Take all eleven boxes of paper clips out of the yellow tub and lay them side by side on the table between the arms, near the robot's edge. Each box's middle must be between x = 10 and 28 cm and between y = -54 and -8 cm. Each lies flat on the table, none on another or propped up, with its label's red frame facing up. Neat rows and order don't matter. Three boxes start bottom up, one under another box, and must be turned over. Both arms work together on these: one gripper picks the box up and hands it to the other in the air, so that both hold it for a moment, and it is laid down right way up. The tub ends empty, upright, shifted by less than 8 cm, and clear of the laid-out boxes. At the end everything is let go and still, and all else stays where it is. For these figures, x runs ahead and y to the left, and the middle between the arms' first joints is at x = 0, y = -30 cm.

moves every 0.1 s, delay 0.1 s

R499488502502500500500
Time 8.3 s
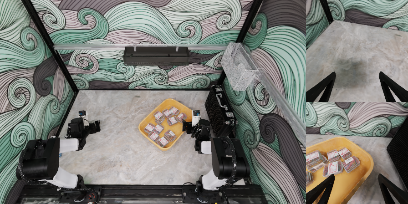C550 R557701385488538591599502512094 L400708383496553585599490511094

R499475503503499500500
R490467506500496497500
R480461509497493495500
R472474510489490493500
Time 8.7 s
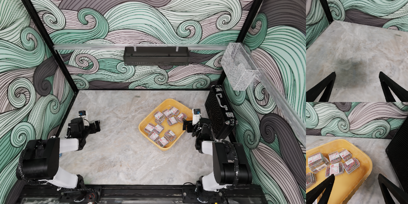C550 R555693386486537592599501514094 L400708383496553585599490511094

R466494507481488491500
R466513504475488489480
R467521502473488487480
R467524500472488487490
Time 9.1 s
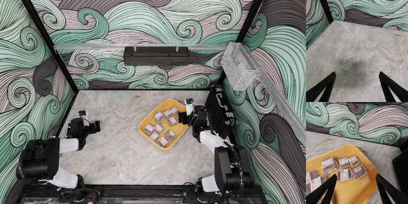C550 R543687392478551583596496528075 L400708383496553585599490511094

R468520499473488487500
R468514499475487487500
R468511499476487487500
R468511498476486487500
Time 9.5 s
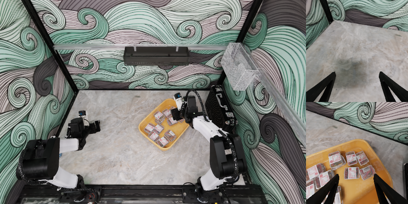C550 R532689395475570567591493541074 L400708383496553585599490511094

R468511496476486487500
R469511495475486487500
R469511494475486486500
R470512493475486486500
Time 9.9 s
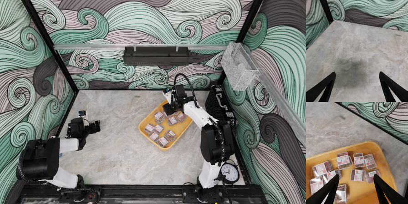C550 R520688400476584549584492554074 L400708383496553585599490511094

R473514490476487487500
R483515485480490489500
R489518484482492491500
R492518484484493492500
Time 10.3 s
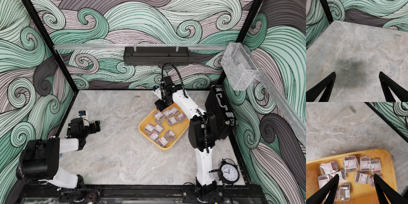C550 R512690401479592532577495564074 L400708383496553585599490511094

R490516491487494493500
R493514490490495495500
R496515489492496496500
R500514490493498497500
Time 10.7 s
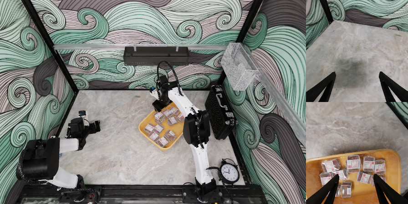C550 R509693401482595524574497567074 L400708383496553585599490511094

R499515493495498498500
R499517495495498498500
R499518495495498498500
R498518495495498498500
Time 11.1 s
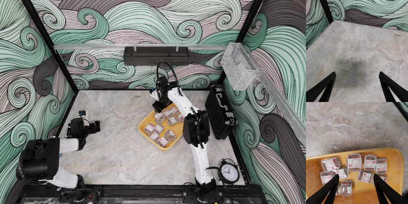C550 R510694401482596523573497568074 L400708383496553585599490511094

R499517496496499499500
R500515497497499499500
R500514497497499500500
R499510497
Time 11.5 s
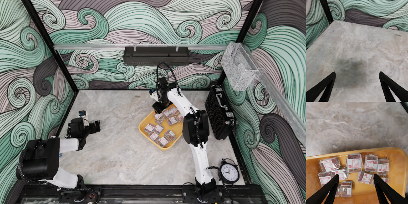C550 R510697400483596522573498568074 L400708383496553585599490511094

R499508497
R498507496
R498507496497499500500
R498506496497499500500
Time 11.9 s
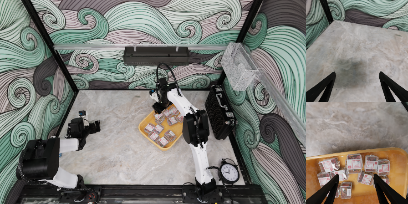C550 R510697400483596522573498568074 L400708383496553585599490511094

R499506497
R500505497
R500503497
R500501498
hold
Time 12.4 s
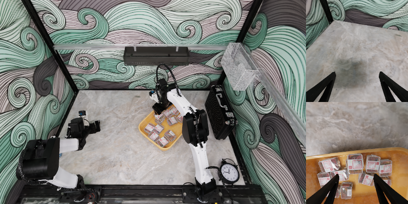C550 R510699400482596520573499568074 L400708383496553585599490511094

hold
hold
R499498501
R499498502
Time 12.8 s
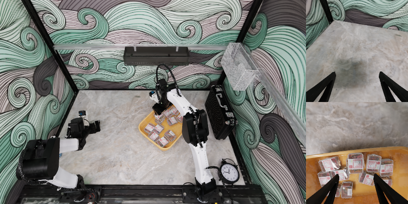C550 R510699399483597519573500568074 L400708383496553585599490511094

R499498502
R500498502
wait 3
R498502501
R497505501500499500500
R496507502
R494510502500498500500
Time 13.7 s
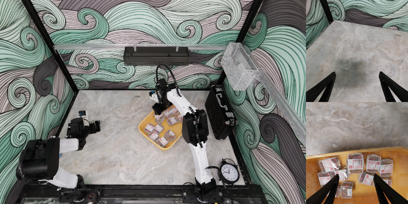C550 R510700400483597519573500569074 L400708383496553585599490511094

R494511503
R493511504500498499500
R493521500498498499500
R494532496497498498500
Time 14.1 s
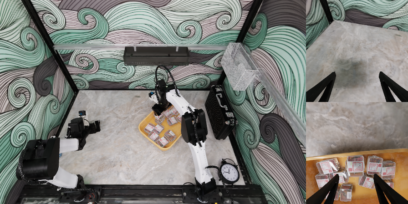C550 R508703401483597517572500569074 L400708383496553585599490511094

R496534495497498498500
R497532495
R498527499
R498522499
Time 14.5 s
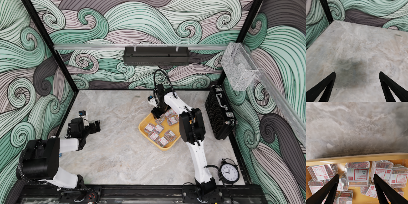C550 R508712399484598514571502570074 L400708383496553585599490511094

R498518500
R498515499
R498512499500500500460
R499510498500500499460
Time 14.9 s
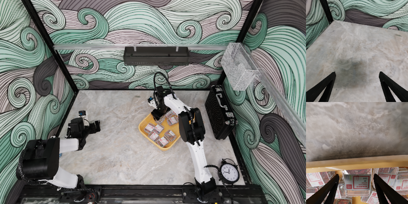C550 R508715400484597515571501570056 L400708383496553585599490511094

R499509497500500499460
R499509497499500499460
R499495498500500500460
R498481500502499500460
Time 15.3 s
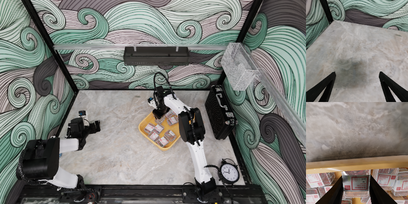C550 R508715400484597515571501570048 L400708383496553585599490511094

R497463497503500500490
R496446495504501501490
R493450482503506500490
R492458470503510500490
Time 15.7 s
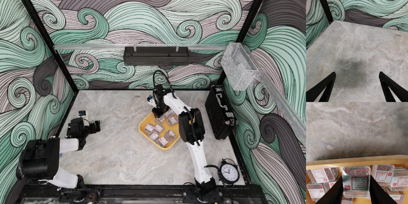C550 R506709399484597515571501570049 L400708383496553585599490511094

R491466459503514500490
R490474457503517500490
R489478462504519501490
R488479467506520502490
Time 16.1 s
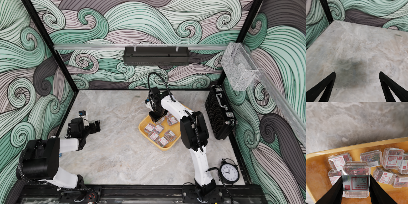C550 R501704384487598514578501562049 L400708383496553585599490511094

R489479467506521502490
R489478467507521502490
R489477467507522503490
R489478467506522503490
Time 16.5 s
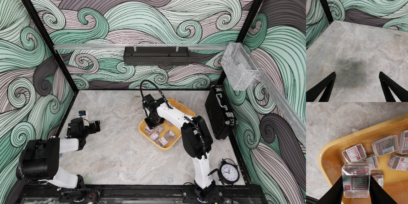C550 R497703370490598517587501549049 L400708383496553585599490511094

R491480466505522502490
R493482465505522501490
R495485462504522500490
R498486460503522499490
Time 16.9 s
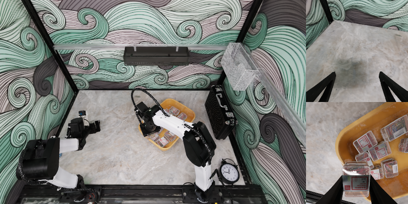C550 R491701358493598519594500535049 L400708383496553585599490511094

R498490461504523499490
R499494463504523500490
R498506470504522500490
R497515477505522501490
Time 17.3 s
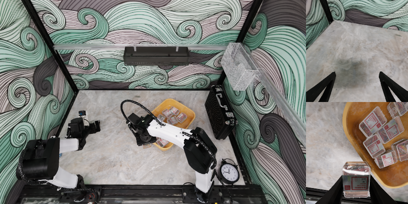C550 R487703344497598519598499519049 L400708383496553585599490511094

R498512489506518501490
R499517496506514501490
R500520501505511501490
R502525501504509499490
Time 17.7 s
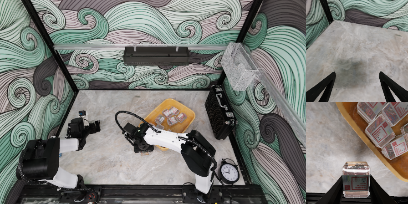C550 R486709339499598520600500506049 L400708383496553585599490511094

R502524501504507499490
R501519503505505500490
R502514505505504500490
R502509506505503500490
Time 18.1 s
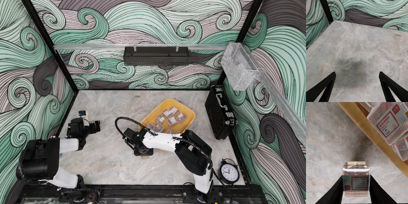C550 R486717338500598520600499502049 L400708383496553585599490511094

R502508506504503499490
R503507506504503499490
R504508506504502499490
R505508505504502499490
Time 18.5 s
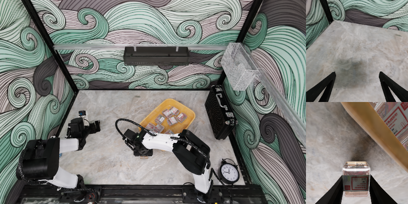C550 R485719338499598520600501501049 L400708383496553585599490511094

R505507505503502499490
R505506506503503499490
R505503506503503499490
R506502505503502498490
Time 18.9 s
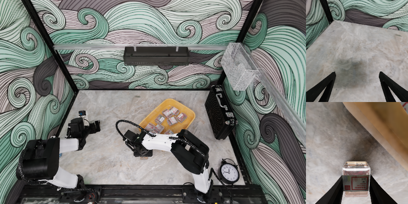C550 R484721339498598521600502501049 L400708383496553585599490511094

R506501504503502498490
R506500503503502498490
R506500503503502498490
R507500504502502498490
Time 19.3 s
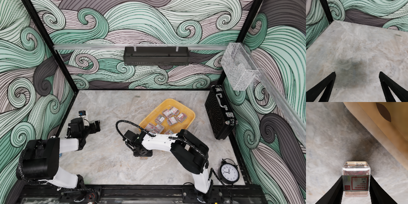C550 R484722339498598521600502501049 L400708383496553585599490511094

R506500504502502498490
R505499502
R504499502
R503499501
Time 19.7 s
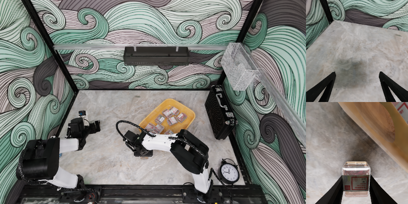C550 R485722339500597523600500500049 L400708383496553585599490511094

R502499500
hold
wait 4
R501499500500500500514
R500498501500500500514
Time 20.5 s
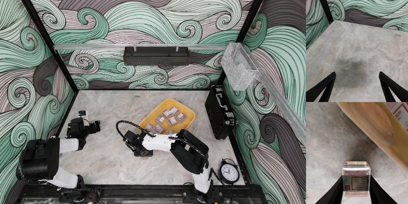C550 R485722339500597523600500499049 L400708383496553585599490511094

R500496501501500500513
R497492501
R494480502502499503500
R491469502502499505500
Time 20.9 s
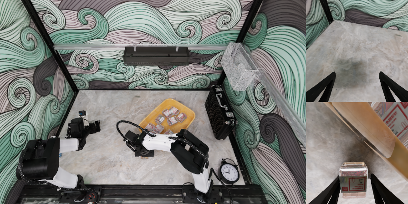C550 R487722339502597523600498499061 L400708383496553585599490511094

R490454503503499506500
R490445505503498506500
R494442510501492505500
R500444514500487503500
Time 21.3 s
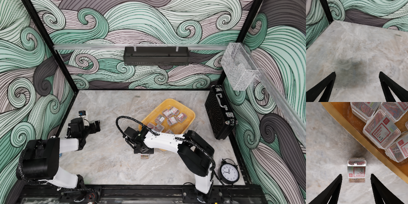C550 R485708341497596526600503500061 L400708383496553585599490511094

R504459520498480500529
R503473522497474498529
R501487525497470498515
R498495528496468498500
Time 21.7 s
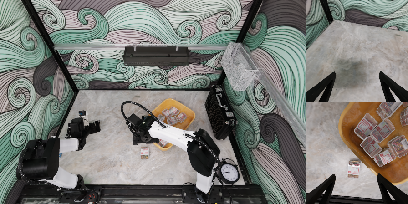C550 R489698350495596526599501515090 L400708383496553585599490511094

R495501531496467499500
R493504533497467500500
R493504533497466501500
R492503533498466502500
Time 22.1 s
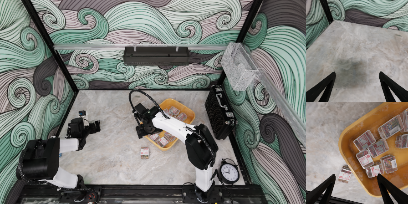C550 R492698362492597522592499539090 L400708383496553585599490511094

R491504534498466502500
R491506533498466502500
R490510531498466503500
R490513528498467503500
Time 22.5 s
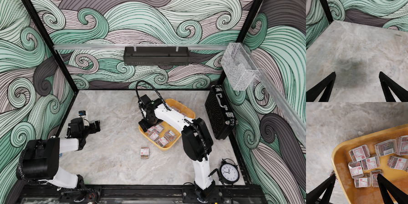C550 R494700374488598519578497562090 L400708383496553585599490511094

R489511517498474504500
R486513513499479504500
R484513510500482505500
R482513513501485506500
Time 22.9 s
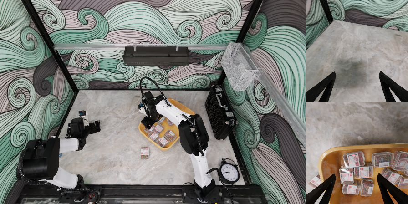C550 R495704379487598515565497576090 L400708383496553585599490511094

R483510512501489506500
R485509509500492506500
R485507505500494506500
R485508503499495506500
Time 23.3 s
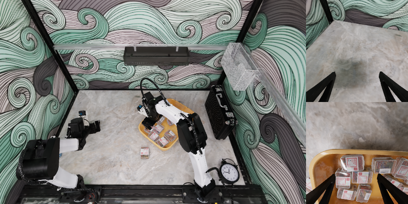C550 R495707381485598514560497580090 L400708383496553585599490511094

R487511501499495505500
R488514499498495504500
R489516498497496504500
R488514498497496504500
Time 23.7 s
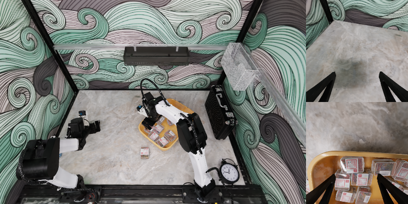C550 R494708381485598515559497581090 L400708383496553585599490511094

R487513499498496504500
R487511499498496504500
R487510499498496504500
R487509498498496504500
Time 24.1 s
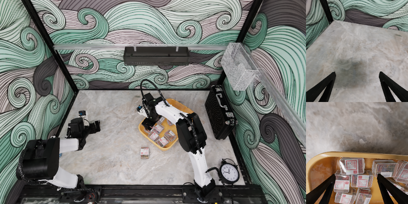C550 R494709381485598515559497581090 L400708383496553585599490511094

R487509498498496504500
R488509498497496504500
R490508498498497503500
R492504499498498502500
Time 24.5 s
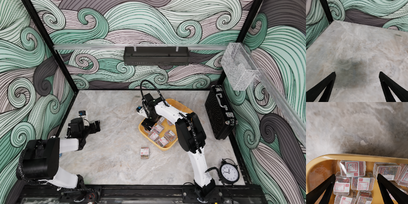C550 R493712381483598512557499582090 L400708383496553585599490511094

R494499500
R496496501
R496495501
R498496501
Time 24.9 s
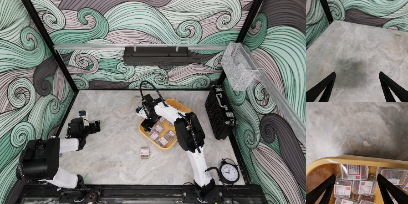C550 R492712381481598512556501583090 L400708383496553585599490511094

R499498500
hold
hold
hold
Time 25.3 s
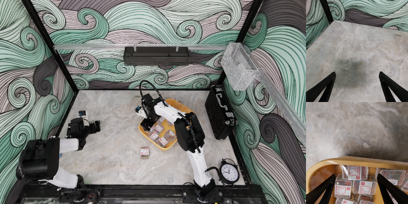C550 R491712381481597512556501583090 L400708383496553585599490511094

hold
hold
hold
hold
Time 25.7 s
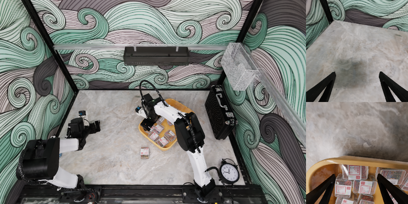C550 R492712381481598512556501583090 L400708383496553585599490511094

R499504499
R498508498
R498517497
R499525496
R502530495
R503530497
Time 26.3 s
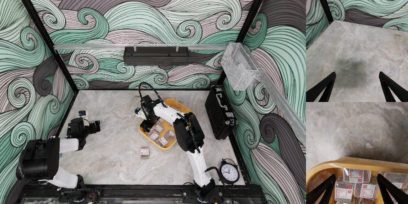C550 R491716379481598511555501583090 L400708383496553585599490511094

R502522500
R501516502
R500510502
R501508501
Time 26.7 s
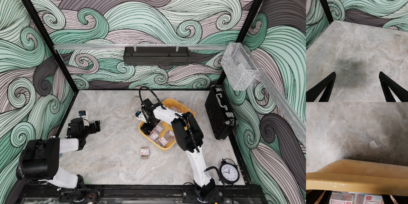C550 R491721379481598512555501583090 L400708383496553585599490511094

R502508499500502499460 L507494499501501501500
R503508498499502499460 L515489498
R503509498499502499460 L526485497500504502500
R503509497499501499460 L533481496499505503500
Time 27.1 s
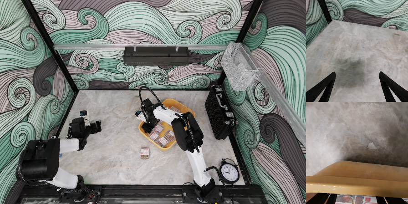C550 R491721380481597512556500583068 L404707383498553585599491508094

R501494500501501500460 L533484495496506504500
R499479502502501501460 L532487494494506504500
R499473503 L523491495495504504500
R501460501 L525492492493505505500
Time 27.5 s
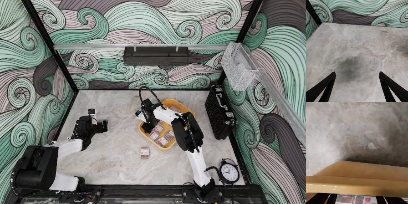C550 R491720379481597512556501583068 L416703381505556583600494498094

R501446499503499502490 L529492491492507505500
R510447488502497501490 L534489491492508506476
R518450476501495501490 L534488491492509506476
R518458476501495501490 L523493492493505505487
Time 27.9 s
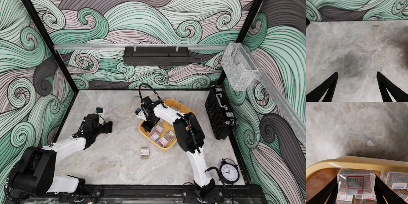C550 R492712377482598511556501583068 L428701379511563577599498488071

R521465472500493501490 L523499490491506506500
R521467472500492502490 L527503489489507507500
R524467468501490502490 L535501489488509508500
R526462469502490504490 L537499489488509508500
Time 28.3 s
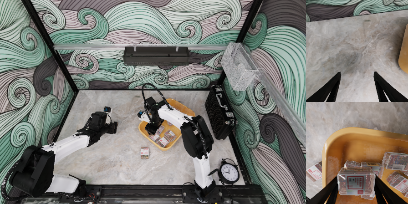C550 R499707367483598507550502586068 L438699376515569571597502477071

R525461469503489504490 L535498487488509508500
R524464468502489504490 L534498486489508508500
R523470465502488503490 L534498486489509508500
R524475463501488503490 L534499486488509508500
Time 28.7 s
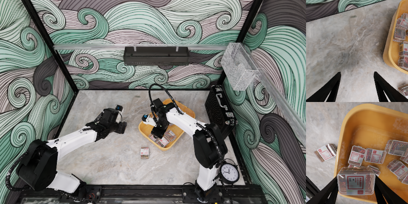C550 R506700357481598507542501591068 L452697374519576562593505465071

R525479462501488503490 L534498486488509508500
R525481462501488503490 L535498485488510508500
R524485461501488503490 L536500483488510508500
R524489461501488503490 L536501482487511508500
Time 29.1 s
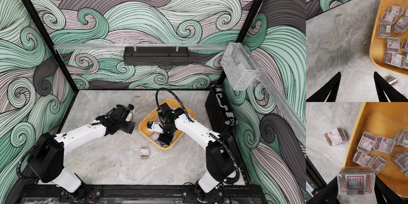C550 R514697346481598505533502594068 L466694371522582553588507453071

R524494461501488504490 L537502482487511508500
R524497462501488504490 L536503482487511508500
R522501463501488504490 L536504481487511508500
R521504464501488504490 L535505481487511508500
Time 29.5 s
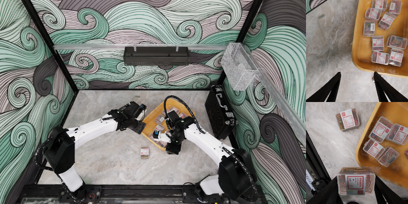C550 R523699334480598503523502597068 L480693368523588542582506443071

R520508465502488504490 L535507481487511508500
R519510466502488504490 L534508481488512509500
R516512470503487504490 L533509480488512509500
R514514474504487504490 L533510480488513510500
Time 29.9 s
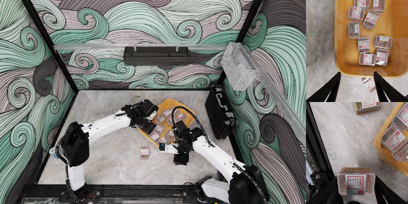C550 R530705322480598500513502599068 L494693365523592531574504433071

R511520479504489505490 L532511480487513510500
R510523482504491505490 L532513480487513510500
R505525489502493504490 L529516478487512511500
R500523495501494503490 L524517478488511510500
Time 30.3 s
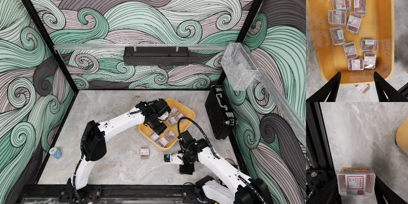C550 R535715314480598498506503600068 L509695363522595521566502425071

R496514501502496504490 L513515479490509510500
R494509504503497504490 L505517482491507509500
R494506505503497504490 L502517485493505508500
R494505505503498504490 L503518488494504506500
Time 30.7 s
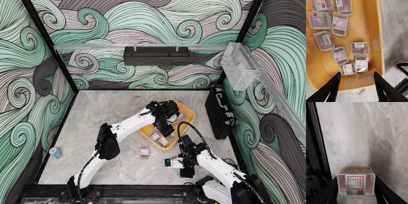C550 R535720314480598498503503600068 L515698360519597515560500420071

R495503503502498504490 L501520489495503506500
R495500503502498504490 L499519491496502505500
R496500501502498503490 L498517493496502505500
R497500500 L497517495497502504500
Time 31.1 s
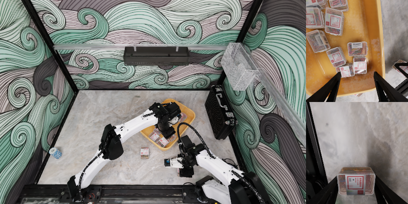C550 R535722315479598500502501600068 L517701359518598513559500420071

R498501499 L497519495497501505500
R499501498 L497517495497501504500
R499501498 L497515497498501504500
L496514499498501503500
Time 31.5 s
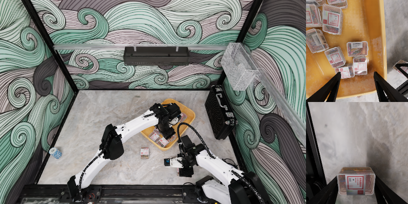C550 R534722315478598500502500600068 L517703359517598512559500419071

L496514498498501503500
R500501498 L496513498498501503500
R501501498 L497510497498501503500
R501501498 L497507498499501503500
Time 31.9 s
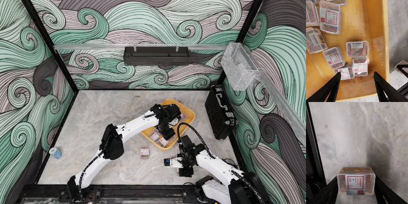C550 R534722315478597500502500600068 L516705359516598512559500419071

R500501498 L497507497498501503500
R500501497 L497507498498501503500
R500501498 L497507498498501502500
R501501498 L497506497
R501501498 L497502497
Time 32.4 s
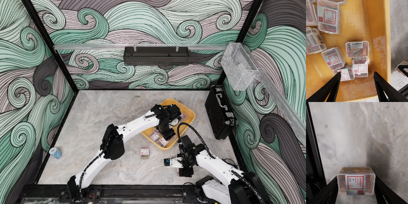C550 R534722315478597500502500600068 L516706359515598511558500419071

R500501498 L497502498
R500501497 L498501498
R500501497 L498501499
R500501498
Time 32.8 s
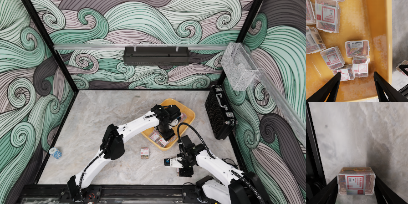C550 R534722315478597500502500600068 L516707359514598510558500419071

R501501498
R501501498 L500497500
R500501498 L500497500
R500501497 L500497500
R500501497 L500497500
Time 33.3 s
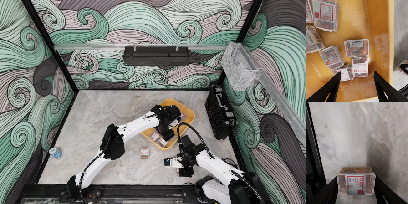C550 R534722315478597500502500600068 L516707358513599510558500419071

R500501498 L501496500
R501501498 L501496500
R501501498 L505492501504498496493
R500501498 L508487502507496493493
R500501497 L512488502508494491500
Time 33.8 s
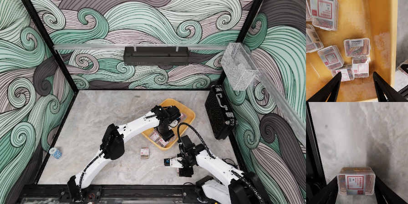C550 R534722315477597500502500600068 L514710357512599509559500419065

R500501497 L519485504510493488500
R501501498 L520490505509495490500
R501501498 L515498506507496493500
R501501498 L511501507505497496500
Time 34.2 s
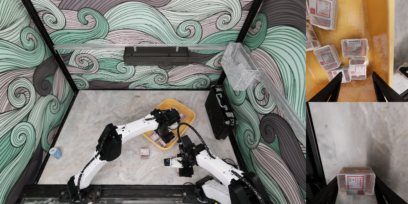C550 R534722315477597500502500600068 L517710356518597514561500421064

R500501497 L507503506503497498500
R500501497 L506502505503498498500
R500501497 L505504504502498499500
R501501498 L505507504
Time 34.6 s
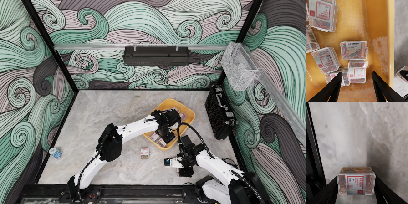C550 R534722315477597500502500600068 L518711357519597514562500421064

R501501498 L505510503
R501501498 L504511503501499500500
R500501497 L504511503
R500501497 L504509503
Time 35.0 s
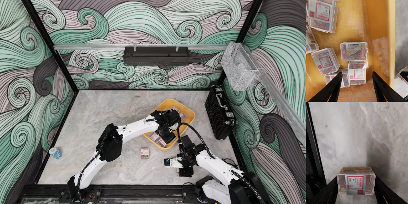C550 R534722315477597500502500600068 L518711357519597515562500422064

R500501497 L504509503
R501501498 L504509503
R501501498 L504509503
R501501498 L503508503
R500501498 L503505503
R500501497 L503500503
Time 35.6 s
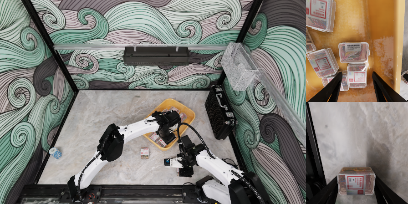C550 R534722315477597500502500600068 L518714357518597514562500422064

R500501497 L503497502
R500501498 L502497501
R501501498
R501501498
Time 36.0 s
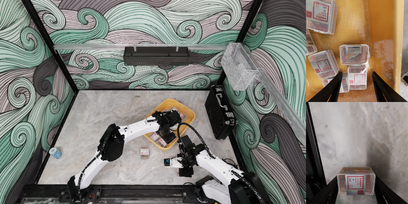C550 R534722315477597500502500600068 L519714358519597516563501422064

R500501498
R500501497
R500501498
R501501498 L499504499499499501500
R501501498 L499508499
R500501498 L499512499498500502500
R500501497 L499516500
R500501497 L499519499
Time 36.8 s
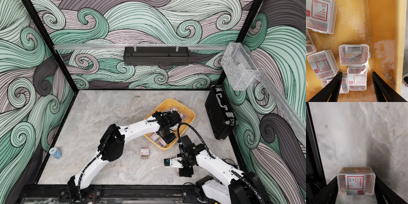C550 R534722315477597500502500600068 L519716358518597515563501423064

R501501498 L499518500
R501501498 L499515500
R501501498 L498514499
R500501497 L498512499
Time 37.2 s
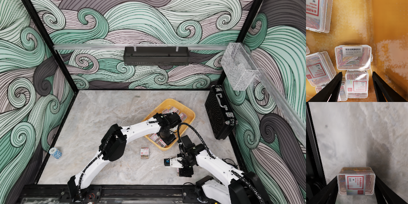C550 R534722315477597500502500600068 L519719358518597515563501423064

R500501497 L498510499
R500501498 L498508499499500501460
R501501498 L497509498499500502460
R501501498 L496509498498500502460
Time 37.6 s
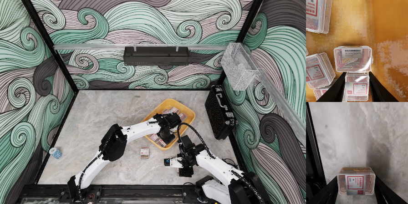C550 R534722315477597500502500600068 L520719358518597515563500423048

R500500498 L497509498498500502460
R500501497 L497498498499500501460
R500501498 L497488498
R501500498500499501518 L497473499500500499490
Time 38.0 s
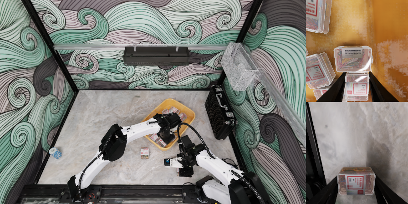C550 R534722315477597500502500600068 L520719358518597515563501423048

R501500498500499501518 L497459499501499497490
R500500498500499501516 L499450500503499495490
R498495501 L490442500503496495490
R497492503 L481432500504494495490
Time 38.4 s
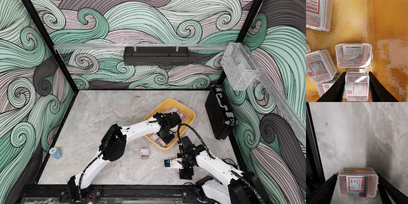C550 R535723315478597500501500600085 L518717357516598514564501423048

R497491503 L480432500504493495490
R497485505503500502500 L474434500504491496490
R496479506504500503500 L468441501502488498490
R496479506504500503500 L468455501501489500490
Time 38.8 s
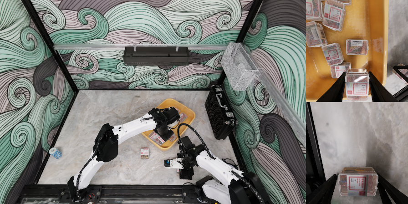C550 R534721315477597501501499600085 L514702357518597518568500427048

R497473504503500502500 L461462498499488502490
R498469502 L455467495498487503490
R499464506499504499500 L452470495500486501490
R500463509496507497500 L452470498503485497490
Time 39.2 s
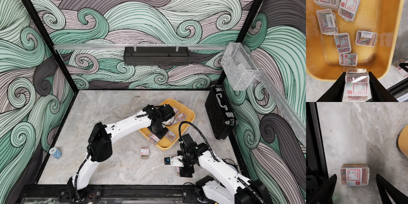C550 R533713317475597505501495600085 L503699355511598515576502435048

R500468515495511495500 L453473499504485495490
R500473519495515494500 L457475501506485493490
R500479523495519493490 L460480502506485493490
R499480526496521494490 L460485501506485494490
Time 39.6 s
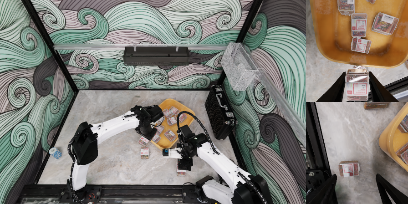C550 R532706323479598502510500599080 L487698352507598516585502447048

R498479530497521494494 L460488501506485494490
R498480532497521494500 L460489501507485494490
R499484533497522494500 L460488502507485495490
R499486533498522493500 L460488502507485495490
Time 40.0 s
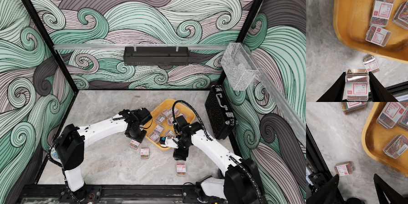C550 R529701333484599502528503596075 L473701350505598517591503459048

R499489534498522493500 L460489502507485495490
R499492535498522493500 L458492501506485495490
R499495535498522494500 L458493501506485496490
R500497536499522494500 L459493501506485496490
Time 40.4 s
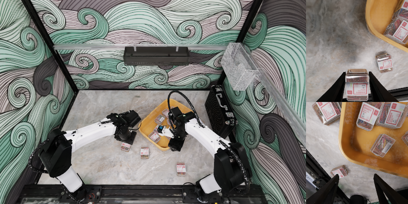C550 R527700344490599501546504589075 L459703349503598519596502473048

R500499536499522494500 L459495500506486497490
R499501536499522494500 L459497499506486497490
R499504535499522494500 L459500499506486497490
R500506534499522493500 L460504500506486497490
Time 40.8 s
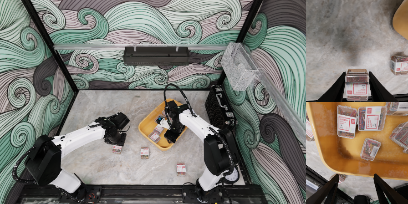C550 R525702355494600501562503579075 L445707346500598520599502488048

R500508532499520494500 L465509501506488498490
R500509530500518495500 L471513502506490498490
R502505521501514496500 L482507504506494498490
R502505516502510497500 L491507506505497498490
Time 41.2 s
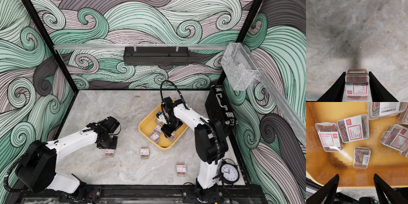C550 R524706363498600499573502568075 L435714344497598519600503499048

R501504515503507498500 L497506508505499498490
R500504516503506498500 L498509507504499498490
R500504515503505498500 L497510504
R500504511503504499500 L498508504
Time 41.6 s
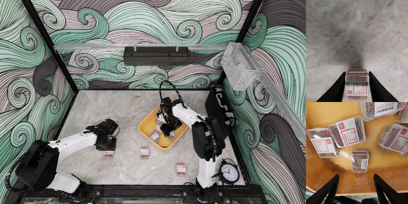C550 R524709365499600499576502565075 L434718344498598520600502501048

R501504507502503499500 L500504505
R502506504501503498500 L501502505
R503508500499502498500 L501502505
R504509498499502497500 L501503503
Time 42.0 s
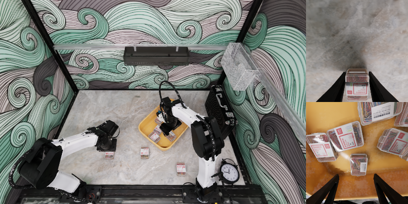C550 R523710366498600500577501564075 L434720345498598521600502501048

R502508499499502498500 L501504502501501499490
R501506501 L501506502
R501504502 L500506501
R502503502 L500506500
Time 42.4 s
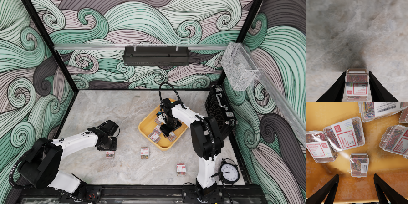C550 R523711366498600500577501564075 L435720346499597523600501501048

R502502502 L500506500
R503502501 L499506499
R503502501 L499506499
R502501501 L499506499
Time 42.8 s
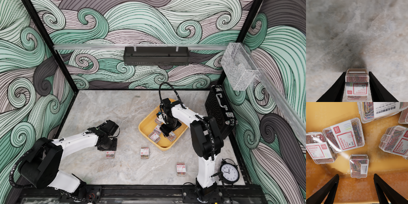C550 R523712366499600499577502563075 L435720346499597523600501501048

L499506499
L499506499
L499506499
L499506499
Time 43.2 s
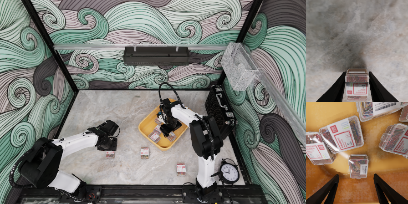C550 R524712366500600499578501562075 L435720346499597523600501501048

L499506499
L499506499
L499506499
L499506499
L499506499
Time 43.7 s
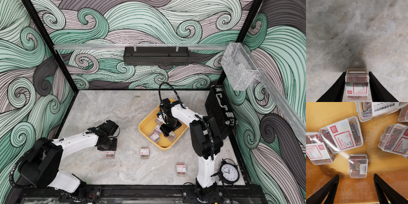C550 R524712366500600499578501562075 L435720346499597523600501501048

L499506499
L499506499
R502504500500498500500 L499505499500501500515
R504508501 L499505499500501500515
R506517500 L499503500500501500514
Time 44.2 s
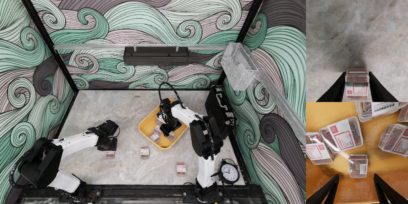C550 R524712366500600499578501563075 L435721346499597523600501501061

R507525499 L500496501
R508530497 L502481505504501498500
R508529499 L503471507505500497500
R505521501 L504458507506501496500
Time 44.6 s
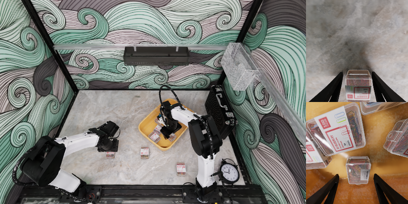C550 R525719365500600498577501563075 L434722346498598521600502500062

R503515502 L504447507507502496500
R502510503501499500460 L504451507510506494500
R503508501500499500460 L503461505511510492500
R504507499499499500460 L504472503512514492500
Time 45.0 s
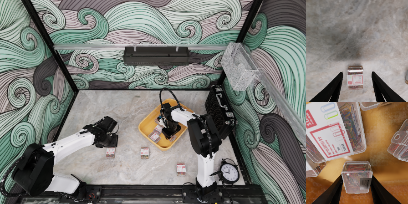C550 R525721366500600499577501563049 L437709349505595531600496496062

R504507499499500500460 L505478503513517492500
R502492503501500501460 L508480506515518491532
R501478507503500501460 L512477511518519490532
R501478507503500501490 L511478512515514492517
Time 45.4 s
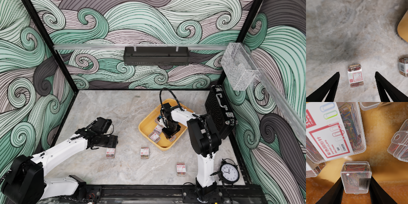C550 R525721366500600499577501563049 L437706349516591538598490482093

R494468506502500506490 L513477514516515492500
R489462502500500511490 L514476515517516491500
R483462501496501517490 L513475515519518489500
R478464501494502522490 L515472515521519488500
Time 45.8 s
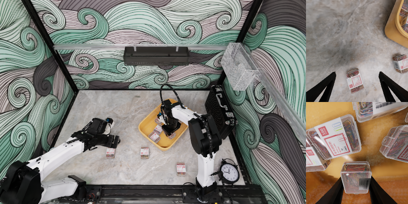C550 R523715369495600498578505563049 L439704352527585545594487468093

R474468499492503525490 L517470517523520488500
R471472497491503526490 L519469517523521488500
R468474497490502527490 L520471517523521488500
R467476498490502528490 L519472517522521488500
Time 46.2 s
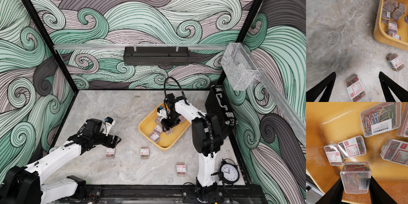C550 R517706370473596493577526559049 L442702355542575550586484452093

R467475499490503529490 L520472516522522488500
R467473499491503529490 L520472516522522487500
R466471501491503530490 L520470515523522487500
R464470504492503531490 L519468513524522487500
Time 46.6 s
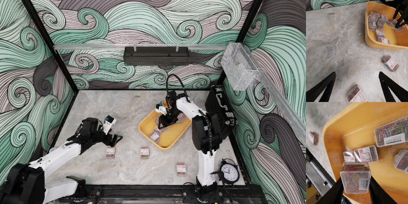C550 R509701371451586487569548554049 L445699359558564551575483436093

R464469506493504531490 L519464513525522487500
R465468508494504531490 L519463513526522487500
R465467507494504532490 L519459514527522487500
R465467507493504532490 L519455516528522487500
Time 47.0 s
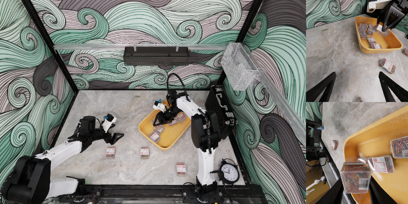C550 R500696373431570484557567547049 L449695363572548549561487422093

R466470503491504532490 L518452516529522487500
R466473499489503531490 L517449517530522487500
R465467496490502531490 L516450515530522487500
R465459496493501531490 L514453512529521487500
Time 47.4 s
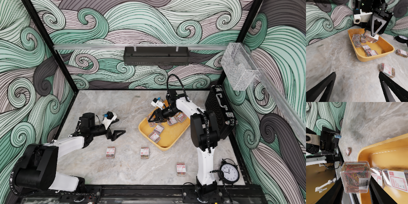C550 R493691374415550483541583537049 L454690368585532542546495411093

R471461496497499526490 L511460506524517490500
R472457497498499527490 L510462505524517491500
R473452500499500528490 L510461505524518490500
R480456499501499524490 L507466505521514492500
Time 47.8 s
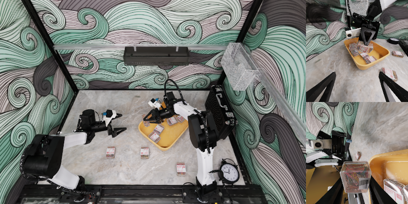C550 R485689374406531483526593527049 L457685371593518533533505406093

R479458502501499523490 L506469503520514492500
R480460505501499522490 L507469502519513493500
R485465502502498519490 L505471503516511494500
R486462502504498516490 L505474501513509495500
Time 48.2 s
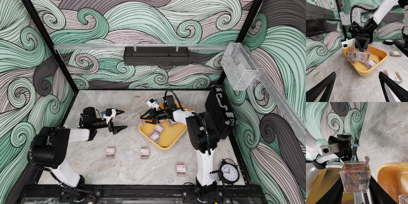C550 R480686375402515486512597519049 L459682373596509525524514404093

R488464502506498514490 L505475499511508496500
R490472501505498511490 L505478500510508496500
R492478499504498509490 L504480501509507496500
R494483497504498507490 L504482500508506497500
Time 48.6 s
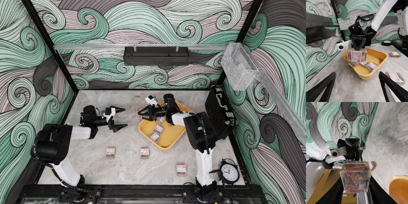C550 R477679378401505487503598520049 L460679374598504520519518404093

R495484496505498506490 L504482500507505498500
R495484496505498505490 L505481500507505498500
R495486497505498504490 L505482501507504498500
R496488497505499504490 L504485500505504498500
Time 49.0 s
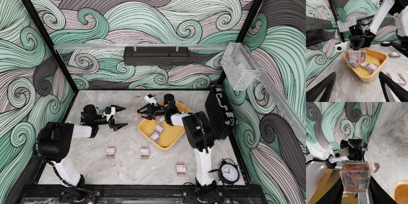C550 R476676378401502487500598519049 L461678374598502518517520404093

R497489497505499503490 L503487499505503499500
R497489497506499503490 L502486499505503499500
R497490497506499503490 L502486498505503499500
R497490497506499503490 L502486498505503499500
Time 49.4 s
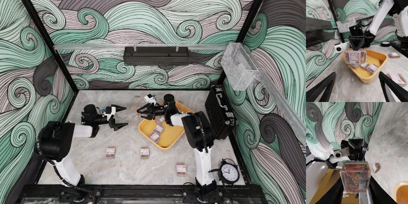C550 R475676378401502487499598519049 L461677374598502517517521404093

R497490497506499503490 L502488498504502499500
R498492498506499502490 L501491498503501499500
R499494499504499502490 L500493499
R500496499503500501490 L500494499
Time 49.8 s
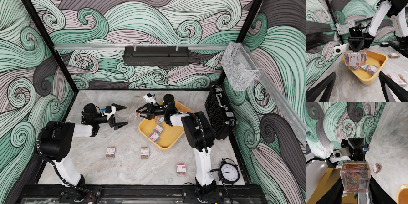C550 R475675378401500486497598522049 L462676374599501515515523404093

R500496500 L500496500
L499496500
L499497500
L500497500
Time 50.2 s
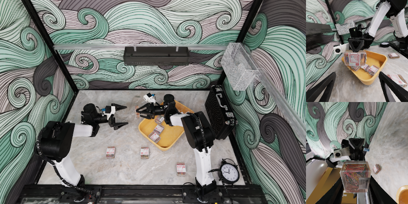C550 R475674378401500486497597523049 L462675374599500515515523404093

hold
hold
hold
hold
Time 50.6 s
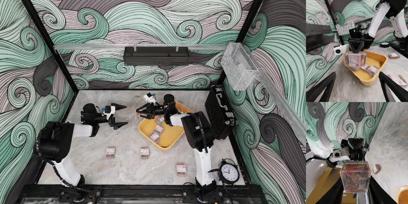C550 R475674378401500486497597524049 L462674374599500515515524404093

L506498503501500500500
L513496505503501500500
L522495508504502500500
R500498500 L524498510503502499500
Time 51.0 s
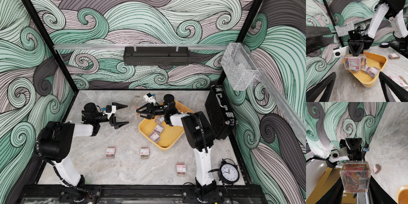C550 R475674378401500486497597523049 L465671374599499513512528405093

R500498499 L519505510
R500498499 L515513510
R500498500 L513515509496498501500
R500498500 L513513509496499501500
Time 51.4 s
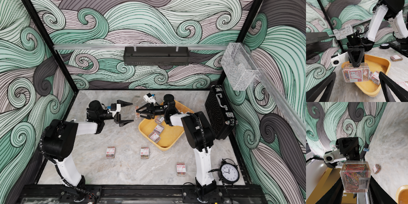C550 R475674378401500486497597523049 L471670375599498510510531405093

R500498499 L510513508496499501500
R500498500 L508516508495498501500
R500498500 L507518507494498502500
R500498500 L509518507494498502500
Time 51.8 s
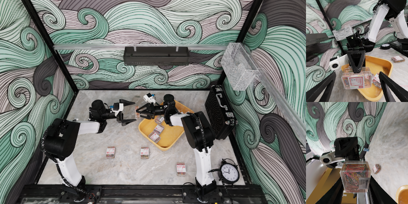C550 R475674378401500486497597523049 L474669375599497510510532406093

R500498500 L507517507494498502500
L506518507494498502500
L505519508494498502500
L504518507494498502500
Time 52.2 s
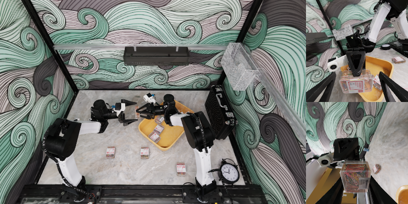C550 R475674378401500486497597523049 L476669376599497510510531405093

L503517507495498502500
L501517506495498502500
L501516506495498502500
L501516505496499501500
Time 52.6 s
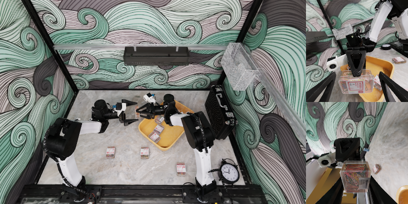C550 R475674378401500486497597524049 L477670376599498510511530405093

L501516505496499501500
L501514504497499501500
L500507503
hold
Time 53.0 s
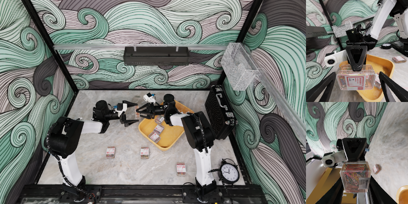C550 R475674378401500486497597524049 L477674377599499512511526404093

hold
hold
L500500500500500500460
L500500500500500500460
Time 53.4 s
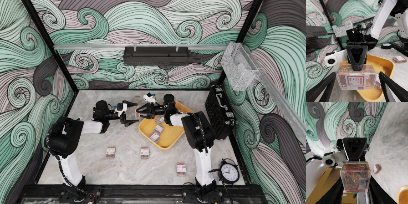C550 R475674378401500486497597524049 L477674377599499512511526404076

L500500500500500500460
L500500499500500500460
L500500499500500500460
L500501499500500500460
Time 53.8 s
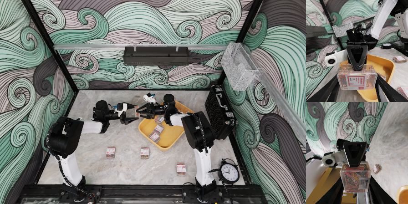C550 R475674378401500486497597524049 L477674377599499512512526404068

hold
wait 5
R501500500500500500517
R501500500500500500517
R502500500500500500516
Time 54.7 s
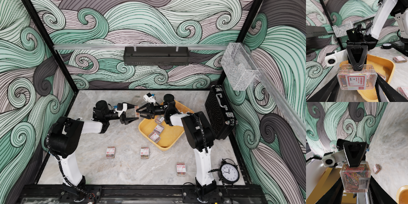C550 R475674378401500486497597524064 L477674377599499512512526404068

R502501500
R511501500 L492497497
R520500500 L484495495502500500490
R531501502497502497500 L479500489499500506490
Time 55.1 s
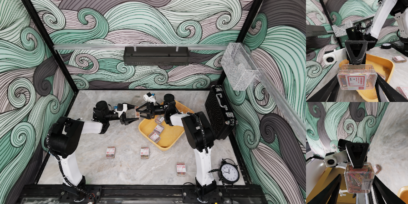C550 R475673377401500485496597525065 L477675376599500511511526404068

R542501506496505494500 L475504485497499512490
R544501512495509488500 L483505484496498519490
R540506515493513483500 L494506483497498522490
R534520513488513479500 L501513480496499525490
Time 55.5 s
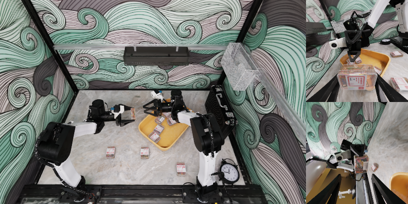C550 R488667382400506495504596528065 L471675374598513515511528405068

R534534510483515476500 L502519477494499527490
R536543505480515475500 L499524474492499528490
R539543504479516475500 L495524474492498528490
R539537504481515475500 L493520474493497527490
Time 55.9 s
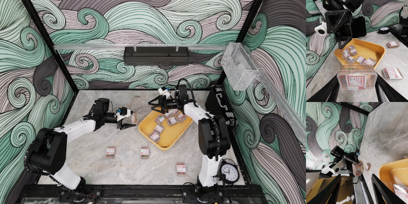C550 R497672387404526508527595516065 L473682368591539514504525403068

R539530504482515476500 L492516475494497526490
R538529504483515476500 L492513476495497526490
R539531503482515476500 L492511478495497526490
R540533503481516476500 L492513479495497526490
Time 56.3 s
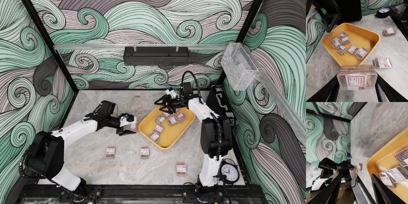C550 R507676391414547519548588500065 L473690361577563512500520402068

R540534503481516477500 L491515479494496526490
R541537504480516477500 L490517479493496526490
R542540503478517477500 L490520479492495527490
R542543504477517477500 L490519480492495527490
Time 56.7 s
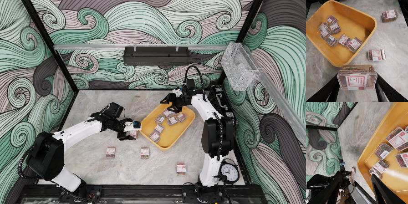C550 R517678394429565527564576485065 L472696354558581510495516401068

R542547502476518477500 L490521480491494527490
R543546501476518477500 L488519479492493527490
R543543500476518477500 L488517480493493527490
R544539500477518477500 L488516480493493527490
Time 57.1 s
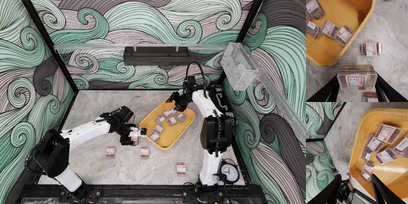C550 R527683399448581528573559466065 L472703348535594507493510401068

R545539498478518477500 L487517481493493527490
R545540496477519477500 L486520480493493527490
R546540494477519477500 L486523479493493526490
R546541495477519477500 L485527482495493520490
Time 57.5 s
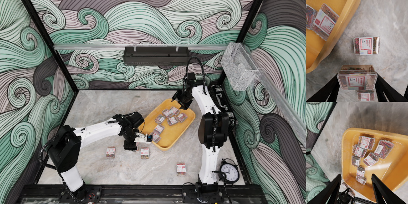C550 R537687403470592526576540449065 L472711343510599503494504400068

R544541492477518477500 L484528486496494514490
R536537489480515482500 L485520492497494509490
R532538487482512485500 L488515495497495505490
R528538486484510488500 L494511498498496503490
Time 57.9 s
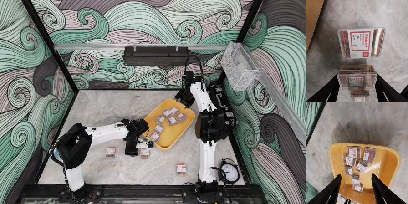C550 R545691405488597521574523436065 L469719340500600501496501400068

R526537490486509489500 L495509498498497502490
R522534490487507492500 L494506497498497502490
R517534489488506494500 L493505496497497502490
R513533488488504495500 L493503497497497502490
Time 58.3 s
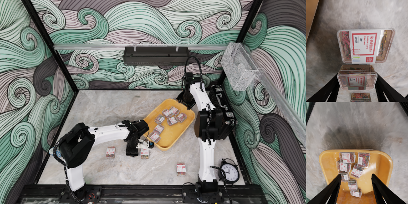C550 R549695406495598518572516432065 L470721341500600502497502400068

R511534488488504496500 L493503497497497502490
R510537488487503497500 L493503496497497502490
R509537488487503497500 L493503495496497502490
R507537487487503497500 L493502495496497503490
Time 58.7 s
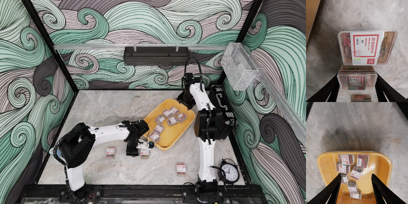C550 R550697406497598517571514431065 L470721341501600503497503400068

R506535486488502498500 L493502494496497503490
R506533486489502498500 L493501494496497503490
R506532485488502498500 L493500495496497502490
R506528486489502498500 L494500496497498502490
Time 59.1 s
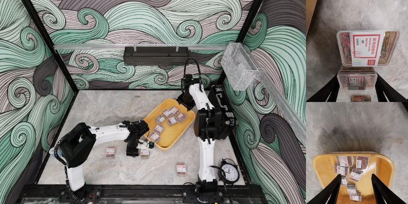C550 R550699406497599516571513431065 L470722341500600502498502400068

R506526486489502498500 L495500496497498502490
R506526486489502498500 L496500496
R506526486489502498500 L498499498
R506525486490502498500
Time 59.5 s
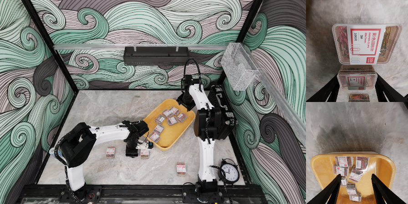C550 R550701406497599514571512430065 L468722340498600500499500400068

R505518488492502498500
R504509492495501499500 L502499501
R503501497 L502499501
R502498500 L502499501
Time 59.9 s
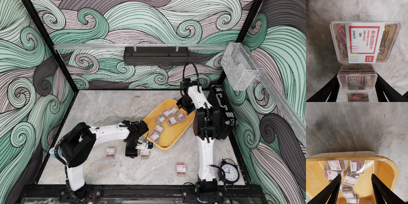C550 R551706403499600507570506429065 L468722340498600499500499400068

R501498501 L502499501
R500498501 L502499501
R499498501
R499498501
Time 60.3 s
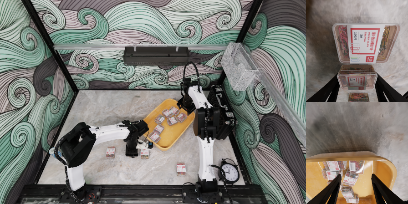C550 R551706402499600506570505429065 L468722340499600500500500400068

R500498501
R500498501
R499498501
R499498501
R500498501
R500494505505500495488
R500489509510499490488
R504493511512500486493
R506492514513500483500
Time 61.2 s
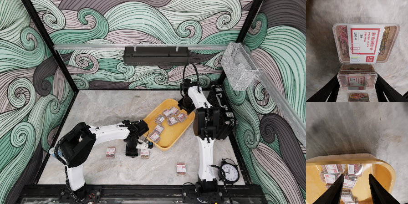C550 R553708402506600508570502429054 L468722340499600500500500400068

R505494514512501488506
R505498512509501492506
R504497508507501496500
R502497506505501497500
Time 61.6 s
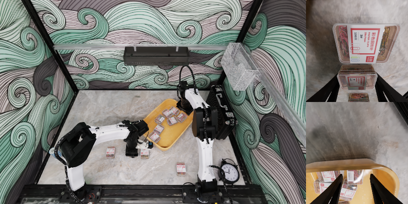C550 R554711405515598513571499429059 L468722340499600500500500400068

R501497505504501498500
R501499504504501499500
R501502502503501499500
R501502501
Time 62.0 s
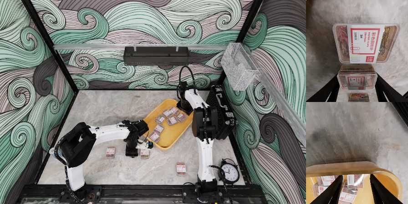C550 R554713405516598514571499429059 L468722340499600500500500400068

R501500503502501500500
R501500504
R501500503
R500500503
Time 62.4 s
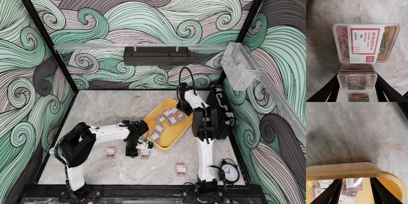C550 R554713405516598515571499429059 L468722340499600500500500400068

hold
hold
hold
R500504501
R500508500
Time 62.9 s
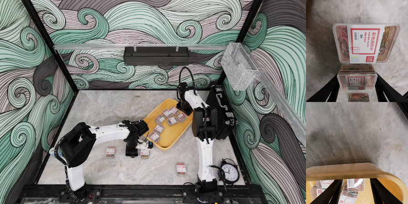C550 R554713406516597516571500429059 L468722340499600500500500400068

R500511500
R500512501
R500512502
R500513502
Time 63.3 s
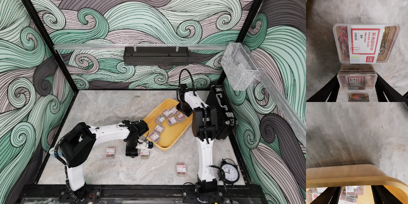C550 R554717405516597516571500429059 L469722340499600500500500400068

R500511501
R500510501
R500510501
R498509499500501500495
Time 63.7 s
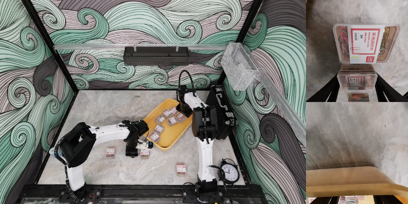C550 R554718406516597517571501429059 L469722340499600500500500400068

R496508497499501500495
R495507495
R494505495
R495504496
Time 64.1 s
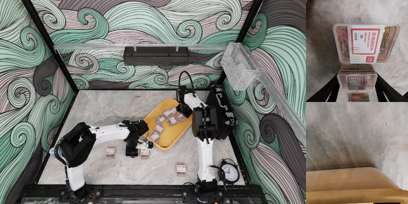C550 R554720405516597516570500428054 L469722340499600500500500400068

R495502497
R495500499
R495500499
R496499499
R495500499
R496499500
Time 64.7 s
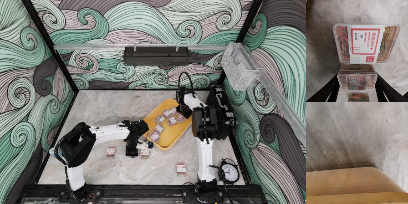C550 R554721404516598515569500428054 L469722340499600500500500400068

R498499500
hold
hold
hold
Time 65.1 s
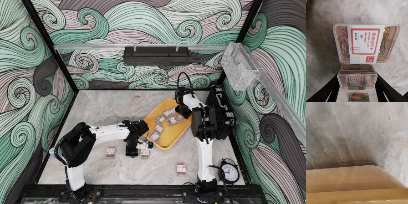C550 R553721404516598515570500428054 L469722340499600500500500400068

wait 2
R501501500501500499460 L500500500500500500518
R501502499500500499460 L500500500500500500518
R501503499500500500460 L500497501500500499516
R501503499500500500460 L501495501
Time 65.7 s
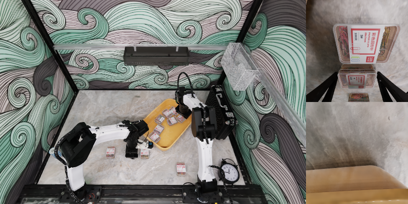C550 R553721404516597516570500428049 L469722340499600500500500400084

R500488501502500500460 L503483502502500498500
R500473504503500500490 L503472503503500497500
R497457503504500502490 L501459502502500495500
R494442503506500505490 L498448502501499494500
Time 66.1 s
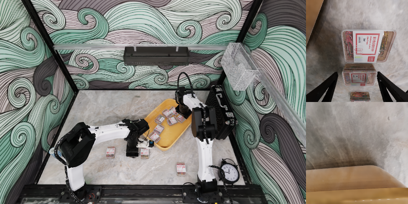C550 R553719404516598515570499428049 L470718342500600501500501400084

R489444498508498512490 L500447507499499487500
R483453492509497518490 L501452511497499482500
R476466488508495523490 L503463513496501478500
R473476489508494526490 L509468514496503475500
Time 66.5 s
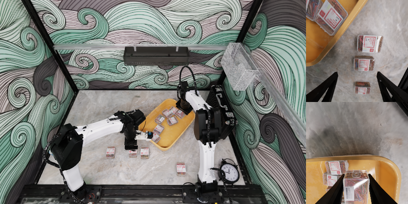C550 R549705401505597523570513429049 L470704348515599502505501400084

R469479494509493528490 L513471513496504472510
R466477496511493529490 L516469514497504471510
R464472498513492529490 L518473516497504470506
R463469499515492529490 L519477517496504470500
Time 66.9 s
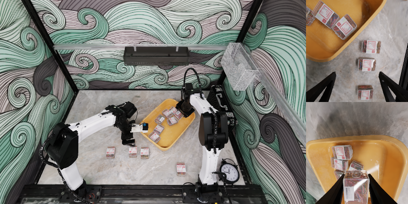C550 R542703396482595527567532433049 L471700353536593495506493400093

R463468500515492530490 L520477517496504470500
R464468500515492530490 L520477517496504470500
R464467500515493530490 L520477517496504470500
R464466499515493531490 L519476517496504469500
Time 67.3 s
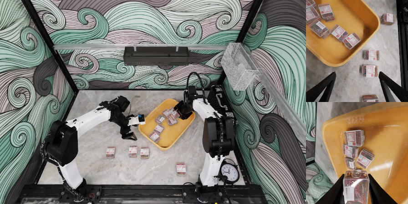C550 R533698393458584534559553440049 L474696359558581491504486401093

R463463499516492531490 L518474517496503468500
R463461500517492531490 L518472518497503468500
R462459499517491531490 L517471518497503468500
R461458497517491531490 L518469518498503468500
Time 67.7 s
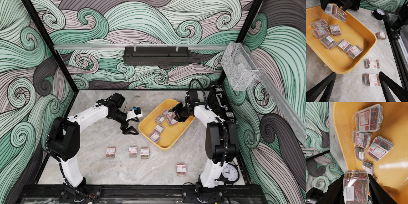C550 R525695389438568539545572447049 L478691365577563488501480402093

R458456495517490531490 L515473515496502468500
R456455493517489531490 L513477512493502469500
R456455493518488532490 L512478513493502469500
R460455493518489532490 L511479513492502469500
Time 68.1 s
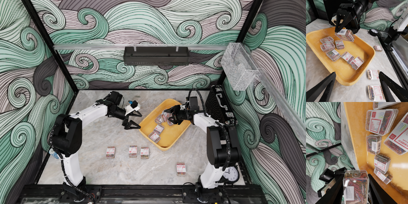C550 R514691386421547540527585455049 L481686371591539487496476403093

R466458495517490530490 L510477513494502470500
R470460497516491527490 L509473513497502473500
R477466500514492520490 L507474510500503479500
R480470499512493516490 L507472511502503482500
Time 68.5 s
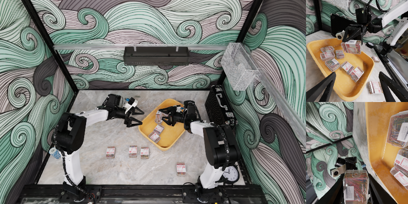C550 R506685385412523541507593463049 L484683375598516487493468405093

R482471498511495514490 L507472511503503484500
R484472497510495511490 L506476509503503487500
R487476498509496509490 L506479506503502490500
R492483499508497506490 L503482501503502494500
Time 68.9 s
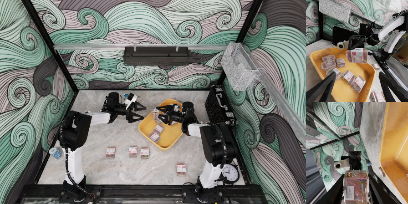C550 R502679384409512540498595468049 L487678380599504487489468406093

R495489499506497504490 L501486499504502496500
R496494499505497502490 L500490498504502497500
R496496499504497501490 L500493498504502498500
R496497499504497501490 L500494499504501498500
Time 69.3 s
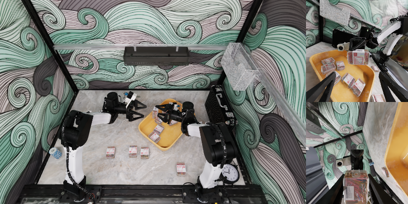C550 R502677385409509541496595470049 L487676380599501486488469406093

R496497499505497501490 L500496499504501498500
R496497499504497501490 L500496499504501499500
R497496499503497501490
R498496499503498500490
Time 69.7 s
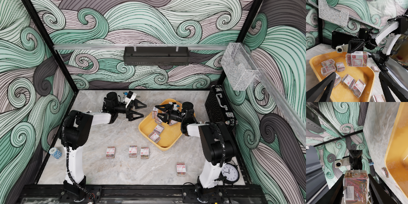C550 R501677384408507539495596472049 L487674380599500485486472405093

R499496499
R500497500
R500497501
R500497501
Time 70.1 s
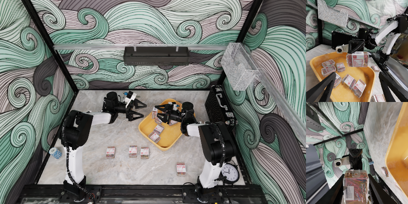C550 R501676384408507538496596472049 L487674380599501485486473405093

R500498501
R500498501
hold
hold
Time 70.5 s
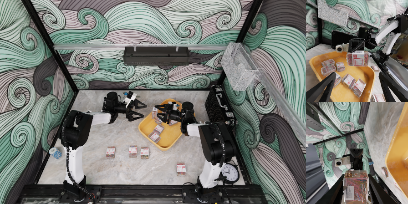C550 R501676384408507538496596474049 L487675380599501485486472405093

hold
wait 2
L507496499502501498500
L515494497503502497500
L523495496503503496500
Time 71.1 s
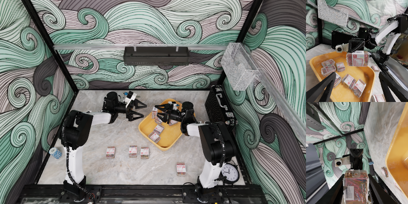C550 R501676384408507538496596473049 L488673380599500484485474405093

L527500496502503496500
L523505498500502497500
L518505500
L514503502498499498500
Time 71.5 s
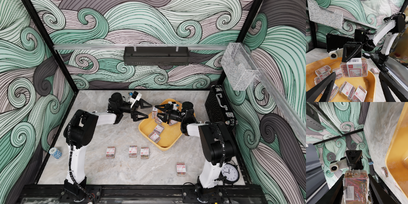C550 R501676384408507538496596473049 L495673378598498479479477405093

L513502502
L511505502
L510507501497499500500
L510508502497499501500
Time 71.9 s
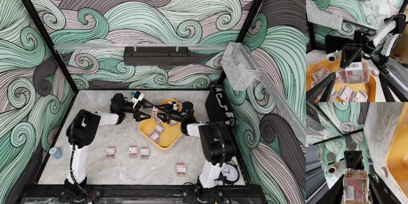C550 R501676384408507538496596473049 L498672377598496479478477405093

L511509502496498501500
L510510502496498501500
L509512502496498502500
L506512503496498502500
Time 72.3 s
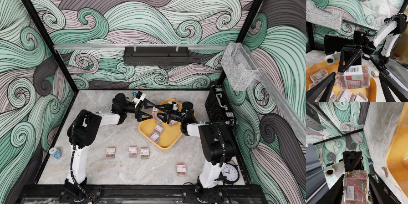C550 R501676384408507538496596473049 L500671376598496478478476405093

L505511504497498501500
L504510504497498501500
L504510503498498501500
L503509503
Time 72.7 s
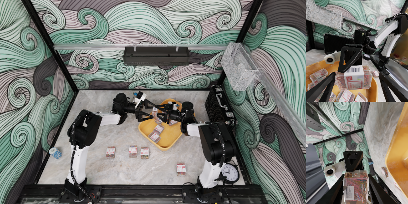C550 R501676384408507538496596473049 L501672377598497479479475405093

L503509503
L503509502
L502507501
L501503500
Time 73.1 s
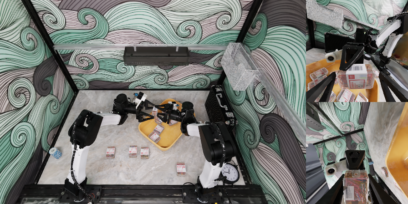C550 R501676384408507538496596473049 L502674377598497480480474406093

hold
hold
hold
L499500500500500500460
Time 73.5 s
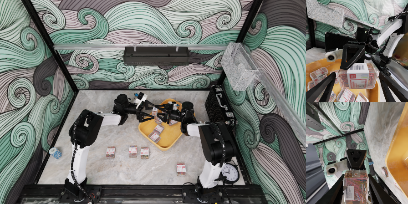C550 R501676384408507538496596473049 L502674378598497480480474406093

L499500499500500500460
L499500499500500500460
L499500500500500500460
L499500500500500500460
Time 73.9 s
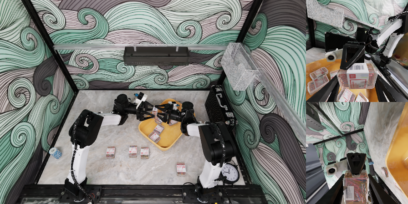C550 R501676384408507538496596473049 L502674377598497480480474406068

L499500500500500500460
hold
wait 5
R500500500500500500517
R500500500500500500517
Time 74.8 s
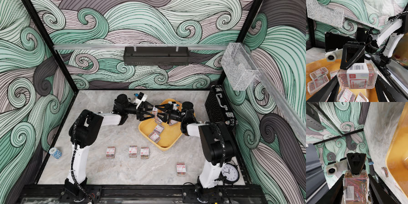C550 R501676384408507538496596473049 L502674377598497480480474406068

R501500499500500501516
R502500499
R509498495 L492498500
R515498491 L483498501
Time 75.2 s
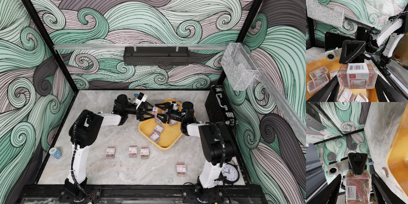C550 R501675384408506538495596474065 L502675377598497480480473406068

R521501488498500497500 L474500495502501505490
R526502489497500494500 L465501492502500511490
R524501499499502488500 L466500489505500517490
R517507506497503482500 L471498485509500521490
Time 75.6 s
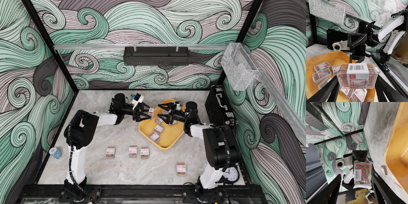C550 R507672382409509540498597475065 L493677378598505483485473405068

R506522508492501478500 L476506478509502525490
R502537506488501476500 L474515471508502529490
R500549502484501474500 L470521464507503532490
R498555498482500473500 L467522458506504533490
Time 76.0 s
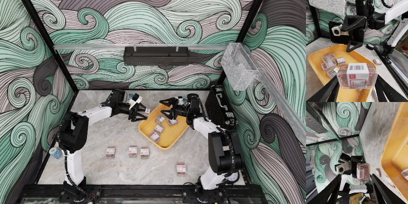C550 R508672386413527542516595473065 L488680375595527485491478403068

R500554499482501474500 L468523455504505532490
R504553500483502474500 L470523456502505529490
R507546498485502479500 L477518465501504522490
R508542499486502479500 L480516466501504522490
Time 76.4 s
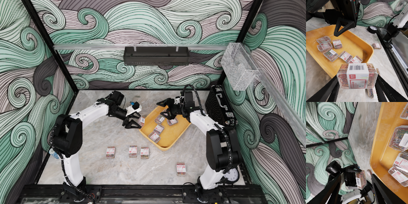C550 R507679388422548540536586464065 L479689365582555484495480402068

R508540499487502478500 L481514468503504522490
R506540501486501476500 L478512469505503524490
R506541501486501474500 L475511470506503525490
R508543500485502473500 L472511473506502526490
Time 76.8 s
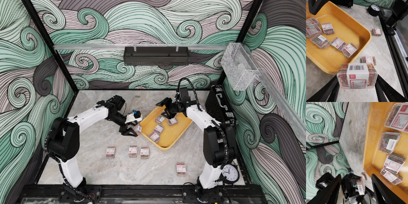C550 R507683391433564538550576459065 L474695357567573484495483402068

R511544498485503473500 L471513474505501526490
R512544497484503472500 L470515474505501526490
R513543497484503472500 L470515474505500527490
R513543497485503472500 L470514475505500527490
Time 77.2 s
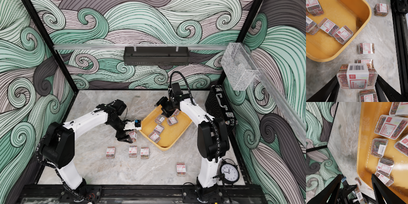C550 R506688394451580534564560452065 L466701350545588488496489401068

R514543495484503472500 L469512477506499527490
R516543494484503472500 L469513478506498527490
R516543494484503471500 L468514478506498527490
R517543492484503471500 L471517482507497525490
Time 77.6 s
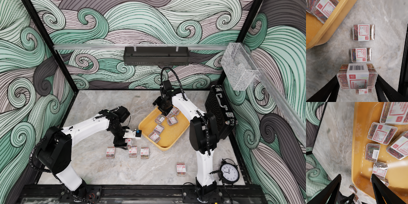C550 R506694397470591529574542447065 L459707343521598494496495400068

R517543491484503472500 L473520486508497522490
R517537488486503478500 L481513492507496515490
R519534486487503481500 L487511498505496509490
R519532486488503484500 L493510501503497505490
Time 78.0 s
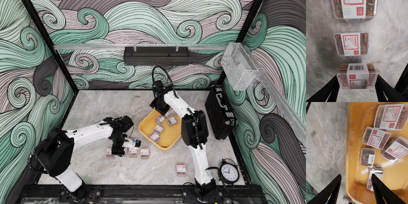C550 R507700398487596523580524444065 L453714339502600499496499400068

R515530490489503486500 L495513499501497504490
R513531491489503487500 L495514497499498504490
R511529489490502489500 L496512496498498503490
R512529488490502491500 L497511496498498502490
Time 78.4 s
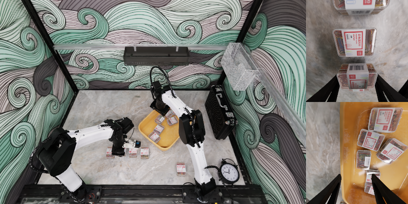C550 R508702399494598521580517443065 L452717340500600501497501400068

R512529488491502492500 L498509497
R511531489491502492500 L499509497
R512534490491502492500 L499510497498498501490
R511533489490502493500 L498508496498498501490
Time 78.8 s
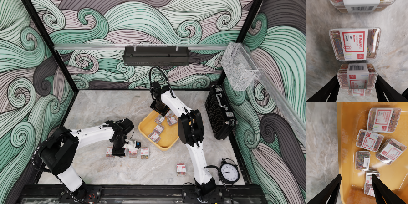C550 R508703399496598521580516442065 L452720340500600502497502400068

R511532490491502494500 L498507496498498501490
R511531490491502494500 L498507498498497501490
R511530490491502494500 L498506497497497501490
R511530489491502494500 L497505496497498501490
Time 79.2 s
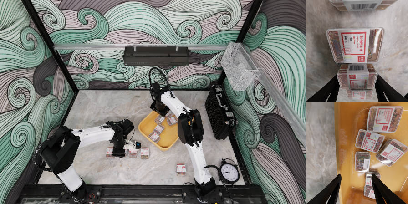C550 R508704399496598521580515442065 L452721340500600502498502400068

R512529489491502494500 L497503495497498501490
R512528489491502494500 L497502494497498502490
R512528488491502494500 L497502494497498502490
R511528488491502494500 L497502494497498502490
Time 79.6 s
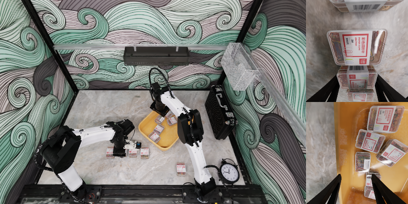C550 R508706399497598520580515442065 L452721341501600502498502400068

R510524488492502495500 L497501495497498501490
R508515491494501496500 L497501495497499501490
R505505495497501498500 L498500496
R502498498 L499500497
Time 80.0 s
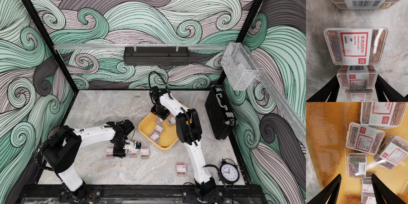C550 R510712396501599513580507440065 L452722340499600501499501400068

R501498500
R500498501
R500497501
R500497501
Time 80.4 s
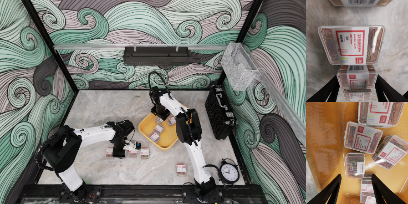C550 R510712396502599513580506440065 L452722339499600499499499400068

R500497501
R499498501
R499498502
R499498502
R499498502
R499502502501499500509 L501499501501500500518
R499506503501499500509 L501499501501500500518
R499515502500499500505 L502497502501500500516
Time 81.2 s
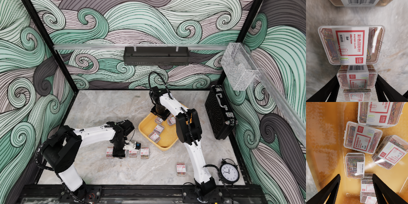C550 R510712396502599513580507440074 L452722339499600499499499400084

R499523501 L502494502
R500529500499499500494 L503486504503500498500
R500531499499499499494 L504479504504500497500
R499527500 L503472503504500497500
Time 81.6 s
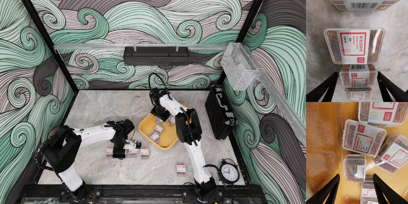C550 R510717396502599513580507440068 L452721340500600500499500400084

R499521501 L503465503504500497500
R499515501 L502462503503500494500
R499512500 L501462501501500491500
R500512498499499499460 L500471498499500487500
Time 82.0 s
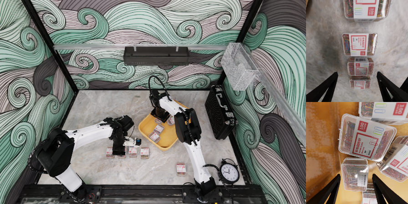C550 R510720397501599514580508440068 L453711342505600503501503400084

R500514496498499499460 L503479497498502484500
R501514496498499499460 L506485496498504482500
R501513496498499499460 L508489495498505481500
R500498498499499500460 L510489496499505480510
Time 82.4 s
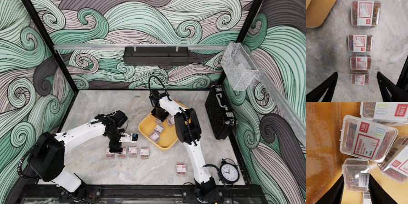C550 R510720397501599514580508440049 L453706341519598499502499400084

R498484500500499500490 L514486499500505478510
R497469498501498502490 L515485501501505478505
R496456497503498505490 L516485501502505478500
R496461495502498505490 L514487500502505483500
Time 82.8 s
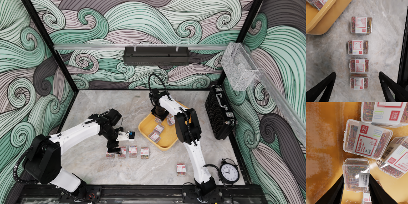C550 R510716397501599515580508440049 L455704342536593496500496400093

R495463487505496511490 L514486500502504482500
R492466482508495518490 L514485501502504480500
R490468477510493523490 L514484502502504478500
R485467483514493526490 L515482502503504477500
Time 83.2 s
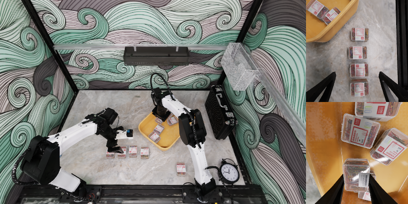C550 R511710388492599514579515441049 L457702342549587494499494400093

R478468489517492529490 L517483502502505476500
R474470489517491529490 L517484502502505476500
R473471489517490530490 L517486502501505476500
R472469489518490530490 L517488501500504477500
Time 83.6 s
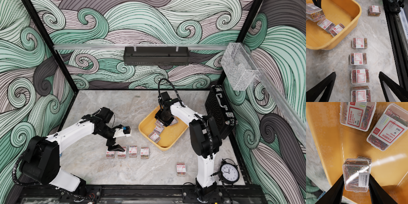C550 R509706381469592523576538447049 L460699344565576493496494400093

R473468488518490530490 L516489501500504477500
R473465487519490531490 L516488501500504476500
R472464487519490531490 L515485502500504476500
R473463487519490531490 L515483503501504475500
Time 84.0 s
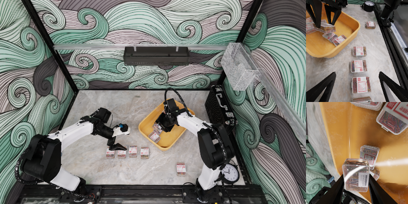C550 R505703373448580529567560456049 L463697344578562491494492400093

R473461486519490531490 L514483503501504475500
R474460485519490532490 L514483502501504475500
R474458483519489532490 L513483502501504476500
R474457482520489532490 L513481502501503476500
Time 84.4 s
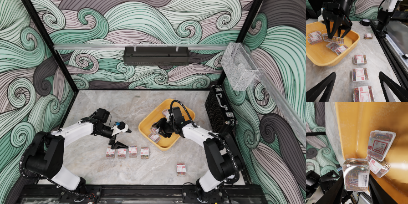C550 R500700365429562533552578466049 L466693346589544489491493401093

R473455479520488532490 L512481502501503476500
R472454476521488532490 L511481502501503476500
R473457474520487532490 L511481502501503477500
R473460473518487530490 L510481502502503478500
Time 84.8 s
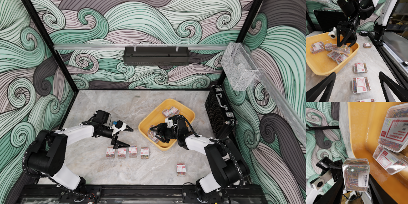C550 R495697358415540534533591476049 L469691346596526488490493401093

R479463481516489524490 L508482502503503483500
R483464484516491522490 L508481502504504485500
R486464485516492521490 L508481502505504487500
R488467483515493519490 L507484500504504489500
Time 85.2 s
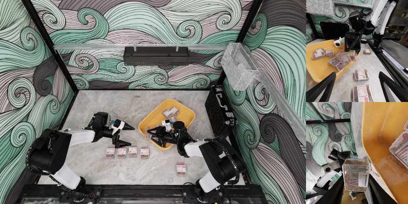C550 R491692354408521532517597484049 L471688348598513488489493401093

R489466482514493518490 L508484499504504490500
R490463482515495517490 L509481500505504490500
R491465484514495514490 L509481500505503491500
R493469486513496511490 L507481501506502492500
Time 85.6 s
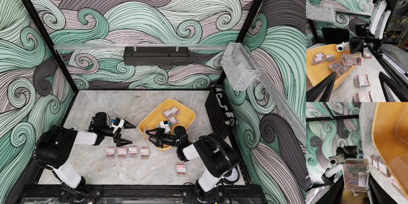C550 R488688350405508529505599490049 L473686350599505487487492401093

R496475491511497508490 L505483499506501494500
R498482492509498506490 L503487496506501496500
R499486492507498505490 L502491495505501497500
R499489492506498504490 L502495494504501498500
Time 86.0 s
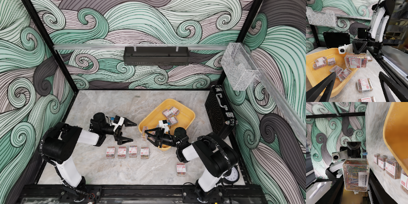C550 R487684350404503529501600494049 L473683351599501487487495401093

R499490492506498503490 L502497494503501498500
R498491493506498503490 L502498494503501499500
R499491494506498503490 L502499496
R499491496505499502490 L501498498
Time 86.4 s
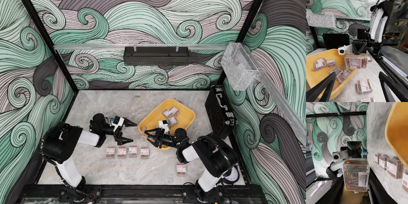C550 R487683348404500528499600497049 L474682349599500486486496401093

R500494498504499502490
R500497498
R500498499
hold
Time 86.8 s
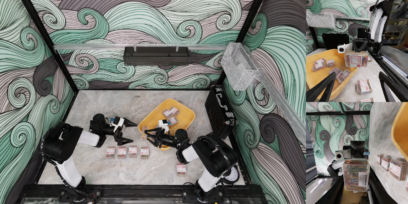C550 R487681348404497528497600500049 L474682349599500486486497401093

R500502500
R500503500
R500502500
hold
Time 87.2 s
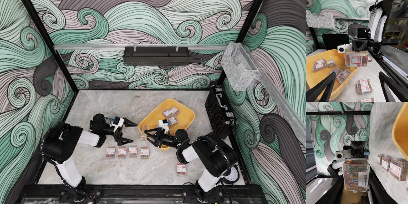C550 R487681348404497528497600500049 L474682349599500486486498401093

hold
hold
hold
hold
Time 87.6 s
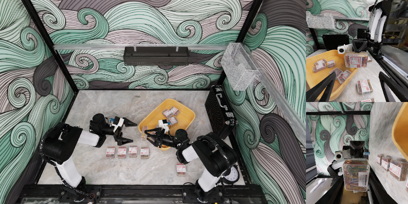C550 R487681348404497528497600500049 L474682349599500486486499401093

hold
L507498501501501498500
L513496501503501497500
L521495501504501494500
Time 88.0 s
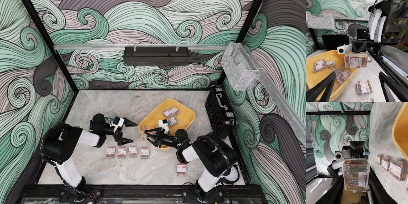C550 R487681348404497528497600500049 L475681348599499484484500401093

L523497504504500493500
L519497506503499494500
L515495506502498495500
L512495506501498497500
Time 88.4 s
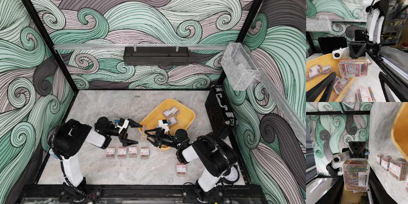C550 R487682348404498528498600500049 L482681347598496481482503402093

L512499507
L510503507498498499500
L509505507497497500500
L509506506497497500500
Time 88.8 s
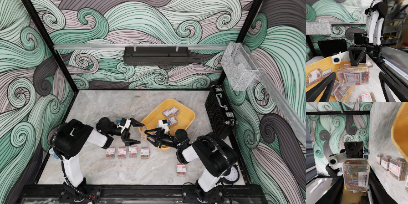C550 R487682348404498528498600500049 L485679346598494481482504402093

L509505505498498500500
L508506506498498501500
L507507506497498501500
L505507507498497501500
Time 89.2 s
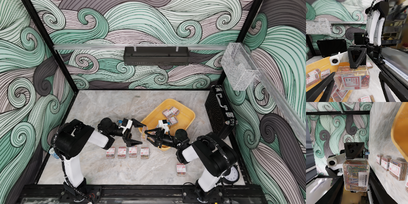C550 R487682348404498528498600500049 L487680346598494482482503402093

L504505507
L502505507
L502504506
L502504506
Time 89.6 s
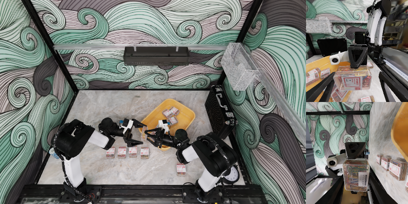C550 R487682348404498528498600500049 L487680346598495483483502402093

L502504506
L502504505
L501503504
L501503502
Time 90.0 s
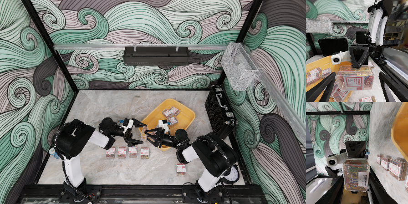C550 R487682348404498528498600500049 L487681347599495484484502401093

hold
hold
hold
hold
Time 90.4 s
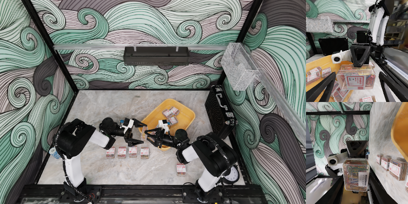C550 R487682348404498528498600500049 L488681347599495484484502401093

hold
L500500500500501500460
L500500500500501500460
L500500500500501500460
L499500499500501500460
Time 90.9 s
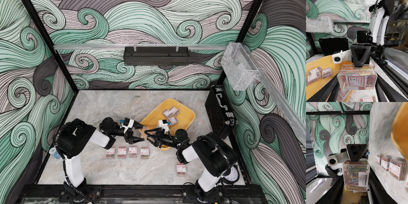C550 R487682348404498528498600500049 L488681348599495484484502401068

L499500499500501500460
L499500499500501500460
hold
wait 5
R500500500500500500517
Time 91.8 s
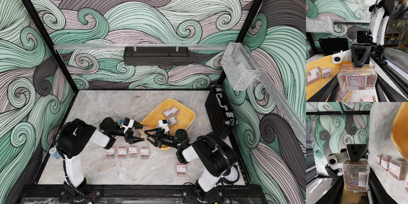C550 R487682348404498528498600500049 L488681348599495484484502401068

R500500500500500500517
R501500499500500500515
R502500499
R510498496 L493501501
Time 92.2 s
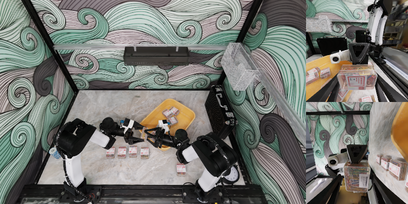C550 R487682348404498528498600500065 L488682347598495482482502402068

R517497493501500500500 L485504501499498500490
R526501495499501497500 L478505496500498506490
R531508500496502494500 L475507490500498513490
R527509515495504489500 L483502487503498519490
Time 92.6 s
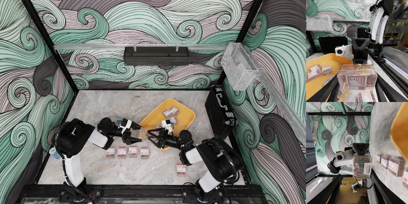C550 R494679347405497530498600502065 L483683347599499485485500401068

R521509526495505484500 L492501486506498522490
R511509523494503486500 L496512489502498520490
R512514526492505483500 L497525485498497525490
R516525526488507479500 L496529475498498528490
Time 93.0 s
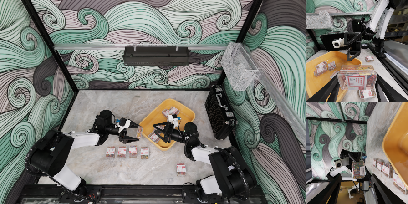C550 R500677355407507536509600502065 L481680346598514488487506401068

R521529532486509476529 L493528471498498529490
R523528534486510474529 L490527472499498530490
R524533533485511473516 L487525475500497530490
R525539531483511472500 L487523476501497530490
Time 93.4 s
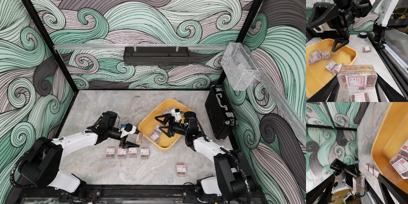C550 R505678366415528544529596494093 L481687339591540490488502401068

R527543530482512472500 L486521476501497530490
R529541529483512471500 L485518478501497529490
R529535529485512472500 L484517479502496529490
R530530529486511472500 L484516480502496529490
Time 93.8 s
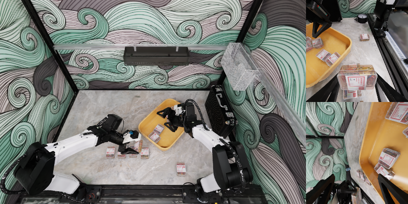C550 R511685377430553548549584479093 L479693333577563492489500401068

R530529528486511472500 L483518479501496529490
R530529527486511472500 L483520481500495530490
R529528525486511473500 L481521482500494531490
R528528524486511473500 L481522482500494531490
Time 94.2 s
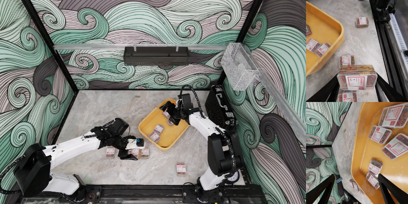C550 R518689389450571549564569466093 L477699327557582494490500401068

R527527524486510473500 L480522483500494531490
R526526523486510472500 L479520483501493531490
R525525521486510472500 L479518483501493531490
R526525520486510472500 L479517484502494530490
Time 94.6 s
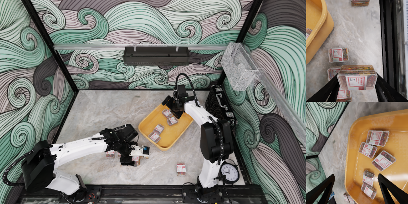C550 R523692400472584547574550455093 L475705321533594496492499400068

R529525519486510472500 L478520484502494530490
R532526519486511471500 L477522484503494530490
R532527518486511471500 L476528487502494525490
R531527515486511473500 L477530491502495518490
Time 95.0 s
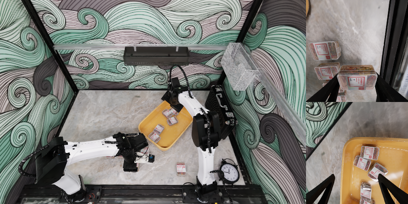C550 R529694412497590544578530445093 L473713316508600499494499400068

R526525504487509478500 L479522495501495512490
R525526498488508483500 L482517497501497508490
R523526495489507486500 L488513499501498505490
R519524499491506488500 L490512499500499504490
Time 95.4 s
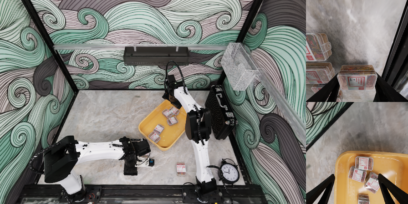C550 R534698417513592538578515439093 L471718315502600500498500400068

R517523499492505491500 L490510498500499505490
R514524496492504492500 L489507497499499505490
R512523494493504494500 L489505497499499504490
R511522495494504495500 L488505497499499504490
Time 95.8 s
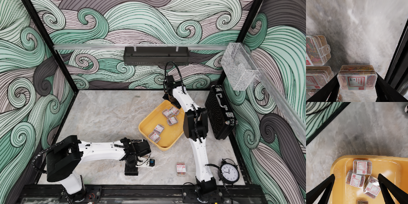C550 R535701418517592536577510437093 L471720316503600500499500400068

R510523495494503495500 L488506497499499505490
R510524496494503495500 L488505497499499505490
R510526495494503496500 L487505496499499505490
R511526495494503496500 L487503496499499505490
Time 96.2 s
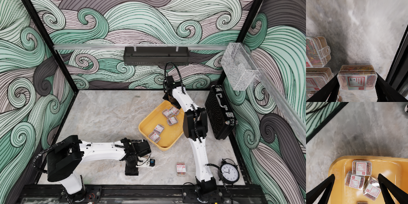C550 R535703418518592535577509437093 L472721316503600501499501400068

R510524494494503496500 L487503496499500505490
R510521494494503496500 L487502496499500505490
R510520494494503496500 L487502496499500505490
R511521494494503496500 L488502496499500505490
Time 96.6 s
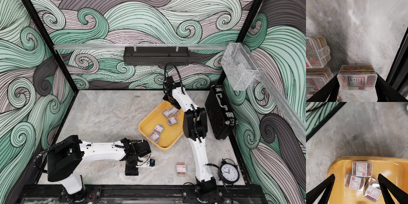C550 R535704418518592535577509437093 L471722316503600500499500400068

R511521494494503496500 L491501497499500504490
R510521494494503496500 L493500498
R510518494495503496500 L496500499
R507512494496502497500 L497500499
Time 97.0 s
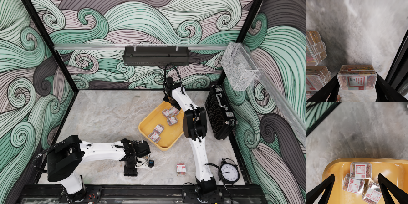C550 R537708418520593532576505435093 L469722315500600500499500400068

R504503495
R501499497
R500499498
R500499499
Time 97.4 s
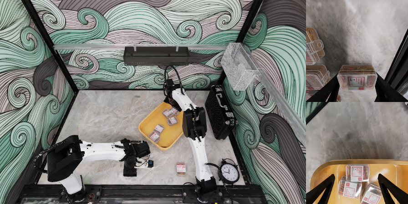C550 R538709417522593530576503434093 L469722315499600499499499400068

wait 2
R499498500
R499498500
R499497500
R499497500
R499497501
R499501502 L501499501500500499518
R500505504500501501500 L501499501500500499518
R500514505499501501500 L502496501501500499516
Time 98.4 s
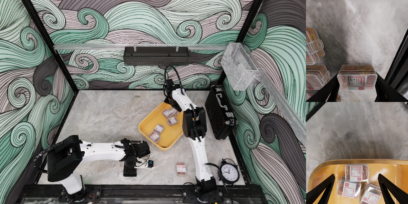C550 R538710417523593529575502434093 L469722315499600499499499400084

R500523506498501501500 L503494501
R500533503496501501500 L504484502502500497500
R501538500496500500500 L506474503502500495500
R500530500 L506461504503499495500
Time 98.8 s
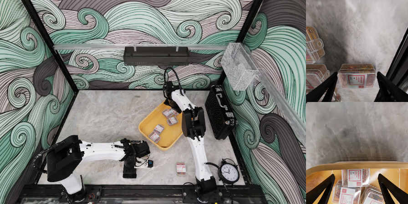C550 R539717416524594525575499434093 L468720315499600500499500400084

R499523501 L506454505502499495500
R498514505501500502460 L496456513502494497500
R498510506501500502460 L484462519501489499500
R498510504500500501460 L475472525501485500500
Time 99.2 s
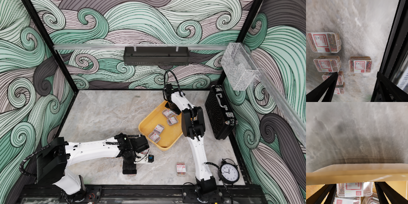C550 R539720416524594525575499434068 L469707319505600503504503400084

R499510502500500501460 L474478527501484500500
R498497504501500502460 L475482528501484499500
R498483505502500502460 L478483529502484498500
R497469503503499502490 L481485528502485497500
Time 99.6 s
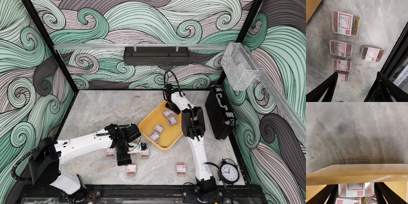C550 R539720416524594525575499434068 L459703328504600504523503403084

R496456501503498503490 L484485525502487497500
R495453499503497503490 L488487521502489497500
R490456485503490503490 L490488520502490498500
R485461473503482502490 L489489521502490498500
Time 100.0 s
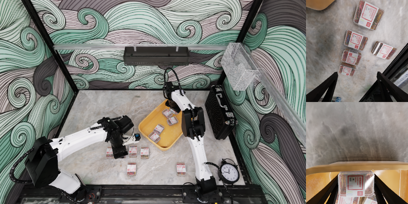C550 R539714415523594525576499435068 L453701335504600505536503407084

R484464464504476502490 L491491520502491498500
R480465470507472503490 L492495518501493499500
R478469476508470504490 L496498513500496499500
R479472478508469504490 L499499510
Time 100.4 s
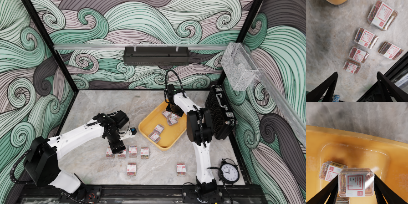C550 R537709400518595526588496453068 L450699340505600506544503410084

R481474478508469504490 L501500507
R481475476507469504490 L503500505
R480474476507469504490 L504499505
R479474475507468504490 L504499505
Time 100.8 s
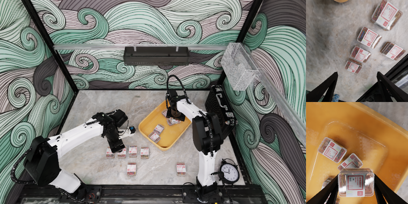C550 R535706389509595529598498478068 L449700341504600506545503411084

R479476473507468504490 L504499505
R480477472507468504490 L503499504
R480478471506468504490 L502500502
R480478471506468504490
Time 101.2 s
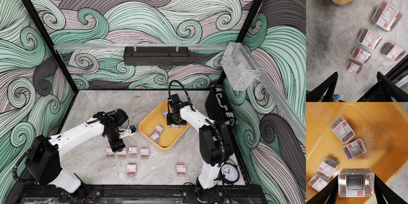C550 R532703377499595531600499506068 L449700342504600506545503411084

R481480468505468504490
R482481465503468504490
R482483462502468504490
R483485460502468503490
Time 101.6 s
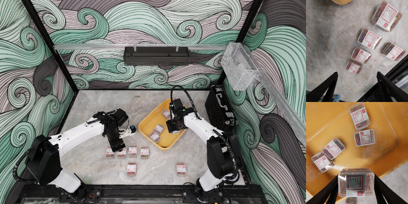C550 R530700366490595531594499533068 L449700342504600506545503411084

R483487458501468503490
R483488458501468503490
R483488458501468504490
R484490457501468504490
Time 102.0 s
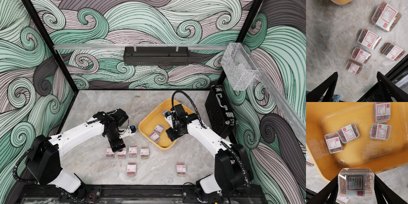C550 R527698354482595526582499558068 L450700342505600506545503411084

R484492456501468504490
R484494455501468504490
R484496455500468504490
R485497455500469504490
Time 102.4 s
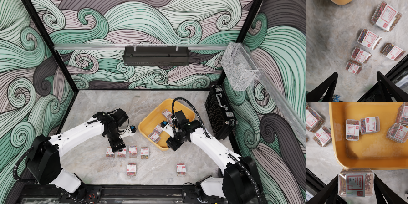C550 R524698341476595520562500579068 L450700342505600506545503411084

R485499456500469504490
R485501456500469504490
R486505458500469505490
R486507460500469505490
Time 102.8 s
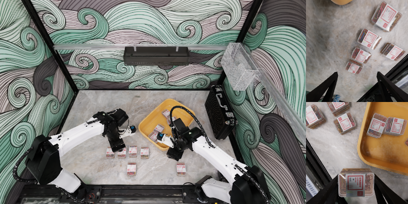C550 R521700329471595512537500593068 L450700342505600506545503411084

R485512464501471506490
R483516468502471507490
R485523475501477506490
R486524482500482506490
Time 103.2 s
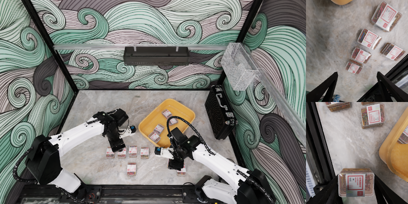C550 R520708318470595502512501599068 L450700342505600506545503411084

R486522488500487506490
R486519494500491506490
R486515497501493507490
R487511500501495507490
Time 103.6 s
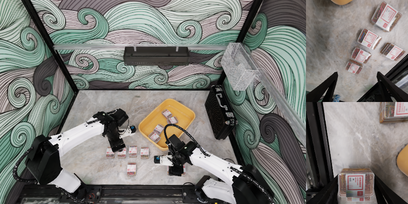C550 R520717315471596499504502600068 L450700342505600506545503411084

R487506500501495507490
R488504500501496507490
R489503500501496506490
R490504499500497506490
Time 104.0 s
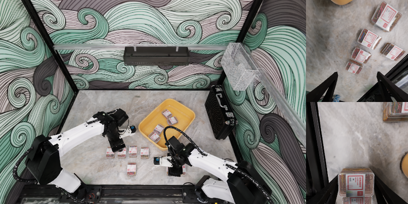C550 R519720315470595500503501600068 L450700342505600506545503411084

R490504499500497505490
R490503500500498505490
R492504500500498505490
R494504497499498504490
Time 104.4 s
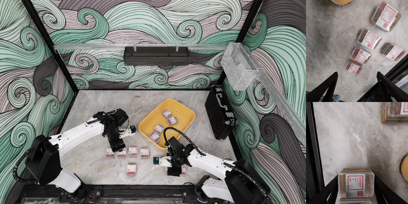C550 R517721317468595502503498600068 L450700342505600506545503411084

R496503495498498503490
R498503495498498502490
R499503495498498501490
R499503494498498501490
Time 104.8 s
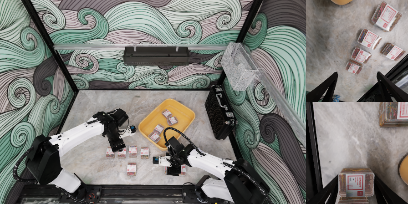C550 R517721317466594502503498600068 L450700342505600506545503411084

R499503494498498501490
R500503495
R501503495
R501503495
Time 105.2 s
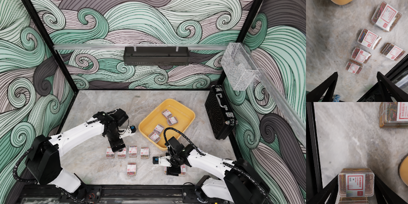C550 R516721317465594502502498600068 L450700342505600506545503411084

R501503495
R501503495
R501503495
R501503495
R501502495498499500518
R501502495498499500518
R500499496498499500516
R496492501
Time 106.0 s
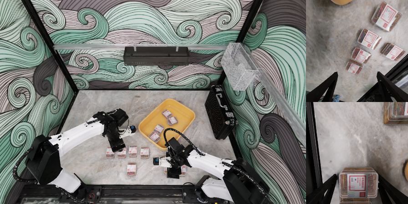C550 R518723316467594500502500600085 L450700342505600506545503411084

R493481504502499504500
R491471506504499505500
R491457508505500506500
R493446509504501505500
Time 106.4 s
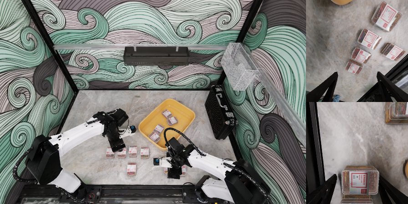C550 R517719316466594502502499600085 L450700342505600506545503411084

R498446515501504502500
R503451520497507498500
R507461525495510497500
R508468527495511497500
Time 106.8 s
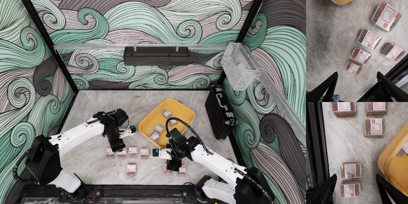C550 R516704324465594506508497600085 L450700342505600506545503411084

R508476531497512497490
R506479535498512498490
R504484541500512499494
R503487545501512499500
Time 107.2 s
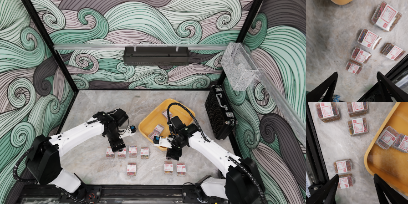C550 R518699335469595505521501598075 L450700342505600506545503411084

R502489532502509500500
R501489535503509500500
R500489539504510501500
R499489537504509501500
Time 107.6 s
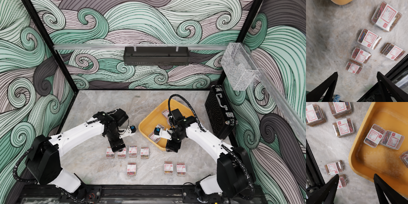C550 R519699344471595507529502596075 L450700342505600506545503411084

R500492540504511501500
R501492542504512500500
R502492550504514500500
R503493554504515500500
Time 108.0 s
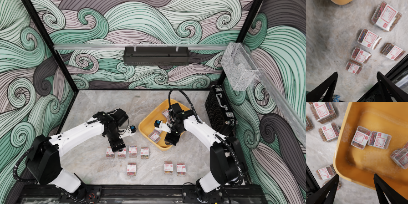C550 R520700355473596509538502592075 L450700342505600506545503411084

R503493553504515500500
R503493552504515500500
R504493550503515499500
R505493549502515499500
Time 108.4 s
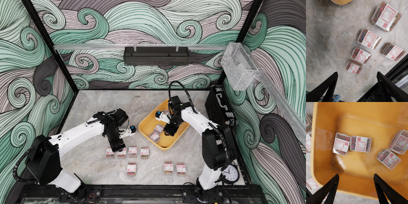C550 R521702370475596513550501587075 L450700342505600506545503411084

R506494547501516499500
R507496544500516498500
R507496543499516498500
R507496544499516498500
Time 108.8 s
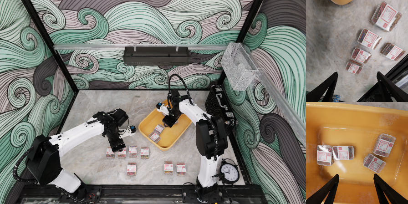C550 R522703384478596516561501579075 L450700342505600506545503411084

R507496544500516498500
R508496543500516498500
R508498542500515498500
R508499539500514498500
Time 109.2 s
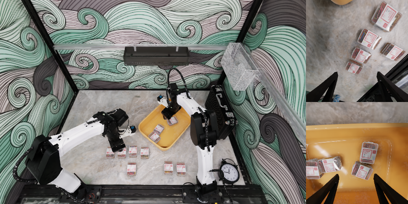C550 R523704398482597518571500571075 L450700342505600506545503411084

R508499527500512498500
R507502520499509499500
R505503517499507499500
R504503519500506499500
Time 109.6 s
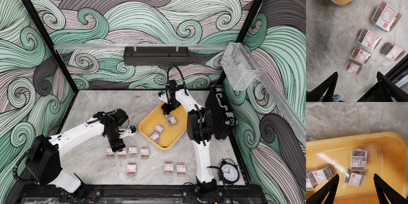C550 R524706406484597518576500565075 L450700342505600506545503411084

R504501513501505499500
R504502508501504500500
R503501506501504500500
R502503506501503500500
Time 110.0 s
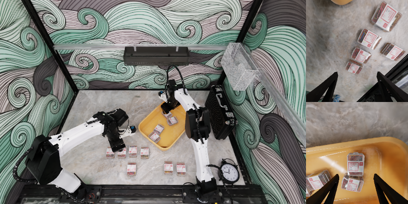C550 R524708408485597518577500563075 L450700342505600506545503411084

R502506506501503500500
R502508506
R502507505
R500506505
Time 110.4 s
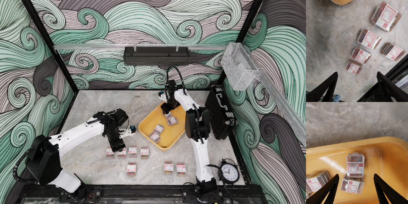C550 R524710408485597518578500563075 L450700342505600506545503411084

R498504506502502501500
R498502506
R499501505
R499500505
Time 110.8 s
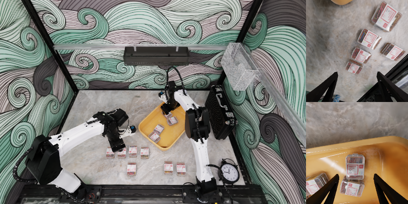C550 R524711408485597518578500563075 L450700342505600506545503411084

R499500504
R499499504
R499499503
R500499503
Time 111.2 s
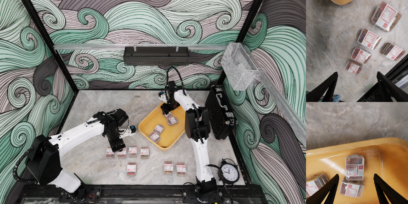C550 R524711409485597519579500562075 L450700342505600506545503411084

R500500502
hold
R499498502
R500498502
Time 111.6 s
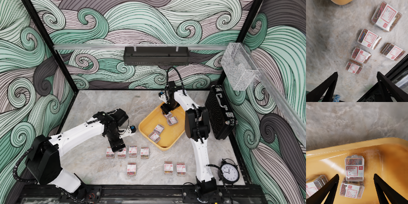C550 R524712409485597519579500561075 L450700342505600506545503411084

R500498501
R500498501
R499497501
R500498501
R497502499500499499500
R493507496498499499500
R493515495
R494523494
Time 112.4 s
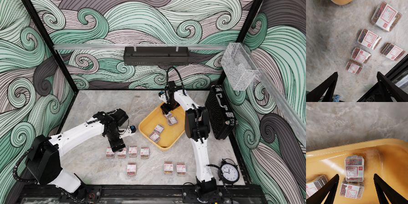C550 R523713409485597519579500561075 L450700342505600506545503411084

R496528494
R499530493498500498500
R499523496
R499518498
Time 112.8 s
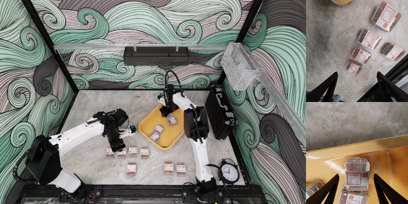C550 R522720408485597518579501561075 L450700342505600506545503411084

R499512497499500499460
R499510496499500499460
R500509495498499499460
R500509494498499499460
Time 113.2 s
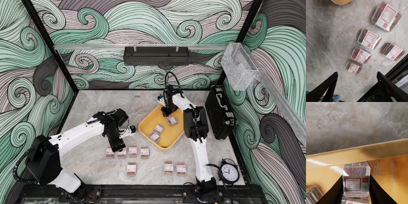C550 R522721409485597519579500561049 L450700342505600506545503411084

R499494496499499499460
R498479498501499500460
R498478499
R498464497
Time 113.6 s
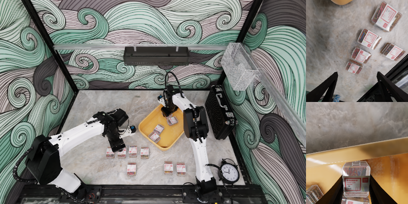C550 R522720408486597518579500561049 L450700342505600506545503411084

R497452495503500500490
R497454493
R495458481503502500490
R494462470503505500490
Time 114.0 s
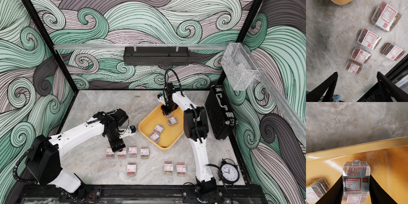C550 R522714407486597517579500561049 L450700342505600506545503411084

R493467459503507501490
R491469459504509502490
R490471462506510503490
R490473465507511503490
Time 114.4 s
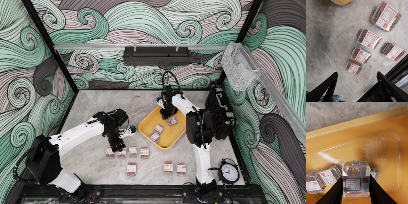C550 R519709392488598516583501556049 L450700342505600506545503411084

R490474465507512503490
R490475465506512503490
R491476464506512503490
R492477463506512503490
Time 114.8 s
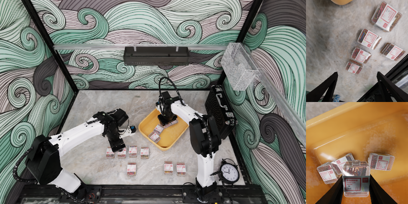C550 R515706378488598518587502548049 L450700342505600506545503411084

R493478462505513503490
R492479463505513503490
R493480462505513503490
R495482460504513502490
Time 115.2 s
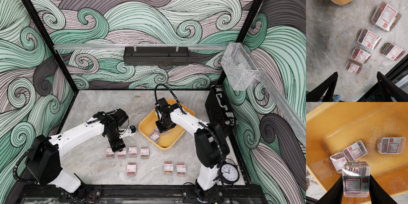C550 R512703365488597520592503540049 L450700342505600506545503411084

R498485473504511502490
R500485473503511501490
R502488468501511500490
R504490471501509499490
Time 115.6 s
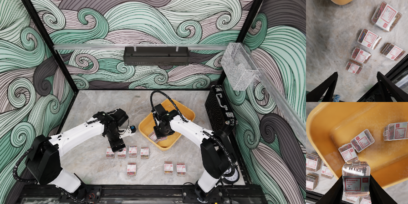C550 R510701355489597522595503532049 L450700342505600506545503411084

R502488467501509500490
R502487466502511500490
R501488459502512500490
R499489456503512500490
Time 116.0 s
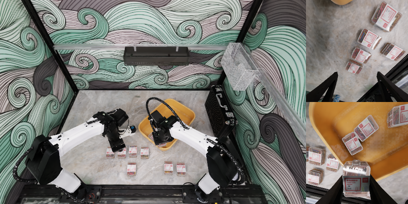C550 R507699344490597522596504526049 L450700342505600506545503411084

R501492457503513500490 L508498503
R502496459503514500490 L516497505
R502502462503515501490 L528497510501498499500
R500506465503516502490 L535499511501495499500
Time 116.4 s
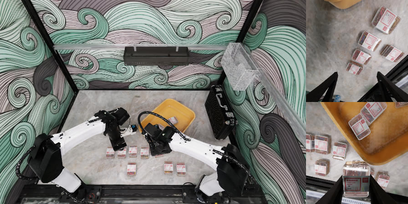C550 R504699329491597523598504519049 L453699344505600506545503411084

R500515470503516502490 L537500512500493499508
R498522475504515502490 L537500513499491500508
R499516487505512503490 L525500508499492500505
R499519491505511502490 L525501507499492500500
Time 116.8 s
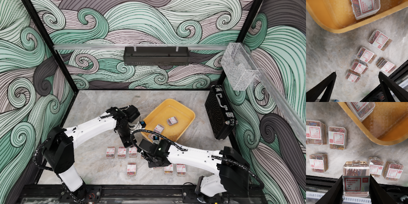C550 R503706318494597523599504509049 L466699349507600507549503413092

R499525492505510502490 L526501507499491500500
R501522494504507500490 L523501507500493500500
R501522496503505500490 L527502508500493500500
R499519502504505502490 L529501509500492500500
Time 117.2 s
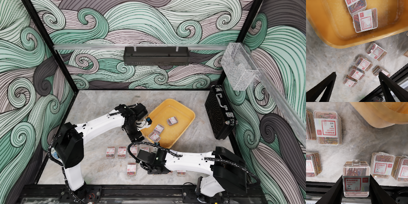C550 R502714314496597523600504503049 L473699351507600506554502416092

R499519504504504502490 L538500514500491500500
R500519504504502501490 L539502514500491500500
R498512506504502502490 L537504513500490500500
R498507506504501502490 L535506512499490501500
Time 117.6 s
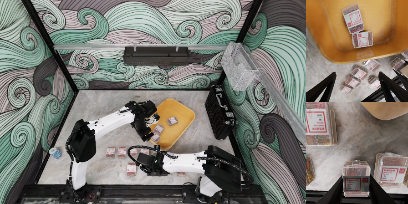C550 R502721314495597524600505500049 L487698357509599508560501420092

R500502506503501502490 L533510512499489501500
R502500505503501501490 L531515510499490501500
R503500504503501500490 L518515504499492502500
R503500503 L513517503500494502500
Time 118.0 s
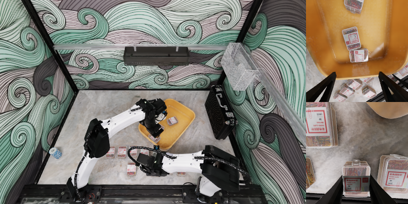C550 R501721315494597524600506500049 L499701362510599509567500426092

R503500504503501500490 L510517504501495501500
R504500504503501500490 L512517506502496500500
R504500504 L511515506502497499500
R503500503 L508514504501498500500
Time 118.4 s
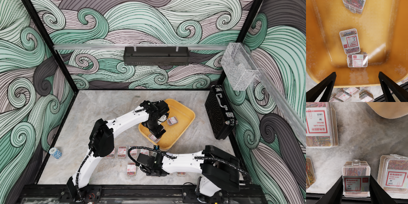C550 R501721315493597524600507500049 L500705362509599508570500428092

R503500503 L505513502
R503500503 L503513501
R503501502 L502515500500499501500
R503501501 L500517499
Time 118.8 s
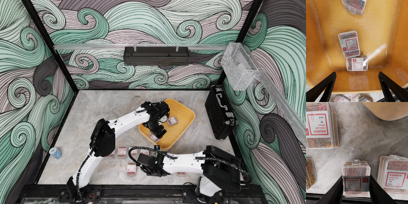C550 R501721315493596526600508499049 L501707363509599509570500429092

R503501501 L500516499
R503501500 L499516499
R503501500 L499514500
R503501500 L500511501
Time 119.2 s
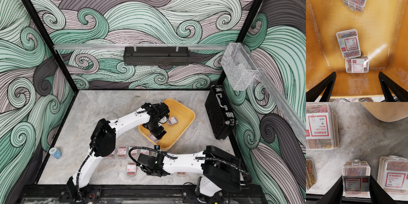C550 R501721316493596527600508499049 L501709363509599509570500429092

R503501500 L500510501
R503501500 L500510500
R503501500 L499510500
R503501500 L499510500
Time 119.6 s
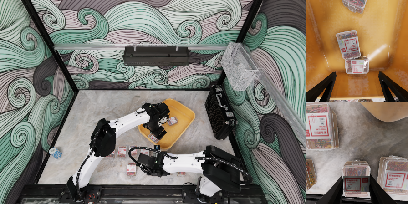C550 R501721316493596527600508499049 L501710363510599509570500429092

R503501500 L499509500
R503501500 L499507500
R503501499 L499503500
R503501499
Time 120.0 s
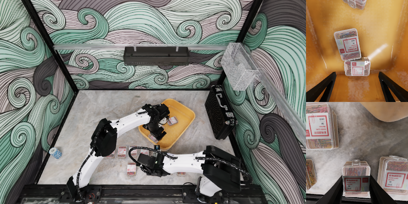C550 R501721316493596527600508499049 L501712363508599508570500429092

R503501500
R503501500
R503501500
R503501500
R503501500 L502501503500500499493
R503501499 L504503506500501499493
R503501499 L505511506
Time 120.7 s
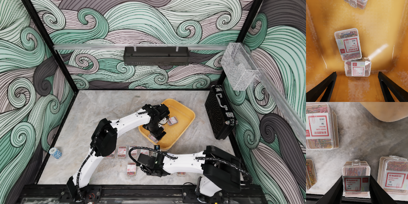C550 R501721316493596527600508499049 L501712363508599509571500429086

R503501500 L505518506499502500500
R503501500 L502522502499502501508
R503501500 L499525499498502501508
R503501499 L498520499499502500505
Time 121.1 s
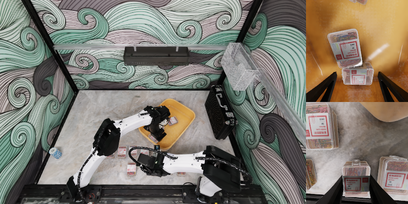C550 R501721316493596527600508499049 L501719363507600507570501429093

R503501500 L499515500
R503501500 L502508502500501499460
R503501500 L502504502500501499460
R503501499 L501503501500501499460
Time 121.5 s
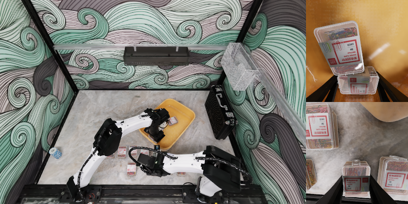C550 R501721316493596527600508499049 L501722363506600507570501429068

R503501500 L501503501499501500460
R503501500 L502488502500501499460
R503501500 L504474504501501498460
R503501499 L503459503502502497490
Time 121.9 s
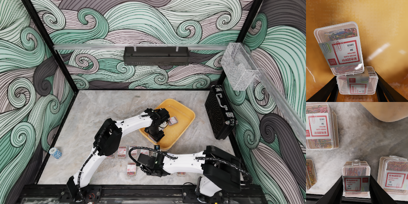C550 R501721316493596527600508499049 L501721363506600507570501429068

R503501499 L502449502502502496490
R503501500 L498451499501502497490
R503501500 L492445495501503497490
R503501500 L487439491501505497490
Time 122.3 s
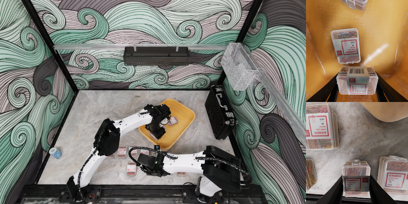C550 R501721316493596527600508499049 L502713364507599508569501428068

R503501500 L485437490502506496490
R503501500 L478442484501508497490
R503501499 L471452478499510498490
R503501499 L473466479498509500490
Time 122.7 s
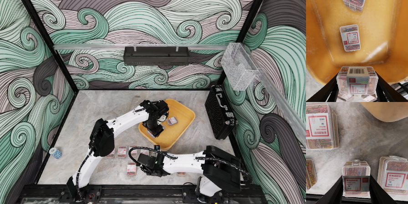C550 R501721316493596527600508499049 L496702361508599508565501424068

R503501500 L474475479499510498490
R503501500 L476479480502512496490
R503500500500500498514 L471482475502513495490
R503500500500500498514 L472479476504514493490
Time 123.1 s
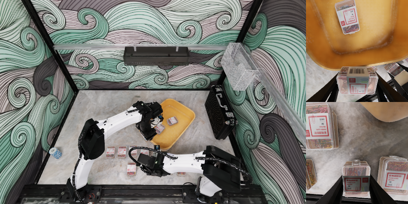C550 R501721316493596527600508499049 L485701353503600503558500418068

R502498500500500499513 L474482478505514491490
R499494499 L474487478504515492490
R496484498499499502500 L474493478504515492490
R494473499499499504500 L475495478503515493490
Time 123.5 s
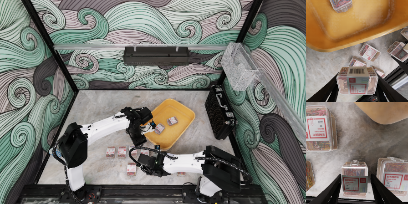C550 R502721316494596528600506499061 L474701344505600503547500412068

R494459502499499505500 L475496478503515493490
R494448504499500505500 L477495479503515493490
R497457503499500503500 L485493486503512493490
R505464509497497500500 L484494485503512493490
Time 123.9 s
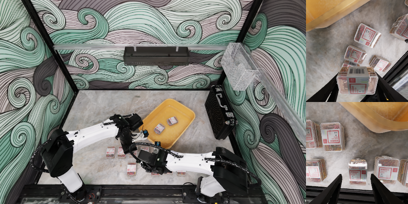C550 R500709318490595530599512498061 L463704336506600502536499407068

R513469516495494498500 L482496483503513493490
R516472526493492496500 L474499476502514494490
R513476528491489496500 L473499474502515495490
R511479527491487497532 L473500475503515494490
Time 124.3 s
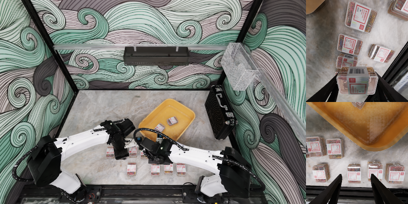C550 R506702328494596529600507497061 L454706330508600501526499403068

R510484527490485497532 L473502475502515495490
R510486527490485498517 L472503474502515495490
R508487529491484500500 L473504474501516495490
R503489517492487501500 L484501481501512495490
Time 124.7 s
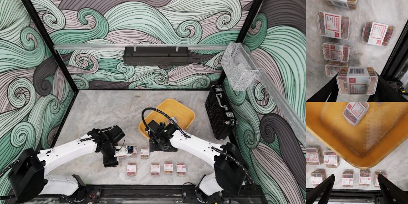C550 R512699340498597522600501504093 L443710321509600501514500401068

R502492518493487502500 L485505483501511496490
R503493523492487502500 L484510482500511496490
R505494532492487502500 L485518482500509496490
R507495537493488502500 L491521487500507496490
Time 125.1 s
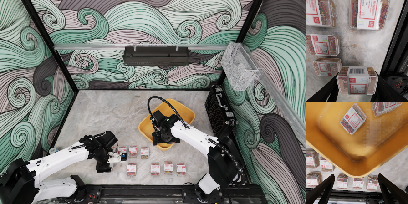C550 R516699350499599517599499511093 L436714316509600500505500400068

R506496534493486502500 L500520494500506496490
R505497534493486503500 L505518500500504497490
R506498535493486503500 L508512503501503496490
R506499535493487503500 L509507503501503496490
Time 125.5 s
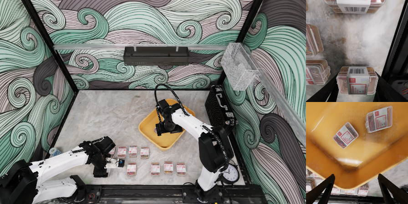C550 R521700363500599512598497519093 L434722314507600498502498400068

R506499535493487503500 L508502503502502495490
R506499534493487503500 L506499501501502496490
R507499534493487503500 L504499499500502497490
R508500533492488503500 L504498498500502497490
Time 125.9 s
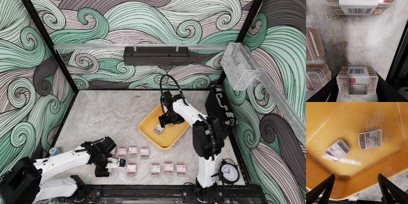C550 R526702377502600509596496527093 L436722315509600500501500400068

R508502532492488503500 L503498497499502497490
R507503528492489503500 L503498497499501497490
R503502516493491504500 L503498497
R501504510493492504500 L503498498
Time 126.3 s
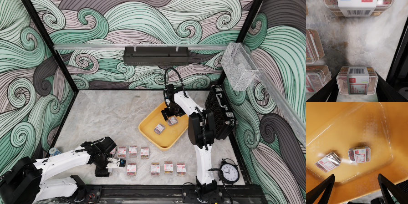C550 R531705390503600505594495534093 L436723315510600499500499400068

R499505507494493504500 L502498499
R498506509495494505500
R497504505496496505500
R495505501496497505500
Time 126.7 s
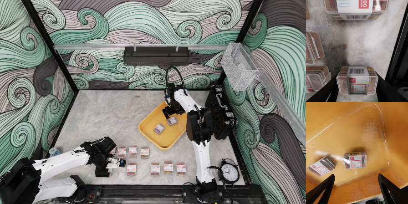C550 R533708393504600502592495539093 L437722315512599499500499400068

R493504499497498505500
R492505500497498505500
R492507500497498505500
R492509501498498505500
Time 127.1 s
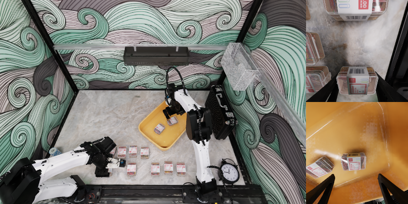C550 R533709393505600501592496540093 L437722315512599499500499400068

R492507501498498505500
R491506500498498505500
R491506498498498505500
R491506498498498505500
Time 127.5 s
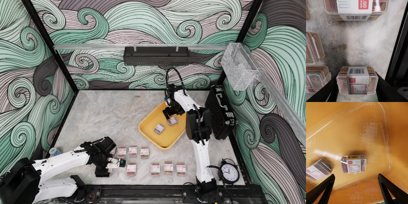C550 R533710394504600502591495540093 L437722315512599499500499400068

R491505497497498505500
R492502498498498505500
R492501498498499505500
R492501498498499505500
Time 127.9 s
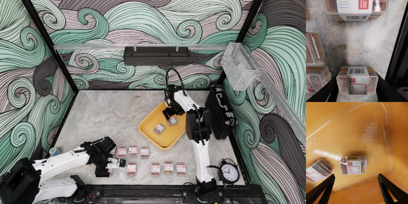C550 R533711394504600502591495541093 L437722315512599499500499400068

R492501497497499505500
R492501497497499504500
R494501497498499503500
R496499499
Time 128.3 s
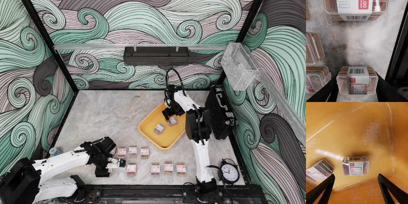C550 R531713393501600500591499541093 L437722315512599499500499400068

R498497500
R499497500
R500497501
R501497501
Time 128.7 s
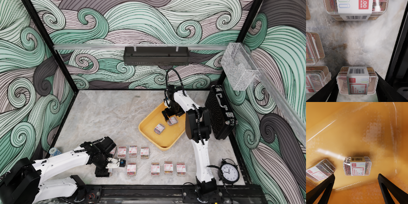C550 R531712393500600499591500541093 L437722315512599499500499400068

R501497501
hold
hold
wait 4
R501503500 L500499500501500500518
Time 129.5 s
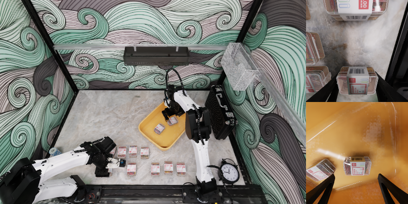C550 R531712393500600499591500541093 L437722315512599499500499400068

R501506500 L500499500501500500518
R501514500 L501497501501501500517
R502522498 L501495501
R502526498499499500500 L502487503502500499500
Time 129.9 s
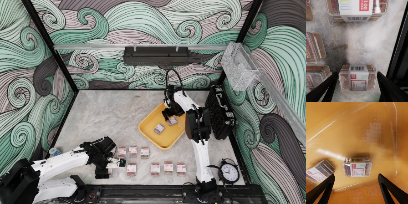C550 R531715393500600499591500541093 L437722315512599500500500400085

R502525499 L503479504503500498500
R500520501 L502467505503499498500
R501520500 L500461503
R501516500499500500460 L495465510498495502500
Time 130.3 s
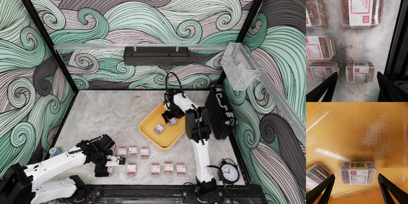C550 R531719392500600499591500542093 L439713317516599505500505400085

R501513500499500500460 L490472516495491504500
R501513498499501499460 L488480523494488504500
R501513498498501499460 L490485527495489504500
R501499499500501500460 L493488529496490503500
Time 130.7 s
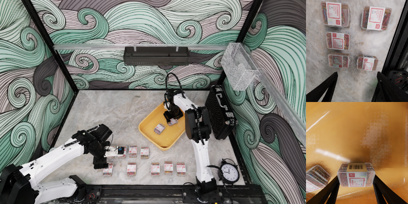C550 R531719393500600500591500543068 L436704326514599504514503401085

R500484502501500500460 L494489532497490502500
R495471497502498500490 L495491529497491502500
R490459493503496501490 L496493526498492501500
R490462491503496500490 L498496516498495501500
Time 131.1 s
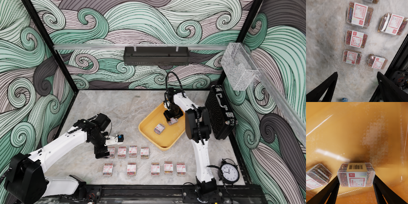C550 R531717393500600500590500543068 L435701336512599504525501403085

R488464478501492500490 L498497513498496501500
R486467469500489500490 L499497512498496501500
R490475472499490500490 L499498510498496501500
R488477469499489500490 L500499508498497501500
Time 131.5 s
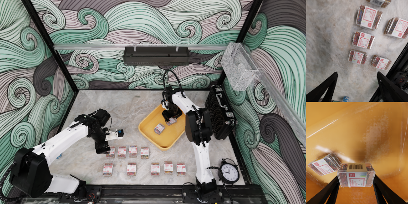C550 R527709386500600499586500550068 L435699341512599505528501404085

R485479469501487500490 L500500506
R481479463501484500490 L500500505
R477476463503483501490 L500501504
R476477465504483502490 L499501501
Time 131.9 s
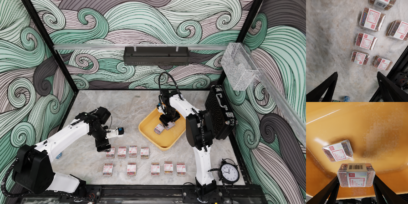C550 R521706376501600497578501562068 L435699342512599504529501404085

R478480464503483502490
R479482464503483502490
R479483463502483502490
R479483462502484502490
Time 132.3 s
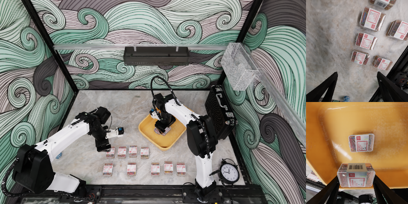C550 R514702364502600498566501575068 L435699342511599504529500404085

R480483461501484502490
R480485460501484501490
R481486459500484501490
R481489459500484501490
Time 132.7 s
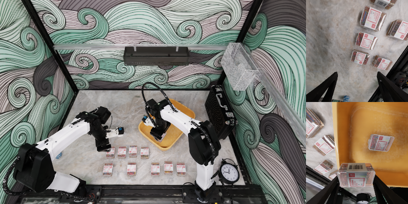C550 R506698352501600499551500586068 L435699342511599503530500405085

R481491459500485501490
R480495461501485502490
R478497462502485503490
R478501464502485504490
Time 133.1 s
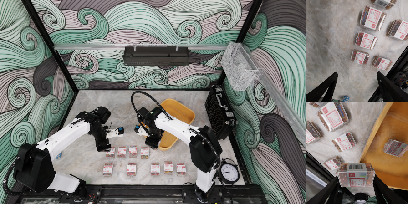C550 R499698340502600499536500593068 L435699342511599503530499405085

R476504465502485504490
R477509466502485504490
R477512466501485504490
R480518468500485503490
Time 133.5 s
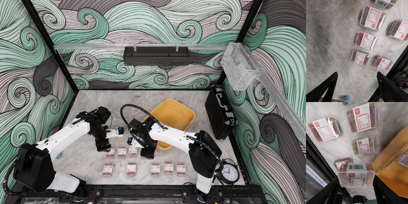C550 R492703328503600499519500598068 L435699342511599503530499405085

R481521471499486502490
R485518479499490502490
R486521481499492501490
R488523482499493501490
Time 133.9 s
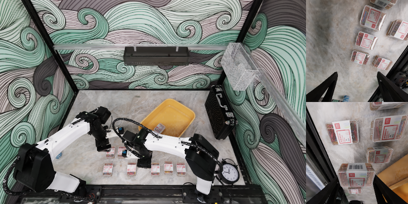C550 R487708320502600500506500600068 L435699342511599503530499405085

R490523482499494501490
R492522487499496501490
R494520492
R495519495
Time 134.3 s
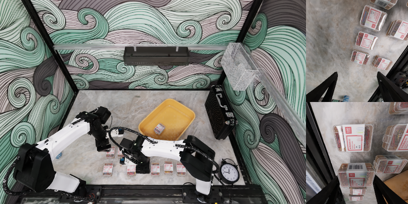C550 R485714316502600500501500600068 L435699342511599503530499405085

R497516495
R497514496
R498512498
R498513498
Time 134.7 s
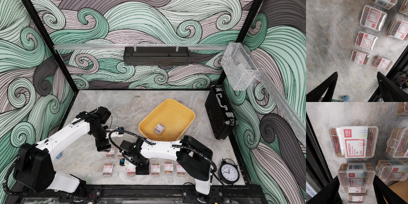C550 R484717316501600500500500600068 L435699342511599503530499405085

R499512498500501500490
R500511499
R500510500
R500508500
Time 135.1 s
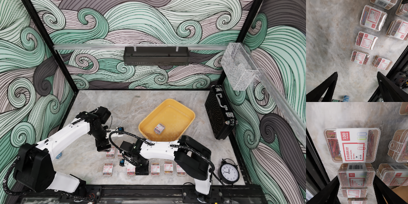C550 R484720317501600500500500600068 L435699342511599503530499405085

R501507500
R502505499
R502505499
R503505498
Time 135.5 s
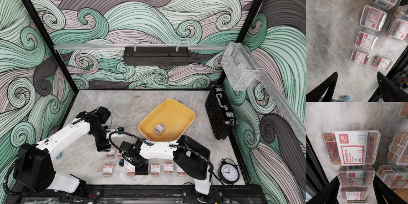C550 R483720317500600500500500600068 L435699342511599503530499405085

R503505498
R503504498
R503504498
R504504498
R504504498
R504504498
R504504498
R504504498
R504504498499501499518 L492500498500497500500
R504503498500501499518 L484499495501495500500
R503501498500501499516 L474500493501490500500
R497494501 L469500490500487500500
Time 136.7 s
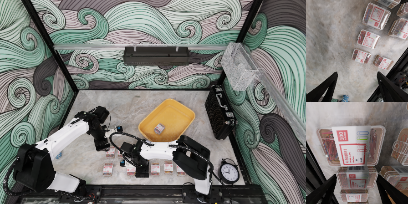C550 R485722316501600500501500600084 L431699342511599504536500407085

R493480502501500504500 L469500492500486500500
R492468503502499505500 L471501493499486500500
R493454506502500506500 L477503494499489500500
R494442510503502507500 L482502495499491500500
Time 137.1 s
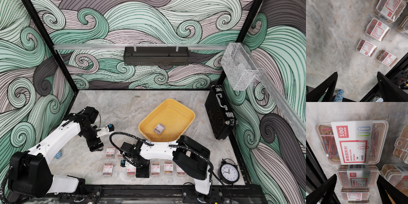C550 R485719316502600500501500600084 L421699343510599506550500414085

R495447509503501506500 L490502495499494500500
R504453516502504505500 L493501497499497500500
R511458523501507504500 L495501498
R511466520501506504500 L496501498
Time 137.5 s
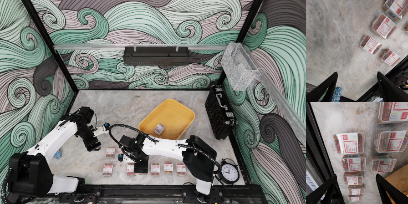C550 R485708321498600501506499600084 L418699343510599507555500416085

R509465524502507506500 L498501497
R509465526503507507500 L500501497
R510464532503509508510 L500501497
R511462537503511509510 L500501497
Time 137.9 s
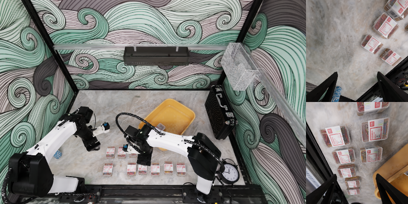C550 R489703329496600502518498598089 L417699343510599507556500417085

R511467538502511508505 L500501497
R511472537502510507500 L500501497
R511479539502510507500 L500501498
R511486540501509506500 L500501498
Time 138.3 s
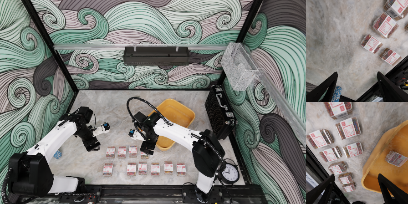C550 R495697342492600505533498594093 L417699343510599506555500416085

R509491542502509506500
R507493544503509507500
R502492533504505507500
R501493535505506508500
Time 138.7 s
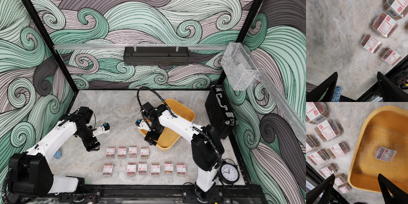C550 R501698354491599506545499589093 L417699343510599506555500416085

R502495538505507508500
R505499545505509509500
R508502549505511508500
R507503548506511509500
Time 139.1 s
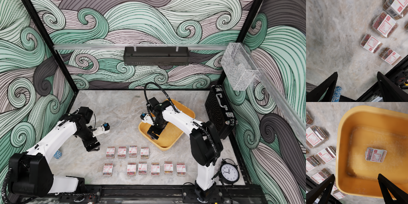C550 R505701364488599508555500584093 L417700343510599506555499416085

R503503544507509509500
R499498535506507508500
R498500528505505506500
R497502522504504505500
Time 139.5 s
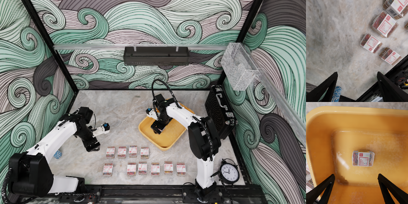C550 R509705373485598511562500578093 L417700342510599506555499416085

R498504519504503505500
R499502517504502504500
R498503513503501504500
R498504508502501503500
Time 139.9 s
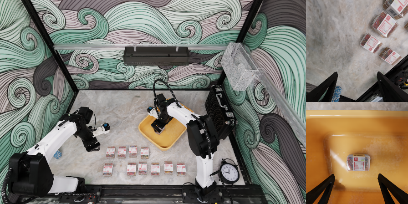C550 R509708377484598513564500577093 L417700342510599506555499416085

R497505505
R498505505
R498504506
R496503506
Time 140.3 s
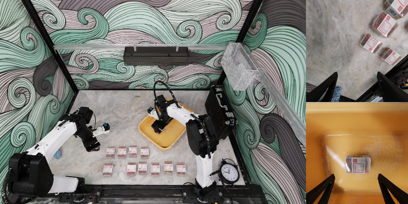C550 R509711376484598513564500576093 L417700342510599506555499416085

R495502507502500502500
R495499507
R496497506
R496495506502499502500
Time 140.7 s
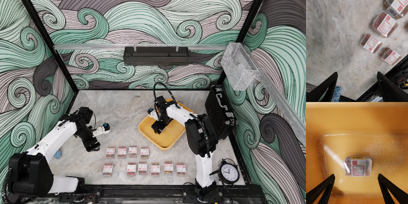C550 R509713377484598512565501576093 L417700342510599506555499416085

R496494506502499502500
R496494506502499502500
R496494506502499502500
R496494505
R497495505
R498497503
R500498502
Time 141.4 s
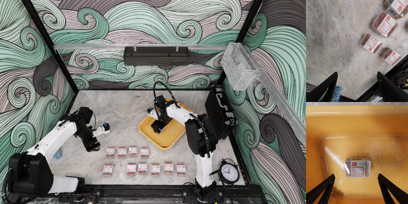C550 R508712378483597514564501576093 L417700342510599506555499416085

hold
hold
hold
R501504501
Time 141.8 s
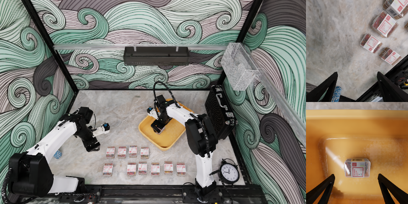C550 R508711378482597514564500577093 L417700342510599506555499416085

R500509501
R500517500
R501525498
R503529495
R504530494498501499500
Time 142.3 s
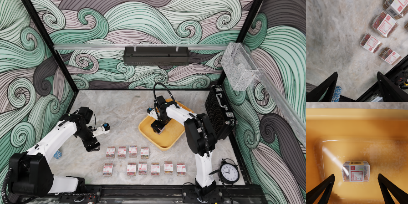C550 R508716379482597515564500577093 L417700342510599506555499416085

R503523495
R502517497
R502512497499501499460
R502509496499501499460
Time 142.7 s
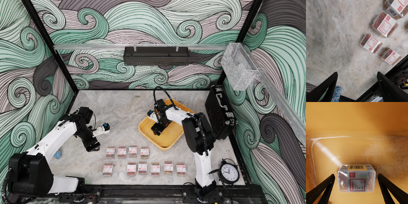C550 R508721379482597515564500577075 L417700342510599506555499416085

R503508495498501499460
R503508494498501499460
R501492498500501500460
R500475501502501501460
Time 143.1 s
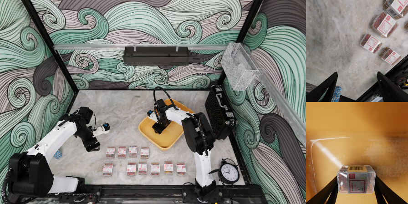C550 R508721379482597515564500577068 L417700342510599506555499416085

R497461498502499501490
R494447496502498501490
R487437487503495501490
R482433478503492502490
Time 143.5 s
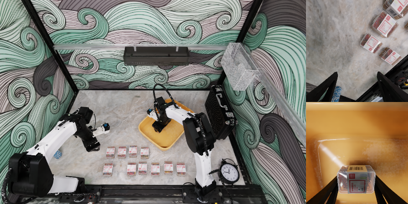C550 R507712380482597515564500577068 L417700342510599506555499416085

R477442467502489501490
R475453462500488500490
R475465460499488500490
R475471460499489500490
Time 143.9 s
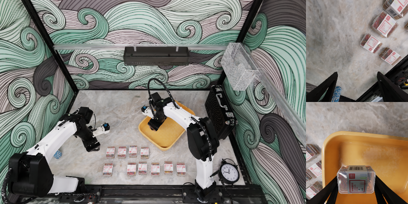C550 R499700371480597514554499584068 L417700342510599506555499416085

R477479458499489500490
R477483457500490500490
R485485469501493500490
R486491469500494500490
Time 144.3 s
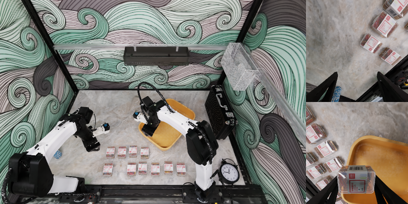C550 R490697360479597510543500590068 L417700342510599506555499416085

R484495468500494500490
R478498465501493501490
R471497464503491502490
R470500467503492502490
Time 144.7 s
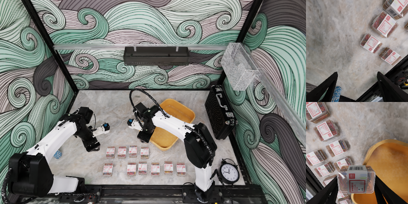C550 R483700350480598505534502594068 L417700342510599506555499416085

R473504471502493501490
R482504480502496500490
R483508479501495499490
R481513476501494499490
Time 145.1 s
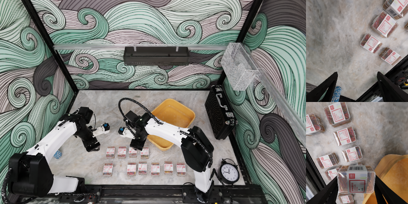C550 R475700342478597505526501597068 L417700342510599506555499416085

R475513471501492499490
R471511468502491500490
R468507470503491501490
R465502473504492503490
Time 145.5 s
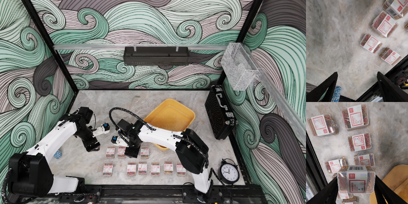C550 R466705331478598502514501599068 L417700342510599506555499416085

R474498485503496503490
R474499484503496503490
R474503480503495502490
R472510475502494501490
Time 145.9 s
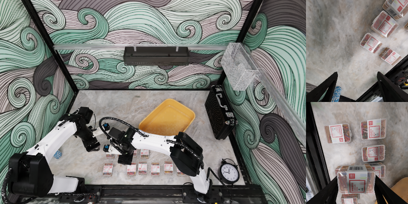C550 R458707325476597501507500600068 L417700342510599506555499416085

R472515472502493501490
R479510481502496501490
R489511491
R495511497502501501490
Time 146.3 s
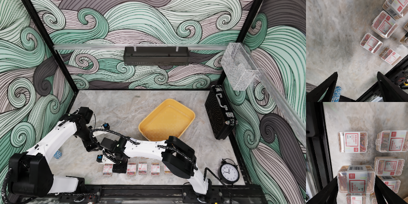C550 R452713316478597499499501600068 L417700342510599506555499416085

R499513499502501500490
R503517498
R504517497501501497490
R503515499
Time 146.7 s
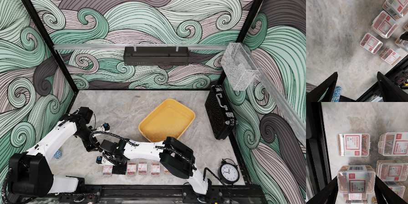C550 R452716317477597499499501600068 L417700342510599506555499416085

R502512500
R501511500501502500490
R502511500
R501510501
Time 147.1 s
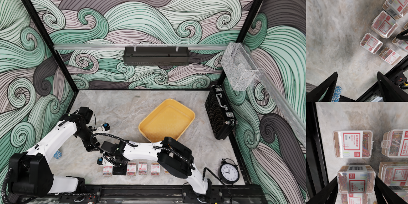C550 R452719317477597499500501600068 L417700342510599506555499416085

R500509501
R501507501
R501505500
R502503499
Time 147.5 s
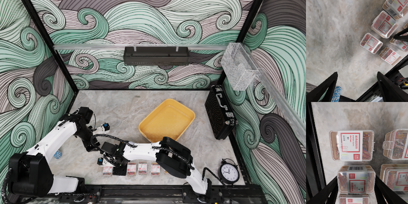C550 R451721317477597499500500600068 L417700342510599506555499416085

R503503499
R503503499
R503503499
R503503499
R502502500
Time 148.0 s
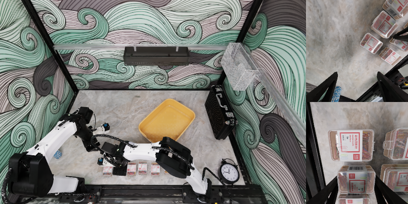C550 R452721317477597500500500600068 L417700342510599506555499416085

hold
hold
hold
hold
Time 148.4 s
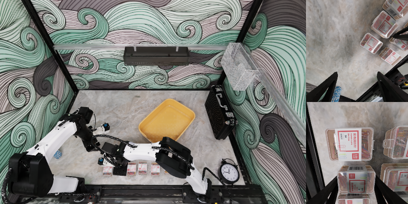C550 R452721317477597500501500600068 L417700342510599506555499416085

R500499499500500500518
R500499499500500500518
R500497500500500500516
R499494500
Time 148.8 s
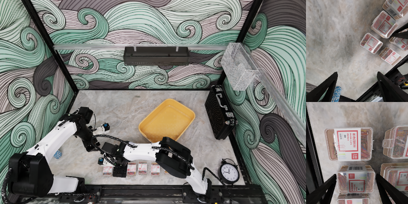C550 R452721317478597501501500600084 L417700342510599506555499416085

R497480500500500503500
R495466500501499504500
R497451502501500505500
R497437504501501506500
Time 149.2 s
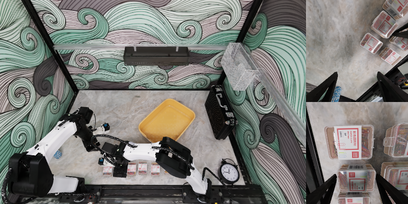C550 R452720317479598500501500600084 L417700342510599506555499416085

R513443507501505505500
R529458507500508501500
R535476507499508498500
R539485510500511498500
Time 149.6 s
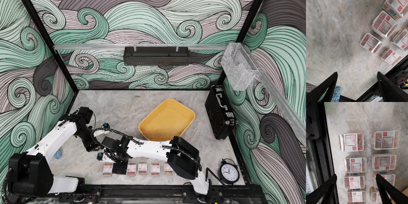C550 R457707318476597502506499600084 L417700342510599506555499416085

R537487512501514500500
R539484514501516503500
R536479517502517506500
R535479517502518506500
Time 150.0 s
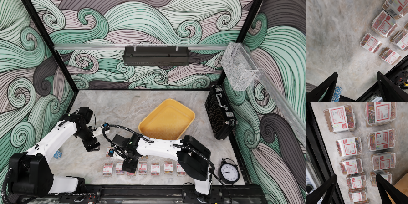C550 R471707321479598504520500598084 L417700342510599506555499416085

R536481516502518505500
R537484514502517504500
R540486514502517503500
R541487513501517502500
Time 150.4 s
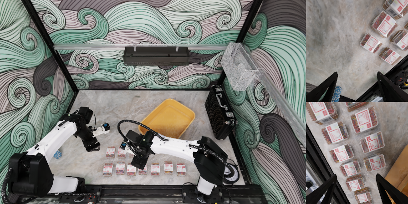C550 R484704325479597509537500593084 L417700342510599506555499416085

R542488512501517501500
R530490508501512501500
R532491506500512500500
R535491506500513500500
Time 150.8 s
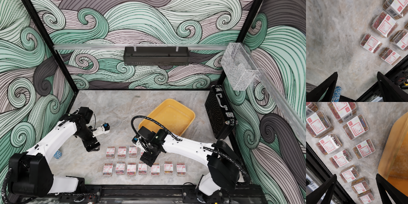C550 R494703327480597512550500586084 L417700342510599506555499416085

R543491509500516500500
R546490510500516501500
R544490509501516501500
R544492508500515501500
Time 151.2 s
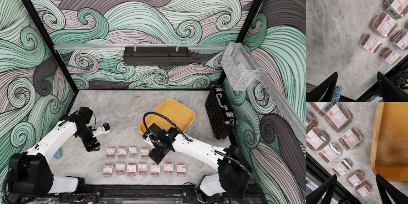C550 R508701331482597515565500576084 L417700342510599506555499416085

R543494507500515501500
R542495507500515501500
R541495507500514501500
R540495506500513501500
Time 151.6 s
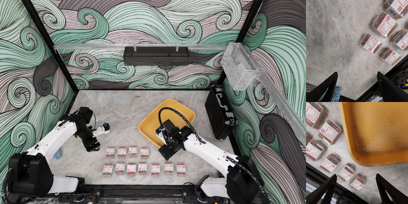C550 R522701334485597518578500562084 L417700342510599506555499416085

R540496506500512501500
R539496505500511502500
R538496505500511502500
R535496505500510503500
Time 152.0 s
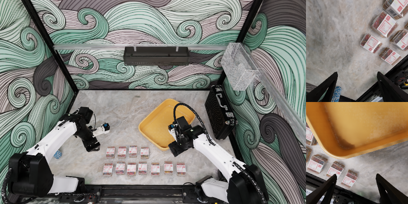C550 R536701338489597521588500547084 L417700342510599506555499416085

R523496502500505502500
R518496502500503502500
R515495502500501502500
R515495503500502502500
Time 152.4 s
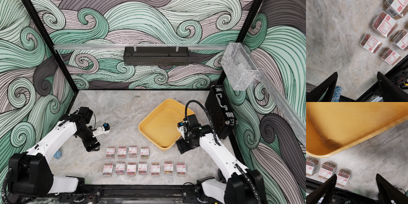C550 R544701340490597521592501539084 L417700342510599506555499416085

R510495502
R506495503
R505495504
R507495505501499502500
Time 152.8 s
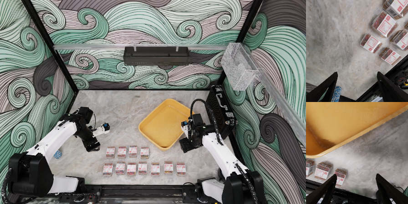C550 R548701340491597521593501536085 L417700342510599506555499416085

R506493506
R503492506
R503492507502498501500
R503491508503498501500
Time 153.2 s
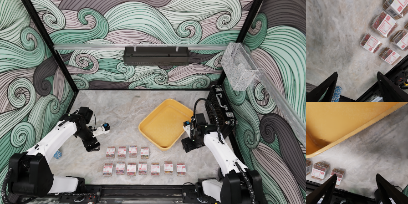C550 R550702341491598520593501535085 L417700342510599506555499416085

R503490508503498501500
R502490507503498502500
R500490507503498502500
R498491506503498502500
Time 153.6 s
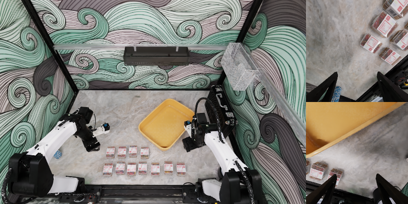C550 R552702342492598520593501535085 L417700342510599506555499416085

R497491505503498502500
R497491506503498502500
R498491506503498502500
R498492505
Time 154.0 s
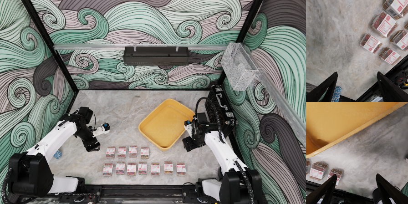C550 R551701342491597522593501537085 L417700342510599506555499416085

R499495502
R499498500
hold
hold
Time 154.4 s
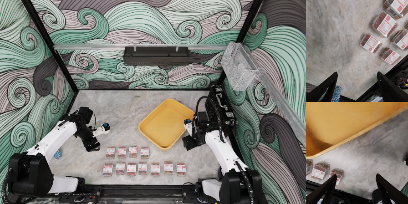C550 R551700343490597523593501538085 L417700342510599506555499416085

hold
hold
hold
hold
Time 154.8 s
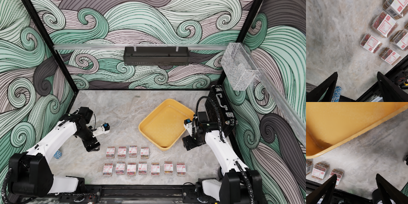C550 R551700343489597522593501538085 L417700342510599506555499416085

hold
hold
hold
hold
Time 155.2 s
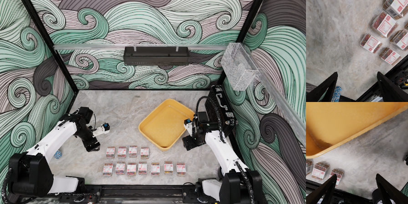C550 R551699343489597523593501538085 L417700342510599506555499416085

hold
hold
hold
hold
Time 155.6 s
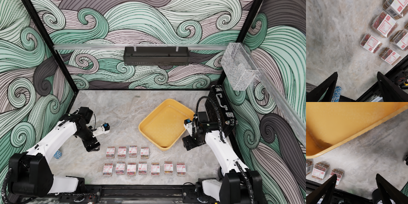C550 R551699343489597523593501538085 L417700342510599506555499416085

done
